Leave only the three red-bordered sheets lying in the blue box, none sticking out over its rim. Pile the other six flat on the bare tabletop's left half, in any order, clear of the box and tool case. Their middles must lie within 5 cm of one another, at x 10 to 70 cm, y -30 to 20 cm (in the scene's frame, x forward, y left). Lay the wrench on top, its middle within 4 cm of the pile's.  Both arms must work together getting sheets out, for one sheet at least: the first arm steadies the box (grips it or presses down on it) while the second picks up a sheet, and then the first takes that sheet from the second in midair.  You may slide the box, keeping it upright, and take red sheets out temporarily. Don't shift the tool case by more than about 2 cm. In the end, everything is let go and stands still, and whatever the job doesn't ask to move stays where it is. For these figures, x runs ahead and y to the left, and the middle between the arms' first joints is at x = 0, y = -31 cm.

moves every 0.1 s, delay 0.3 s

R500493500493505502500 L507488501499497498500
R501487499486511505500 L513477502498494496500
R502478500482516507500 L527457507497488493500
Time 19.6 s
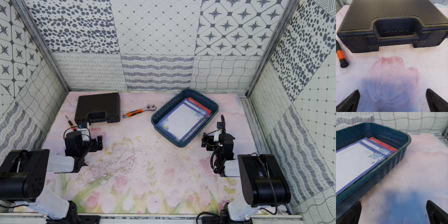C551 R559701377499543590600503499094 L405708376496555583600500505093

R502476499479519508500 L538443510496483491500
R504488492473521509500 L549451508493479489500
R504498486468522509500 L552469501489475489500
R500501485467522508500 L553495496485472490493
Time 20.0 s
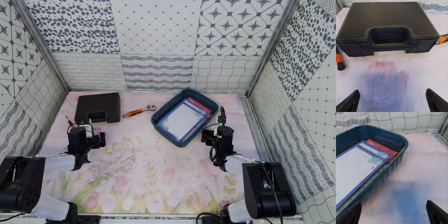C551 R559691380505551586599508489094 L414696379496555584599494509093

R494504486467522508500 L554511496484471491493
R490511486467522508500 L554519497485470492491
R488514484467522507500 L554517498488470492495
R487514485468523507500 L555513500490470491492
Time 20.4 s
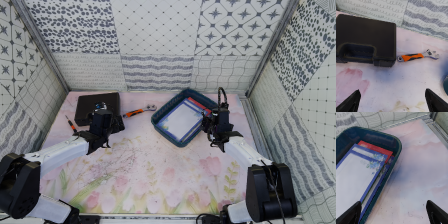C551 R556684382513570570594513470094 L440685384491562578595482525087

R486511485469523506500 L556511500491470492495
R486510485470523506500 L556511499491471492492
R486508484470522506500 L555513497490472494495
R491507481477516504500 L541513492490476497495
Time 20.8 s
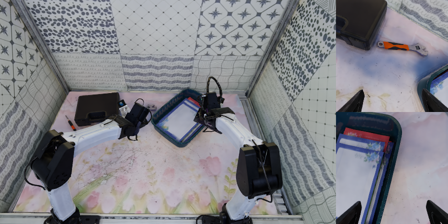C551 R550686385515588546586511450094 L465688388484571568585474547078

R496506478483511502500 L528513489490479499500
R500505476488506500500 L503512484491485504500
R500502483492503499500 L490510483492490506500
R498500491495502499500 L483510483492495507500
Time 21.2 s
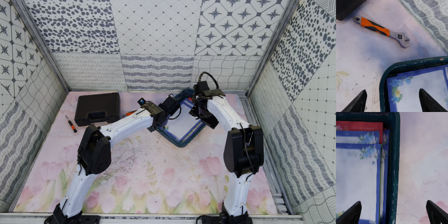C551 R546687386516595526576505435094 L488689392481577561569466564072

R498500493496501499500 L487507488495497506500
R498500496 L491505491496498505500
R500502496 L493505493497498504500
R501502498 L494504494497499504500
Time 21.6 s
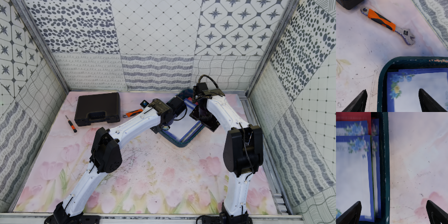C551 R546687383516596521574502433094 L488691390476579556564470570072

L497503497499500503500
L499503499
hold
hold
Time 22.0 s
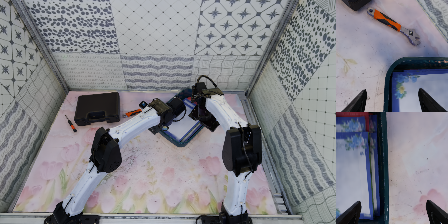C551 R546687381517597518574499433094 L486691388473580553564474572072

hold
hold
hold
hold
hold
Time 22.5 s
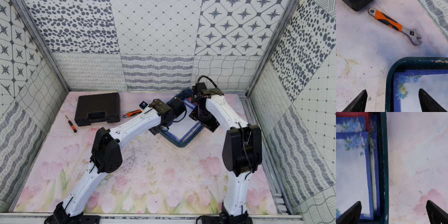C551 R546687381517597518574500433094 L486691388472580554564474572072

hold
hold
hold
hold
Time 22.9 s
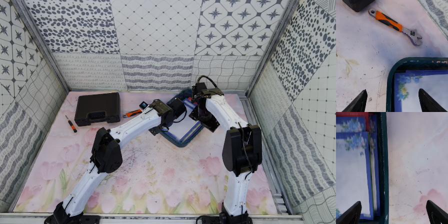C551 R546687381517597518574500433094 L486692388471579554565475572072

L504509494
L507518487
L509525488500501499495
L512521495502500497495
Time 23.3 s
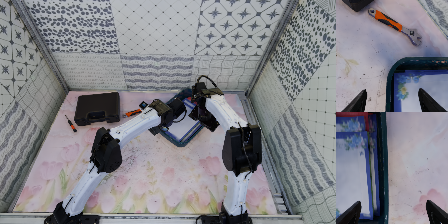C551 R546687381517597518574500433094 L486693388471579554565475572072

L512513505504499494493
L510512511504498494495
L505512508502498496484
L502509505501499498486
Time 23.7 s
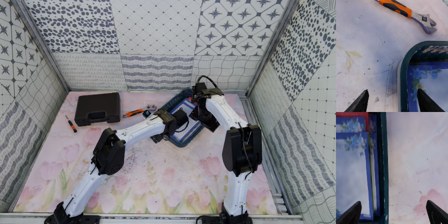C551 R546687382517597518574499433094 L488703384471580553567478571066

L500503503501499498492
L499499503
L499497503
L499495503
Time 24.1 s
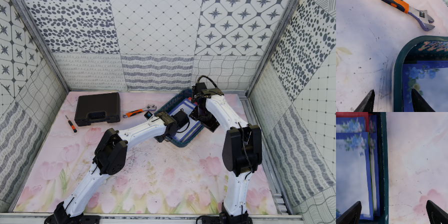C551 R546687382517597518574499433094 L490707385472580554567476571050

L499494503501499498482
L499494502500499499482
L500495501500499499476
L500495501500499499485
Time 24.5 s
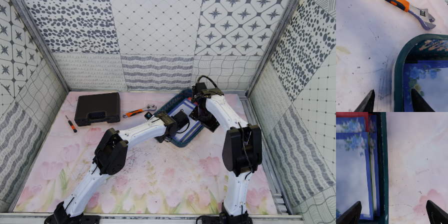C551 R546687382517597518574499433094 L490707385472579554566475571042

L500495501500499499483
L500496500500500499490
L500498500500500500492
hold
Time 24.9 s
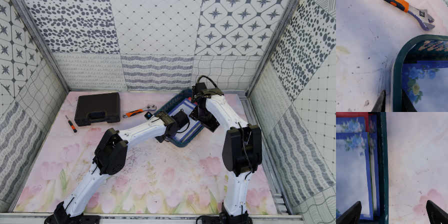C551 R546687382517597518574499433094 L490707386473579554566474571014

L501499494
L503499488
L505499480
L507499473
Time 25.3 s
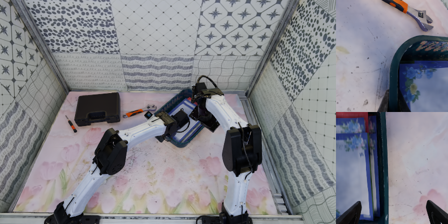C551 R546687382517597518574499433094 L490706386473579554566474571008

L510499466
L513499462
R492503503 L513499462
R484505506 L512499464
R474509510500501500500 L510499469
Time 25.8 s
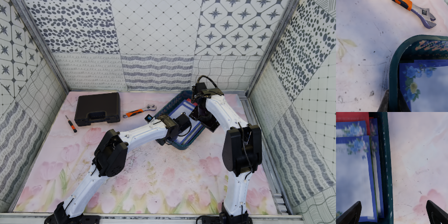C551 R546687382517597518574499433094 L492706379472579554564473572008

R469512511 L508499473
R472511511500503501500 L505499480
R476510508500504500500 L502499486
R488505504500504500500 L501499490
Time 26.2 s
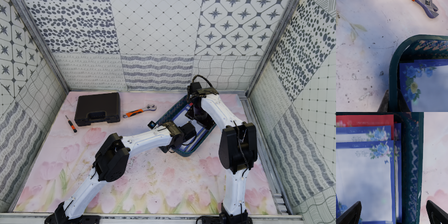C551 R539689385517597519576500435094 L496706371472579555565474571008

R496502500500504500500 L501499491
R502501498499504500500 L501499492
R503500498499503500500 L501499492
R503500498 L501499493
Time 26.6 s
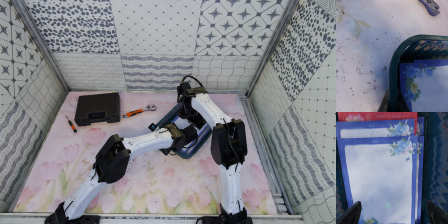C551 R532692388516597520575501434094 L496706369471579555565474572008

R503501498 L502499495
R503501498 L502499497
R503501499 L502499498
R502501499
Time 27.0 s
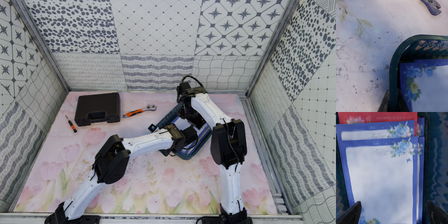C551 R532692388516597519574501433094 L496706368471579554565474572008

hold
hold
hold
hold
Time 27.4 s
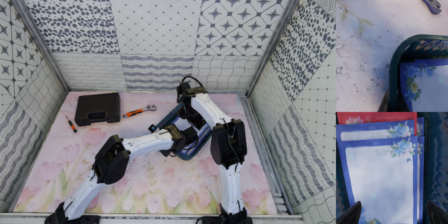C551 R532692387517597519574500433094 L496706367472579554565474572008

hold
R494514508500499500500
R487527518500497500500
R482537526500496500500
R478539531502494500500
R482522523503495501500
R486505515504495501500
R491498509504496502500
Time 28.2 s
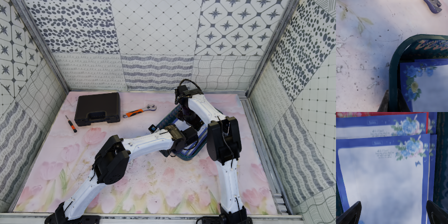C551 R530703392518597515574497433094 L496706367472579554565474572008

R493501508504497502500
R493507506503497501500
R494511503502497501500
R495515501501497500500
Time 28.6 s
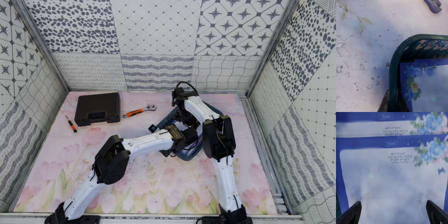C551 R528707395517597517575498434094 L496706367472579554565474572008

R496517500501497500500
R495512501501497500500
R495509501500497500500
R495509498499497501500
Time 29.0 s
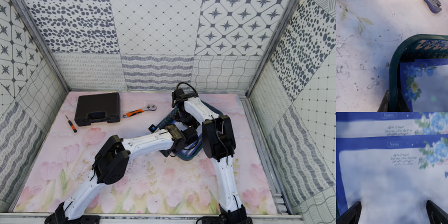C551 R528709396517597518575499434094 L496706367472579554565474572008

R495509498499497501500
R495509497499497501500
R495509497498497501500
R495508496498497501500
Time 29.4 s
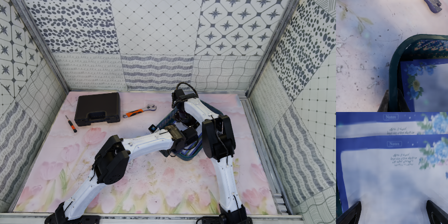C551 R528710396517596520575500434094 L496706367472580554565474572008

R495508496498497501500
R495508496498498501500
R496508496498498501500
R497508496497499501500
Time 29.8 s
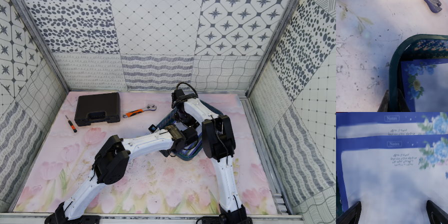C551 R528710397518596521576500435094 L496706367472580554565474572008

R497508495497499501500
R497508495497499501500
R497507495497499502500
R497507495497499502500
R497506495497499501493
R497505495497499501493
R497506495497499502485
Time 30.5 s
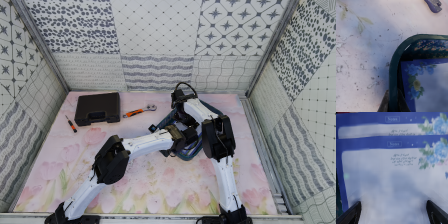C551 R528710397518596522576500435094 L496706367472580554565474572008

R497507495497499502488
R497506494497499502472
R497506494496499501478
R497504493496499501463
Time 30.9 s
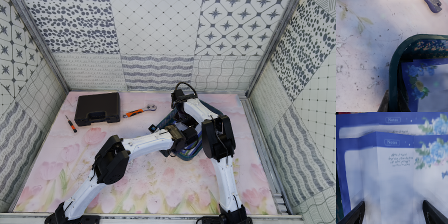C551 R528710397518596522576500436077 L496706367472580554565474572008

R497501493496500501474
R497499494496500502466
R498497493496500501478
R498499492495500501476
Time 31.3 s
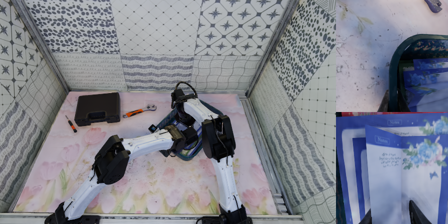C551 R527709398518596523577501436032 L496706367472580554565474572008

R499503489494500501488
R499498489494500501494
R499491489494500501495
R499481489494500501495
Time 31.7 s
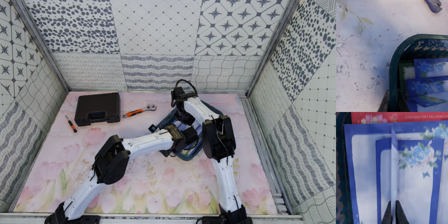C551 R527707399518595525577503436006 L496706367472580554565474572008

R499471491495500501495
R499452494
R500437495
R504430485
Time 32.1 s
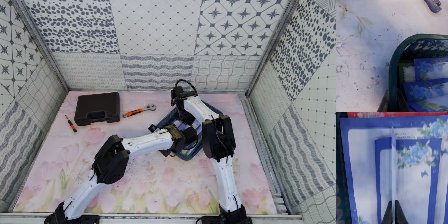C551 R527704397517596520577500436005 L496706367472579554565474571008

R509432472
R511446463495500498495
R511448464
R507453469
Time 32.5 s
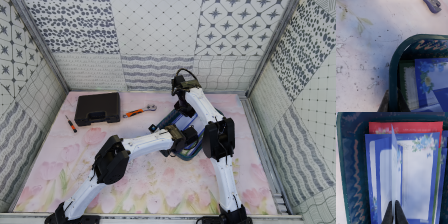C551 R526688397515596521577502436005 L496706367472579554565474571008

R504459473 L499502504
R501468476498499502496 L500502504
R501474478497498502496 L500502503
R501475478497498502496 L500502503
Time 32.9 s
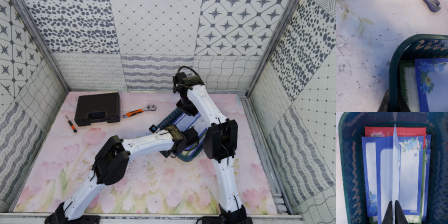C551 R529681394518596522576500435005 L497705366472579554567475570008

R501475478497498502496 L500502503
R501477479497498501496 L500502503
R500483479495498501496 L499502503
R502494480493497499496 L499502503
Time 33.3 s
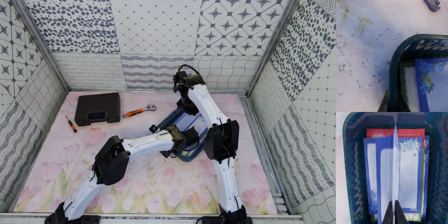C551 R529679394518596523575502434005 L497705366472579554567475570008

R503505482491498498496 L499502502
R503511483490498497496 L499502502
R504511484490498497496 L499502502
R504511484490498497496 L499502502
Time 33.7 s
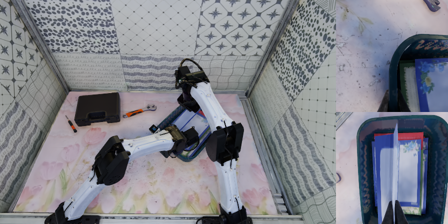C551 R528672393515595528575508435005 L497705366472579554567475570008

R504511484490498497496 L499502502
R504511484490498497496 L499502502
R504510484490498497496 L499501502
R504510484491498497496 L499501502
R504510484491498497496 L499501502
R504510484491499497496 L499501502
R505509484491499497496 L499500503
R505509484491499497496 L499500503
R505508484491499497496 L499500503
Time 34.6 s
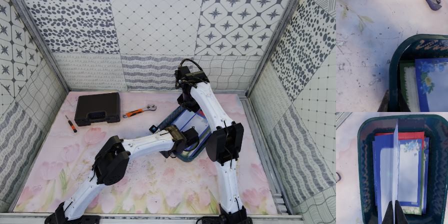C551 R528672393514595528576508435005 L497706365472580554566475571008

R508510487491499497496 L499500503500499500533
R511511491491500497496 L499500503501499500533
R516512496492500495496 L492483496500499501515
R518514498491501495496 L488466490
R518513497492501494496 L484448486503506502523
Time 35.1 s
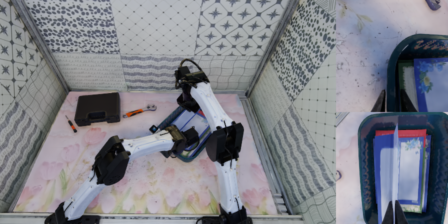C551 R528672393513595528576509436005 L497706365473580553566476571038

R520511495493502493496 L481433483505512503525
R520509494494503493496 L486435486508525505514
R513506501498505495496 L495446490511535508500
R511504510503507497496 L503464491511543512500
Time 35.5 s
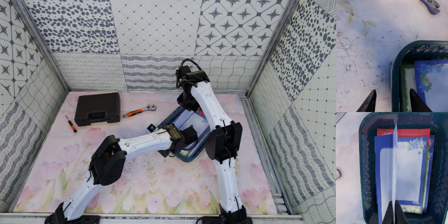C551 R529674392512597522579504439005 L492697364473580554567475570059

R511502518507508497496 L510474491511547515500
R510499521509508497496 L519476493512549516500
R508497522510507498496 L527472493513550515500
R505496521510506499496 L535471492513551513500
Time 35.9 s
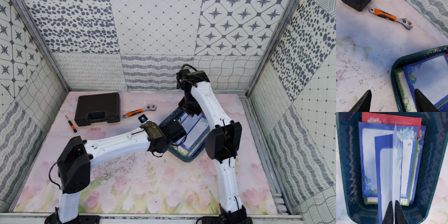C551 R530676387513598512581496441005 L487682363490571569586471542059

R503495520510504500496 L540474490512552513500
R500494518509503501496 L544480487512552513494
R497495516508501502496 L547485485512553513494
R496496512506500502496 L549488482512554513493
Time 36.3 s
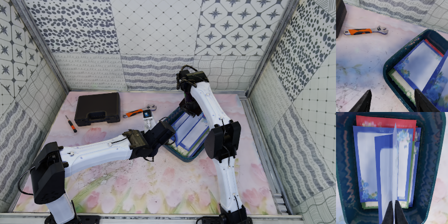C551 R532677388517598513578494437005 L489673364513561578598480500059

R496500507503500502496 L550488481512555512500
R498500504 L541490480509543508500
R498501501 L532493479506530504500
L525497477503520502500
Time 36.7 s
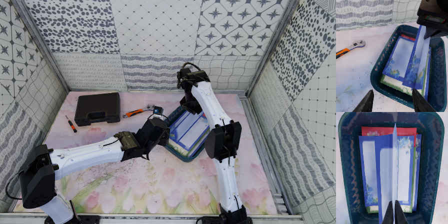C551 R532675391517597518577499436005 L497670365538556573590494458052

L520499478501515501500
R499501499 L517500479500512500500
R499501499 L516500480499510500500
R499501498 L513500484499508499500
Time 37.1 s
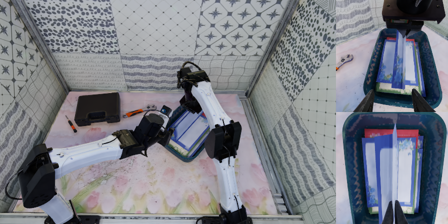C551 R532675392517597519576500436005 L501668365548554569582500443052

R500500498 L510500487499506499500
L505500493499503500500
L501500498
hold
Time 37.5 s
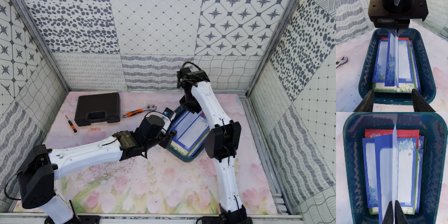C551 R531676392517597519576500436005 L504668361554554565577500436052

hold
hold
L505507508
L511514516
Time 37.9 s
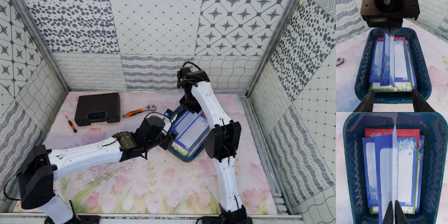C551 R531676392516597519576500436005 L505668360554554564576500436052

L516521524
L520526529
L519526531501499499494
L518521531501499498494
L514510523502500497484
L509503516502500498486
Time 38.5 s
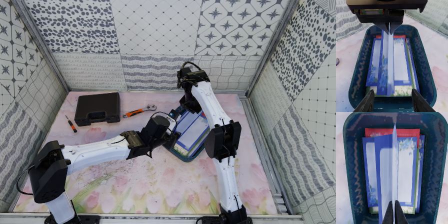C551 R531676392516597519576500436005 L509676365553557563576500436049

L505499510502500498492
L504499509
L504500509
L503501508
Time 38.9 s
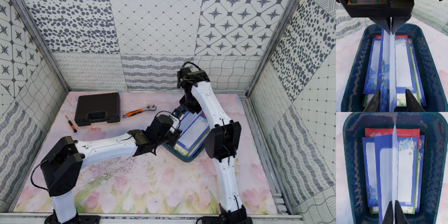C551 R531676392516597519576500436005 L512678369554556563576500435033

L502502507501499499483
L501504505500499500483
L500504502500500500491
L500502501
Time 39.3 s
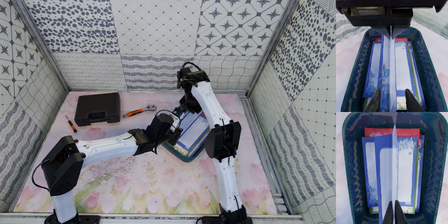C551 R531676392516597519576500436005 L513678371554554564576500435026

hold
hold
L500501499500500500491
L500501499500500501491
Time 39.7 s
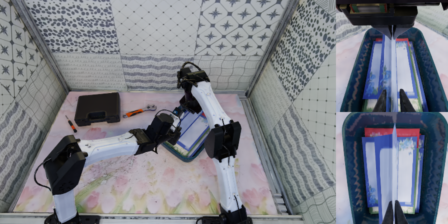C551 R531676392516597519576500436005 L513678371554554564576500436017

L499501499499500501495
hold
hold
hold
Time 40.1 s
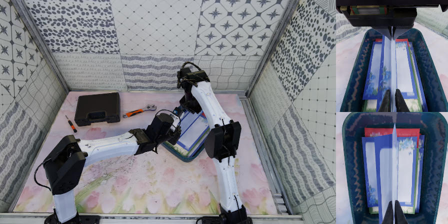C551 R531676392516597519576500436005 L513678371555554564576500435006

L499501499500499501495
L499501499500500501495
hold
hold
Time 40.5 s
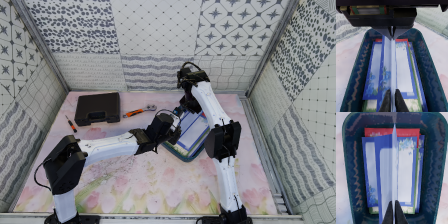C551 R531676392516597519576500436005 L513678371555554564576499435005

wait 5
R500499500501500500540
R500500500501500500540
R500499501501500500533
R499498503501500500507 L501498501
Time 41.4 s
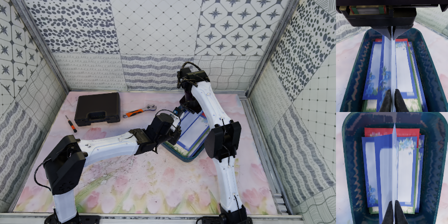C551 R531676392516597518576500436016 L513679371554555564576500435004

R499499503 L501497501
R499499503 L501497501
R499503502 L501497501
R499504501 L501497502
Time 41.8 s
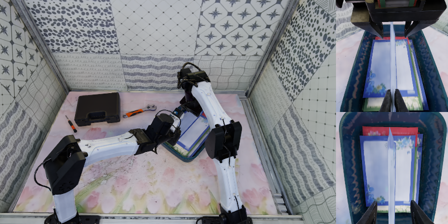C551 R532675392516597519576500436049 L513679371554556563576500435004

R500493502507500493516 L498492499499499499497
R500481502515500487516 L496486495498499500497
R502470502522500481524 L494481492497499501497
R500456504528500480516 L492474491497499502497
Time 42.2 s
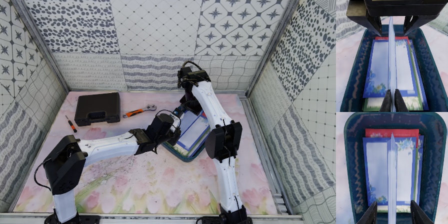C551 R532675392517597520576500435056 L513679371554556563576500435004

R501461507524501486509 L482475483498491500497
R505474509517503491500 L474481474498483499497
R506490508509503495500 L460491458498471499497
R505498504504503497500 L449501449497461500497
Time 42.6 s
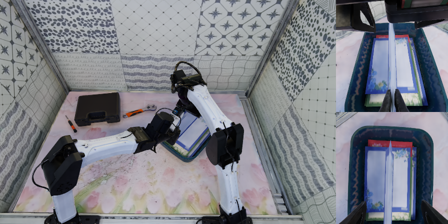C551 R531667390532587537579498438079 L511675370551558563577501436004

R504500502503502498500 L439506447497454501497
R503500501502502498500 L432506450498449501497
R502499500 L423507452500446502497
R504496498 L413505455502441504497
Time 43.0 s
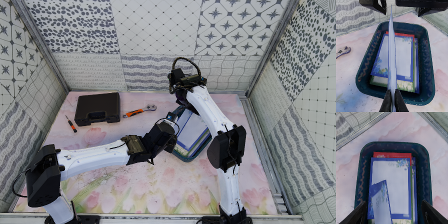C551 R531665392535584543578499437079 L503671354535558573591498458004

R496515497492501507508 L419515459504449504497
R488534496483501514508 L427533457504457505497
R480556498477500520511 L435560463503467507497
R477576500473500522507 L444572473503474507497
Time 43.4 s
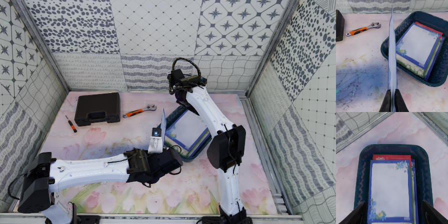C551 R532665392537583543577499436083 L488673338501561579600495502004

R478588499477499517500 L444562481504483506497
R479586502485498512500 L446547482504490503497
R481574504492498509500 L454538484504495501497
R483563510497498507500 L466535488503497498497
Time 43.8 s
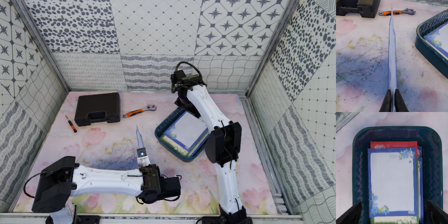C551 R530681393524594525575498434093 L473694328476561576596500529004

R485549511499499506500 L480534494503498498497
R487541508499499505500 L488535497503499499497
R489536505499499505500 L493524498
R491535503498499504500 L492515498502499503497
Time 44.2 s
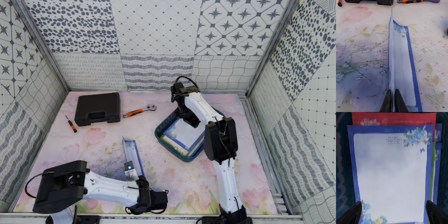C551 R528698393521596519575497434093 L461707324474560576594500533004

R492536501497499504500 L491507497500499503527
R492536501497499504500 L488507495498499505527
R492531499496499504500 L486503495498500507540
R493526498496498503500 L485498495498500508526
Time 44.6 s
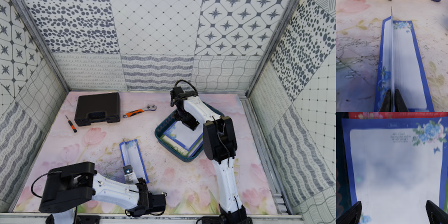C551 R527704395520596522575499434093 L463711325476558578594494533011

R493521498496498503500 L485497496499500508516
R493519497496498503500 L486497496499500507500
R494518496495498503500 L488497496499500507500
R494517496495498503500 L488497496499500506500
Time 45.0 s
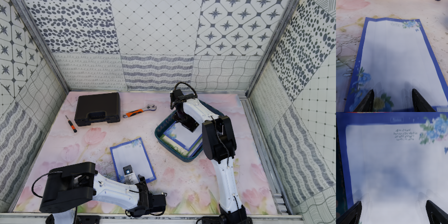C551 R527708395519596522575500434093 L463712325476559577594494534055

R495516496495499502500 L488497497499500506500
R497512496496499501500 L488497497499500506500
R498508497 L489497497499500506500
R498507498 L492498498499500504500
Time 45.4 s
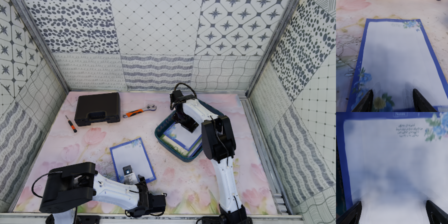C551 R526710395518596521576500435093 L462712324475559577594495534055

R498507498 L495498499
R499506498 L497498500
R499506498
R499506498
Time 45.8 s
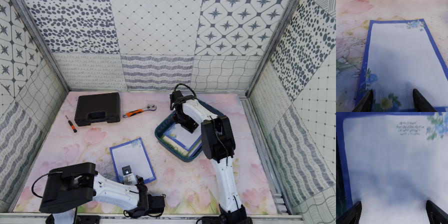C551 R526710395518596520576500435093 L460712324473558577594500534055

R499506498
R499506498
R499506498
R499506498
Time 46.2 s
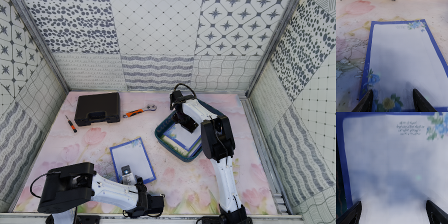C551 R526710395518596520576500435093 L459711324473558576594500534055

R499506498
R499506498
R499506498 L502488496500500500508
R498506498 L504475492500500500508
R498505498499499501494 L507454489501500500517
R499505498499499501494 L509438488501500500514
R499506498499500501485 L502443511500505501513
R499506498499500501488 L493455534499510504506
R499506497499500501472 L488476557499518507500
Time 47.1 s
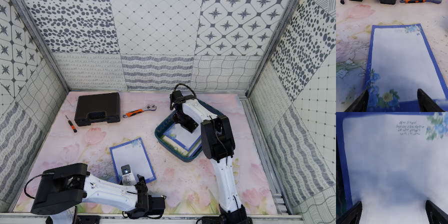C551 R526710395518596520576500435088 L463701321475559577594497533075

R499505497498500501478 L494490568501527507500
R499503497498500501463 L505498573502535506500
R499500497498500501474 L517498577502540503500
R498498497498500501465 L523495584502543500500
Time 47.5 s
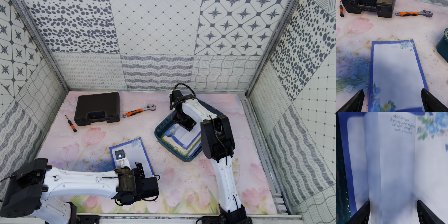C551 R526710395518596521576500435057 L455691333480562576596498527080

R500497496498500500478 L524490590504545498500
R501498494498500499476 L527486590506548497500
R502502490496500499488 L531485585507549497500
R503496490495500499494 L533484581508549496500
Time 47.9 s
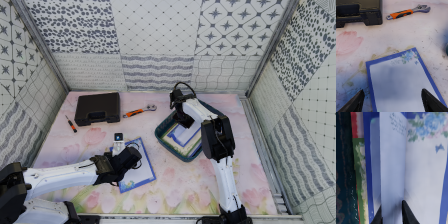C551 R525708397516596523576503435012 L449695354496567574600503503080

R503490490495501499494 L532478582509547494500
R503479490496501499494 L527477582510545493500
R503469492497501498495 L523479579509544494500
R505449493 L520485574508544495500
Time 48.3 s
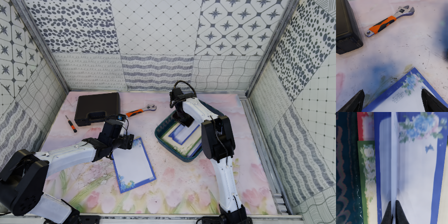C551 R525707397515596522576503436006 L449697378522571567595501467080

R505430495 L516491569505543497500
R509421485 L513496565504542497500
R513422473 L511499562502541498500
R516436465499501497495 L510507546501536498467
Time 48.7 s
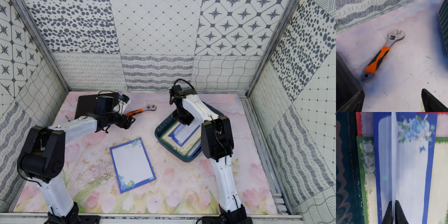C551 R524698396514597519577501436005 L450694406547567557578499437080

R515437466 L508514531499532498467
R511443477505501499495 L509517506497523497481
R507452486507501500495 L509514495497516497500
R505463492507501500495 L508509489497510497500
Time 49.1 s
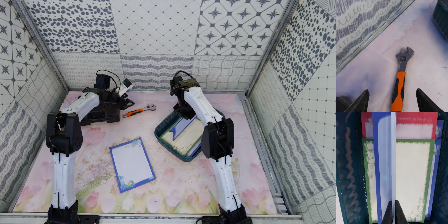C551 R526686390516598514577496436005 L450693428562566542555502417048

R504469495507501500495 L507502497501507496500
R503469496507501500495 L507499503503505496500
R503469497507501500495 L506499506504504496500
R503470497507501500495 L505500507504503497500
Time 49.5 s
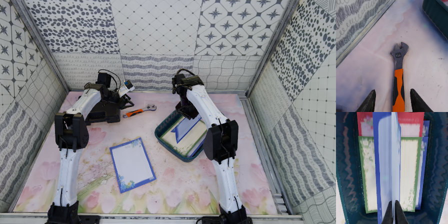C551 R527682388516598513577496436005 L450697426565569531546496411047

R503475499507501500495 L503501505503502498500
R503484500505501499495 L501500505503501499500
R502495501 L500498504
R501504502 L499497504
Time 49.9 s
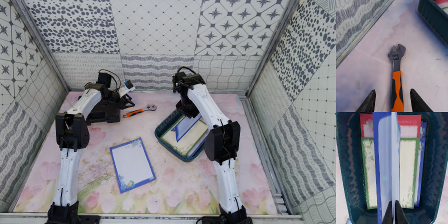C551 R527675387515597518576500436005 L452697426568567530543496410047

R500506502 L499498503
R500507502 L499499501
R499507502
R499506502
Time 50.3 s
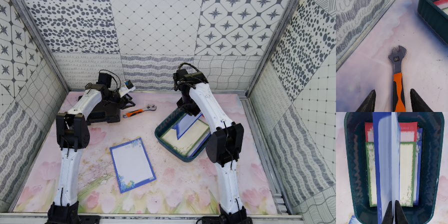C551 R528673387516597520576501435005 L452697427569565531542498409047

R499506502
R499506501 L499501499
R499505501
R500503501
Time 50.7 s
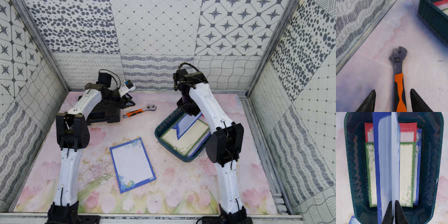C551 R528673387516597520576501435005 L452696428569565531542499409047

R500502501
hold
hold
hold
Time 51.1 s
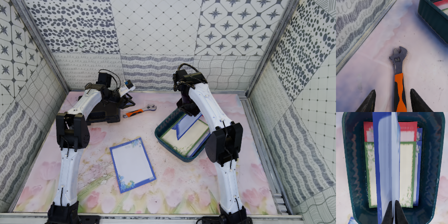C551 R528674387517597519576500435005 L452696428569565532542499409047

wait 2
R489500491500494500496
R478500483500488500496
R458499469500479500496
R444489460502471502496
R436480455504467504496
R435480454505465505496
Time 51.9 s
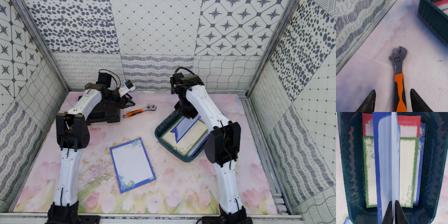C551 R522679383517597516581495442005 L452696428569565531542499409047

R436485454503465504496
R437489454502465504496
R437491454501465504496
R437493452500465504496
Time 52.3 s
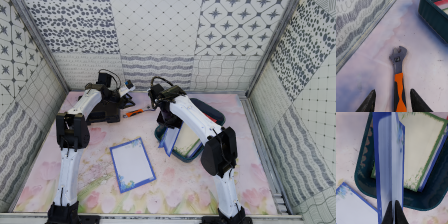C551 R501677367510597522596496474005 L452697427569565531542498409047

R442508455500469504496
R445523459500473503496
R451542466500477503496
R454553472500480503496
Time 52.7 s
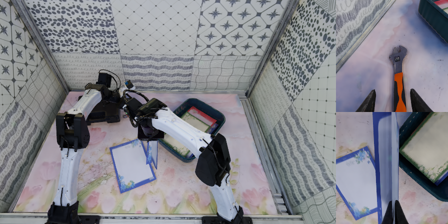C551 R481677352500597525600497510005 L452697427569565531543498410047

R452550478499487503496
R448542483500493504496
R454536488500496505496
R462533491501499506496
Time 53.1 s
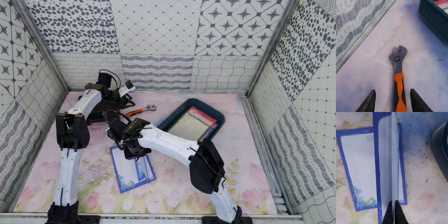C551 R468692342497597523595496530005 L452697427569565531543498410047

R476531496501501506496
R485531500500502505496
R493523500500502504496
R495514500
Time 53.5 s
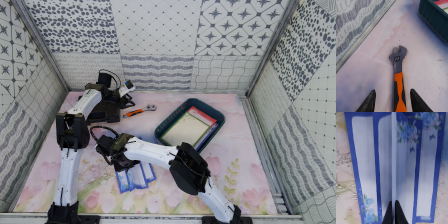C551 R457705338495597523594497535005 L452697427569565531543498410047

R496505499499501502526
R497501499499501502526
R498498498499501501540
R498494498499501501526
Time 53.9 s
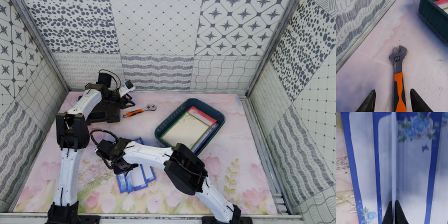C551 R455710338493597524594498534011 L452697427569565531543498410047

R498494499499500501516
R498494499
R498495498
R499496498
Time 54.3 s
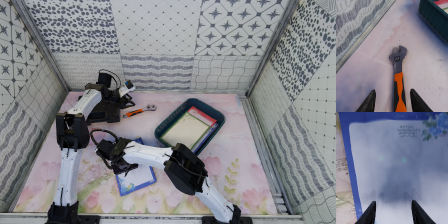C551 R455710338493597524594498533054 L452697427569565531543498410047

R498496498
R498496498
R498497499
R499499499
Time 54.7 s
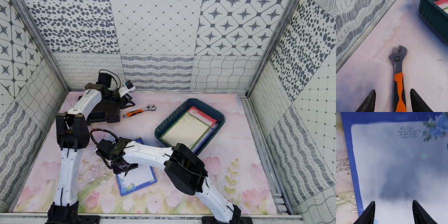C551 R455709338493597524594498533054 L452697427569565531543498410047

hold
hold
hold
hold
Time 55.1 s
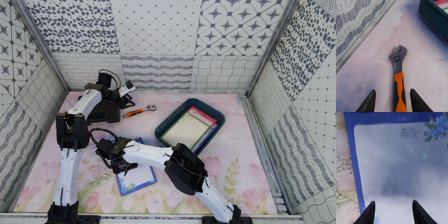C551 R455709338492597523594499533054 L452697427569565531543498410047

hold
R500481500500506501518
R500463500500512501518
R510445508500520500531
R524439514500526499522
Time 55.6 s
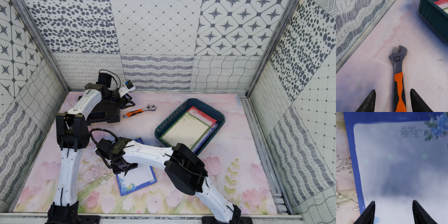C551 R455708338493597523594499533062 L452697427569565531543498410047

R551463526499530495512
R572486538498532492500
R584499549498533492500
R582495553500533495500
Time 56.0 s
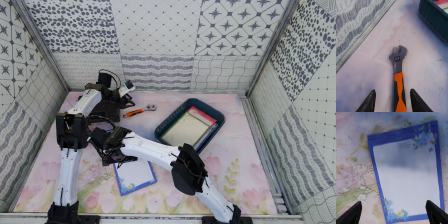C551 R453689341489596526599507515093 L452697427569565531543498410047

R575489552503531499500
R571488549504530500500
R570489548504529499500
R569491549504529499500
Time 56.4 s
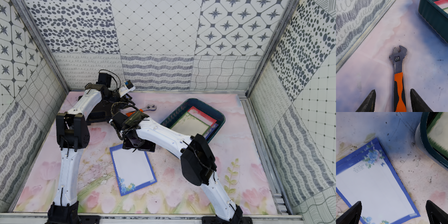C551 R478691357505598522598499480093 L452697427569565531543498410047

R570494548503529499500
R570495548503529498500
R559512541502521498500
R549533533501512497500
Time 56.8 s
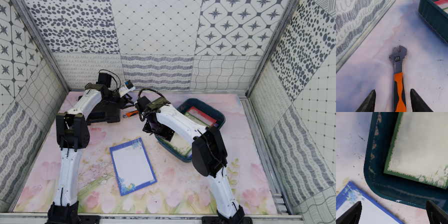C551 R499690373511597520587500451093 L452697427569565531543498410047

R531548517499505496500
R515552508499501496500
R505541506
R502531507
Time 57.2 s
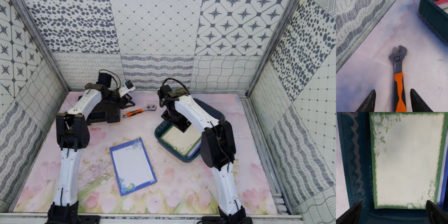C551 R516695384515597519575501434093 L452697427569565531543498410047

R503525506
R504525504
R505527502
R505529501
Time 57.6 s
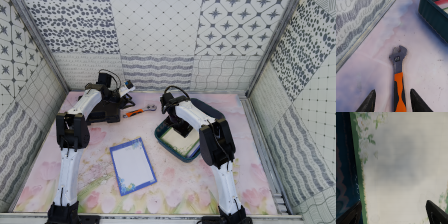C551 R516704385515597519575502434093 L452697427569565531543498410047

R506523500499499497500
R506516499499499497500
R506510500
R507509499499499497500
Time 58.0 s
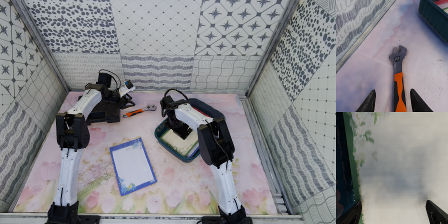C551 R516710385515597519575501434093 L452697427569566531543498410047

R507509498499499497500
R507509498499499497500
R505508498
R503508497
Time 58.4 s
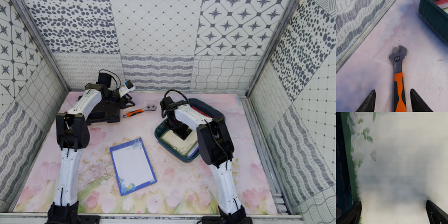C551 R516710385515597520576502435093 L452697427569566531543498410047

R501507496
R501507496
R500507496
R500507496
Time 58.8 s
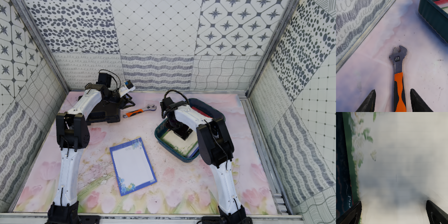C551 R517711385517596521576500435093 L452697427569565531543498410047

R500507496
R500507496
R500507496
R500507495
R500507495
R500494497
R499482499
R499476499
R498470501
R503474498499499502500
R508479495499498501500
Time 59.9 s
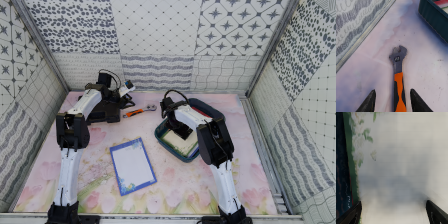C551 R517709386518596520576500436093 L452697427569566531543498410047

R507489495
R505496497
R501497500502500503500
R499496503503500504500
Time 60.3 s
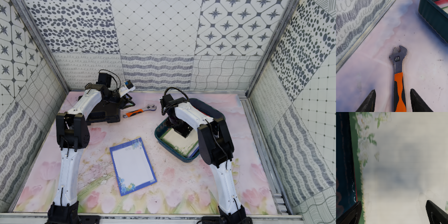C551 R518708385519597518577497437093 L452697427569566531543498410047

R498496504504500504500
R499499502502500503500
R500503500
R500507500
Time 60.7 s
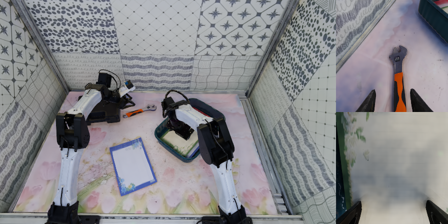C551 R518711385518596519578498437093 L452697427569566531543498410047

R501506499
R501506498
R501506498
R501506497
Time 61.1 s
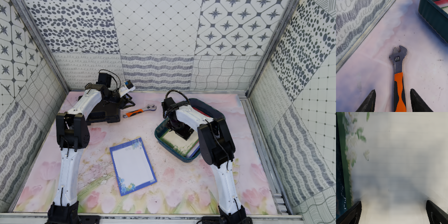C551 R518711385518596520578499437093 L452697427569566531543498410047

R501506497
R501506497
R501506497
R501506497
R501506497
R501506497
R501506497
R501506497
R501506497
R501506497
R501507497
R501506497498501502494
R501505497498501502494
R501506497498501502485
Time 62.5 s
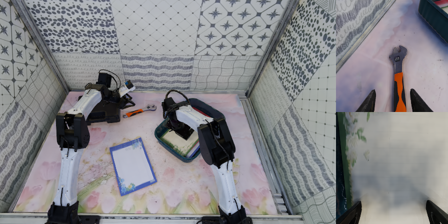C551 R518711385518596521578499437093 L452697427569566531543498410047

R500507496498501502488
R500507495497501502472
R500506495497501502478
R500504494496501502463
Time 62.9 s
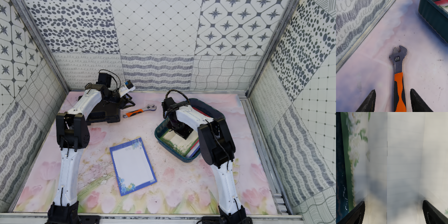C551 R519711386518596522578500437077 L452697427569565531543498410047

R500501493496501502474
R499499493496500503466
R500497493496500502478
R500498493495501502476
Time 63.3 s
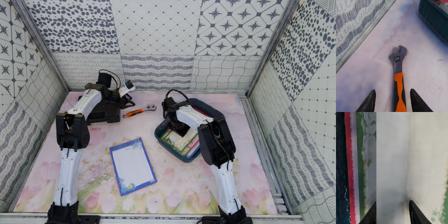C551 R519710387518596523578501437032 L452697427569565531543498410047

R499503492494501502487
R499496491494501502494
R499488491494501502495
R500471491494501502495
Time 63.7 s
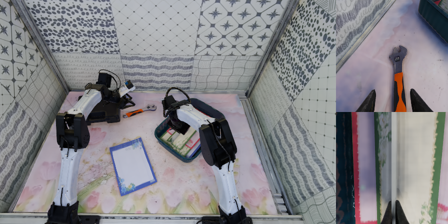C551 R519708387518595525578502437006 L452697427569565531543498410047

R499454494496501502495
R500431495
R502416492
R505421486
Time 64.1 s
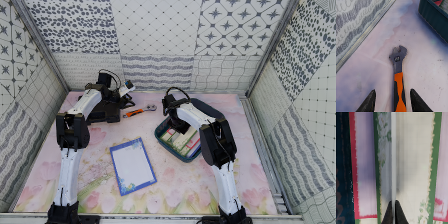C551 R518703386517596521578500438005 L452697427569565531543498410047

R509435479495501500495
R510466477492501498495
R509487480492501497496
R506498485493501498496
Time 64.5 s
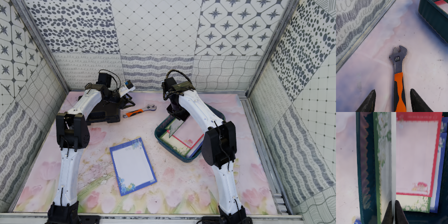C551 R517678388514595527578506438005 L452697427569565531543498410047

R503498490496501499496
R502496494
R501494496
R501494497
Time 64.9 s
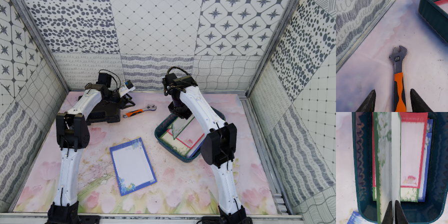C551 R519676384517596521578500438005 L452697427569565531543498410047

R499494499
R499496500
R499497500
hold
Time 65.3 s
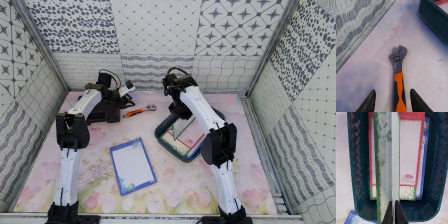C551 R520675383517597519578498437005 L452697427569565531543498410047

hold
hold
hold
hold
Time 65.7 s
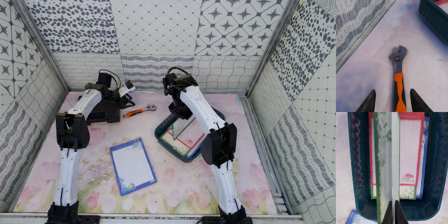C551 R519675383517597519578499437005 L452697427569565531543498410047

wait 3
R489499492500493501496
R477499482500487501496
R458497467500476501496
R440492457502466502496
R430490453503460502496
R429491453503458502496
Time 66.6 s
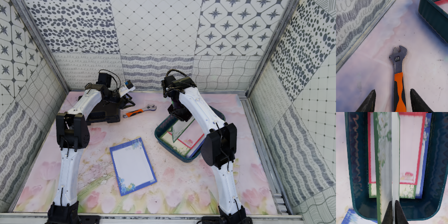C551 R515677379516597518582497443005 L452697427569565531543498410047

R432494455502458502496
R434498454501458501496
R437511455501462501496
R440523456501465501496
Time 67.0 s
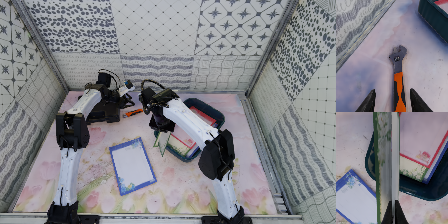C551 R493675362506597523598499481005 L452697427569565531543498410047

R446542462501470501496
R450551469501473502496
R448548478502482503496
R444542484502489503496
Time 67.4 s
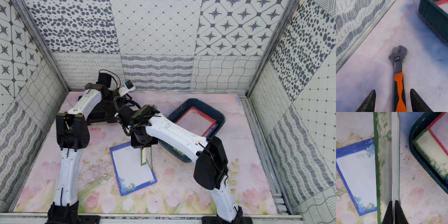C551 R475682346498597523598498518005 L452697427569565531543498410047

R449544489502494503496
R458545492501497502496
R474543497
R483542500
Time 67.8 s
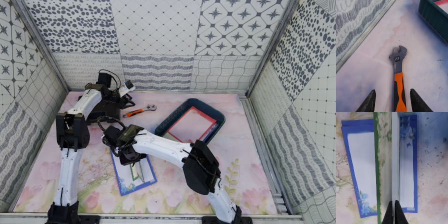C551 R461696339494597522594498533005 L452697427569565531543498410047

R490530501
R493521500
R494513499501499500526
R496511499501499500526
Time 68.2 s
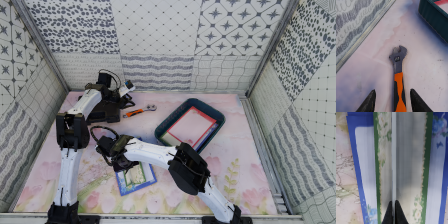C551 R456707338492597523594500533005 L452697427569565531543498410047

R497507498500499499540
R498504497500499498526
R498502497500499498516
R498502498
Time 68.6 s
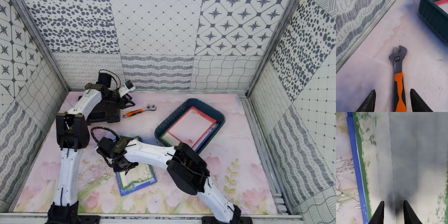C551 R455708338491597524595501533039 L452697427569565531543498410047

R498502499
R498502499
R498503499
R498502499
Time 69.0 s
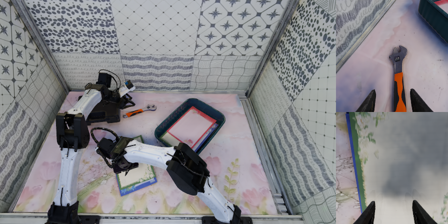C551 R455708338491597523594501533054 L452697427569565531543498410047

R498502500
hold
hold
hold
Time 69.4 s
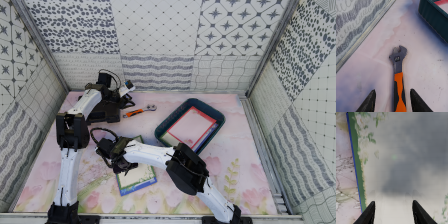C551 R455708338492597523594500533054 L452697427569565531543498410047

hold
hold
hold
R500481500500506500519
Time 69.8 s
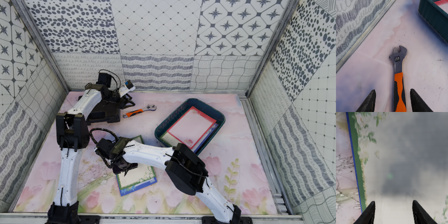C551 R455708338492597523594500533054 L452697427569565531543498410047

R500463500500511500519
R512446507500518501531
R528440513499523499521
R555461525498527497511
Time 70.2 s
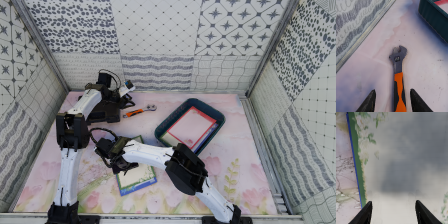C551 R454704338492597524595500530072 L452697427569565531543498410047

R573475536498529497500
R585487545499530497500
R582488547500530499500
R574487545502528502500
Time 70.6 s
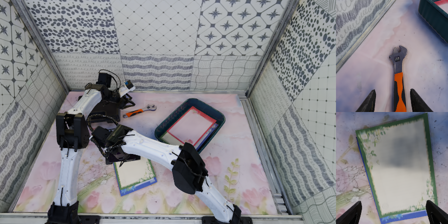C551 R461692344497597525600501509093 L452697427569565531543498410047

R570488544502527503500
R569488543503526503500
R569488544503526503500
R570489543503526502500
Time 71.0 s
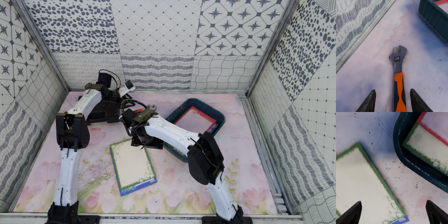C551 R487691359508597522598497478093 L452697427569565531543498410047

R570490542503525502500
R570491542503525502500
R569491543503525501500
R558510537502518501500
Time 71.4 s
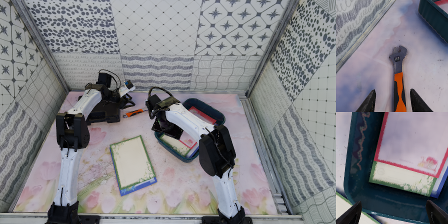C551 R509691374514597520588498452093 L452697427569565531543498410047

R548533529500511500500
R529547513498504499500
R512549506
R502538504
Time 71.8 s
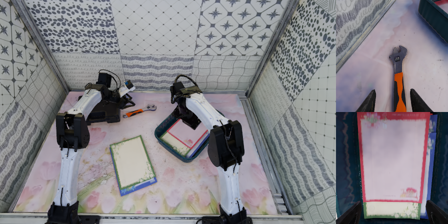C551 R530691388517596520574501432093 L452697427569565531543498410047

R500527506502498502500
R500522505502499502500
R500522503
R501524500
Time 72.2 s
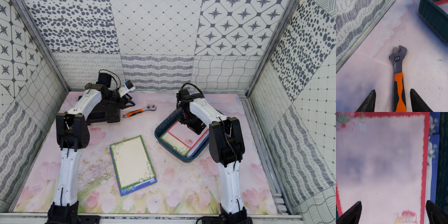C551 R533704388519597517573498432093 L452697427569565531543498410047

R502526499
R502519499
R502513499
R502508498
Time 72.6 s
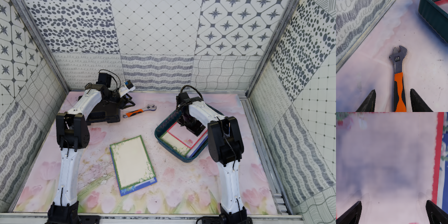C551 R533710389518597518573499432093 L452697427569565531543498410047

R503508496
R503508495
R503508495
R502507495
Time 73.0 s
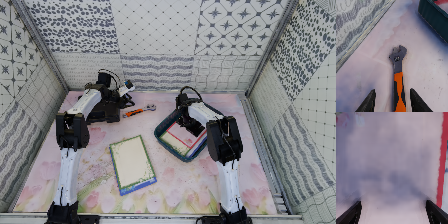C551 R533711390518596520573500432093 L452697427569565531543498410047

R501507494
R501507494
R501506494
R501506494
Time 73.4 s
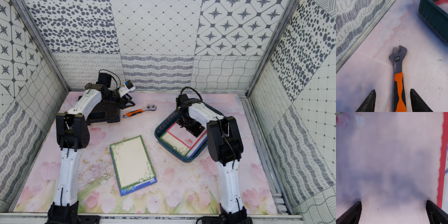C551 R533711390518596520573501432093 L452697427569565531543498410047

R501506494
R501506494
R501507494
R501506494
R501506494
R501507494
R501506494
R501506494497499500494
R501505494497499500494
R501506494497499500485
R501506494497500500488
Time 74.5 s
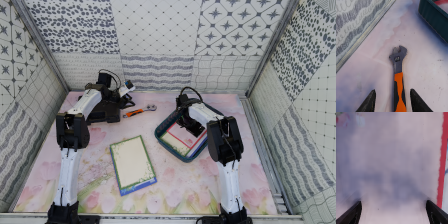C551 R533711390518596521574501432091 L452697427569565531543498410047

R501506494497500501472
R500505494497500501478
R500503494497500501463
R500501493497500501474
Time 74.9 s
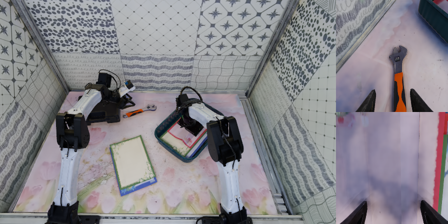C551 R533711390518596521574501433067 L452697427569565531543498410047

R500498493497500501466
R500496493497500501478
R501498492496500501476
R502502490494500500488
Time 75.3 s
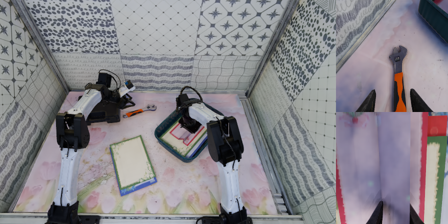C551 R533710391518596523574502433024 L452697427569565531543498410047

R503498488493500499495
R503491488493500499495
R503481488493500499495
R502472492495500500496
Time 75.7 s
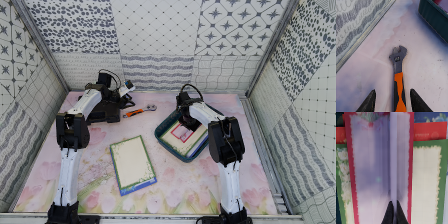C551 R532708392516596525574505433005 L452697427569565531543498410047

R501453497
R501438500
R501426500
R503423497
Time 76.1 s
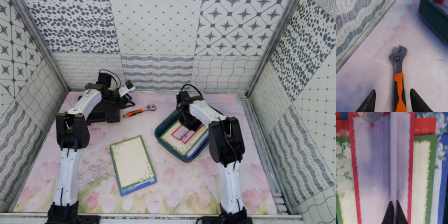C551 R532703389517597518574500433005 L452697427569565531543498410047

R505437492
R506455488495501498496
R507478485494501497496
R507490487494501497496
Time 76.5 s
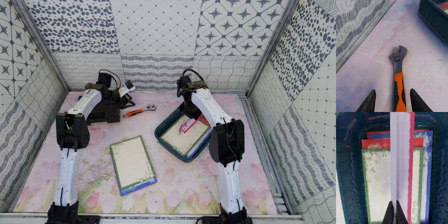C551 R531680393514596525574506433005 L452697427569565531543498410047

R506495489496501497496
R504493496
R503491499
R502490501
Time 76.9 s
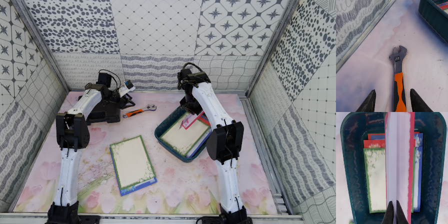C551 R532676390516597518574500433005 L452697427569565531543498410047

R502491501
R502494501
R502496501
R502498501
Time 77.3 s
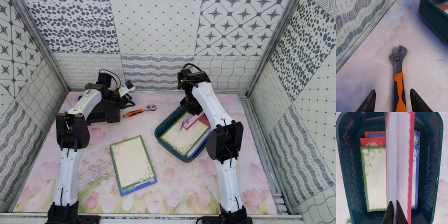C551 R532675389516597518574500433005 L452697427569565531543498410047

R501498501
hold
hold
hold
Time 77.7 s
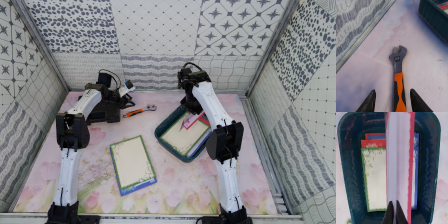C551 R532674389517597518574499433005 L452697427569565531543498410047

hold
R506499489
R513499478
R525497458501499501496
R532487449505498503496
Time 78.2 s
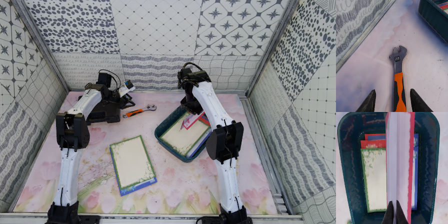C551 R533675389518597518574499433005 L452697427569565531543498410047

R537484444507497503496
R535486445508496504496
R533498445506496503496
R532508444503495503496
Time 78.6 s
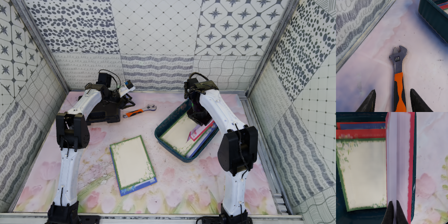C551 R543676370520597514573495432005 L452697427569565531543498410047

R528526449502495503496
R524540455502495503496
R521551462502494503496
R520553468503494503496
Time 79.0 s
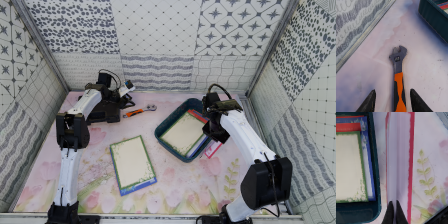C551 R556677349520597516573497431005 L452697427569565531543498410047

R523544475505494503496
R525534480506494503496
R520532489506494503496
R513537493505493503496
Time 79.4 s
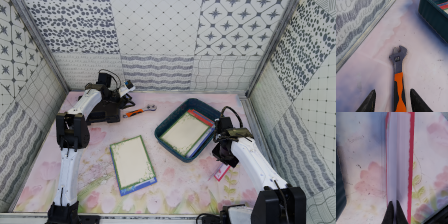C551 R566694333520597513573495431005 L452697427569565531543498410047

R504539499503492503496
R499538504504493503496
R496523509505494503496
R496513509505495503496
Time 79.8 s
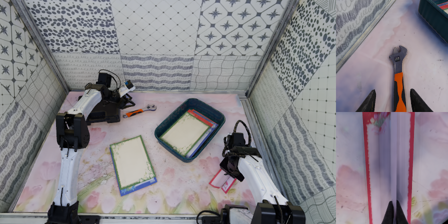C551 R573705326519597514573496431005 L452697427569565531543498410047

R496504508504496503526
R496504503502497502526
R495501500501497502540
R495497499500497503526
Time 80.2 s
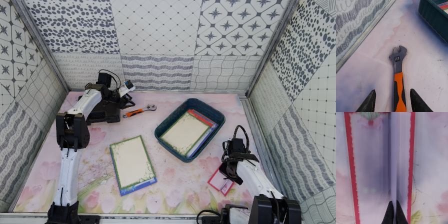C551 R573710329518597518574498433011 L452697427569565531543498410047

R496497499500497502516
R496497499500498502500
R497497501
R497497501
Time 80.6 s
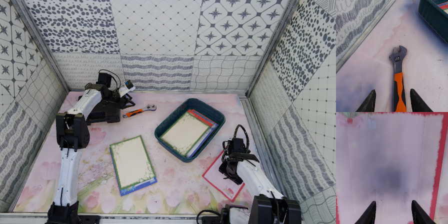C551 R573710329518597518575499434054 L452697427569565531543498410047

R497497502
R497497502
R497497502
R498497502
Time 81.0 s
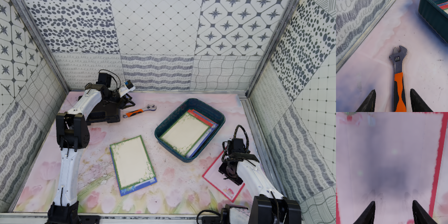C551 R573710328517597518575499434054 L452697427569565531543498410047

R499498502
R500498502
R500499501
hold
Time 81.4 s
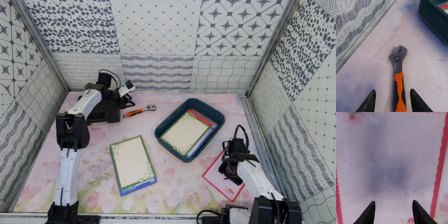C551 R572709328516597519576500435054 L452697427569565531543498410047

hold
hold
R500482500500500500517
R500463500500500500517
R494444507500500500532
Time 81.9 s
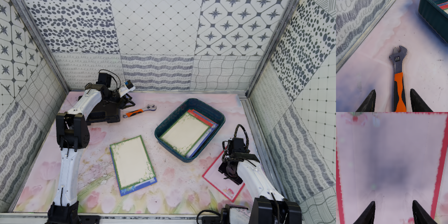C551 R572709329516597519576500435054 L452697427569565531543498410047

R487437509499500500523
R470459520495500500512
R457483529492502500500
R451504538491505499500
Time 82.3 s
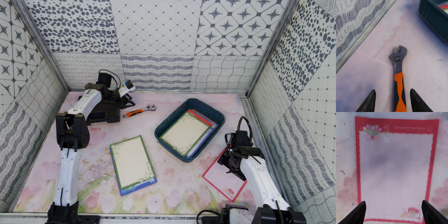C551 R571692335516595526577505436093 L452697427569565531543498410047

R452509545494508498500
R453503551499509498500
R453501555501508498500
R453502555501508498500
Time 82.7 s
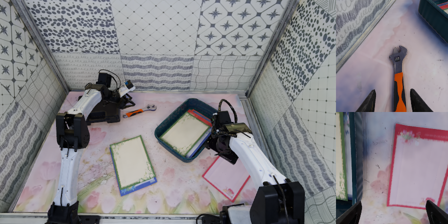C551 R554688348513597519580501441093 L452697427569565531543498410047

R453504554500507497500
R453508552499506497500
R454510551498506496500
R463529539497505496500
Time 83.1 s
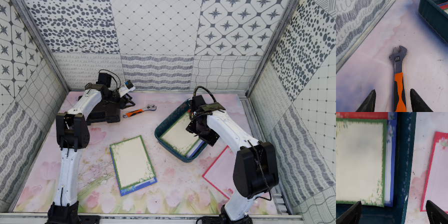C551 R536686369512597522579504438093 L452697427569565531543498410047

R473546529496505495500
R489555509495504495500
R497552505497504495500
R501540501500503496500
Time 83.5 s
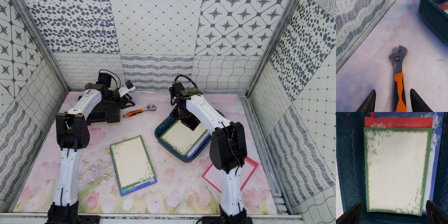C551 R521691386512597522578505437093 L452697427569565531543498410047

R501534501501503497500
R501533500501502497500
R501533500500502497500
R502534499499502497500
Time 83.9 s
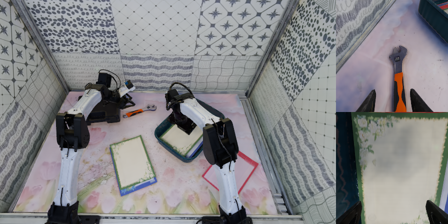C551 R520702386514597519577502436093 L452697427569565531543498410047

R502535499499502496500
R502530497499502496500
R503524496498502496500
R503519496499502496500
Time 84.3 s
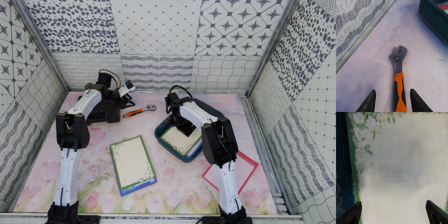C551 R520707387513597520577503436093 L452697427569565531543498410047

R503517496498502496500
R504517495498502496500
R504517494498501496500
R504515494498501496500
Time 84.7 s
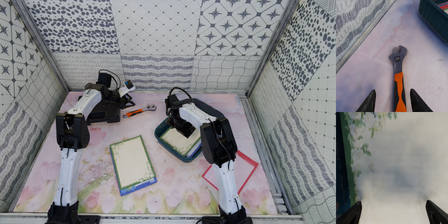C551 R519709388513597521576504436093 L452697427569565531543498410047

R502509496498501497500
R501507497
R501506497
R500506498
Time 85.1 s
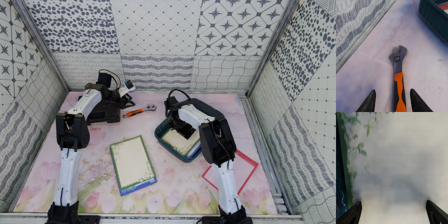C551 R520712387517596521576501435093 L452697427569565531543498410047

R500506498
R500505499
R500505499
R500505499
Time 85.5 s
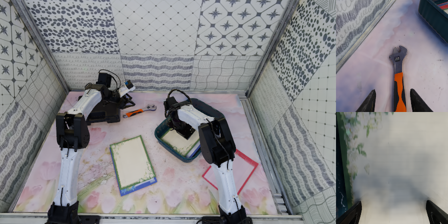C551 R520712387518596521576500435093 L452697427569565531543498410047

R500505499
R500505499
R500505499
R500505499
R500505499
R501505500
R503505502
R504505503
R504505504
R505505504
R506505506
R507505507499499501494
R508505507499499501494
R508505507499499501490
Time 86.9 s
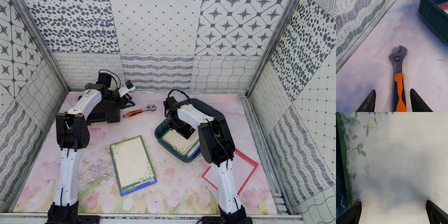C551 R520712387518596520576499435093 L452697427569565531543498410047

R508505507498499501494
R508505507498499501487
R507505505498499501490
R507506504498499501477
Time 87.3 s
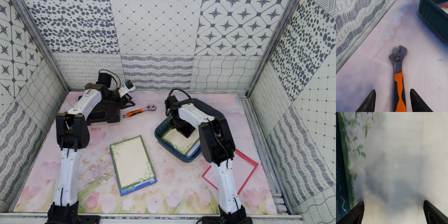C551 R522712389518596520575500434083 L452697427569565531543498410047

R505506502498498501482
R504504501498498501465
R503501500497498501474
R502499500497498501465
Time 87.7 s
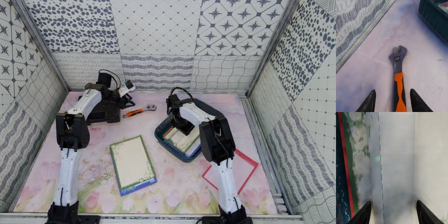C551 R523712391518596521575500434057 L452697427569565531543498410047

R502497499497498501478
R502499497497498501476
R501502495496498502487
R500497495496498502494
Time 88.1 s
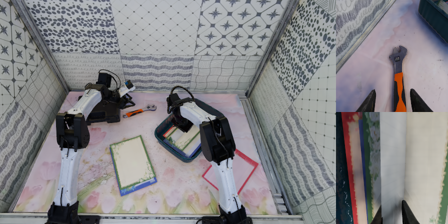C551 R524709392519596522575501434013 L452697427569565531543498410047

R500490495496498502494
R500479496496498503494
R500469496497498502495
R500449496498498502495
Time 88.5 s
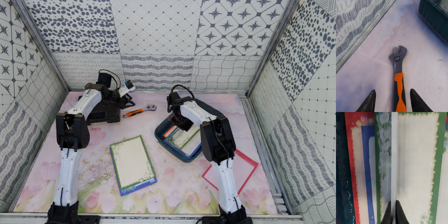C551 R524709392519596522575500434006 L452697427569565531543498410047

R502431497
R505420490
R509420480
R512434472497498500495
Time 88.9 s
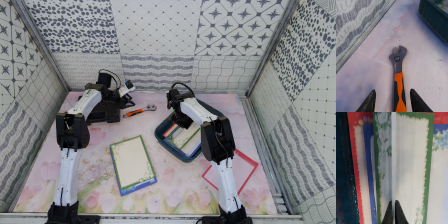C551 R523699392517596520575500434005 L452697427569565531543498410047

R512440472497498500495
R510453478
R507460485
R506469489503499502496
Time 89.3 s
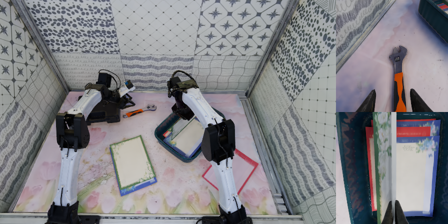C551 R524684389518597517575498434005 L452697427569565531543498410047

R504470493504499502496
R503470495505499503496
R504470496505499503496
R503472497506499503496
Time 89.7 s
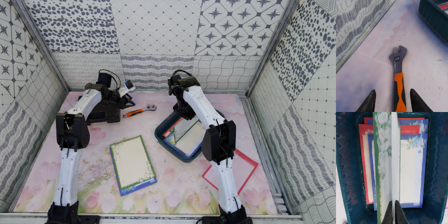C551 R525682387519597515575495434005 L452697427569565531543498410047

R501477499505498503496
R501487500503499501496
hold
R500506501
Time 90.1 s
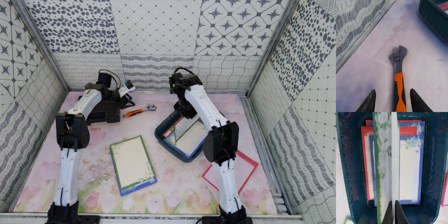C551 R525675385517597519575500434005 L452697427569565531543498410047

R500507501
R500507501
R500507501
R500507501
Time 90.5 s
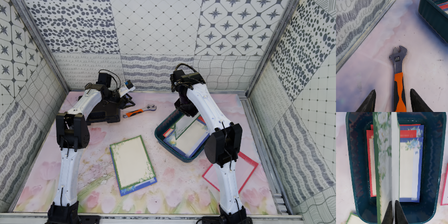C551 R525673385516597520576501435005 L452697427569565531543498410047

R500506501
R500506501
R500506501
R500503501
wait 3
R490499493500494500496
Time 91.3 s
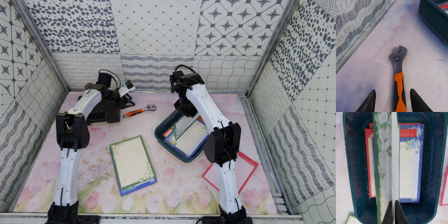C551 R525674386517597519576500435005 L452697427569565531543498410047

R479500485500489500496
R461499471500479500496
R443491461503471502496
R433481456505466504496
R431477456506464506496
R433481457505464506496
R435487455503464505496
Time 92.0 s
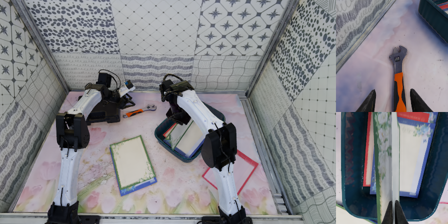C551 R511679374515597518590494456005 L452697427569565531543498410047

R435491454502464504496
R434492454502464505496
R439506456501469505496
R443522460501473504496
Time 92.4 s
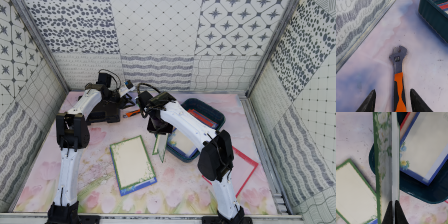C551 R491677360506597523600496492005 L452697427569565531543498410047

R449540466500478503496
R450549471500481503496
R448546477500487504496
R446538481501493505496
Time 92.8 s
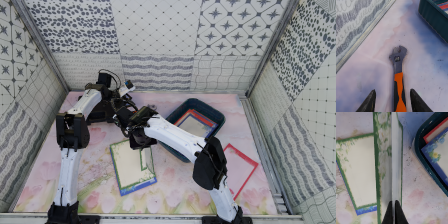C551 R474683347498597524597497522005 L452697427569565531543498410047

R454534486501497505496
R462532490501499506496
R475529495501501506496
R482529498501502506496
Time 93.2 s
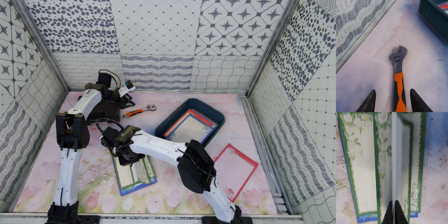C551 R461699340497598522594495534005 L452697427569565531543498410047

R489521498501502504496
R491513497500501503496
R492504496500501503526
R495502495500500502526
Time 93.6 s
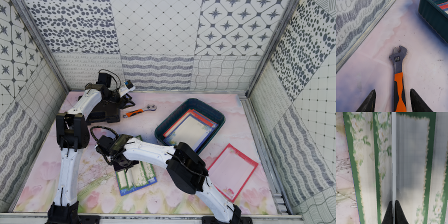C551 R456708339495597523594497534005 L452697427569565531543498410047

R496499494499500502540
R497496494499500502526
R497495494499500501516
R498495495
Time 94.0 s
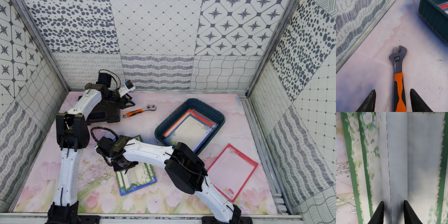C551 R455709340493597524594498534039 L452697427569565531543498410047

R498495495
R497495495
R497495495
R497495495
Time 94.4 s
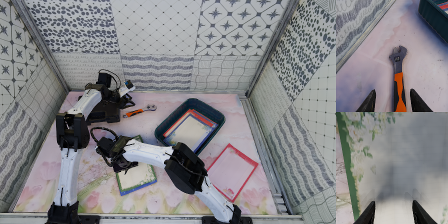C551 R455709340493597524594498534054 L452697427569565531543498410047

R497495496
R497495498
R498495500
R498495501
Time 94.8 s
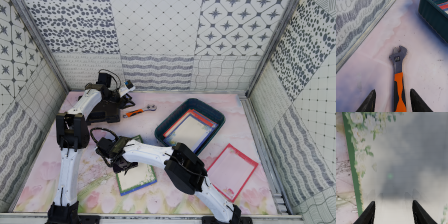C551 R455709339493597523594499534054 L452697427569565531543498410047

R498496501
R498496501
R499496501
R499497501
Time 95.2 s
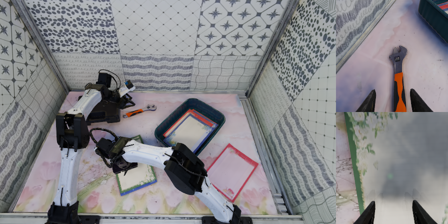C551 R455709338493597523594499534054 L452697427569565531543498410047

R500497501
R500497501
R500498501
R500498500
R500498500
R500498500
R500498500
R500498500
hold
R500498501
R500479501500507501520
R500460500500513500520
R514445510501521500530
R532446517500525498520
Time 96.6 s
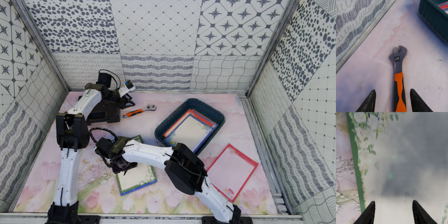C551 R455707338493597523594499533063 L452697427569565531543498410047

R561473528498529494511
R579492539497531492500
R587503548498533493500
R584508548499532494500
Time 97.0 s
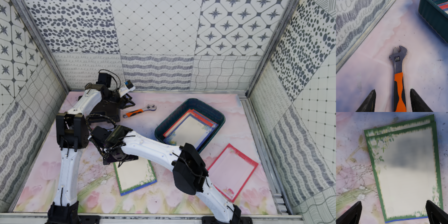C551 R456688342491596525599506514093 L452697427569565531543498410047

R577510546500530496500
R573509545501529497500
R572508545501528497500
R572507547501528497500
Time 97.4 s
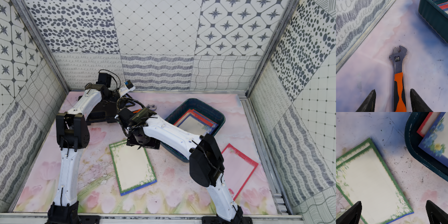C551 R483687357503597523598502479093 L452697427569565531543498410047

R573508546501528497500
R574510545500528497500
R563526539500520497500
R551543534500513497500
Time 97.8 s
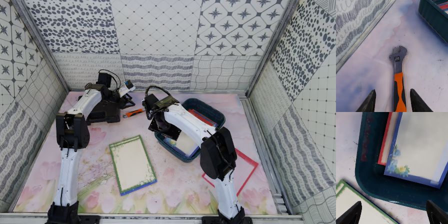C551 R506687372510597521587502450093 L452697427569565531543498410047

R530558521498505496500
R514567510497500496500
R504559506497498496500
R502550505498498497500
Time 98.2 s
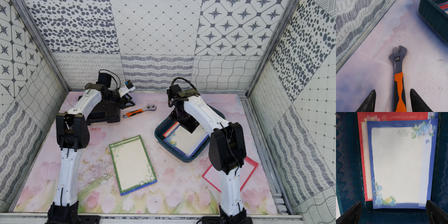C551 R524691382514597521574503433093 L452697427569565531543498410047

R502542505499498497500
R503540503498498497500
R504542500497499497500
R505543499496499496500
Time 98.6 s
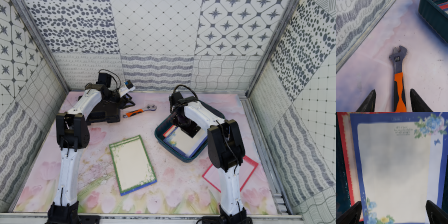C551 R524702383514597521575503434093 L452697427569565531543498410047

R505538497496499496500
R505531497496499496500
R506526497496499496500
R506524496496499496500
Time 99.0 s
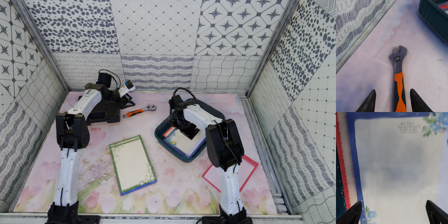C551 R524708384514597522575504434093 L452697427569565531543498410047

R506524495495499496500
R507524494495499496500
R507521494495499496500
R506514496497499497500
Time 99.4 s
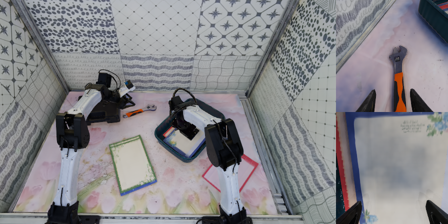C551 R524709385514596523575505434093 L452697427569565531543498410047

R503507498
R502507498
R502507497
R502507497
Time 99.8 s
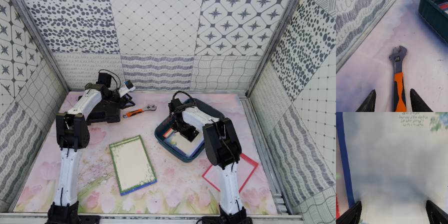C551 R525712384516597520576501435093 L452697427569565531543498410047

R501507497
R500506497
R500507497
R500506497
R500506497
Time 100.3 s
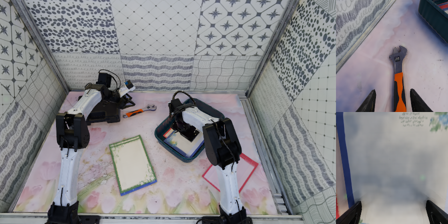C551 R525712384516596521576501435093 L452697427569565531543498410047

R500506497
R501507497
R502506499
R503505500
R504505501
R505505503
R506505504
R507505505
R507505506498501500494
R507505506498501500494
R508505506498501500490
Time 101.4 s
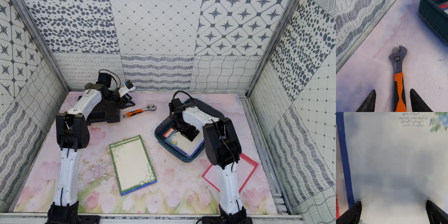C551 R525712385517596521577501436093 L452697427569565531543498410047

R508505505498501501494
R507505504498501501487
R505505503498501501489
R504505503498501501477
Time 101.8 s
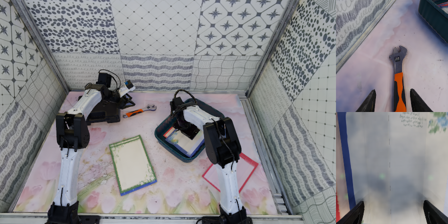C551 R527712387517596521576501436083 L452697427569565531543498410047

R502505502498501501482
R501503501497501502465
R500501499497500502474
R499498498497500502466
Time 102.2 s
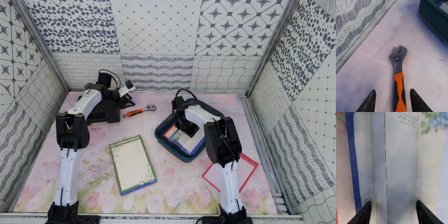C551 R529712388518596522576501435056 L452697427569565531543498410047

R499497496497500502478
R499498495496501502476
R497502494496501504487
R494498495496501505495
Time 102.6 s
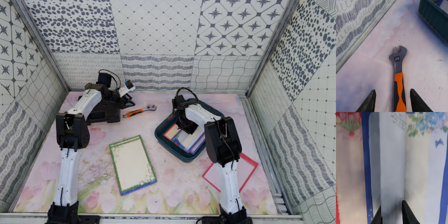C551 R530710389520595523576499435014 L452697427569565531543498410047

R494491495496501505495
R494480496496501505495
R494470496497501505495
R494449496498501505496
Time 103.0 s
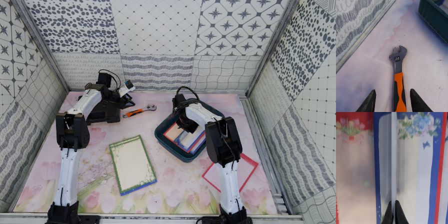C551 R530709389521595522576498435005 L452697427569565531543498410047

R495431498500501504496
R497418498501501504496
R499415493501501503496
R502429486
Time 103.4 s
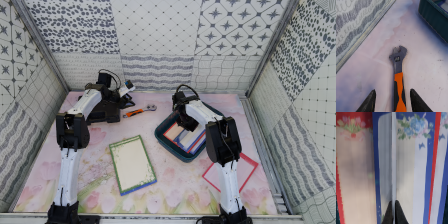C551 R529701389519596519577498436005 L452697427569565531543498410047

R503444483496501501496
R504467483495501501496
R503482485495501501496
R502488486497501501496
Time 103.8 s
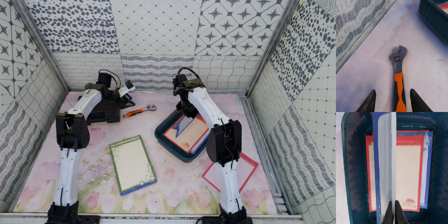C551 R528679391517596523577502436005 L452697427569565531543498410047

R500487492
R499486495501501503496
R499486496502501503496
R498486497502501503496
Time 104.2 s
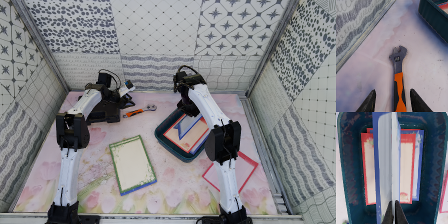C551 R529678389519597518577497436005 L452697427569565531543498410047

R498486499503501503496
R499486500503501502496
R499489500503501502496
R500491500
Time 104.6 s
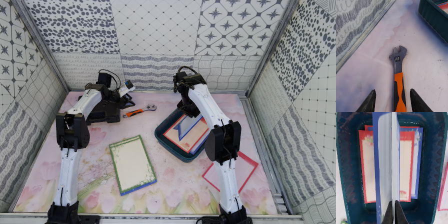C551 R529677388518597517577497436005 L452697427569565531543498410047

R500494500
R501496500
hold
hold
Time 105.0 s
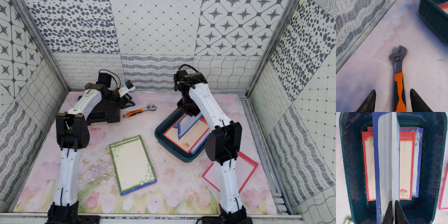C551 R529675388516597519576500435005 L452697427569565531543498410047

R500502501
R500503500
R501503500
R500503500
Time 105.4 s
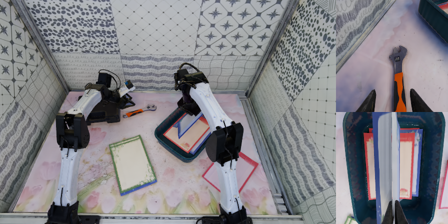C551 R529674387516597520576501435005 L452697427569565531543498410047

R500503500
R500502500
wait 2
R489502492499495499496
R478502484499489499496
R459500471500479500496
R441494463502471501496
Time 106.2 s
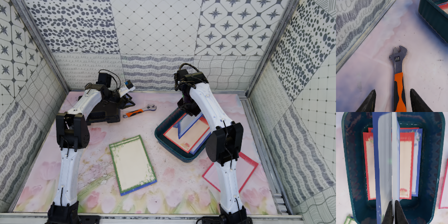C551 R529674387516597519576500435005 L452697427569565531543498410047

R430490459504465502496
R427491460504464503496
R430495460503464502496
R431497459502464501496
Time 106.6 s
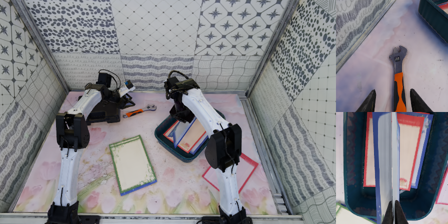C551 R515676375513597519589497454005 L452697427569565531543498410047

R431499458501463501496
R431499457501463501496
R435513459501467501496
R437527462501471501496
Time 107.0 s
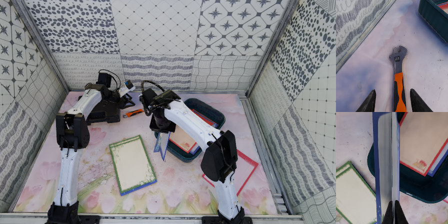C551 R493675361504597524599499489005 L452697427569565531543498410047

R442546468500475501496
R446560472499478499496
R445559479500485500496
R443550483501491501496
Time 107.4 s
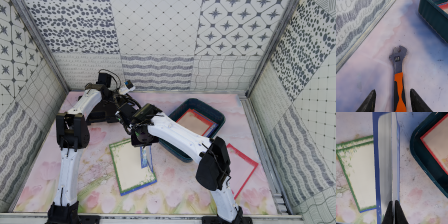C551 R475679347495597525598500520005 L452697427569565531543498410047

R451545488501495502496
R459542492501497503496
R473541497502499503496
R482541500
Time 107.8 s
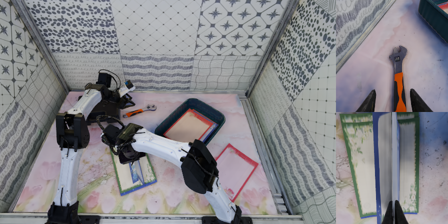C551 R461696340494597522594498533005 L452697427569565531543498410047

R488532499
R490524499
R491515499500500500526
R493512498500499499526
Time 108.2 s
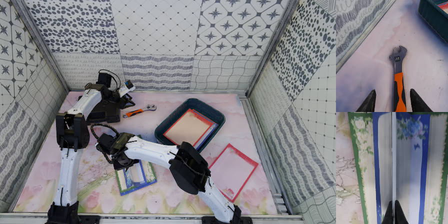C551 R457705339492597523594500533005 L452697427569565531543498410047

R495508497500499498540
R495505497500499498526
R495502497500499499516
R496499498
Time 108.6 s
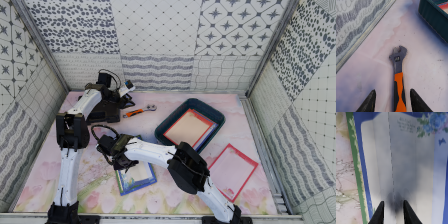C551 R456707340491597523595501533039 L452697427569565531543498410047

R496500499
R497500499
R496500499
R496501499
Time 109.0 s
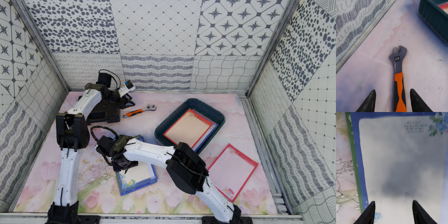C551 R455707339492597523594500533054 L452697427569565531543498410047

R497502499
R499504498
R501503499
hold
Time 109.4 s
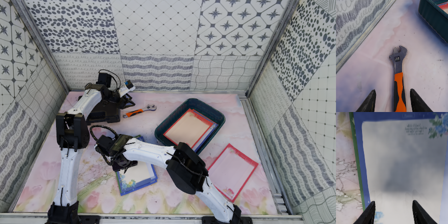C551 R454706339491597523594501533054 L452697427569565531543498410047

hold
hold
hold
R500479501501507500521
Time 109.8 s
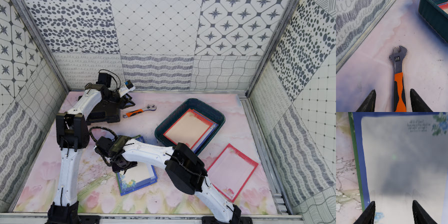C551 R454707339492597523594500534054 L452697427569565531543498410047

R500460501500513500521
R516446511501520500530
R537446518499525499519
R566469528498529495510
R582478539498531496500
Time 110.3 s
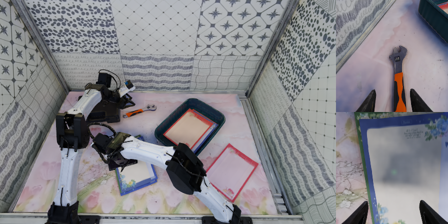C551 R451697341490596526597504525083 L452697427569565531543498410047

R587481547500532499500
R584483547501531501500
R577487545502530502500
R573490543503528502500
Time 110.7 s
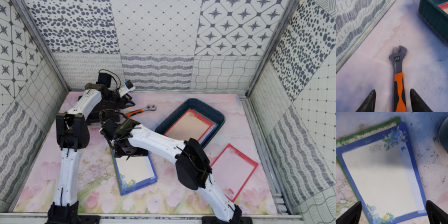C551 R472692351503597523600498496093 L452697427569565531543498410047

R573491543503528502500
R573491544503528502500
R574490544503528502500
R574491543503528501500
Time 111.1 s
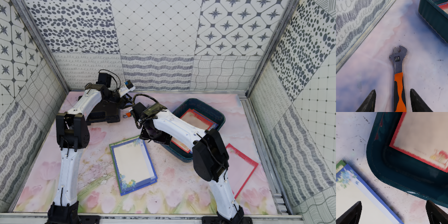C551 R496691366511597521593497464093 L452697427569565531543498410047

R564506537503520501500
R553524532503513500500
R532543518501505500500
R515553508
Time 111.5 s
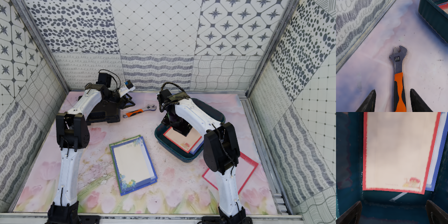C551 R520690381515597519578500438093 L452697427569565531543498410047

R503545504
R499533505
R499524506502498501500
R500522505
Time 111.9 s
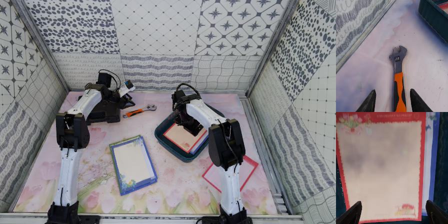C551 R528704383518597516574497433093 L452697427569565531543498410047

R501524501
R502527499
R502520498
R502513498
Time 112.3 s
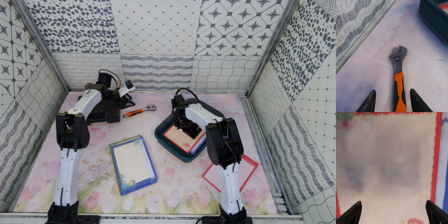C551 R528709385517597519574500433093 L452697427569565531543498410047

R502507498
R503507496
R503507495
R504507495
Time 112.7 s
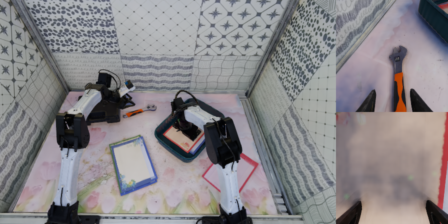C551 R527713386517597520574501433093 L452697427569565531543498410047

R503507495
R503506495
R503506495
R503506494
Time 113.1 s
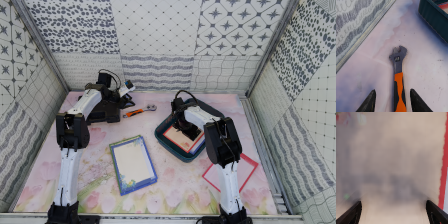C551 R527713386517596520575501433093 L452697427569565531543498410047

R503506494
R502506494
R502506494
R504506496
R505505497
R506505499
R507505500
R507505502
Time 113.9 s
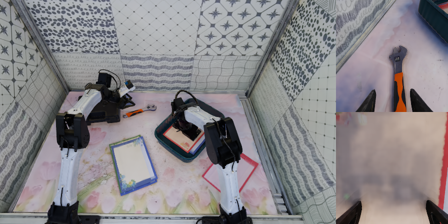C551 R527713386517596521575501434093 L452697427569565531543498410047

R508505504
R508505505498501500494
R508505506498501501494
R508505505498501501491
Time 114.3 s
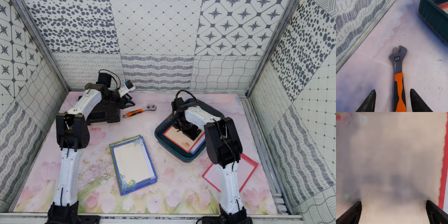C551 R528713386517596521576501435093 L452697427569565531543498410047

R507505505498501501494
R506505505498501500487
R505505505498500500489
R504505504498500500477
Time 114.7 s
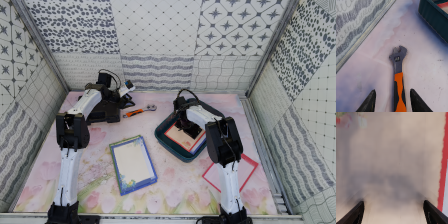C551 R530713388517596521576501435083 L452697427569565531543498410047

R504505502498500501482
R504504501498501501465
R503502499497501500474
R503501497496501500465
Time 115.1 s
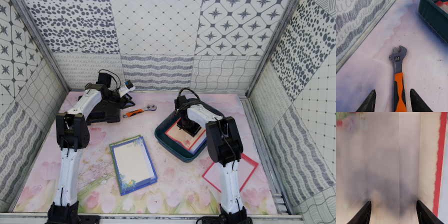C551 R531712390517596522576502435057 L452697427569565531543498410047

R503498496496501500479
R503499495496501500477
R505503490494500499488
R506498488493500499495
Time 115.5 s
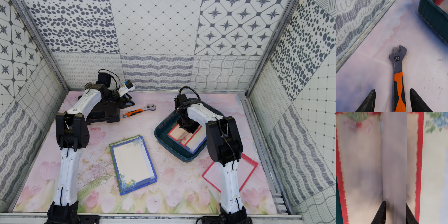C551 R530710392516596525576504435012 L452697427569565531543498410047

R506491489493501499500
R506480489494501499500
R504470493496501500496
R502451497
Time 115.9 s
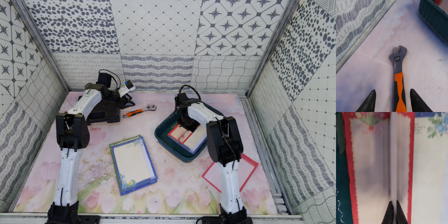C551 R531709391516596523576503435005 L452697427569565531543498410047

R502434499
R502422497
R504419492
R506431487
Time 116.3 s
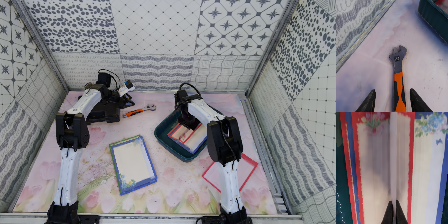C551 R531700391517596520576500435005 L452697427569565531543498410047

R507446484496501500496
R507473483493501499496
R507493485492501498496
R506502488493501498496
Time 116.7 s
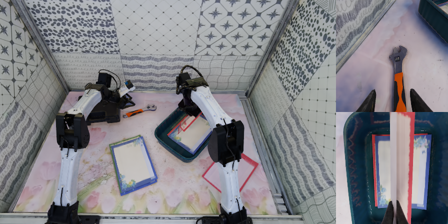C551 R530676392515595526576506435005 L452697427569565531543498410047

R504500493496501500496
R503496497
R502495498
R501494500
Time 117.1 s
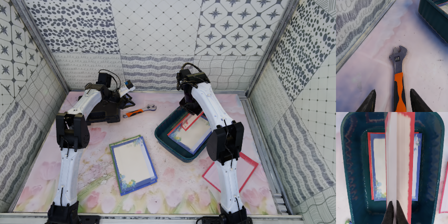C551 R531675389517597519576499435005 L452697427569565531543498410047

R500495500
R499496501
hold
hold
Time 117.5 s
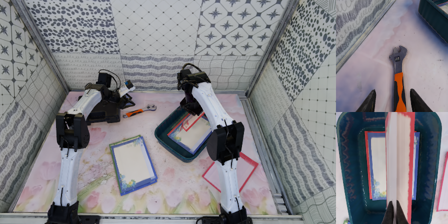C551 R532674389517597519576500435005 L452697427569565531543498410047

R506499490
R513499479
R524498459
R530487450506499501496
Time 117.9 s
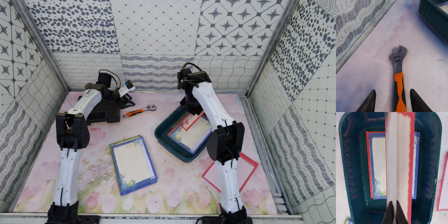C551 R532675388516597518576499435005 L452697427569565531543498410047

R534482445509499502496
R534483446510498502496
R534493447508498502496
R533503446505497501496
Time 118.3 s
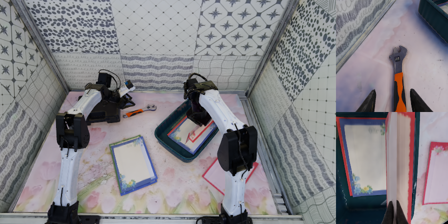C551 R542676370518598513575495434005 L452697427569565531543498410047

R529523451504497501496
R525538458504497501496
R522550466504496501496
R521553474505496501496
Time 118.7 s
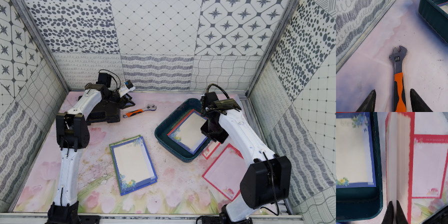C551 R554677349518597516574497433005 L452697427569565531543498410047

R523542480506496501496
R526532484507496501496
R522530491507496501496
R516535494506495500496
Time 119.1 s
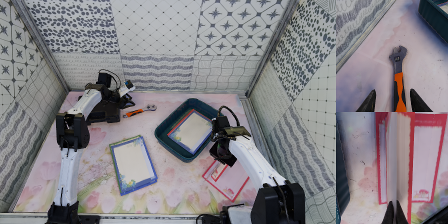C551 R563694334517598512574495433005 L452697427569565531543498410047

R507537500505494500496
R502535505505495500496
R500521510506496500496
R499511510506497500496
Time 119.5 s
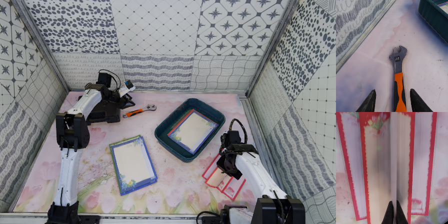C551 R569705328517598513574497433005 L452697427569565531543498410047

R499504507504498500526
R499503502503498500526
R499499500502499500540
R499496499501499500526
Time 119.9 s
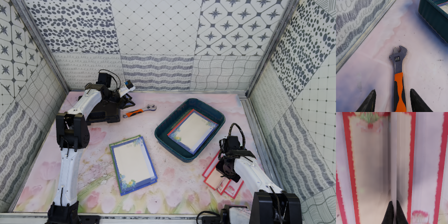C551 R569710331516597518575499434011 L452697427569565531543498410047

R500495500501499500516
R500496500
R500496501
R500496502
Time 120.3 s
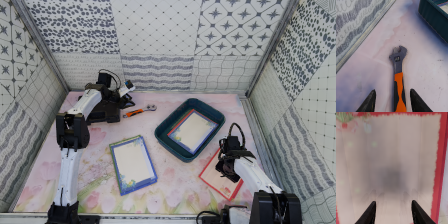C551 R569710330516597518576499434054 L452697427569565531543498410047

R500496502
R500496502
R500496502
R500497501
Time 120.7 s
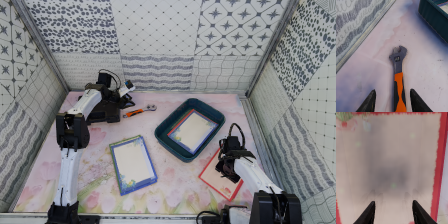C551 R569710330516597518576499435054 L452697427569565531543498410047

R500498501
R500498501
hold
hold
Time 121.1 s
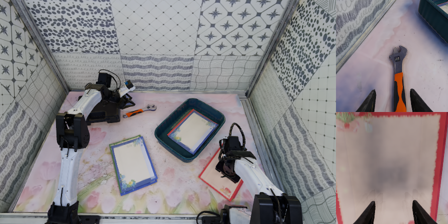C551 R569709330516597519576500435054 L452697427569565531543498410047

hold
hold
hold
R500480501500500500519
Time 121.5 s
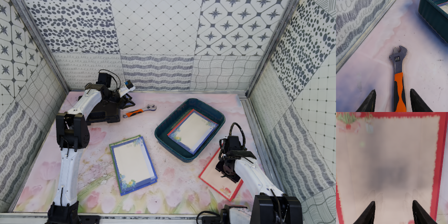C551 R569709330516597519576500435054 L452697427569565531543498410047

R500461500500500500519
R492443511500500500531
R485439516498499500521
R471463530495500500511
R462488541492501500500
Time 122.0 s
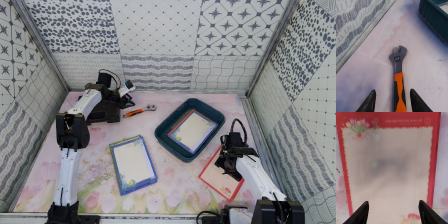C551 R569697334516596524576503435082 L452697427569565531543498410047

R457507550492503499500
R457509557495505498500
R457504562499505498500
R457502565500505498500
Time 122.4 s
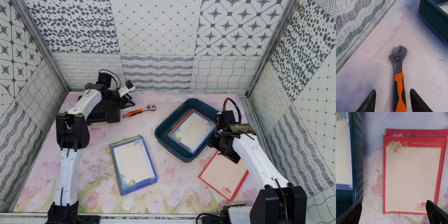C551 R557687349513597521580502439093 L452697427569565531543498410047

R458505564500505497500
R458509562498504497500
R465528549497504496500
R472546537496504496500
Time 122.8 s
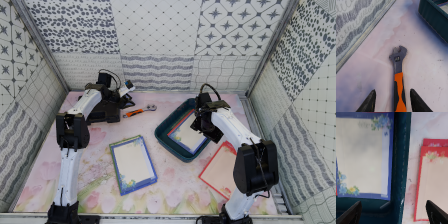C551 R542686374512597522579504439093 L452697427569565531543498410047

R486558515496504496500
R494559506497503496500
R498546502500502497500
R498538502501502497500
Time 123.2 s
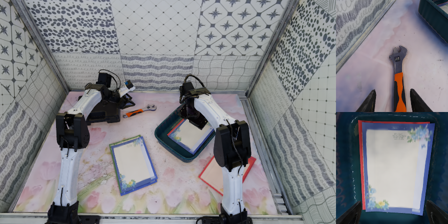C551 R532695388513597519578502438093 L452697427569565531543498410047

R498535502501502497500
R499535501500502497500
R500537498499501497500
R500537497498501497500
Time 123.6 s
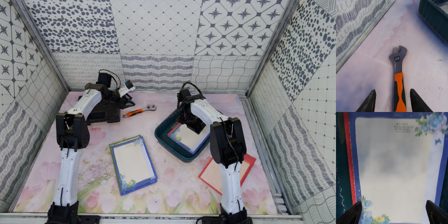C551 R532704389513597520578502437093 L452697427569565531543498410047

R500531496498501497500
R500524497498501497500
R500519496498501497500
R501517495498501497500
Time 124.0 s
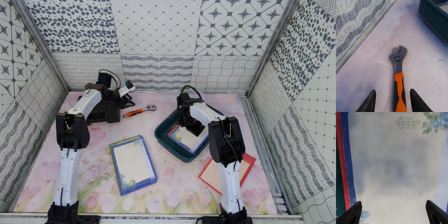C551 R531710390513597520577503437093 L452697427569565531543498410047

R501517494498501497500
R501517493497501496500
R501516493497501497500
R500511495498501498500
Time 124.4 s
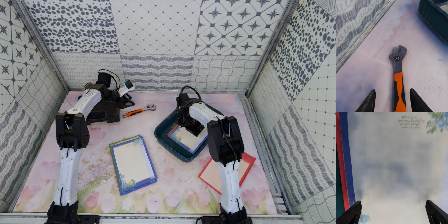C551 R531711390513597521577503437093 L452697427569565531543498410047

R500507496
R500506496
R500506496
R500506496
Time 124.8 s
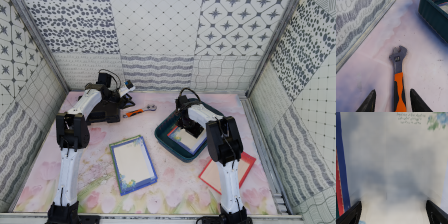C551 R531713390516597521577501436093 L452697427569565531543498410047

R500506496
R500506496
R500506496
R500506496
R500506496
R500506496
R502506498
R503505499
R504505501
R505505503
R505505504
R506505505
R507505506498499500494
R508505507498499500494
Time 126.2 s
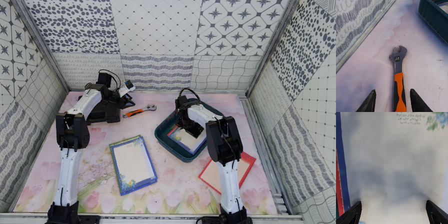C551 R531713390517596521577501436093 L452697427569565531543498410047

R509505507498499500491
R510505507498499500494
R510505507498499500486
R509505506498499500489
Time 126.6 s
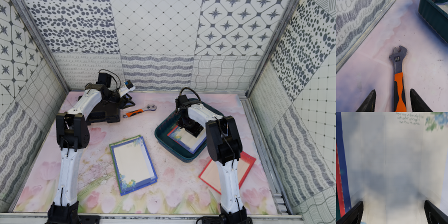C551 R532713391517596521577501436086 L452697427569565531543498410047

R508505505497499500477
R507505504497499501482
R506503503497499501465
R505500501497498501474
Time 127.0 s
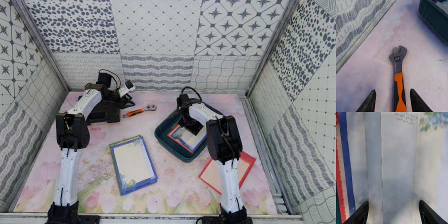C551 R533713393517596521576501435065 L452697427569565531543498410047

R504498501497498501466
R503497499497498501478
R502498498497498501476
R501502498497499502487
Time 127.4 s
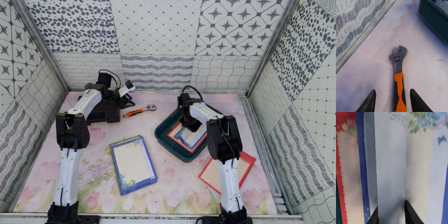C551 R534712394518596522576500435024 L452697427569565531543498410047

R500497500497499503494
R500490500497499503495
R499479500498498503495
R499468501498498503495
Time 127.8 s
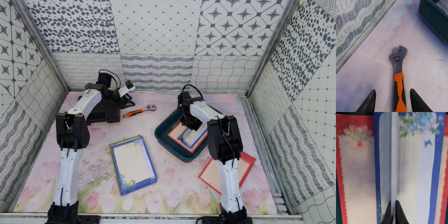C551 R535710393520596521576499435006 L452697427569565531543498410047

R500447501499498503495
R501428502
R503419495
R506417487
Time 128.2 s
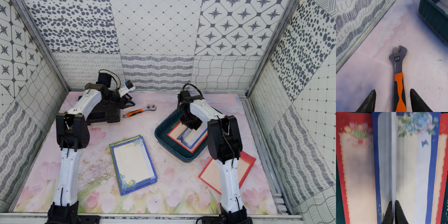C551 R534705393518597519576499435005 L452697427569565531543498410047

R508431480497499500496
R509442478497499500496
R508464480496499500496
R507477485496499500496
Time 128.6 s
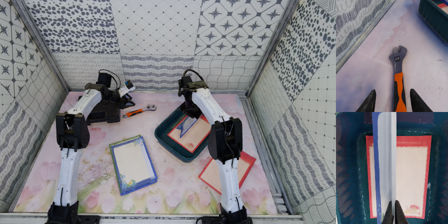C551 R533683395516596523576503436005 L452697427569565531543498410047

R505484491
R504486495
R503488498
R502487499
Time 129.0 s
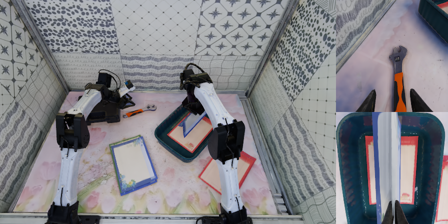C551 R535677391517597519576499436005 L452697427569565531543498410047

R502488500
R502492500
R502495500
R500495500
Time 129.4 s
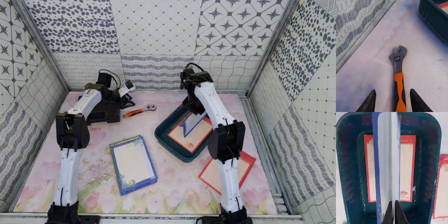C551 R535675391517597518576499436005 L452697427569565531543498410047

R500495500
R499496500
R500497500
R500497500
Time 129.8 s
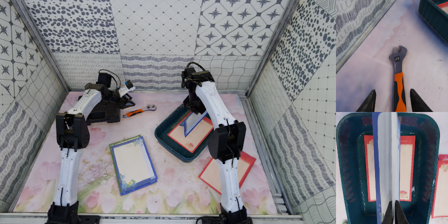C551 R535675391516597518577499436005 L452697427569565531543498410047

R500497500
R500497500
R500497500
R500498500
R500498500
R500498499
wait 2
R500502500
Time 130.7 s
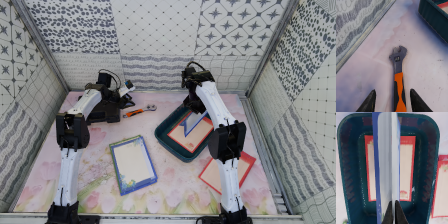C551 R535674390516597519577500436005 L452697427569565531543498410047

R500502500
R487502492500494499496
R475502483500489499496
R455501470500480500496
R437495463503473501496
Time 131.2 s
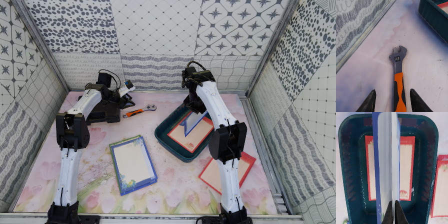C551 R536674390516597518577499436005 L452697427569565531543498410047

R428494460504469502496
R426495459503468502496
R428498460502468502496
R429501459501468501496
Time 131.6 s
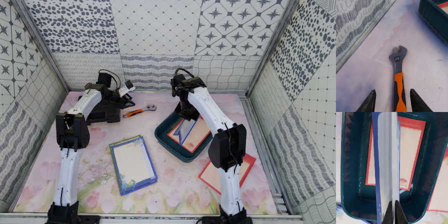C551 R520675377512597520590497457005 L452697427569565531543498410047

R430502457501468501496
R429501456501468501496
R432512456501471501496
R433523458500473501496
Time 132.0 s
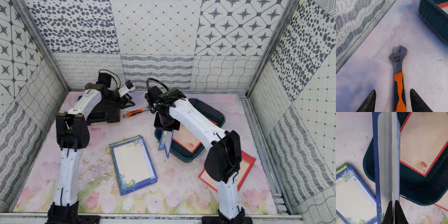C551 R497674362504597524600499491005 L452697427569565531543498410047

R438542465500477501496
R442561469499479499496
R444565476498486498496
R441557481499492500496
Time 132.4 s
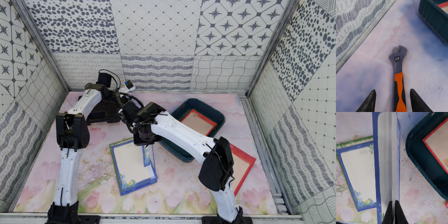C551 R476676347494596526598501521005 L452697427569565531543498410047

R448550487500497502496
R456545492501500503496
R471544497501502503496
R481546501501502502496
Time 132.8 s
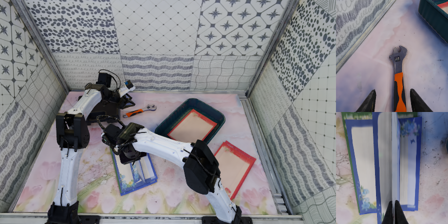C551 R462694339494597522594498535005 L452697427569565531543498410047

R488535502
R492526500
R493518500500502500526
R495515499500502500526
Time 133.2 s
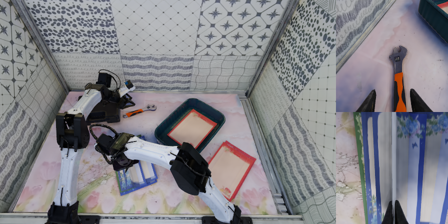C551 R456704338492597523594500535005 L452697427569565531543498410047

R497512498500501499540
R498509498499501498526
R499508498499501498516
R499508498
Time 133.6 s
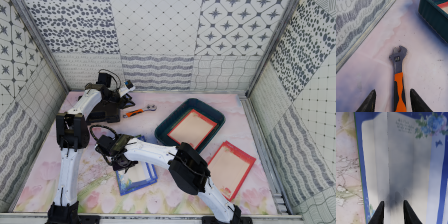C551 R455704339490597524594501534039 L452697427569565531543498410047

R498507498
R498508498
R498507498
R498506498
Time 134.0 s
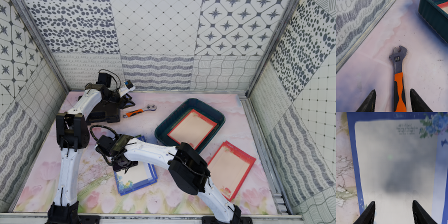C551 R455705339490597524594501534054 L452697427569565531543498410047

R498502499
hold
R499498501
hold
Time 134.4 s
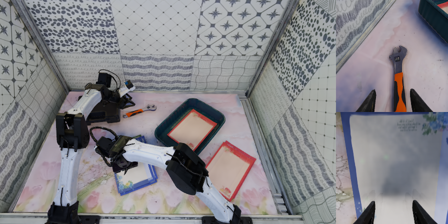C551 R455707338492597523594500533054 L452697427569565531543498410047

hold
hold
R501482500500504500520
R501465500500508500520
R516450501501514500530
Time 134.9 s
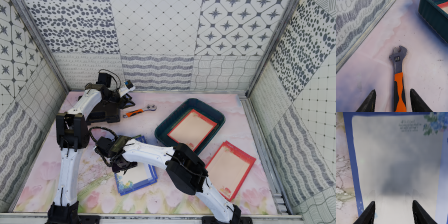C551 R455706338492597523594500533054 L452697427569565531543498410047

R535446500500518498520
R565464497499520496511
R581471500500522498500
R590479503501523500500
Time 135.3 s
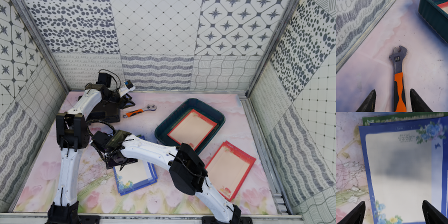C551 R455696339492597524597502524093 L452697427569565531543498410047

R585484509503523502500
R579490509504522503500
R577493507504521503500
R577493506504521503500
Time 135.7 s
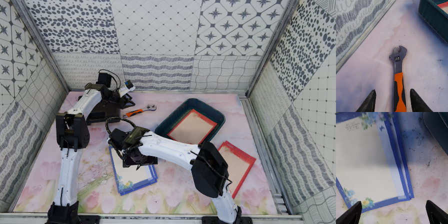C551 R481690336503598522600497503093 L452697427569565531543498410047

R577493506504521503500
R578494505504521503500
R579496504503520502500
R579497503503519501500
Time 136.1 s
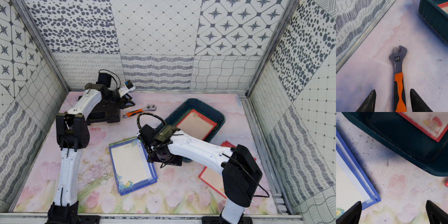C551 R506689337507597522598498480093 L452697427569565531543498410047

R579498501502518501500
R578499499501516500500
R578500498501515500500
R576502496500514500500
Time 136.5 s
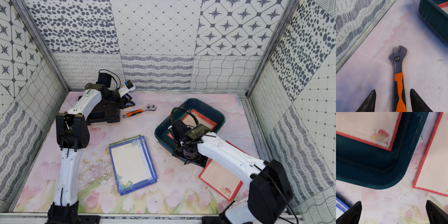C551 R532688339511597522589500455093 L452697427569565531543498410047

R574505495499513501500
R560522495499505501500
R547538497
R524545499501493502500
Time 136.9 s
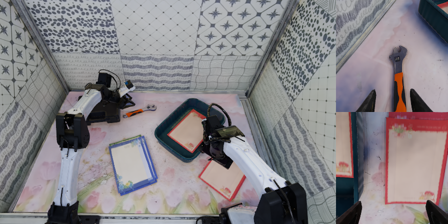C551 R559687339518597519575499434093 L452697427569565531543498410047

R509542505503492502500
R500526510505493502500
R498514510505495501500
R498503508505497501500
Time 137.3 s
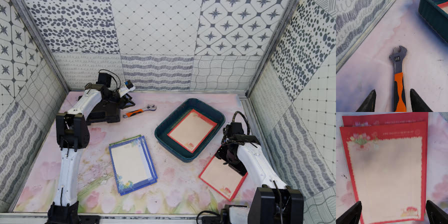C551 R572700336518597514573496432093 L452697427569565531543498410047

R499502504504497501500
R499503500502498501500
R499503499
R499502499
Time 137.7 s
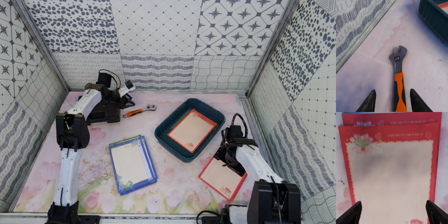C551 R572703338517597517575498433093 L452697427569565531543498410047

hold
hold
hold
hold
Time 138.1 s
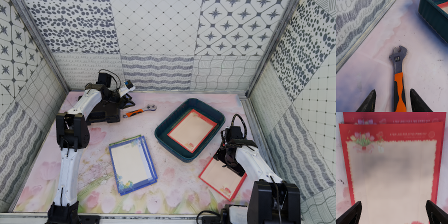C551 R571704338516597518576499435093 L452697427569565531543498410047

hold
R498506501
R495511504
R492515506
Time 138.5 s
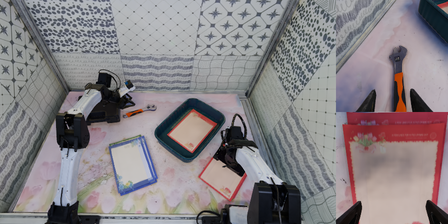C551 R571703338516597519576500435093 L452697427569565531543498410047

R491518508
R493518507
R496517505
R499516504
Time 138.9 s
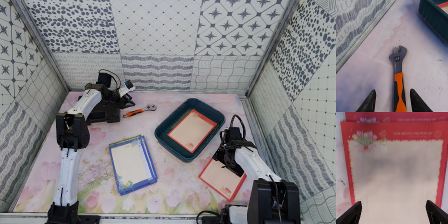C551 R570707339515597519577500436093 L452697427569565531543498410047

R499516503
R499516503
R499516503
R499511503
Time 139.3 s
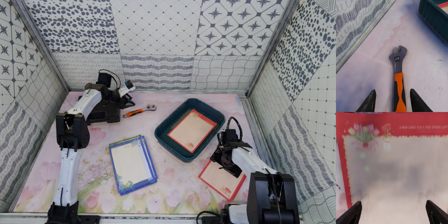C551 R569712339515597519577500436093 L452697427569565531543498410047

R499507502
R498507499
R498507497
R498507497
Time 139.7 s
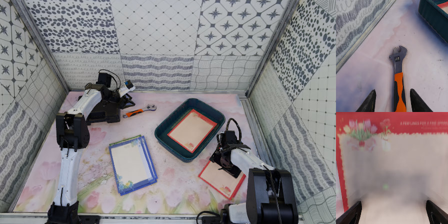C551 R569714341516596521576501436093 L452697427569565531543498410047

R497508496
R497507496
R498507495
R498507494497500501500
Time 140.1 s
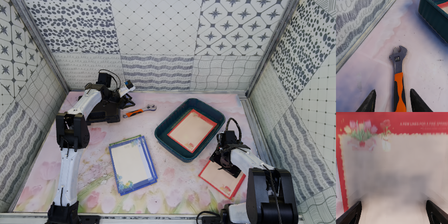C551 R569714341517596522576501435093 L452697427569565531543498410047

R497507493497500502500
R497507493496500502500
R497507493496500502500
R498507493496500501500
R499506494496500501500
R501505496496500501500
R502505498496500502500
R502505499496499502500
R503505500496499501500
R503505500496499501500
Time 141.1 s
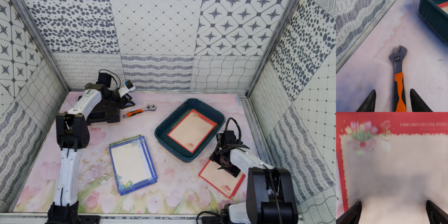C551 R569714342518596522576501435093 L452697427569565531543498410047

R503505500496499501494
R504505500496499501494
R504505500496499502490
R504505499496499502493
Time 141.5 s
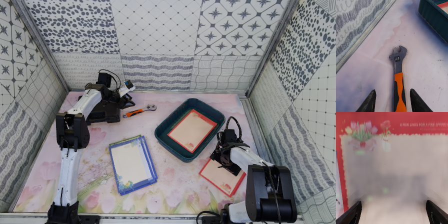C551 R571714344518596522576501435092 L452697427569565531543498410047

R503505499496499502487
R502505498496498501490
R501506498496498502477
R501506497496498502482
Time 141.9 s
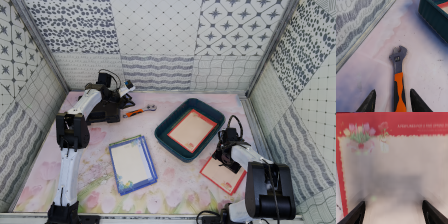C551 R572714345518596522576501434078 L452697427569565531543498410047

R501503496496499502465
R499501495496499502474
R498499495495499502465
R498496495496499502479
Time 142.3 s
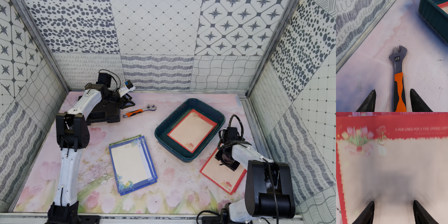C551 R573714346518596523576501435045 L452697427569565531543498410047

R498494496496499502479
R499493497497499501489
R500486498
R500479500
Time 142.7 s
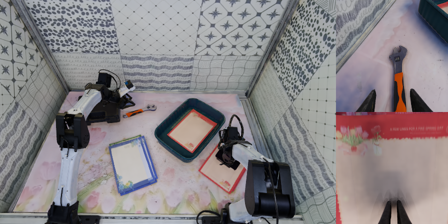C551 R572714346517596521576501435002 L452697427569565531543498410047

R501468503
R501458505
R501442504
R501431501
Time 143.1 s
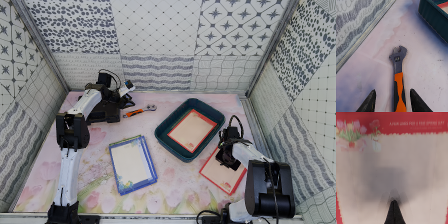C551 R572711344516597517576499435000 L452697427569565531543498410047

R501423498
R501423493
R500437487496499500500
R501450484495499500500
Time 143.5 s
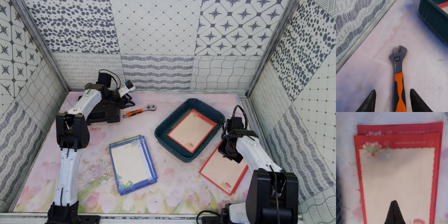C551 R572693348516596522576502435000 L452697427569565531543498410047

R501470483495499500500
R501482486496499500500
R501490490497499500500
R502490494
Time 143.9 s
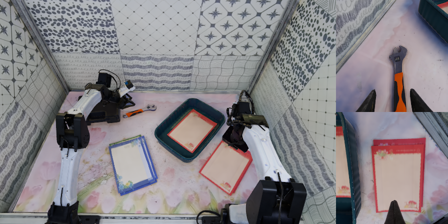C551 R572677348516596521576502435000 L452697427569565531543498410047

R502489498
R502489500
R502491501
R501494500
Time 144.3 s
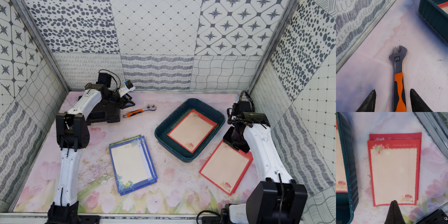C551 R572676345515597517576499435000 L452697427569565531543498410047

R500496499
R500497499
hold
hold
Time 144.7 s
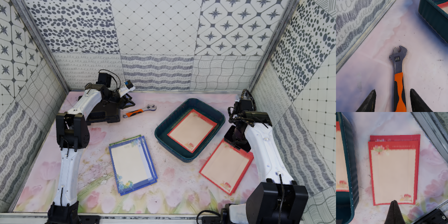C551 R572674345516597518576500436000 L452697427569565531543498410047

hold
hold
R499515502500500500520
R498530503500500500520
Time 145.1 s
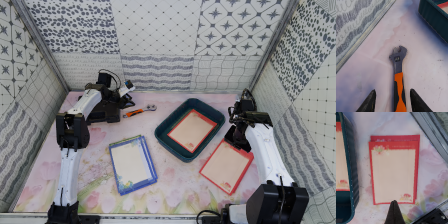C551 R572674345516597519577500436000 L452697427569565531543498410047

R496550504500500500540
R495561505500500500528
R495564509502500500540
R493564514504500500530
R493560515504500500536
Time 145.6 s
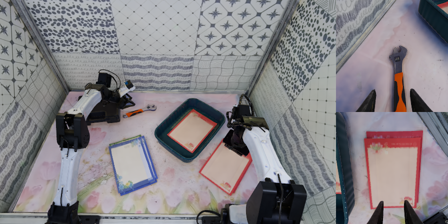C551 R572686344515598516577498436045 L452697427569565531543498410047

R494554515504501500522
R496539513505501500511
R497528511504501500500
R497522507503501500500
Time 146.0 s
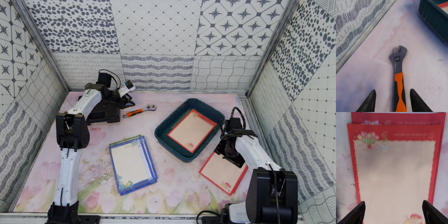C551 R571704345515598516578498437093 L452697427569565531543498410047

R497522503
R496524498
R496525497
R496520497
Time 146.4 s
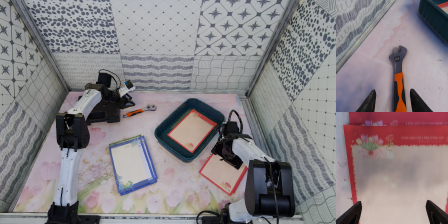C551 R571709348516597520577501437093 L452697427569565531543498410047

R497515497
R497511496
R497511495
R497511493
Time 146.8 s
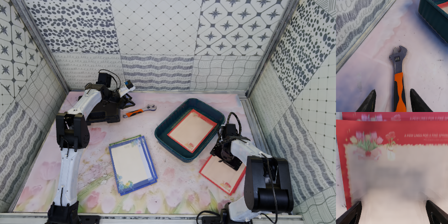C551 R571713349516597521577501437093 L452697427569565531543498410047

R496511493
R497510493
R498507495
R498507494
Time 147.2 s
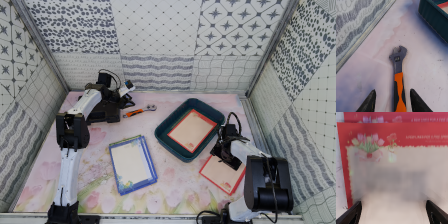C551 R571714349516596521577501436093 L452697427569565531543498410047

R498507494
R498506494
R499506494
R499506493497500501500
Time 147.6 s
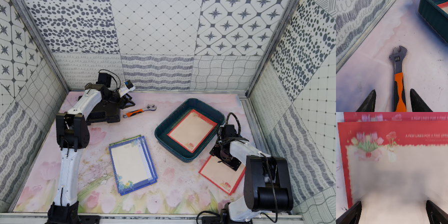C551 R571714349517596522577501436093 L452697427569565531543498410047

R499506493497500501500
R499506493497500501500
R499506493497500501500
R499506493497500501500
R500506495497500501500
R501505496497500501500
R503505498497500501500
R504505500497500501500
R504505501497500501500
R505505501497500501500
R505505500497499501494
R505505500497499501494
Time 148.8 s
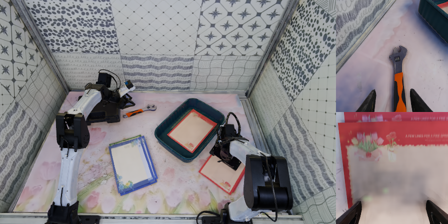C551 R571714350517596522577501436093 L452697427569565531543498410047

R505505500496499501490
R505505501496498501493
R505505500496498502486
R504505498496498502490
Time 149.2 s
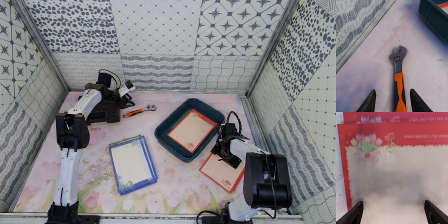C551 R572714352518596522576501435086 L452697427569565531543498410047

R503506497496498502477
R502506497496498501482
R501503496496498501465
R500501495496498502474
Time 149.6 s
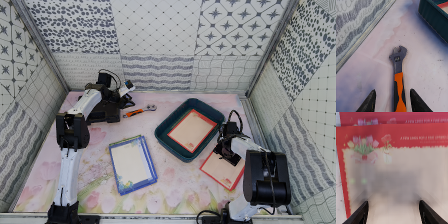C551 R574714353518596523576501435066 L452697427569565531543498410047

R499499494495498502465
R499496495496498502479
R500494495496498502479
R500493496497498501489
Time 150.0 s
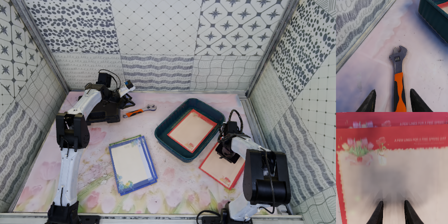C551 R574714354518596523576501435022 L452697427569565531543498410047

R501486497497498501500
R502479498
R503467500
R504457504
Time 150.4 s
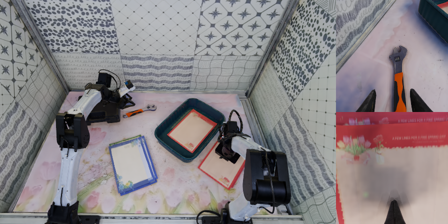C551 R573714353516597520576501435000 L452697427569565531543498410047

R504438505503499499500
R504425503503499499500
R504417500
R504417495
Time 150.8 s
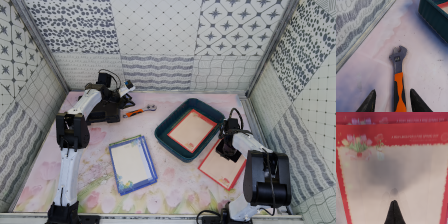C551 R573706352515597517576500435000 L452697427569565531543498410047

R504431489
R504445485496499499500
R504465483496499499500
R504478486497499498500
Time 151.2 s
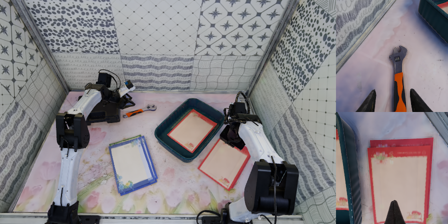C551 R573683357515596522576503435000 L452697427569565531543498410047

R504486489
R505487494
R505486497502499498500
R505486499503499498500
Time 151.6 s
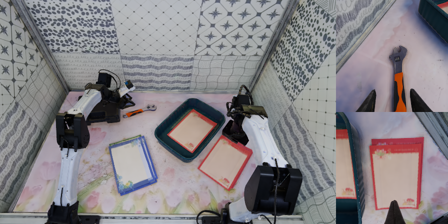C551 R572677353514598517576500435000 L452697427569565531543498410047

R505486500503499498500
R505488500503499498500
R503493500
R502498500
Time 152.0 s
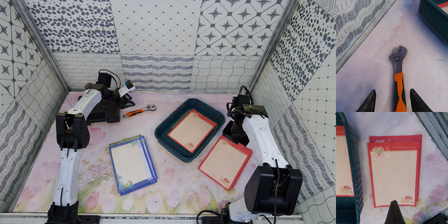C551 R573676353514597517577500436000 L452697427569565531543498410047

hold
hold
hold
R498516501500500500520
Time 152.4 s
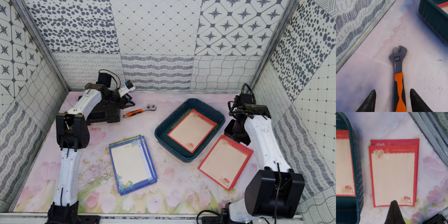C551 R574674352516597519577500436000 L452697427569565531543498410047

R496530501500500500520
R493550500500500500540
R491560501501500500528
R489562506503500500540
R489561510505500500530
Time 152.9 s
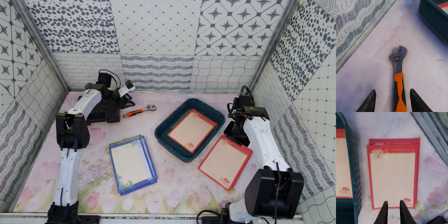C551 R574681351516597516577498436031 L452697427569565531543498410047

R490555513506501500536
R491553512505501501522
R493540511505501501511
R495529509504502501500
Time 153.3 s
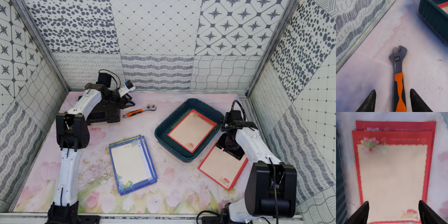C551 R571700350516598516578497438083 L452697427569565531543498410047

R496522507503501501500
R495522503
R495524499
R495525497
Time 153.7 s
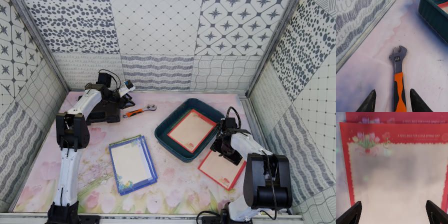C551 R571708353516597519578500437093 L452697427569565531543498410047

R495520497
R495515497
R495512496
R495511495
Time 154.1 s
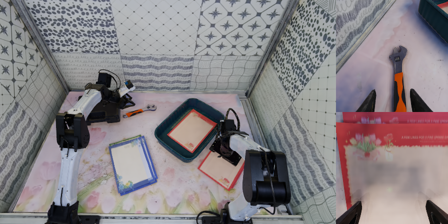C551 R571713353516597520578500437093 L452697427569565531543498410047

R495511494
R495511493
R495510494
R497507495
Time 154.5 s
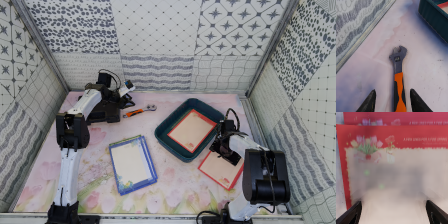C551 R571713354516596521578501437093 L452697427569565531543498410047

R497507494
R498506494
R498506494
R498506493
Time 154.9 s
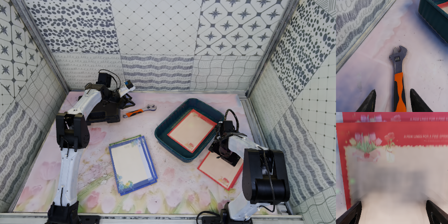C551 R570714354517596522578501437093 L452697427569565531543498410047

R498506493
R498506494
R498506494
R498506494
R498506494
R499506495
R500505497
R502505498
R503505500
R504505501
R504505502
R505505501497500501494
R506505501497500501494
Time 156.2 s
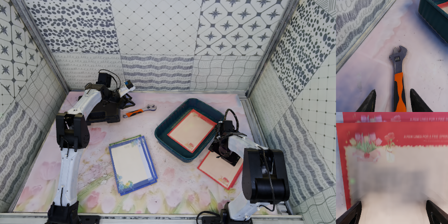C551 R570714355517596522578501437093 L452697427569565531543498410047

R506505501497499501490
R506505502497499501493
R505505501497499501487
R504505500497499501490
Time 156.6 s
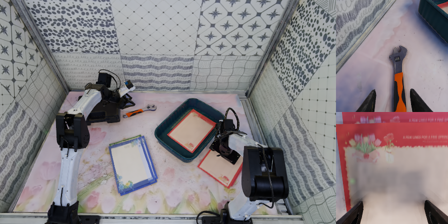C551 R571714356517596522577501436086 L452697427569565531543498410047

R504505499496498501477
R504505498496498501481
R503503497496498501464
R502500496496498502474
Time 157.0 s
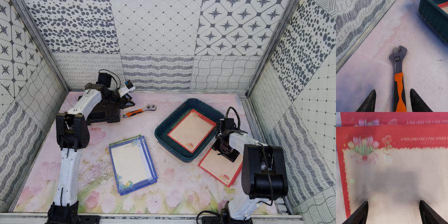C551 R572714358518596522577501436066 L452697427569565531543498410047

R501498495496499502466
R501495496497499502479
R500494496497499502478
R500493497498498501489
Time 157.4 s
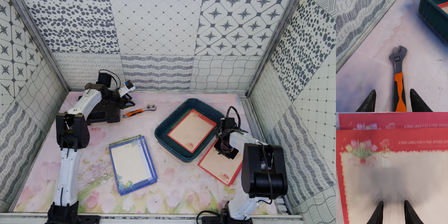C551 R573714359518596522577501436022 L452697427569565531543498410047

R501486498
R501479499
R501467500
R502456503
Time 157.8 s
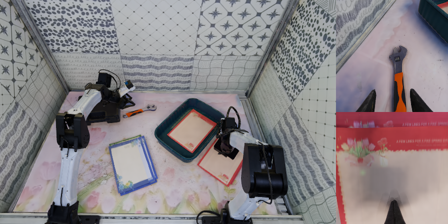C551 R573714358517596521577501436000 L452697427569565531543498410047

R503435507504499500500
R503421507504499500500
R503414504503499500500
R503414498
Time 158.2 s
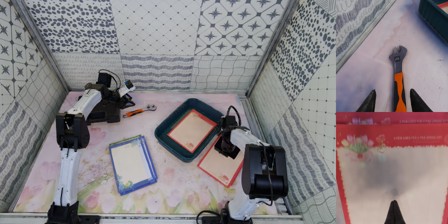C551 R572707356516597516577498436000 L452697427569565531543498410047

R503429491
R503441487
R503462486
R503474488
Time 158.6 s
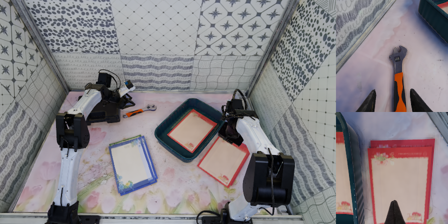C551 R572684361515597521577501436000 L452697427569565531543498410047

R503482492
R504483496
R504482500504499499500
R504482501505499499500
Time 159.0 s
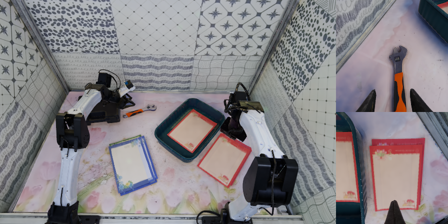C551 R572678358515598515577498436000 L452697427569565531543498410047

R503483502505499499500
R502487501504499499500
R501493501
hold
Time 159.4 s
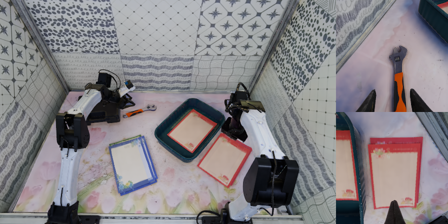C551 R572676357515597517577499436000 L452697427569565531543498410047

hold
hold
hold
hold
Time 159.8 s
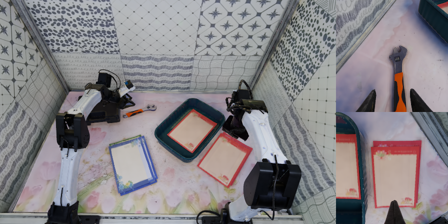C551 R573674358515597519578500437000 L452697427569565531543498410047

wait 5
R499516500500500500520
R497531499500500500520
R495550498500500500540
R493558498501500500528
R492558503504501500540
R490557506506501500530
R490552509507501500536
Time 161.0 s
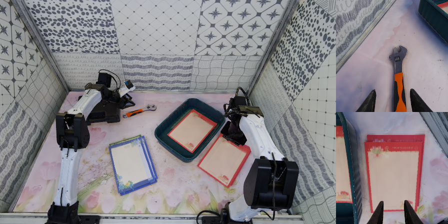C551 R572687355515598514578497437045 L452697427569565531543498410047

R491549509506501500522
R494537510505501500511
R496526509504501500500
R497519507504501500500
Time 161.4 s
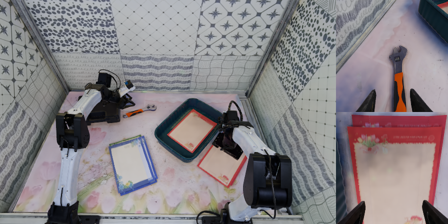C551 R570704354515598516578498437093 L452697427569565531543498410047

R497519503
R497521499
R496522498
R496517497
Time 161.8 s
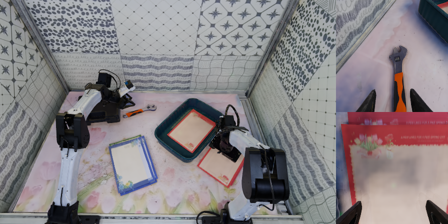C551 R570710356515597520578501437093 L452697427569565531543498410047

R496512497
R497508496
R497508496
R497508495
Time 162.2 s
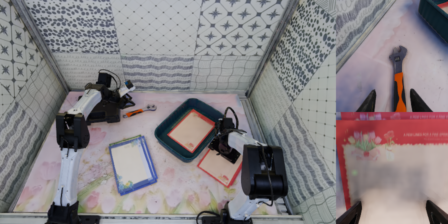C551 R570714357515597520578501437093 L452697427569565531543498410047

R496508494
R497507494
R497507494
R497507494
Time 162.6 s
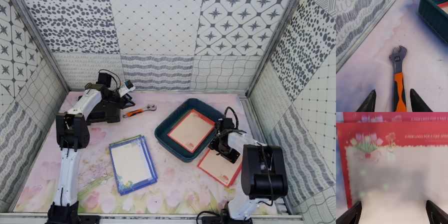C551 R570714357516596521578501437093 L452697427569565531543498410047

R497506494497500501500
R497506493497500501500
R497506493497500502500
R497506493497500502500
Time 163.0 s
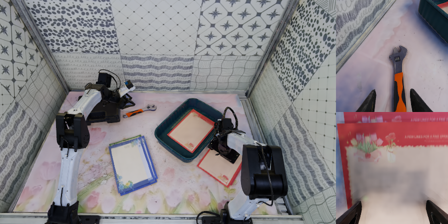C551 R570714357517596522577501437093 L452697427569565531543498410047

R497506493497500502500
R499506495497500502500
R501505496497500501500
R502505498497500501500
R503505500497500501500
R504505501497499502500
R504505502497499502500
R505505502496499501494
R505505502496499501494
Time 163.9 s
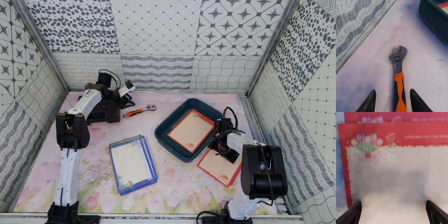C551 R570714358518596522577501436093 L452697427569565531543498410047

R505505502496499501490
R506505500496499502493
R506505500496498502487
R505505499497498502490
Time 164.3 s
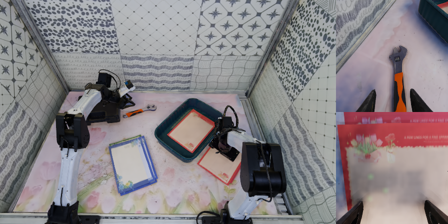C551 R571714360518596523577501436086 L452697427569565531543498410047

R503505499497498501477
R502505499496498501481
R501503497496498502465
R501500497496498502474
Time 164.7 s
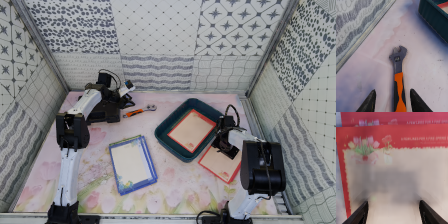C551 R572714361518596523576501435066 L452697427569565531543498410047

R501498496496498502466
R500495496496498502479
R500494496497498502478
R500493498497498502489
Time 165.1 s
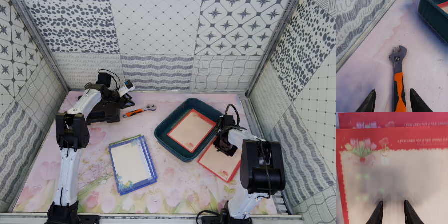C551 R573714362518596523576501436022 L452697427569565531543498410047

R501486499
R501478500
R502467502
R503456506
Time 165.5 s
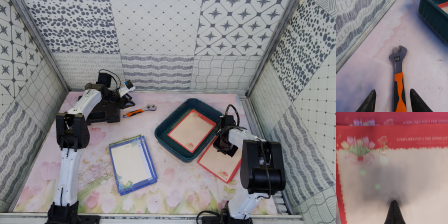C551 R572714360516597520577500436000 L452697427569565531543498410047

R504436508504499499500
R504421507505499499500
R504412504504499499500
R504412499
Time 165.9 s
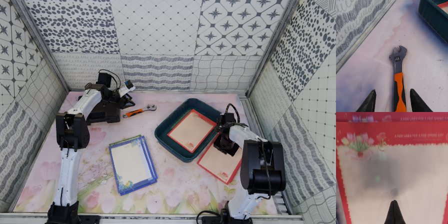C551 R571707359515598515577498436000 L452697427569565531543498410047

R504427493
R504440489
R504461487
R505474489
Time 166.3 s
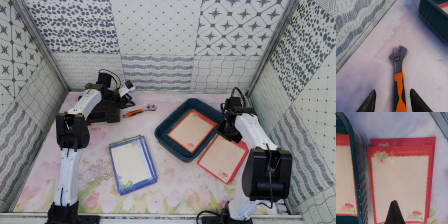C551 R571684364515597520577502436000 L452697427569565531543498410047

R505483492
R505483497503499499500
R505482500504499499500
R505482501505499499500
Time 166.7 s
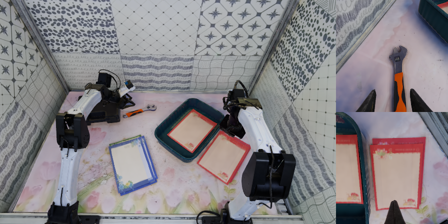C551 R571678361514598516577499436000 L452697427569565531543498410047

R505483502505499499500
R503486502504499499500
R501492502
R501498501
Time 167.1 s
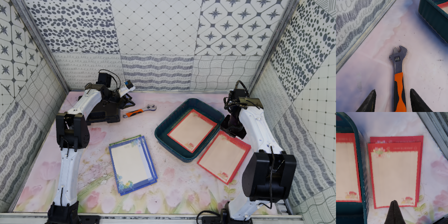C551 R572676361515597517577499436000 L452697427569565531543498410047

hold
hold
hold
R499516499500500499520
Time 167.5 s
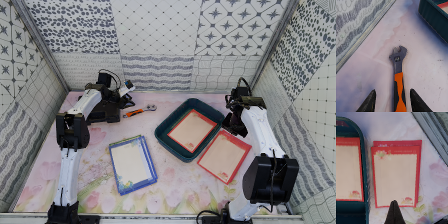C551 R572674361515597519578501437000 L452697427569565531543498410047

R497531499500500499520
R495550498500500500540
R493559500501500500528
R491561504504500500540
R490560508506500500530
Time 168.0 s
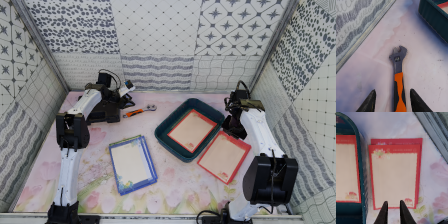C551 R572681359515598516578498437031 L452697427569565531543498410047

R491553511506501500536
R492549512506502500522
R493539512505502500511
R495531508504501500500
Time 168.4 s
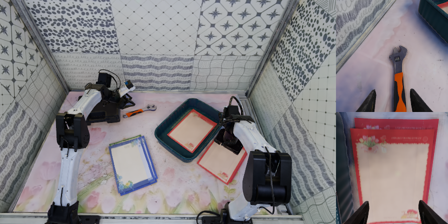C551 R570700356515598515578498438083 L452697427569565531543498410047

R497523507503501500500
R497522504
R497523501
R497525498
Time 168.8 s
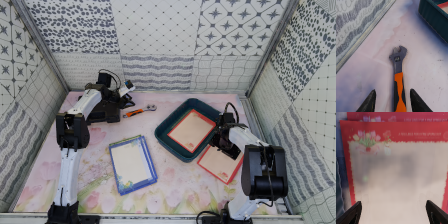C551 R570708359515597519578500438093 L452697427569565531543498410047

R497520498
R497516498
R497512498
R497511497
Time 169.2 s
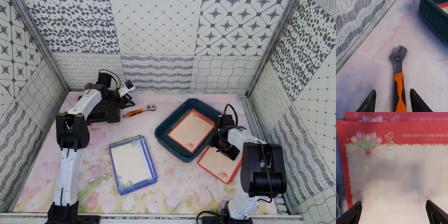C551 R570713359515597520578501438093 L452697427569565531543498410047

R497511496
R497511496
R497510496
R497507497
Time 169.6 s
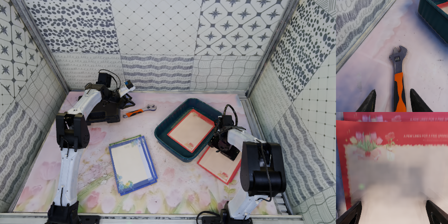C551 R570713360515597521578501438093 L452697427569565531543498410047

R497507496
R497506495
R497506495
R498506494497500501500
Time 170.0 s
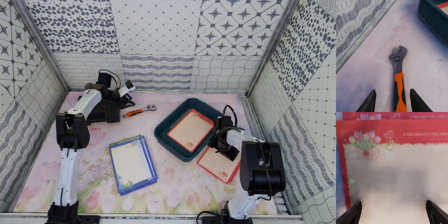C551 R570714360517596522578501437093 L452697427569565531543498410047

R498506494497500501500
R498506494497500501500
R497506494497500502500
R498506494497500502500
R498506494497500502500
R498506491497500501500
R498507489496500501500
R497508485496500500500
R497509480495500500500
R497509476494500500500
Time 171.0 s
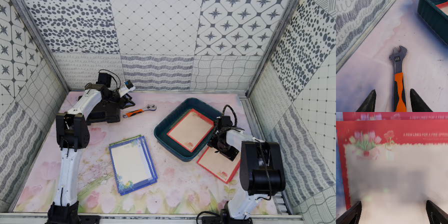C551 R570714361517596522577501437093 L452697427569565531543498410047

R498509473493500500500
R498510468492500501500
R498510464491500502500
R497510462490500502495
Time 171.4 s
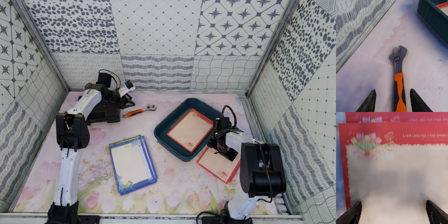C551 R570714360520594526577501437093 L452697427569565531543498410047

R497510462490500503495
R496510462490499503492
R496510461490499503495
R496510462489499503492
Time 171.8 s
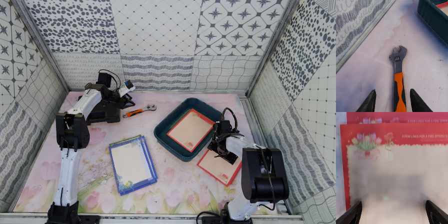C551 R570714356521594527577501436089 L452697427569565531543498410047

R495510462489499503494
R495510464489499504490
R495511464490499504493
R495510466490499504492
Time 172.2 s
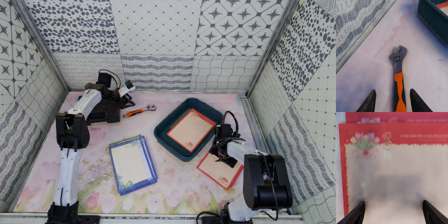C551 R570714352521594527577501436080 L452697427569565531543498410047

R495509469490499504495
R495510472490499504500
R495509474489499504500
R495510475489499504500
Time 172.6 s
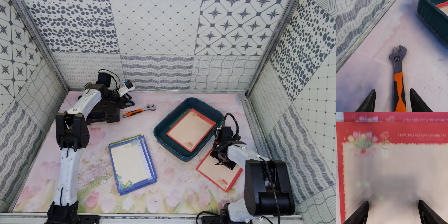C551 R570714349521594528577502436070 L452697427569565531543498410047

R495509475489499504500
R495509475490499504500
R495509476490499504500
R495509476490499504500
R495509476489499504500
R495509476489499504500
R495509476490499504500
R495509476490499504500
R495509476490499504500
R495509476489499504500
R500500500500500500500
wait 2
R499501497
R499501497
R499501497
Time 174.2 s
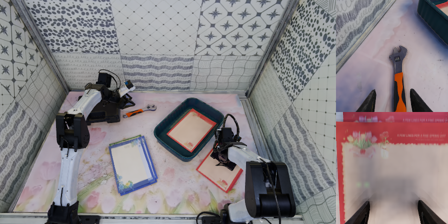C551 R570714349522593528577501436070 L452697427569565531543498410047

R499495497
R499489497
R493486501493501504500
R487483506488503507500
R481485514490503505500
R478488518495502502500
R481493512
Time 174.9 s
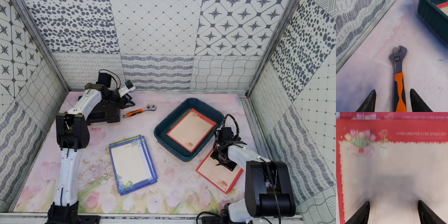C551 R568713348518596520576499435070 L452697427569565531543498410047

R487496510
R495495511503502499500
R499494512504502498500
R501494511504501498500
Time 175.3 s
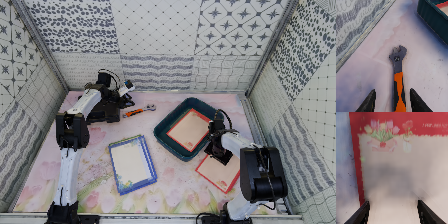C551 R561713351516598514576497435070 L452697427569565531543498410047

R502494510503500498500
R502494509503500498500
R502494509503500498500
R503494509503500498500
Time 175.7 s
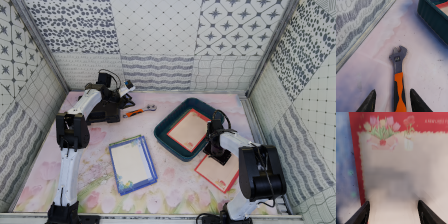C551 R560714352516598514575497434070 L452697427569565531543498410047

R503494508503500498500
R502494508503500498500
R503494506502500498500
R502494505
R501495504
R501497503
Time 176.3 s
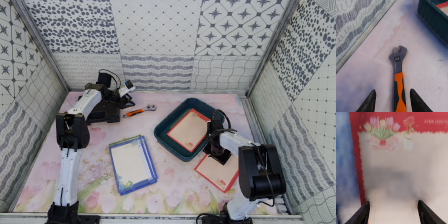C551 R561713352516598514575497434070 L452697427569565531543498410047

R500498501
hold
hold
hold
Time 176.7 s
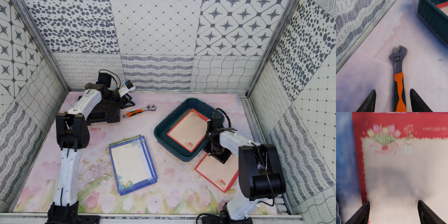C551 R561713354518597516575497434070 L452697427569565531543498410047

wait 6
R500501501502500501500
R500503501504500501500
R500506500504500501500
R500509497503500502500
R500509492
R500508489
R500506486
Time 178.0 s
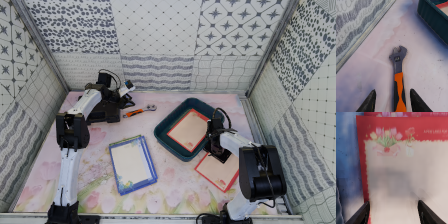C551 R561713354517597519575499434070 L452697427569565531543498410047

R500505484
R499505482499500501506
R499505481499500501506
R499505481499500501506
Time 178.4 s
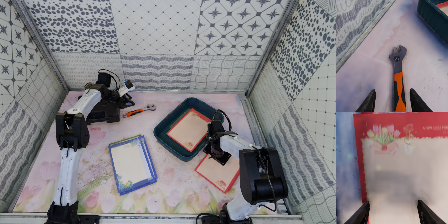C551 R561714352517596520575500434070 L452697427569565531543498410047

R499506481
R499506483
R499506484
R500505488
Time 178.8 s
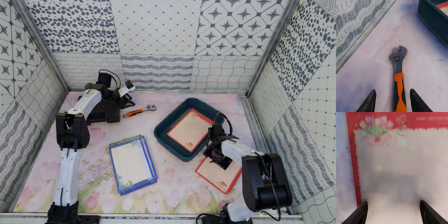C551 R561713347517596521576501435076 L452697427569565531543498410047

R500505491
R500505496
R500505498
R500505498
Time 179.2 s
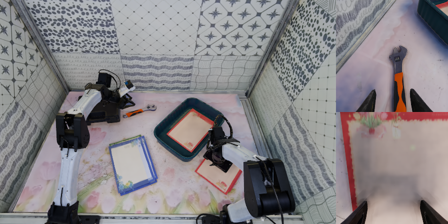C551 R561713345517596521576501435076 L452697427569565531543498410047

R500505498
R500505498
R500505498
R500505499
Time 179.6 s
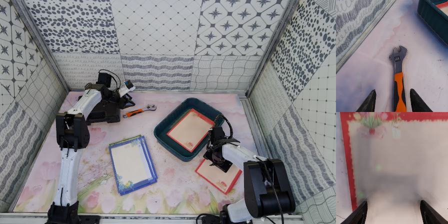C551 R561713345517596521576501435076 L452697427569565531543498410047

R500504499
R500503499
R500503498
R499503498
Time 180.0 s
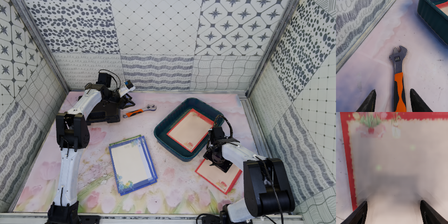C551 R561714345517596520576501435076 L452697427569565531543498410047

R499503498
R499503498
R500503498
R499503498
R499503498
R499503498
R500498499
R500494500
R499490500
R500487500
R500486504
R500487506
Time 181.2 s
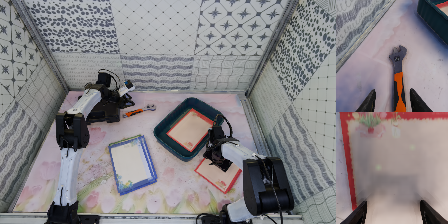C551 R561714346516597520575501434076 L452697427569565531543498410047

R499489513500500499500
R499493517499499498500
R499497516
R500498513
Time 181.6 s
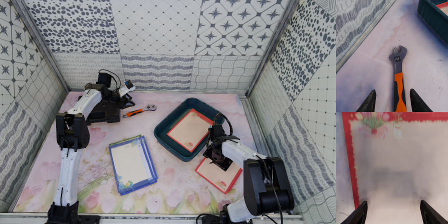C551 R560712347516597519575500434076 L452697427569565531543498410047

R501498508
R501497506
R501495506503500498500
R501494506503500498500
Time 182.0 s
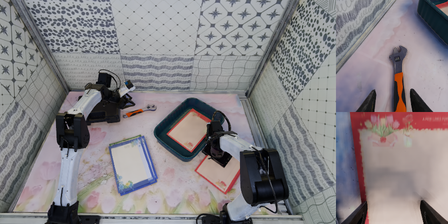C551 R560713350516597515575498434076 L452697427569565531543498410047

R501494505503500498500
R501494504502499498500
R501494504502499498500
R501494504502499498500
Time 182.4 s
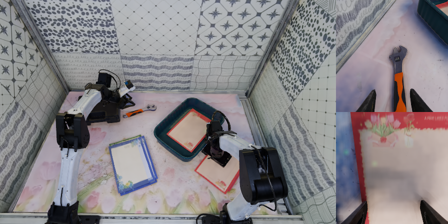C551 R560714351516597516575498434076 L452697427569565531543498410047

R501494504
R501495503
R501496501
R501497500
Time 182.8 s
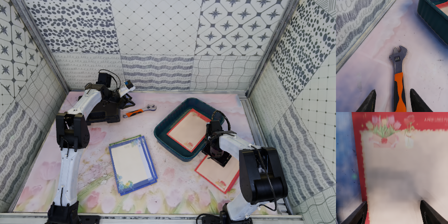C551 R560713351517597517575498434076 L452697427569565531543498410047

R500498500
R500498500
hold
hold
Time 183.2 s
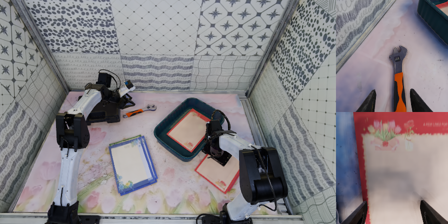C551 R560713352518597517575498434076 L452697427569565531543498410047

hold
hold
hold
R499501500
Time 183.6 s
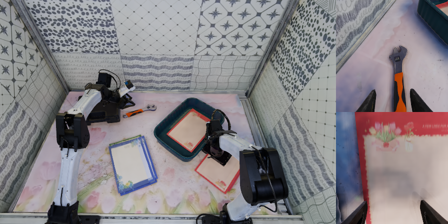C551 R560712352518597518575499434076 L452697427569565531543498410047

R498501501
R499503501
R499506501
R499508500
R499510500
R499512499
R500514499
R500514498
R500514496
R500513495497500499500
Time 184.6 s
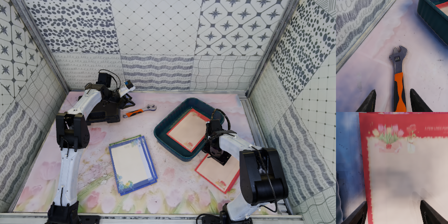C551 R560712353518596520575500434076 L452697427569565531543498410047

R500512495497500499500
R500512495497500499500
R500511495497500499500
R500510495
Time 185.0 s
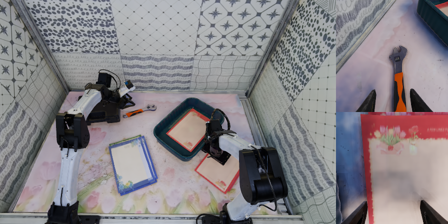C551 R560713353518596520576500434076 L452697427569565531543498410047

R500506496
R500506496
R499506496
R499505496
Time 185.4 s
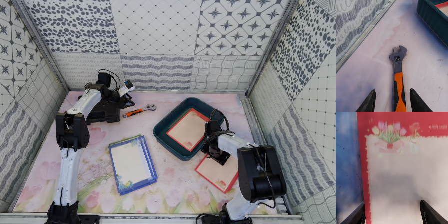C551 R560714353519596519576498435077 L452697427569565531543498410047

R499505495498501502500
R498505495498501502500
R498505495498501502500
R498505495498501502500
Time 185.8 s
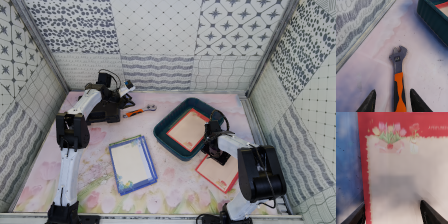C551 R560714353520596520576498435077 L452697427569565531543498410047

R498505495497501502500
R498505495497501502500
R498500495497500502500
R498495495498501502500
R498491495497501502500
R498486497
R498485496
R499485499
R500486502502501502500
R501487504503501502500
R501489504503501502500
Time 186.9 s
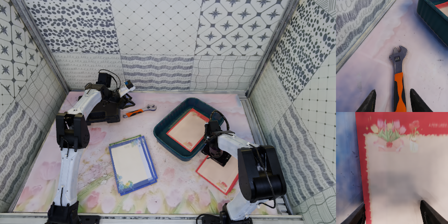C551 R560714351520597515576495435077 L452697427569565531543498410047

R500491504503500502500
R500491504503500502500
R500490503503500502500
R500491502503500502500
R500491502503500502500
R500491502503500502500
R500491503
R501494502
R501497501
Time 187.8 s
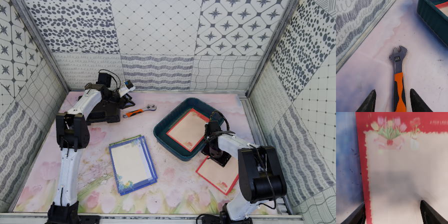C551 R560713351518597516576497435077 L452697427569565531543498410047

R500498501
hold
R500498501
R500498502
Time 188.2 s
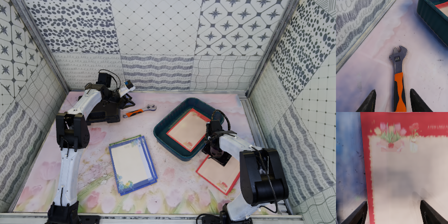C551 R560712351518597518576498435077 L452697427569565531543498410047

R500498502
R500499502
R500499502
R500499502
R500499502
R500499502
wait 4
R503498497
R506497493502500502500
R512497488
R515500482
R512506481
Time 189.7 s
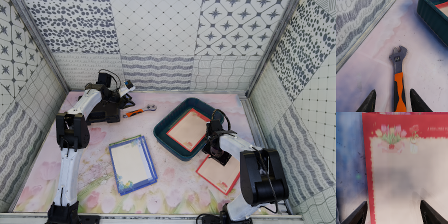C551 R561711352517597519576499435077 L452697427569565531543498410047

R507510484497498501500
R503511489498498501500
R501512493
R499512495
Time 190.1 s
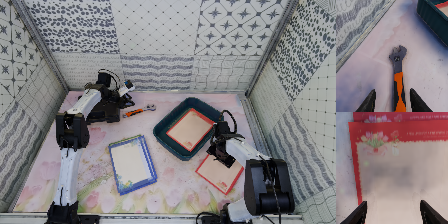C551 R565710348517596520575501434077 L452697427569565531543498410047

R499513496
R499514496
R498516495
R498518494
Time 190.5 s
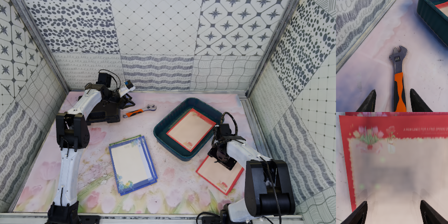C551 R566711347516596521576501435077 L452697427569565531543498410047

R497519493
R497517493
R497514494
R498512494
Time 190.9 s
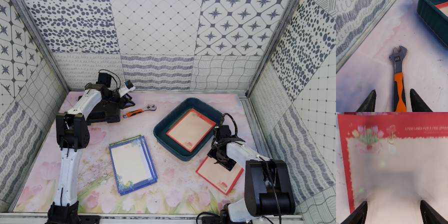C551 R566713347516596522576502435077 L452697427569565531543498410047

R498513493496500500500
R498513492496500500500
R498512492496500500500
R498512492496500501500
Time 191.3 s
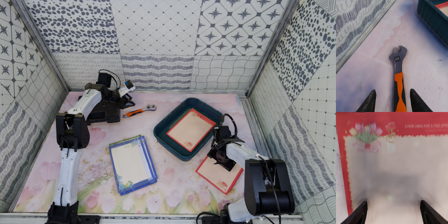C551 R566714347516596522576502435077 L452697427569565531543498410047

R498512491496500501500
R498511490496500501500
R497511490496500501500
R497511490496500502500
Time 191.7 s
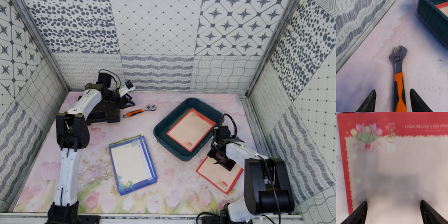C551 R566714348518596523576501435077 L452697427569565531543498410047

R497511490496500502500
R497511490495500502500
R497511489495500501500
R497511490495500501500
R497511490495500501500
R497511490495500501500
R497511490495500501493
R496511490495500501493
R496511490495500502492
R496511489494500502500
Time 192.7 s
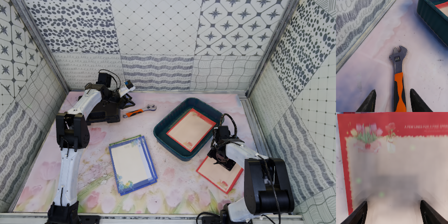C551 R566714348519595523576501435075 L452697427569565531543498410047

R496511489494500502494
R496511489494500502495
R496511489494500502493
R496511488494500502495
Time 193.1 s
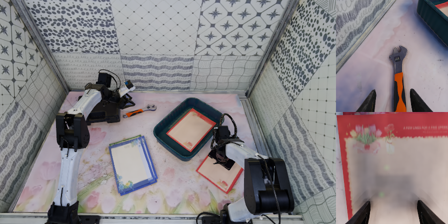C551 R567714348519595524576501435067 L452697427569565531543498410047

R496511488494500502492
R496511488494500502494
R496511488494500502500
R496511488494500502500
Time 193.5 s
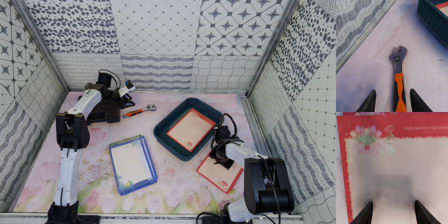C551 R567714348519595524576501435058 L452697427569565531543498410047

R495511488494500502500
R496511488494500502500
R496511488494500502500
R496511488494500502500
R496511488494500502500
R496511488494500502500
R496511488494500502500
R496511488494500502500
R495511488494500502500
R496511488494500502500
R496511488494500502500
R496507491494500502500
R497503493494500502500
R498499496494500502500
R499494499495500502500
R499490500496500502500
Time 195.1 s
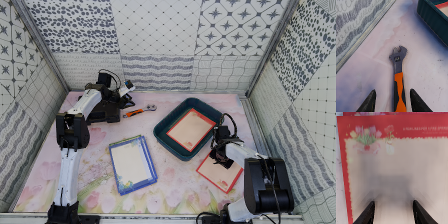C551 R567714349519595523576501435056 L452697427569565531543498410047

R500486501
R496487504500499502507
R492490506501499502507
R486493508
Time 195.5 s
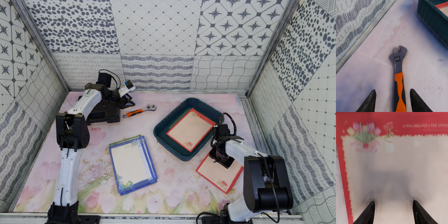C551 R566712348517597519576499435055 L452697427569565531543498410047

R483494511
R484498511
R489501508
R495502506
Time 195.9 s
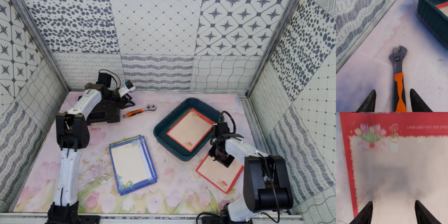C551 R563711350516597520577500436061 L452697427569565531543498410047

R497501506
R498502507
R498503506
R498506504
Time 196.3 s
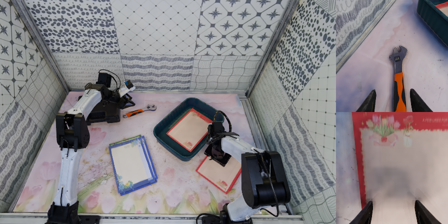C551 R561713350515597518577500436061 L452697427569565531543498410047

R498507502
R498506500
R498505499
R499504499
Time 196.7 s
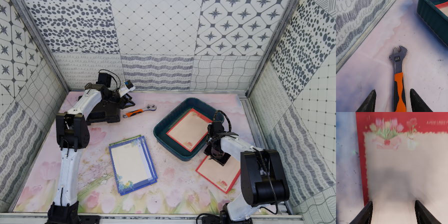C551 R560714352515597520577501436061 L452697427569565531543498410047

R499505498
R499505497
R499505497
R499505497
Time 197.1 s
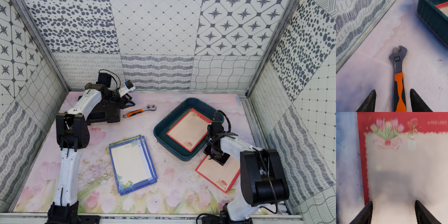C551 R560714352515597521577502436061 L452697427569565531543498410047

R499504497
R499504497
R499504497
R499504496
R499504497
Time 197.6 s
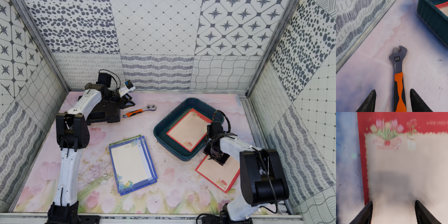C551 R560714352516596522576501436061 L452697427569565531543498410047

R499504496
R499504496
R499504496
R499504496
R499504496
R499504496
R499504496498500501507
R499504496498500501507
R499504495497500501505
R500504494497500501500
R500504494497500501500
R500504494497500501500
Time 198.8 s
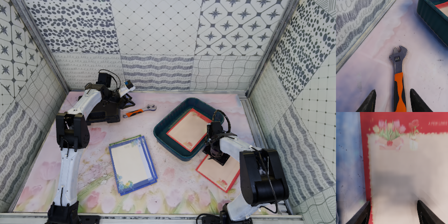C551 R560714353516596523576502435068 L452697427569565531543498410047

R500504494497500501500
R500504494497500501500
R500504494497500501500
R500504494497500501500
R500504494497500501500
R500504493497500501500
R500504494497500501500
R500504494497500501500
R500504494497500501500
R500504494497500501500
R500504494497500501500
R500504494496500500500
R500504493496500500500
R500505493495500499500
R500505493495500499500
R501505493494500499500
R501505493494500499500
R500504494495500499500
R500504493495500500500
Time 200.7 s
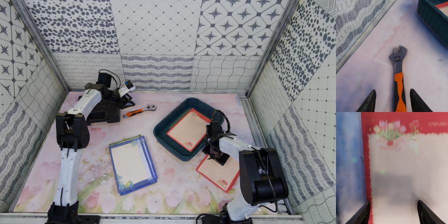C551 R560714353519596523576500436068 L452697427569565531543498410047

R500504493495500500500
R499504493495500501500
R499504493495500501500
R499504492496500501500
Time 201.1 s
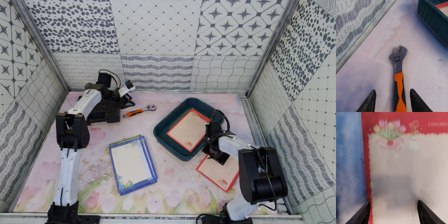C551 R561714354519596522576499435068 L452697427569565531543498410047

R499504493496500501500
R499504493496500501500
R499504493496500501500
R499504493496500501500
R499504493496500501500
R499504493496500501500
R499504493496500501500
R499504493495500501500
R499504493495500500500
R499504492495500500500
R499504492495500500500
R500504492495500501494
R499504492495500501494
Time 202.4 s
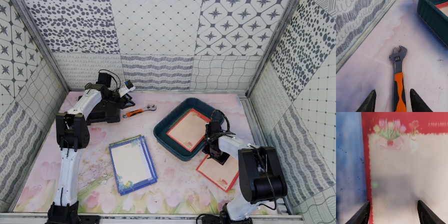C551 R561714354520596522576499435068 L452697427569565531543498410047

R499504492495500501493
R500504492495500501500
R500504492495500501493
R500504491495500501495
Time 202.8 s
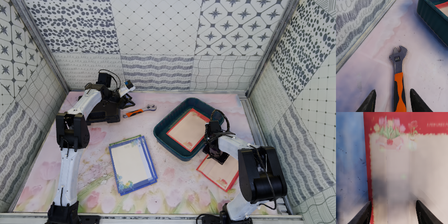C551 R561714354520595522576499435063 L452697427569565531543498410047

R500504491495500501493
R500504490495500501495
R500504490495500501500
R500505489494500501500
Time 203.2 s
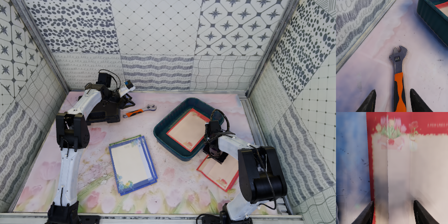C551 R560714354520595523576500435056 L452697427569565531543498410047

R500504489494499501500
R501504489494499500500
R501504489494499500500
R501504490494499500500
R501504490494499500500
R501504490494499500500
R501504489495499500500
R501504490495499500500
R501504489495499500500
R501504490495499500500
R501504489495499500500
R501503490495500500490
R501503491495500501490
R501501492495500501480
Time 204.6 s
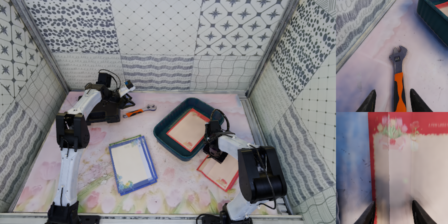C551 R560714355519595523576500435053 L452697427569565531543498410047

R501500493496500501485
R501498493496500501473
R501497494496500502478
R501499494496500502472
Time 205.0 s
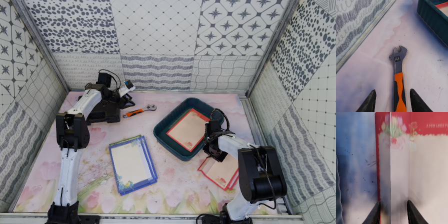C551 R560713355519595523576501435035 L452697427569565531543498410047

R501501493496500502483
R501498492495500502491
R502484497
R502469507503500500500
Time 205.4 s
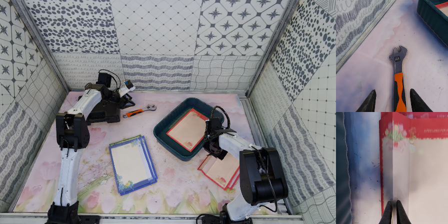C551 R559712355516596522576502435000 L452697427569565531543498410047

R502461511505500500500
R502445514507500500500
R503433513508500500500
R503418511508500500500
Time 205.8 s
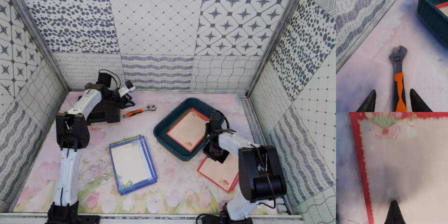C551 R559711351516598513576497435000 L452697427569565531543498410047

R504411507507500499500
R505408502504500499500
R506409497503500498500
R506423493
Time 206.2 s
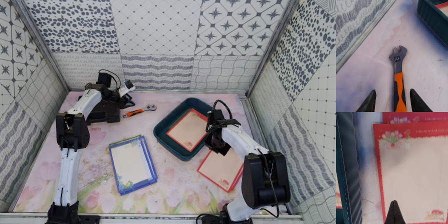C551 R558693355514597518576501435000 L452697427569565531543498410047

R507438490
R507462489
R507478492
R506486495
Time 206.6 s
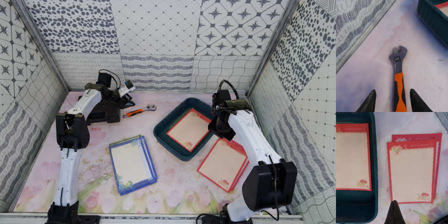C551 R558669357514597521576503435000 L452697427569565531543498410047

R506486501503500498500
R506485504505500498500
R505484506506500498500
R505486505506500498500
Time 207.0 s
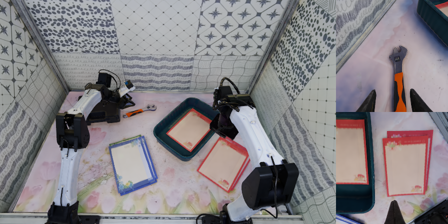C551 R558668354514598515576499435000 L452697427569565531543498410047

R505489503505500498500
R504493501503500499500
R502494501503499499500
R501495500
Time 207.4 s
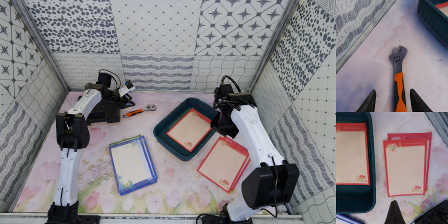C551 R559666355515597517576500435000 L452697427569565531543498410047

R500497500
hold
hold
hold
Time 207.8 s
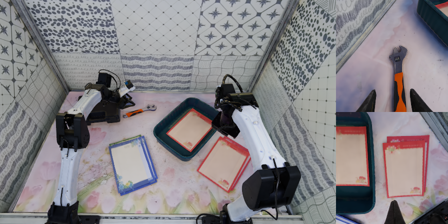C551 R560664355516597520576500435000 L452697427569565531543498410047

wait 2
R499514500500500501514
R499526499500499501513
R499550497499498501534
R498564498500497501524
R498572501502497501539
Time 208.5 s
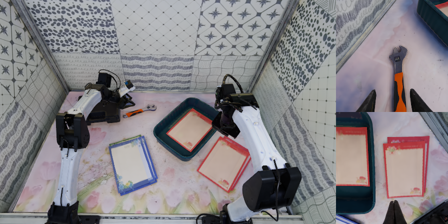C551 R560666354516597519576500435012 L452697427569565531543498410047

R497573506505496502526
R496564511507497503514
R495556514508498503500
R495546517508499503500
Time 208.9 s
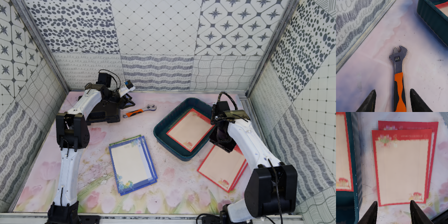C551 R561689349517598513578495438061 L452697427569565531543498410047

R495545514506500503500
R496536510503500503500
R496527507503500503500
R496518505502500503500
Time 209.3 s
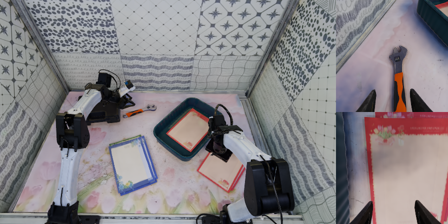C551 R560705350517597518579498439061 L452697427569565531543498410047

R497517502
R497517499
R498519497
R498519495497500502500
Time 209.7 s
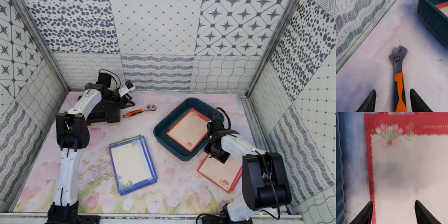C551 R560709353516596522579501439061 L452697427569565531543498410047

R497518494497500502500
R497516494497500502500
R497513494498500502500
R497512494498500502500
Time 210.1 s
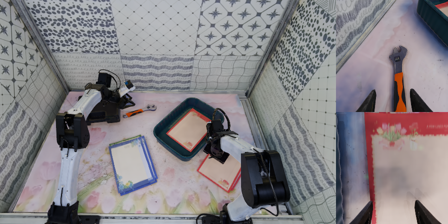C551 R560712353516596523579501439061 L452697427569565531543498410047

R498511493497500502500
R498510494497500502500
R497510494497500502500
R498509494497500501500
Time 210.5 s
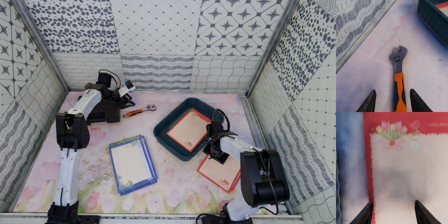C551 R560713353516596523579501439061 L452697427569565531543498410047

R498507495
R499505496
R499504496
R500504496
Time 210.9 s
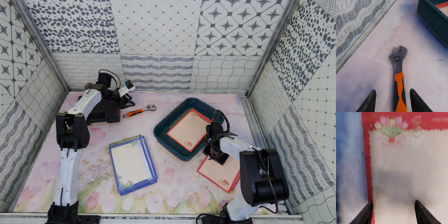C551 R560714353515596522579501439061 L452697427569565531543498410047

R499504497
R500504497
R500504497
R500504497
R499504497
R500504497
R500504497
R500504497
R500504497
R500504497
R500504497
R500504496
R500504496497500499500
R500504496497500499500
R500504496496500498500
R501505496496500498500
R501505495496500497500
R500504495496500498500
R500504494496500498500
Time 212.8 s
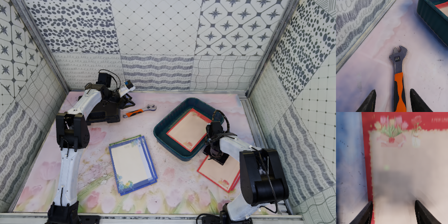C551 R560714353517596522579500439061 L452697427569565531543498410047

R499504495496501499500
R499504495496501499500
R499504495496501500500
R499504495496501500500
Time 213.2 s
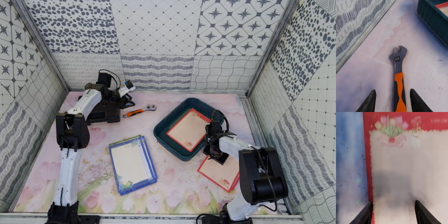C551 R560714353518596522579499439061 L452697427569565531543498410047

R499503495496501500492
R499503495496501500492
R499504494497501500491
R499504494496500500495
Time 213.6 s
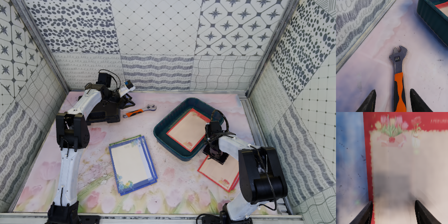C551 R560714353519596521579498439059 L452697427569565531543498410047

R499504493496500500500
R499504493496500500500
R499504493496500500500
R499504493496500500500
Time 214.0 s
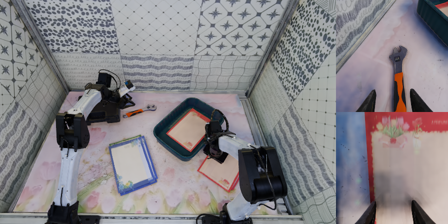C551 R560714354518596522579499439051 L452697427569565531543498410047

R499504493496500500500
R499504493496500500500
R499504493496500500500
R499504493496500500500
R499504493496500500500
R499504493496500500500
R499504493496500500500
R499504493496500500500
R500504493496500500500
R499504493497500501500
R499504493497500502500
R499503493498500502500
R499503493498500503500
R498503492499500503500
R498503492499500504500
R498503492498500504500
R497503493497500504500
R497504492497500503500
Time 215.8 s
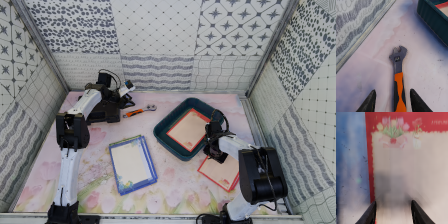C551 R560714354518596523579500439051 L452697427569565531543498410047

R498504492497500503500
R497503492497499503500
R497503492497499503505
R498503492497500503505
R498504492496500503505
R499504491496500502500
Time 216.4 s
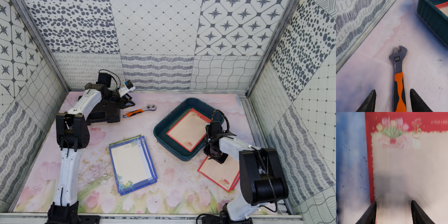C551 R560714354517596524579501439052 L452697427569565531543498410047

R499504491496500502500
R499503492497500502500
R499504492497500502500
R499504492497500502500
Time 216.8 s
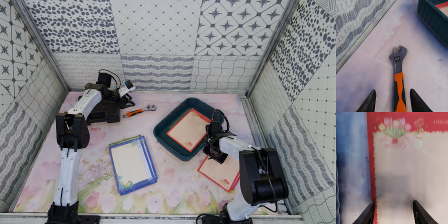C551 R560714354517596524579502439056 L452697427569565531543498410047

R499504491496500502500
R499504491496500502500
R499504491496500502500
R499504491496500502500
R499504491496500502500
R499504491496500502500
R499504492496500502500
R499504492497500502500
R499504492497500502500
R499504491496500501500
R499505490495500500500
R499506489494500500500
R500506490494500499500
R501507489494500498500
R501509488494500498500
R501510488493500498500
R500511487493500498500
R501510487493501498500
R500510487493501499500
R500510487493501500500
R500510487493501500500
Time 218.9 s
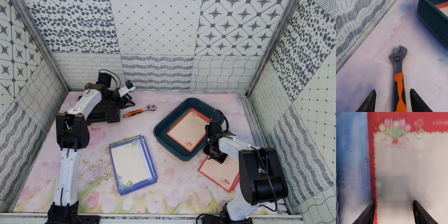C551 R560714354519595524579500439056 L452697427569565531543498410047

R500510487493501500494
R500510487493501500494
R499510487493501500493
R499510487493501501495
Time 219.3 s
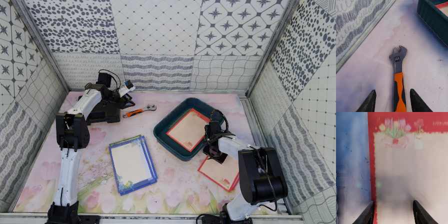C551 R560714354520595524579499439055 L452697427569565531543498410047

R498510487493501501493
R498510487493501501495
R498510486493501501500
R498510486493500501500
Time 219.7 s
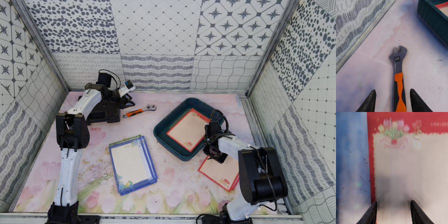C551 R561714354520595524579499439047 L452697427569565531543498410047

R498510486493500501500
R498510486493500501500
R498510486493500501500
R498510486493500501500
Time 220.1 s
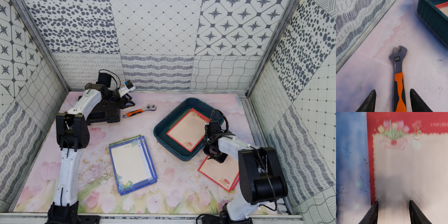C551 R561714355520595524579499439045 L452697427569565531543498410047

R498510486493500501500
R498510486493500501500
R498510486493500501500
R498510486493500501500
R498510486493500501500
R498510486493500501500
R498510486493500501500
R499506489493500502500
R499502493494500503500
R499498495495500503500
R498494498495500504500
R498489499497500505500
R498484500498499504500
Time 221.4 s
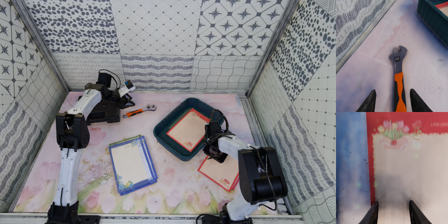C551 R561714355520595524579499438045 L452697427569565531543498410047

R496482509502499506482
R495479519505499508483
R494480531509499509474
R493481540511499510482
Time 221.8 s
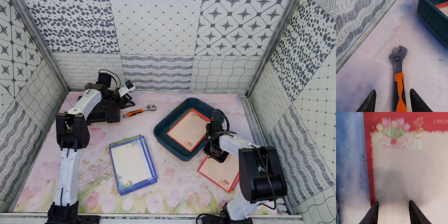C551 R560714353515597519579500438037 L452697427569565531543498410047

R492488541511498509480
R492492540510499507489
R494494532509499504500
R497494525509499502500
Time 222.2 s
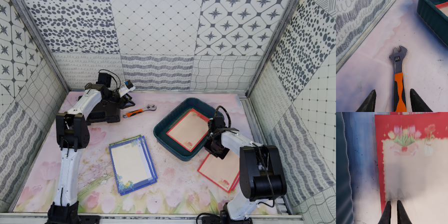C551 R558713359505597523577510438002 L452697427569565531543498410047

R499494519508499501500
R500497514506499500500
R501499510504500500500
R502500508503500499500
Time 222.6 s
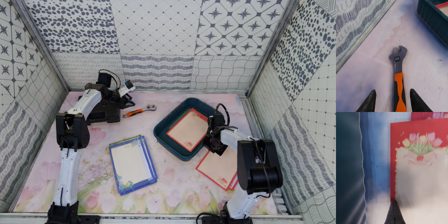C551 R556714365501596527577516439000 L452697427569565531543498410046

R503499506
R504499505
R504499504
R504499504
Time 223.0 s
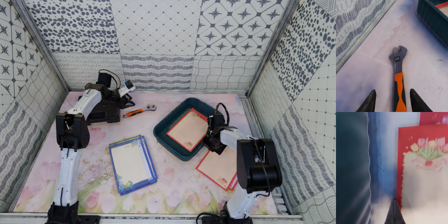C551 R556715366500596529577518439000 L452697427569565531543498410046

R504499504
R504499504
R504499504
R504499503
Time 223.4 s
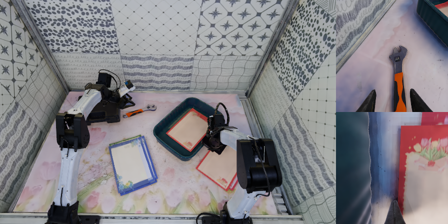C551 R556715366500596529577519439000 L452697427569565531543498410046

R504499502
R504499502
R504499501
R503499501
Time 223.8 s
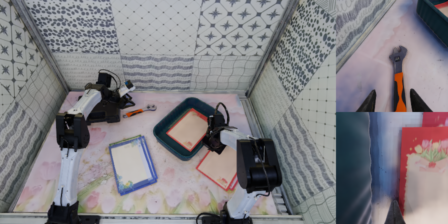C551 R556715367500595530577519440000 L452697427569565531543498410046

R503500501
R503500501
R502500501
R502500500
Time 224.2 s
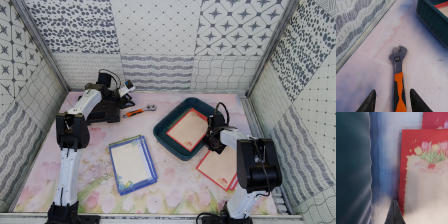C551 R556714367501595530578519440000 L452697427569565531543498410046

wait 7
R499500497
R495500494
R493500491
R493500488
R494501486
R495502485
R496502483497499502500
R497502482496499502500
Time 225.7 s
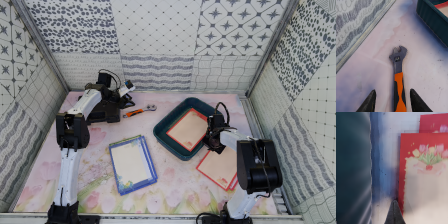C551 R557714367504594533577519439000 L452697427569565531543498410046

R498502482496499502500
R499502482495498502500
R499502482495498502500
R499502482495498502500
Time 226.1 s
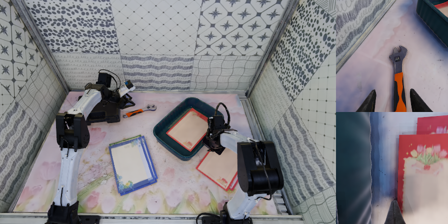C551 R557714367504594535577520439000 L452697427569565531543498410046

R498502483495498502500
R497501484495498502500
R496501485495498502500
R496501485495498502500
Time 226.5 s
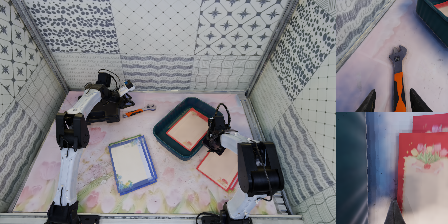C551 R558714366504594535577519439000 L452697427569565531543498410046

R496501485495498502500
R496501486496498502500
R496500491497498503500
R496499497499499503500
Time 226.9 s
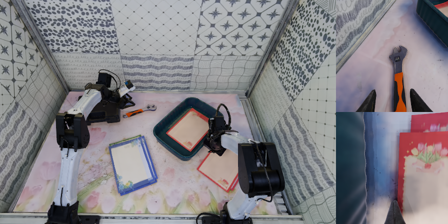C551 R558714365504594533577518439000 L452697427569565531543498410046

R495499499
R496499499
R497499499
R497499500
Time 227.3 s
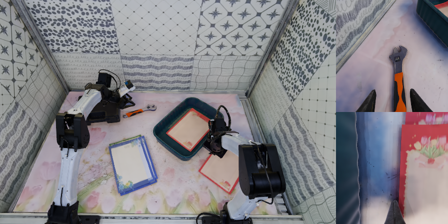C551 R558715363504595531578517440000 L452697427569565531543498410046

R498499501
R498499502
R499499502
R499499502
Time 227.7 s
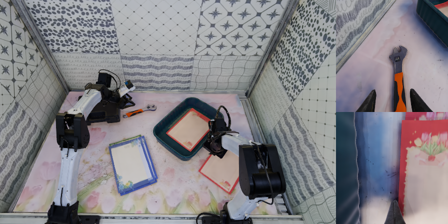C551 R557715362503595530578517440000 L452697427569565531543498410046

R499499502
R499499502
R499499502
R499499502
R499499502
R498497503
R497496504
R497484497501500499514
R498472490501500498510
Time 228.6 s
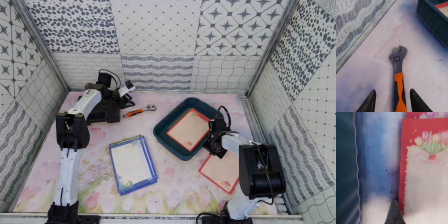C551 R557715362502595530577518439000 L452697427569565531543498410046

R497472475500500496529
R496477464500501493520
R497489453497501491534
R500497446495503489523
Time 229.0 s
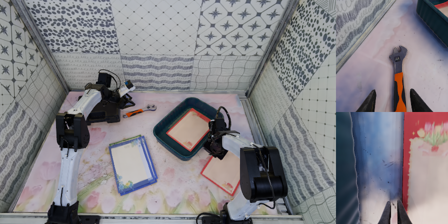C551 R556710357500596528577517439019 L452697427569565531543498410046

R503498448495504488534
R504495450496504488523
R505498455498504489531
R506503457498505489519
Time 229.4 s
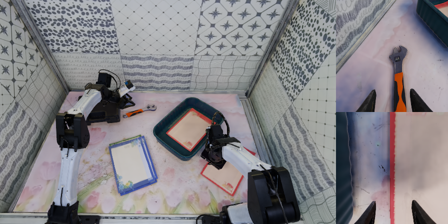C551 R552708341505597523579510439063 L452697427569565531543498410046

R508511472500505491510
R509515487501504493500
R509510500503504494500
R506504507505502495500
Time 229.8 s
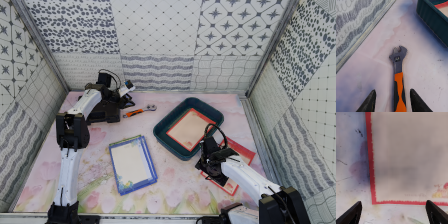C551 R550709326511598518579503439093 L452697427569565531543498410046

R504499511506501496500
R504499510505500496500
R505499509505500496500
R505499508504500496500
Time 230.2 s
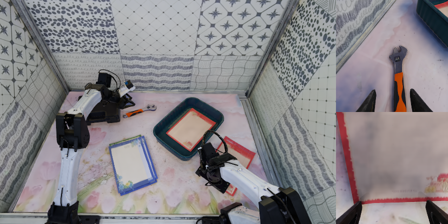C551 R551712324513598516577500436093 L452697427569565531543498410046

R504499507504500496500
R503499505502500497500
R502499503
hold
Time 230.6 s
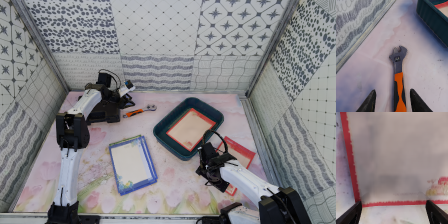C551 R552712325515597518577500436093 L452697427569565531543498410046

hold
hold
hold
R502499498500498501500
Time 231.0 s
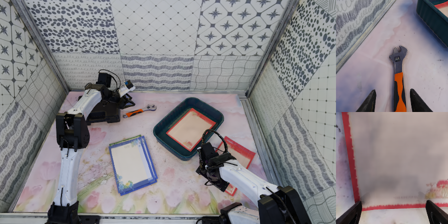C551 R552712326517597519577499436093 L452697427569565531543498410046

R504500495500497501500
R505501494500497501500
R506503492
R504505494
R502506495
R500506498
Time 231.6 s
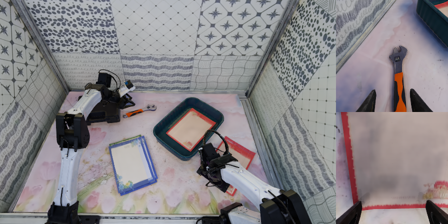C551 R554712325517596520578500437093 L452697427569565531543498410046

R499507499
R499508499
R499509499
R499507499
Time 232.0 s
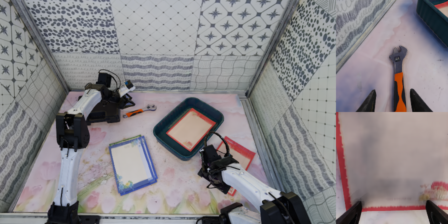C551 R554713324517596520578499438093 L452697427569565531543498410046

R499505498
R500505496
R500505495
R500505495
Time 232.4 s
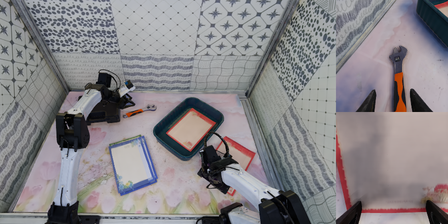C551 R554714325517596522578500438093 L452697427569565531543498410046

R500505495
R500504495
R500504495
R500504494
R500504494
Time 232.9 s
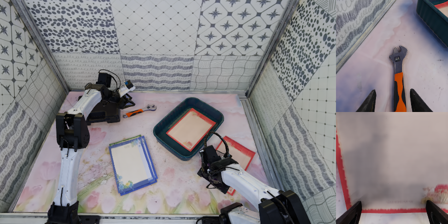C551 R554714325516596522578501438093 L452697427569565531543498410046

R500504495
R500504495
R500504495
R501504496
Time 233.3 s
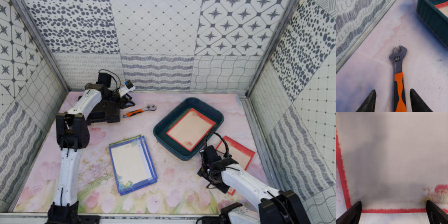C551 R554714325516596522579501438093 L452697427569565531543498410046

R503504498
R504504500
R505504501
R504504502
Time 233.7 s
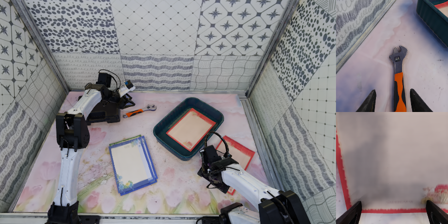C551 R554714325516596522579501439093 L452697427569565531543498410046

R503503503
R503503503
R503502504
R503502504498499501494
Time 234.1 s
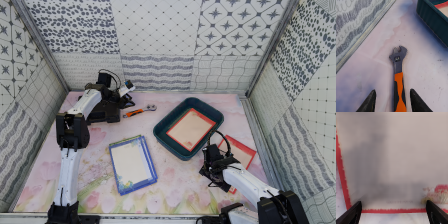C551 R556714327516596522579501438093 L452697427569565531543498410046

R503503503498499500494
R502503503498499500490
R502504502498499500494
R502504501497500501487
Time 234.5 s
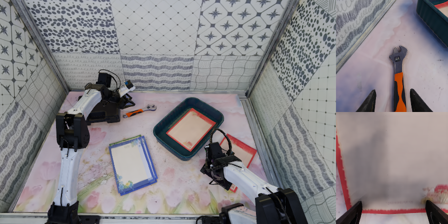C551 R558714329516596522579501438088 L452697427569565531543498410046

R502504501497500501490
R502504500497500501477
R500504499497499501482
R500504497497499501490
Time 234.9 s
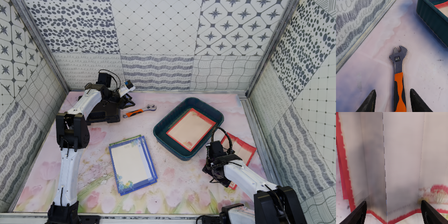C551 R559714331517596523579501438073 L452697427569565531543498410046

R498503496497499501500
R498503496497500501500
R498503496497500501500
R498503496497500501500
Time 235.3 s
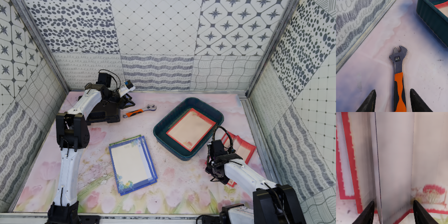C551 R560714331517596523579501438056 L452697427569565531543498410046

R498504496497500501500
R498504496497500502500
R498504496497500502500
R498504496497500501500
R498504496497500501500
R498504495497500501500
R498504495496500501500
R498504495496500501500
R498503496497500501486
R498502496497500501486
R499501497497500502478
R499499497497500502485
R500497498496500502473
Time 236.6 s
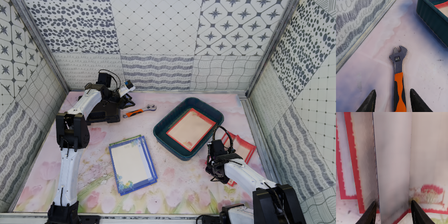C551 R560714332517596524579501438043 L452697427569565531543498410046

R499495497496499501480
R499497495496500501477
R497500493496499502487
R495496493496499503494
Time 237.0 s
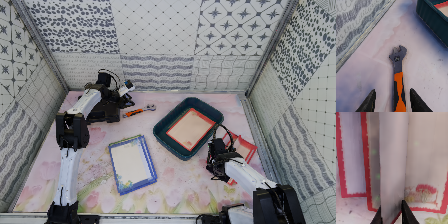C551 R561712333518595524578500438013 L452697427569565531543498410046

R495490495496499504495
R495480495496500504495
R496471496498500503495
R496455501
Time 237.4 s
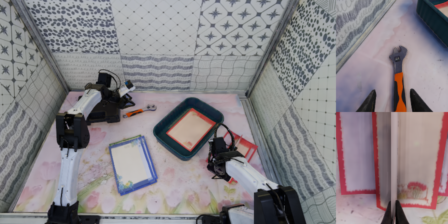C551 R561711333519596523579499438006 L452697427569565531543498410046

R497443504503500502495
R498436504
R499435500
R500435496
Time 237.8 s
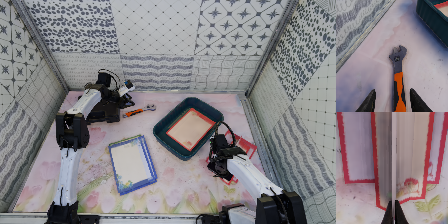C551 R560702331516597520579499439005 L452697427569565531543498410046

R501434493
R501441492
R501450492
R501470491497500500496
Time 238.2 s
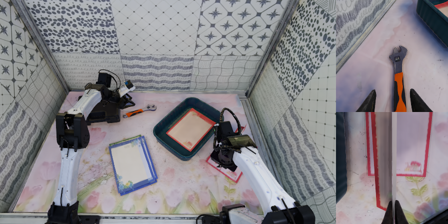C551 R560683334515596522579502439005 L452697427569565531543498410046

R501483492
R501491494
R500491498
R500490501
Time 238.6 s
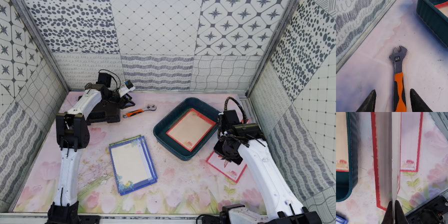C551 R560672333515597521579501439005 L452697427569565531543498410046

R499490503
R499491503
R499494502
R500497501
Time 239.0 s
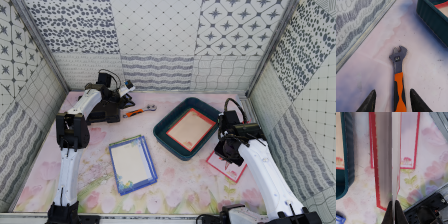C551 R560671331515597519579500439005 L452697427569565531543498410046

R500498501
R500498501
hold
hold
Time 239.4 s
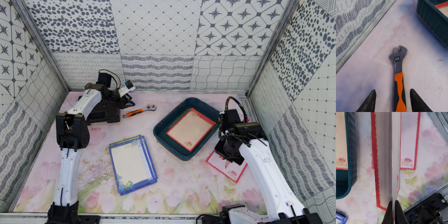C551 R560670332515597520579501439005 L452697427569565531543498410046

hold
R490499508
R481499516
R464501531500502500496
R453504541499504499496
R446504549500506498496
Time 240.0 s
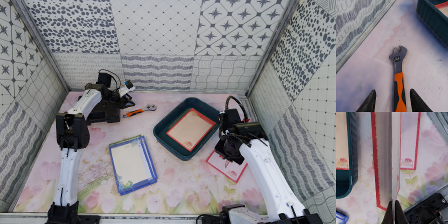C551 R558669333514597521580502440005 L452697427569565531543498410046

R446503551501508498496
R447506550502509498496
R448511548502509498496
R455531541501508497496
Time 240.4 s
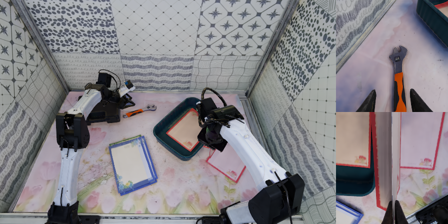C551 R540669348513597519581501441005 L452697427569565531543498410046

R462547535501507497496
R468559529500506497496
R469562530502505498496
R467555531502503498496
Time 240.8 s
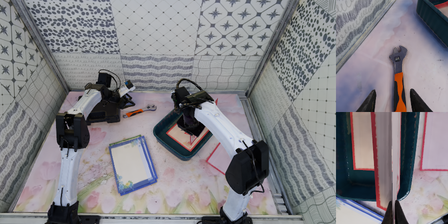C551 R524676362513597519578502437005 L452697427569565531543498410046

R465547532502503498496
R471543527502502498496
R477542522503502498496
R489542511502502497496
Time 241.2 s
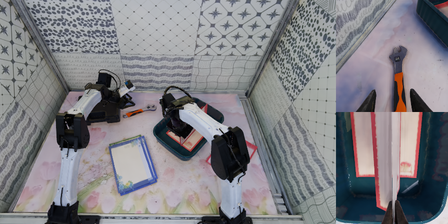C551 R514693371515597517576500435005 L452697427569565531543498410046

R495545505501502497496
R499535501501501497496
R501526498500501496496
R500517498500501496526
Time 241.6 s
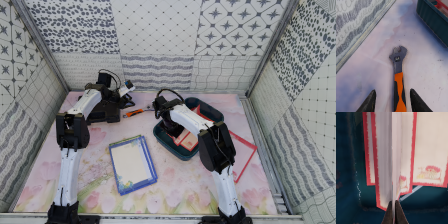C551 R508702377513597520576503435005 L452697427569565531543498410046

R501515497499501496526
R502511496499501496540
R502508495498501495526
R502507495498501496516
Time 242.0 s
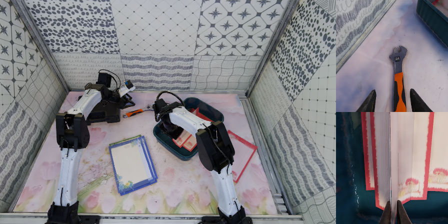C551 R508705378512597521576505435029 L452697427569565531543498410046

R503506496498501496500
R502506497499501497500
R502506497499501497500
R502506497499500497500
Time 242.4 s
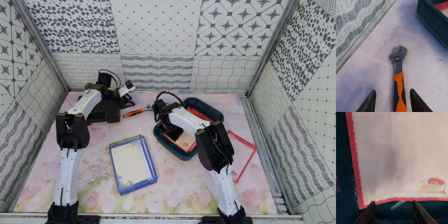C551 R508705377514597521576504435054 L452697427569565531543498410046

R502506497499500497500
R502505497499500497500
R501505497
R501503498
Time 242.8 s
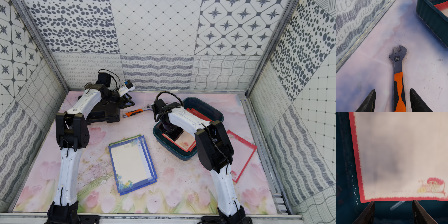C551 R508706377514597521575503434054 L452697427569565531543498410046

R501501499
hold
hold
hold
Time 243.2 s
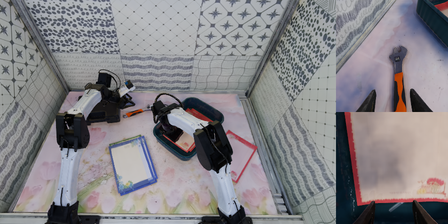C551 R508707377516597520575501434054 L452697427569565531543498410046

R500481500500500500519
R500463500500500500519
R514446498500500501530
R529439494500499500521
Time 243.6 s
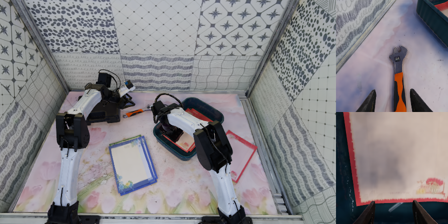C551 R509706376517597520575500434063 L452697427569565531543498410046

R555454486499499500512
R573464486
R583478484
R579488487501496502500
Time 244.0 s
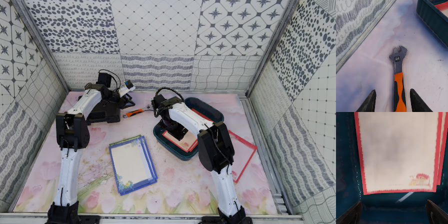C551 R513694376517597519575500434093 L452697427569565531543498410046

R572493490502493503500
R569494492503492504500
R569493493504492504500
R569492493505492504500
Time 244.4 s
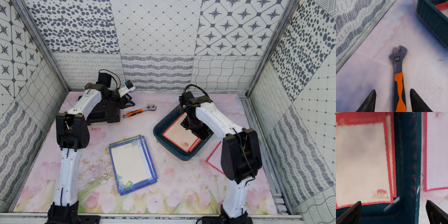C551 R542690369520597515572496431093 L452697427569565531543498410046

R565499494505491504500
R563506494505490503500
R543526498505490503500
R526541502506490503500
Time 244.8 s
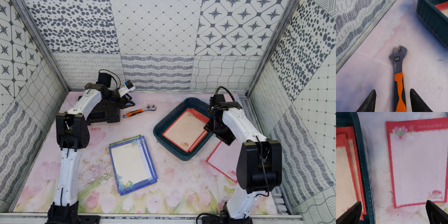C551 R568690364519597514571496430093 L452697427569565531543498410046

R508542508507491502500
R500536514508492502500
R499526517508495502500
R499520515508496502500
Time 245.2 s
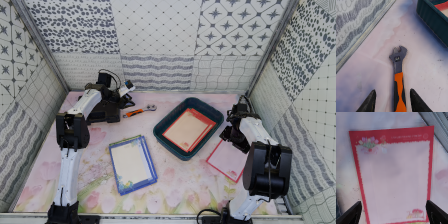C551 R581702359517598512574495433093 L452697427569565531543498410046

R499517512507497502500
R499517510506497502500
R498518508505498502500
R498519507504498503500
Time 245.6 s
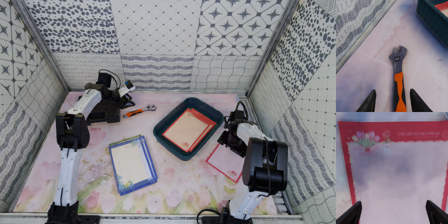C551 R581710361517597516576497435093 L452697427569565531543498410046

R498513506504498503500
R498507506504498503500
R498507501502498502500
R498507499501498503500
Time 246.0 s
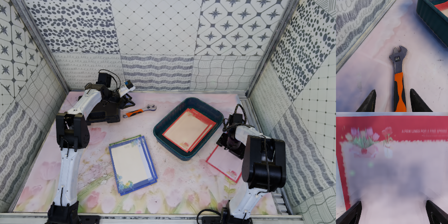C551 R581714363517597518576498435093 L452697427569565531543498410046

R498506498500498503500
R498506497499498502500
R498506495
R498505495
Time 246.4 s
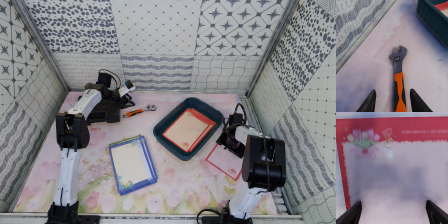C551 R581714364517596521576501435093 L452697427569565531543498410046

R498505494
R498505493
R498505493497500502500
R498505493497500502500
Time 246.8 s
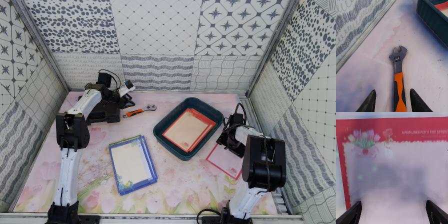C551 R581714365517596522577501436093 L452697427569565531543498410046

R498505493497500502500
R496504491497500502500
R494502489497500502500
R493502487497500502500
R492502487
R491502485497500502500
R490502485497501502500
R489502485497501502494
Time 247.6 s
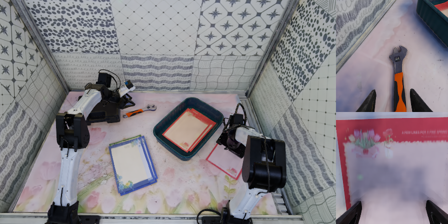C551 R581714364517596523577501437093 L452697427569565531543498410046

R488502485497501502494
R488502485497501502490
R487502484497501502494
R488502485496501503487
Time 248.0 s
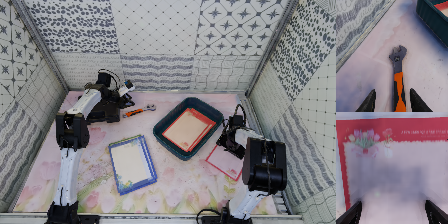C551 R580714362518596523578501437088 L452697427569565531543498410046

R489502486496501503490
R490502487496501503477
R490502487497501502482
R490502488497501502490
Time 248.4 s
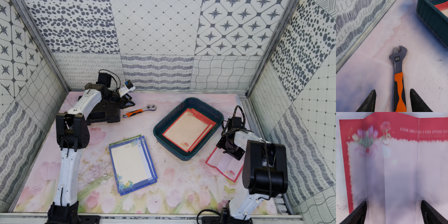C551 R579714361518596524578501437073 L452697427569565531543498410046

R491502489496502502500
R492502490496502503500
R493502490496502503500
R493502490496501503500
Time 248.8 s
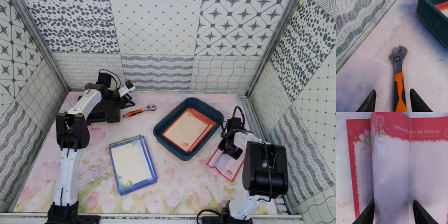C551 R578714360518595524578501437056 L452697427569565531543498410046

R493502491496501502500
R493501491497501502500
R493502491497501502500
R494502491497501502500
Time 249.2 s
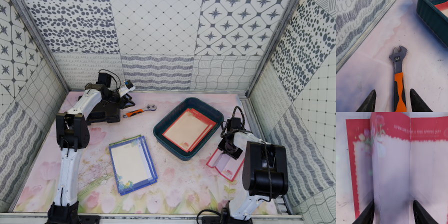C551 R578714360518596524578501437056 L452697427569565531543498410046

R494502491497501502500
R495502492497501502500
R496502493497500502500
R498501495
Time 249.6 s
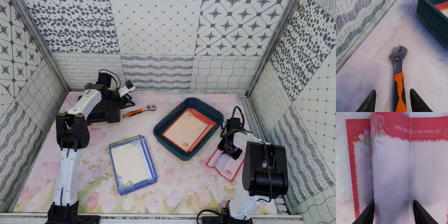C551 R577714359518596523577501436056 L452697427569565531543498410046

R498501496
R499501497
R499501497
R499501498
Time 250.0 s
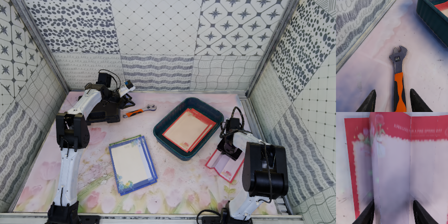C551 R577714358517596522577501436056 L452697427569565531543498410046

R499501498
R500501498
R500501498
R499501498
R499501498
R500501498
R500501498
R500501498
R499499498499500501474
R500496498499500501474
R500494499499500500466
R501493501500500500478
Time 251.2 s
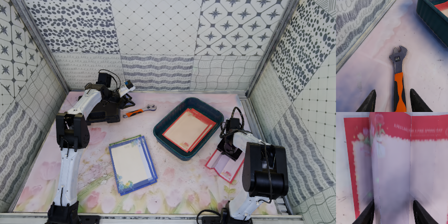C551 R576714358516596521577501436045 L452697427569565531543498410046

R501494501499500500476
R500498500499500500487
R500493501499500501494
R500486501499500501495
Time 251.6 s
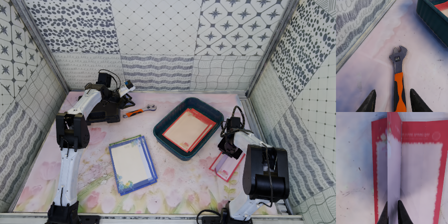C551 R577711357517596522577501436006 L452697427569565531543498410046

R500475501499500501495
R501464504
R503442510504500499496
R505424516508500497496
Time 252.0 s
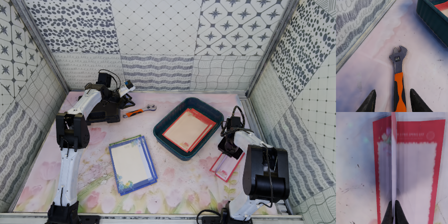C551 R576711355515598516577499436005 L452697427569565531543498410046

R507411518510500497496
R507409515509500496496
R506424509506500497496
R506438505505500497496
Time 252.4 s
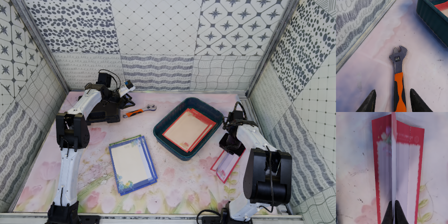C551 R575695355512598515577500436005 L452697427569565531543498410046

R506460502504500497496
R507473505505500496496
R507481508506500496496
R508481513509500496496
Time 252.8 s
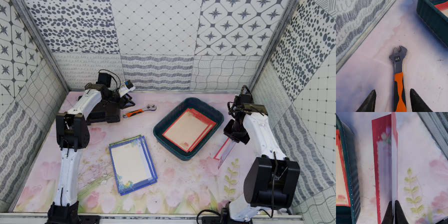C551 R574678356512598515577500436005 L452697427569565531543498410046

R508480517510500496496
R508480518511500496496
R508482516510500496496
R507488511507500496496
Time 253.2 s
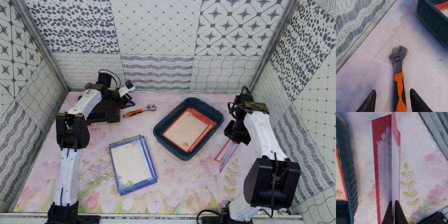C551 R574678354511599511577498436005 L452697427569565531543498410046

R505492507505500497496
R504495505503500498496
R502497503
R501498501
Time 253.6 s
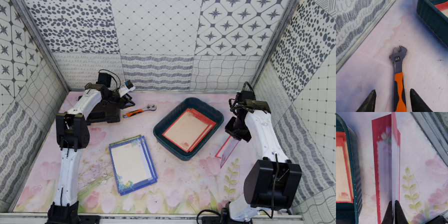C551 R575674357514597518577501436005 L452697427569565531543498410046

hold
hold
hold
R490500509
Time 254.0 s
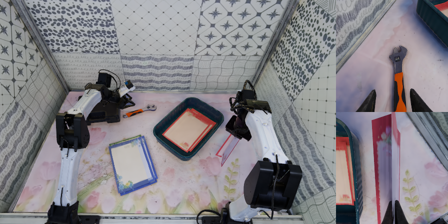C551 R576674358515597520577501436005 L452697427569565531543498410046

R480500518
R463502533
R449509543497502501496
R442513547495505501496
R442514547495507500496
R446524542495508500496
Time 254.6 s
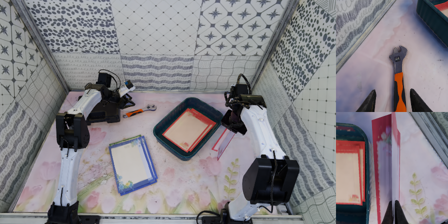C551 R566670368515596524580503440005 L452697427569565531543498410046

R450536538495508499496
R459555529494508499496
R464566526494507499496
R466562526495506499496
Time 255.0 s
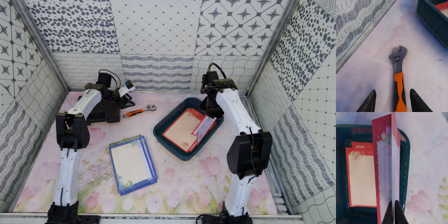C551 R547673386514596525579505439005 L452697427569565531543498410046

R464552531498505499496
R469547528500504499496
R475549519499503499496
R487551507498503499496
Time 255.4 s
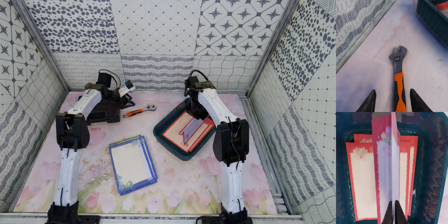C551 R536690395515597520577501436005 L452697427569565531543498410046

R494552503498503499496
R497541499498503499496
R498531498497502498496
R498522498497502498526
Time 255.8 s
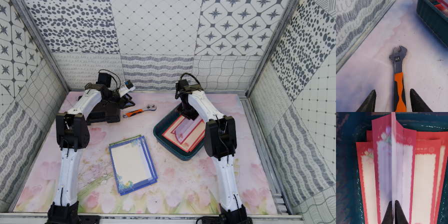C551 R530701401515596522577503436005 L452697427569565531543498410046

R499521495496502498526
R499517494496502498540
R499513494496502498526
R499512494496501498516
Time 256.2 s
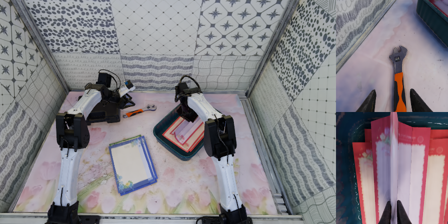C551 R530703402515596523576504435029 L452697427569565531543498410046

R499510494496501499500
R498510495496501499500
R498510495496501499500
R498511495496501499500
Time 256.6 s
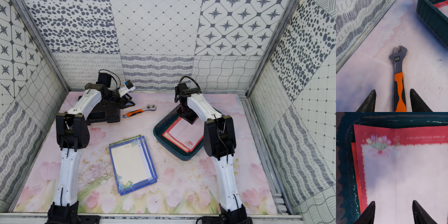C551 R530704402515596523576503435054 L452697427569565531543498410046

R499512493496500499500
R499510494496500499500
R500507495
R500505496
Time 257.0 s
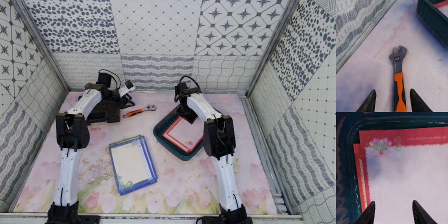C551 R529705402515596522575503434054 L452697427569565531543498410046

R500502498
hold
hold
R500486500500500500514 L507509500498499503500
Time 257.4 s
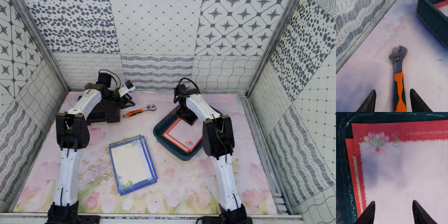C551 R529706401516597520575501434054 L452697427569565531543498410046

R500472500500500500514 L513518501497499505500
R503448495501500500533 L519531502495498509500
R506431489501500500526 L527543502493498512500
R519438464499500499514 L524552499492498511500
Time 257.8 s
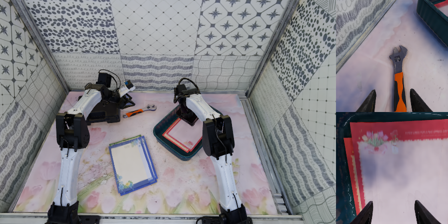C551 R529704401516597519575500434068 L452697428568566532543499410046

R530445444 L516555497493498508500
R534458438 L504546497494497505500
R530462453504500501500 L498537500497497503500
R519474480506500502500 L496532503499497502500
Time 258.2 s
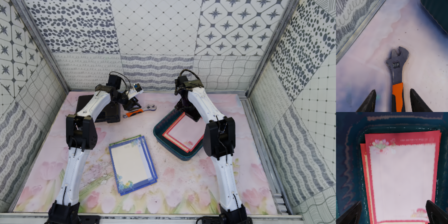C551 R532691393517597516575498434093 L462707428562573528542500409046

R511486495505499501500 L497530503499497502500
R505492504504499501500 L497524503499498501460
R503493503503498501500 L497519503499498501460
R504493502503499501500 L497517501499498501474
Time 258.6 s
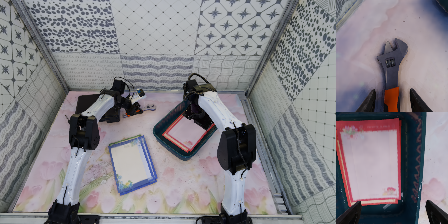C551 R538682380517597516574498433093 L462714427561574527543499410046

R504494502503499501500 L497517501499498501478
R504493502 L497517501498498501478
R502492501 L496517499498498502478
R501491501 L498505496497498502490
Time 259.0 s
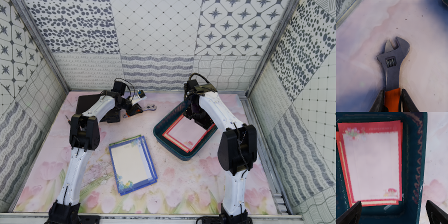C551 R539683380517597517575498434093 L462715428561574529543499410023

R499494500 L500492494497498502490
L502471482497499503490
L502451473497499503490
R499502500 L501440467497499502490
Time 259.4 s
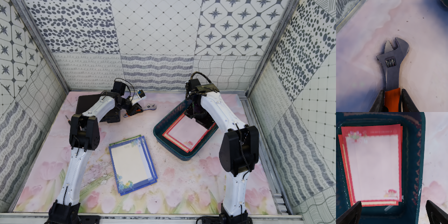C551 R539680381516597520575501434093 L462715428562573529543500410023

R499502500 L505430470
R499502500 L508434484505501498490
L509441496508501497490
L508452502508501496490
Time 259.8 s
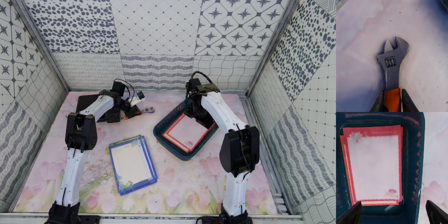C551 R539680381516597520575501434093 L460712419557579524546494411023

L507460502507501496490
L507461501507502496490
L507460502507502496490
L507460502507502496490
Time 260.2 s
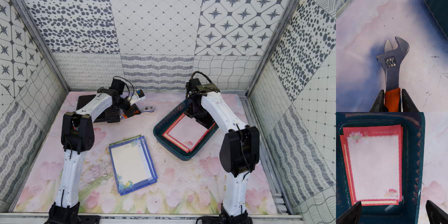C551 R539680381516597520575501434093 L460707417556579524546495412023

L507465502506502496490
L507475502505502497490
L505488502502501497490
L503498501
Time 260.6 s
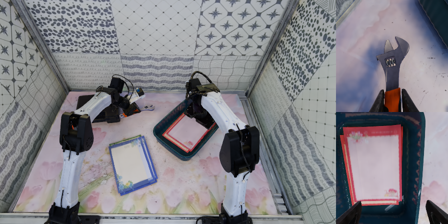C551 R539680381516597520575501434093 L461700417557578527546498411023

L501503501
L500503501
L500503502
L499504502
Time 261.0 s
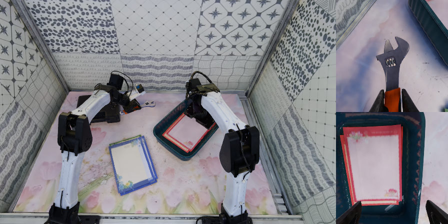C551 R539680381516597520575501434093 L462696418559576528545498411023

L499504501
L499506500
L499507500
L499507500
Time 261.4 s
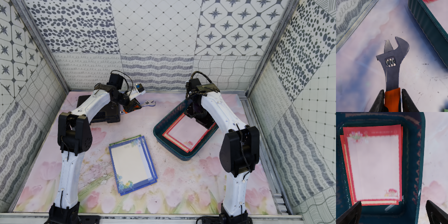C551 R539680381516597520575501434093 L462695418560575529545499411023

L499507500
L498507488499493501490
L497506477499485501490
L495503457500473501490
L496483453506463501490
L497467456512456501490
L495462465516451501490
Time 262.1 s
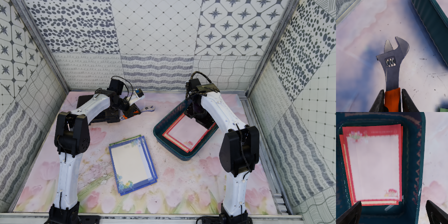C551 R539680381516597519575501434093 L461705407555580526554490416023

L490469468515448501490
L483480463512445501490
L479491459509447501490
L476496455509449501490
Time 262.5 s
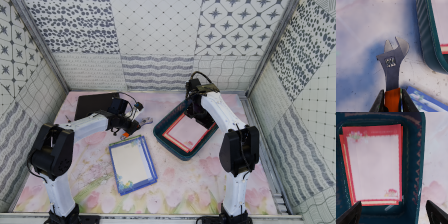C551 R539680381516597519575501434093 L463699384539580546580495440023

L474501457509461501490
L473505458509472502490
L473510462509481502490
L477512465509486502490
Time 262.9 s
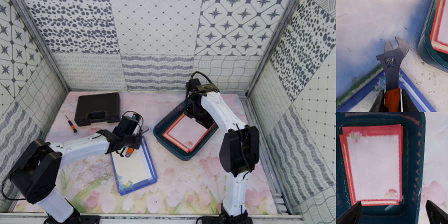C551 R539680381516597519575501434093 L464701365518580557597496474023

L483512471509489502490
L485509477510490502490
L487501491510491502490
L487495502510491502490
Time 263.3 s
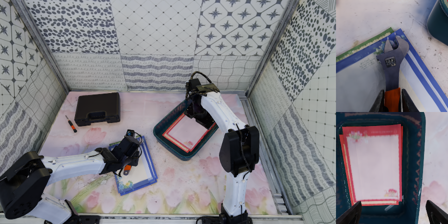C551 R539680381516597519575501434093 L459708349512581558598497483023

L487493507509492503490
L487493508508493503490
L487494507508494504490
L487495506508495504490
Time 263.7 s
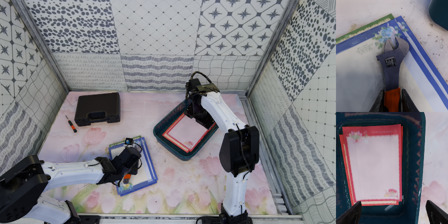C551 R539680381516597519575501434093 L459709345512579560599496486023

L488495506507495504490
L490495505506496504490
L494495505504497503490
L496497503503498502490
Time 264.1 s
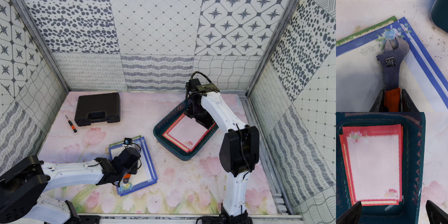C551 R539680381516597519575501434093 L458709345510578562599497488023

L497498502
hold
hold
hold
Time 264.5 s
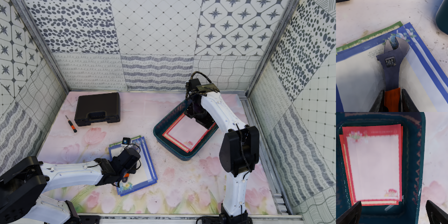C551 R539680381516597519575501434093 L456708347506575566600500491023

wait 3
L500506499
L500511499
L500515499
L500518499
L501520500
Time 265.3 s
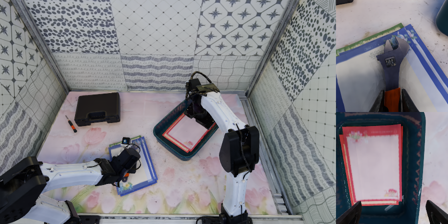C551 R539680381516597519575501434093 L456708347506575566600499491023

L501519501
L502515500
L499514497497501502490
L496514495496501503514
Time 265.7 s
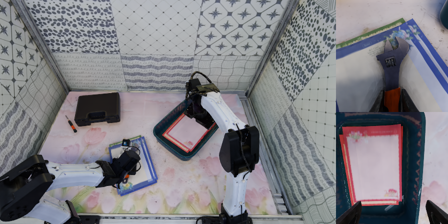C551 R539680381516597519575501434093 L457711347507574567600499491023

L495515494496501504510
L495515494496501504509
L494516493495501504500
L494514493495501504500
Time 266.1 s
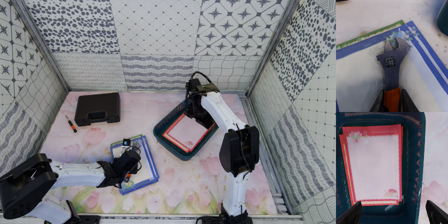C551 R539680381516597519575501434093 L458711348508572569600497492033

L496509495496501503500
L497508495496501502515
L497507495496501502515
L497507494496501503510
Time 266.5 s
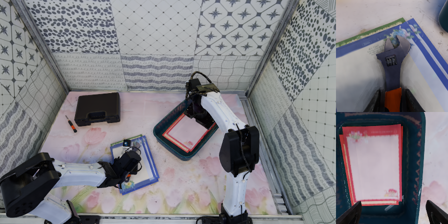C551 R539680381516597519575501434093 L457713348507573568600498492033

L497507493496502503500
L497507494496501503500
L496507494496501503500
L496507494496501503500
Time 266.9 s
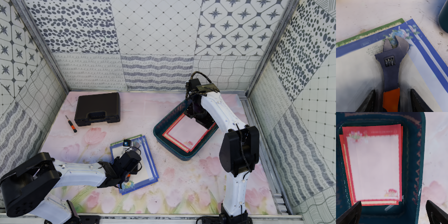C551 R539680381516597519575501434093 L457713348507573568600498492048

L497506495496501502500
L497506495496501502500
L497506495497501502500
L497505495497501502500
L497505495497501502500
L497505496497501502500
L497505495497501502500
L497505496
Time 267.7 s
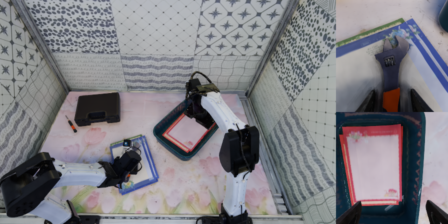C551 R539680381516597519575501434093 L457713348507573568600498492048

L498505496
L498505496
L498505496
L498505496
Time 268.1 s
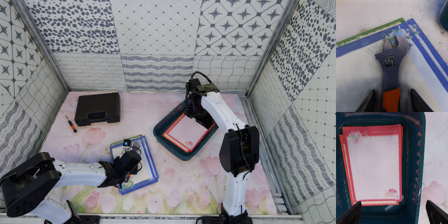C551 R539680381516597519575501434093 L457713348507573568600498492048

L498505496
L498505496
L498493496
L498481496
L491460498499501501508
L487440505501500499508
L475429517506499496530
L468424529509498494526
L467436528510499495527
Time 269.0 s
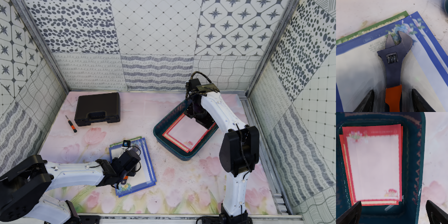C551 R539680381516597519575501434093 L452710343503581559599504489055

L475447524510501496514
L492459521511503496508
L503464520512503495500
L510465522514502494500
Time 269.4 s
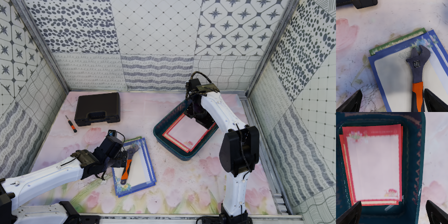C551 R539680381516597519575501434093 L439696346501582557600503493093

L511464525516500493500
L511462527517499492500
L511462528517498492500
L510465526516497492500
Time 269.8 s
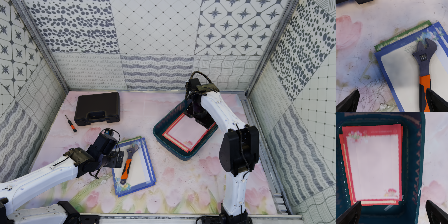C551 R539680381516597519575501434093 L437697344502585553599505488093

L508473522514497493500
L505483516510498495500
L503490511507498497500
L503494508505499498500
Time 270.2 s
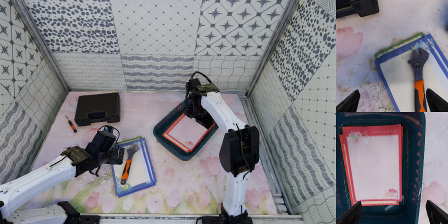C551 R539680381516597519575501434093 L439690349506579561599502489093

L502497505503500499500
L502499502
hold
L500502498
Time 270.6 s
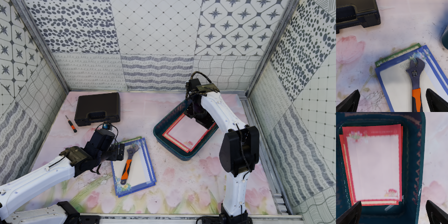C551 R539680381516597519575501434093 L440687351506575565600500490093

L500503498
L500503498
L499503498
L499503498
L499503498
L500503498
L500503498
L499502498
L499502498
L499502498
L500502498
L499502498
L500502499
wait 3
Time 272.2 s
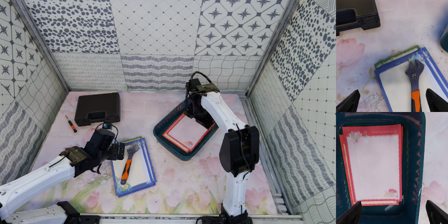C551 R539680381516597519575501434093 L440687352507575566600500490093

hold
hold
hold
hold
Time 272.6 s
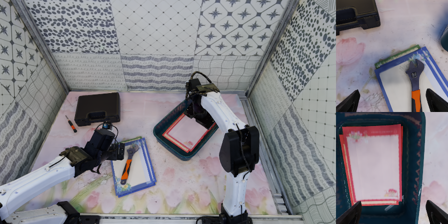C551 R539680381516597519575501434093 L440687352507575566600500490093

done
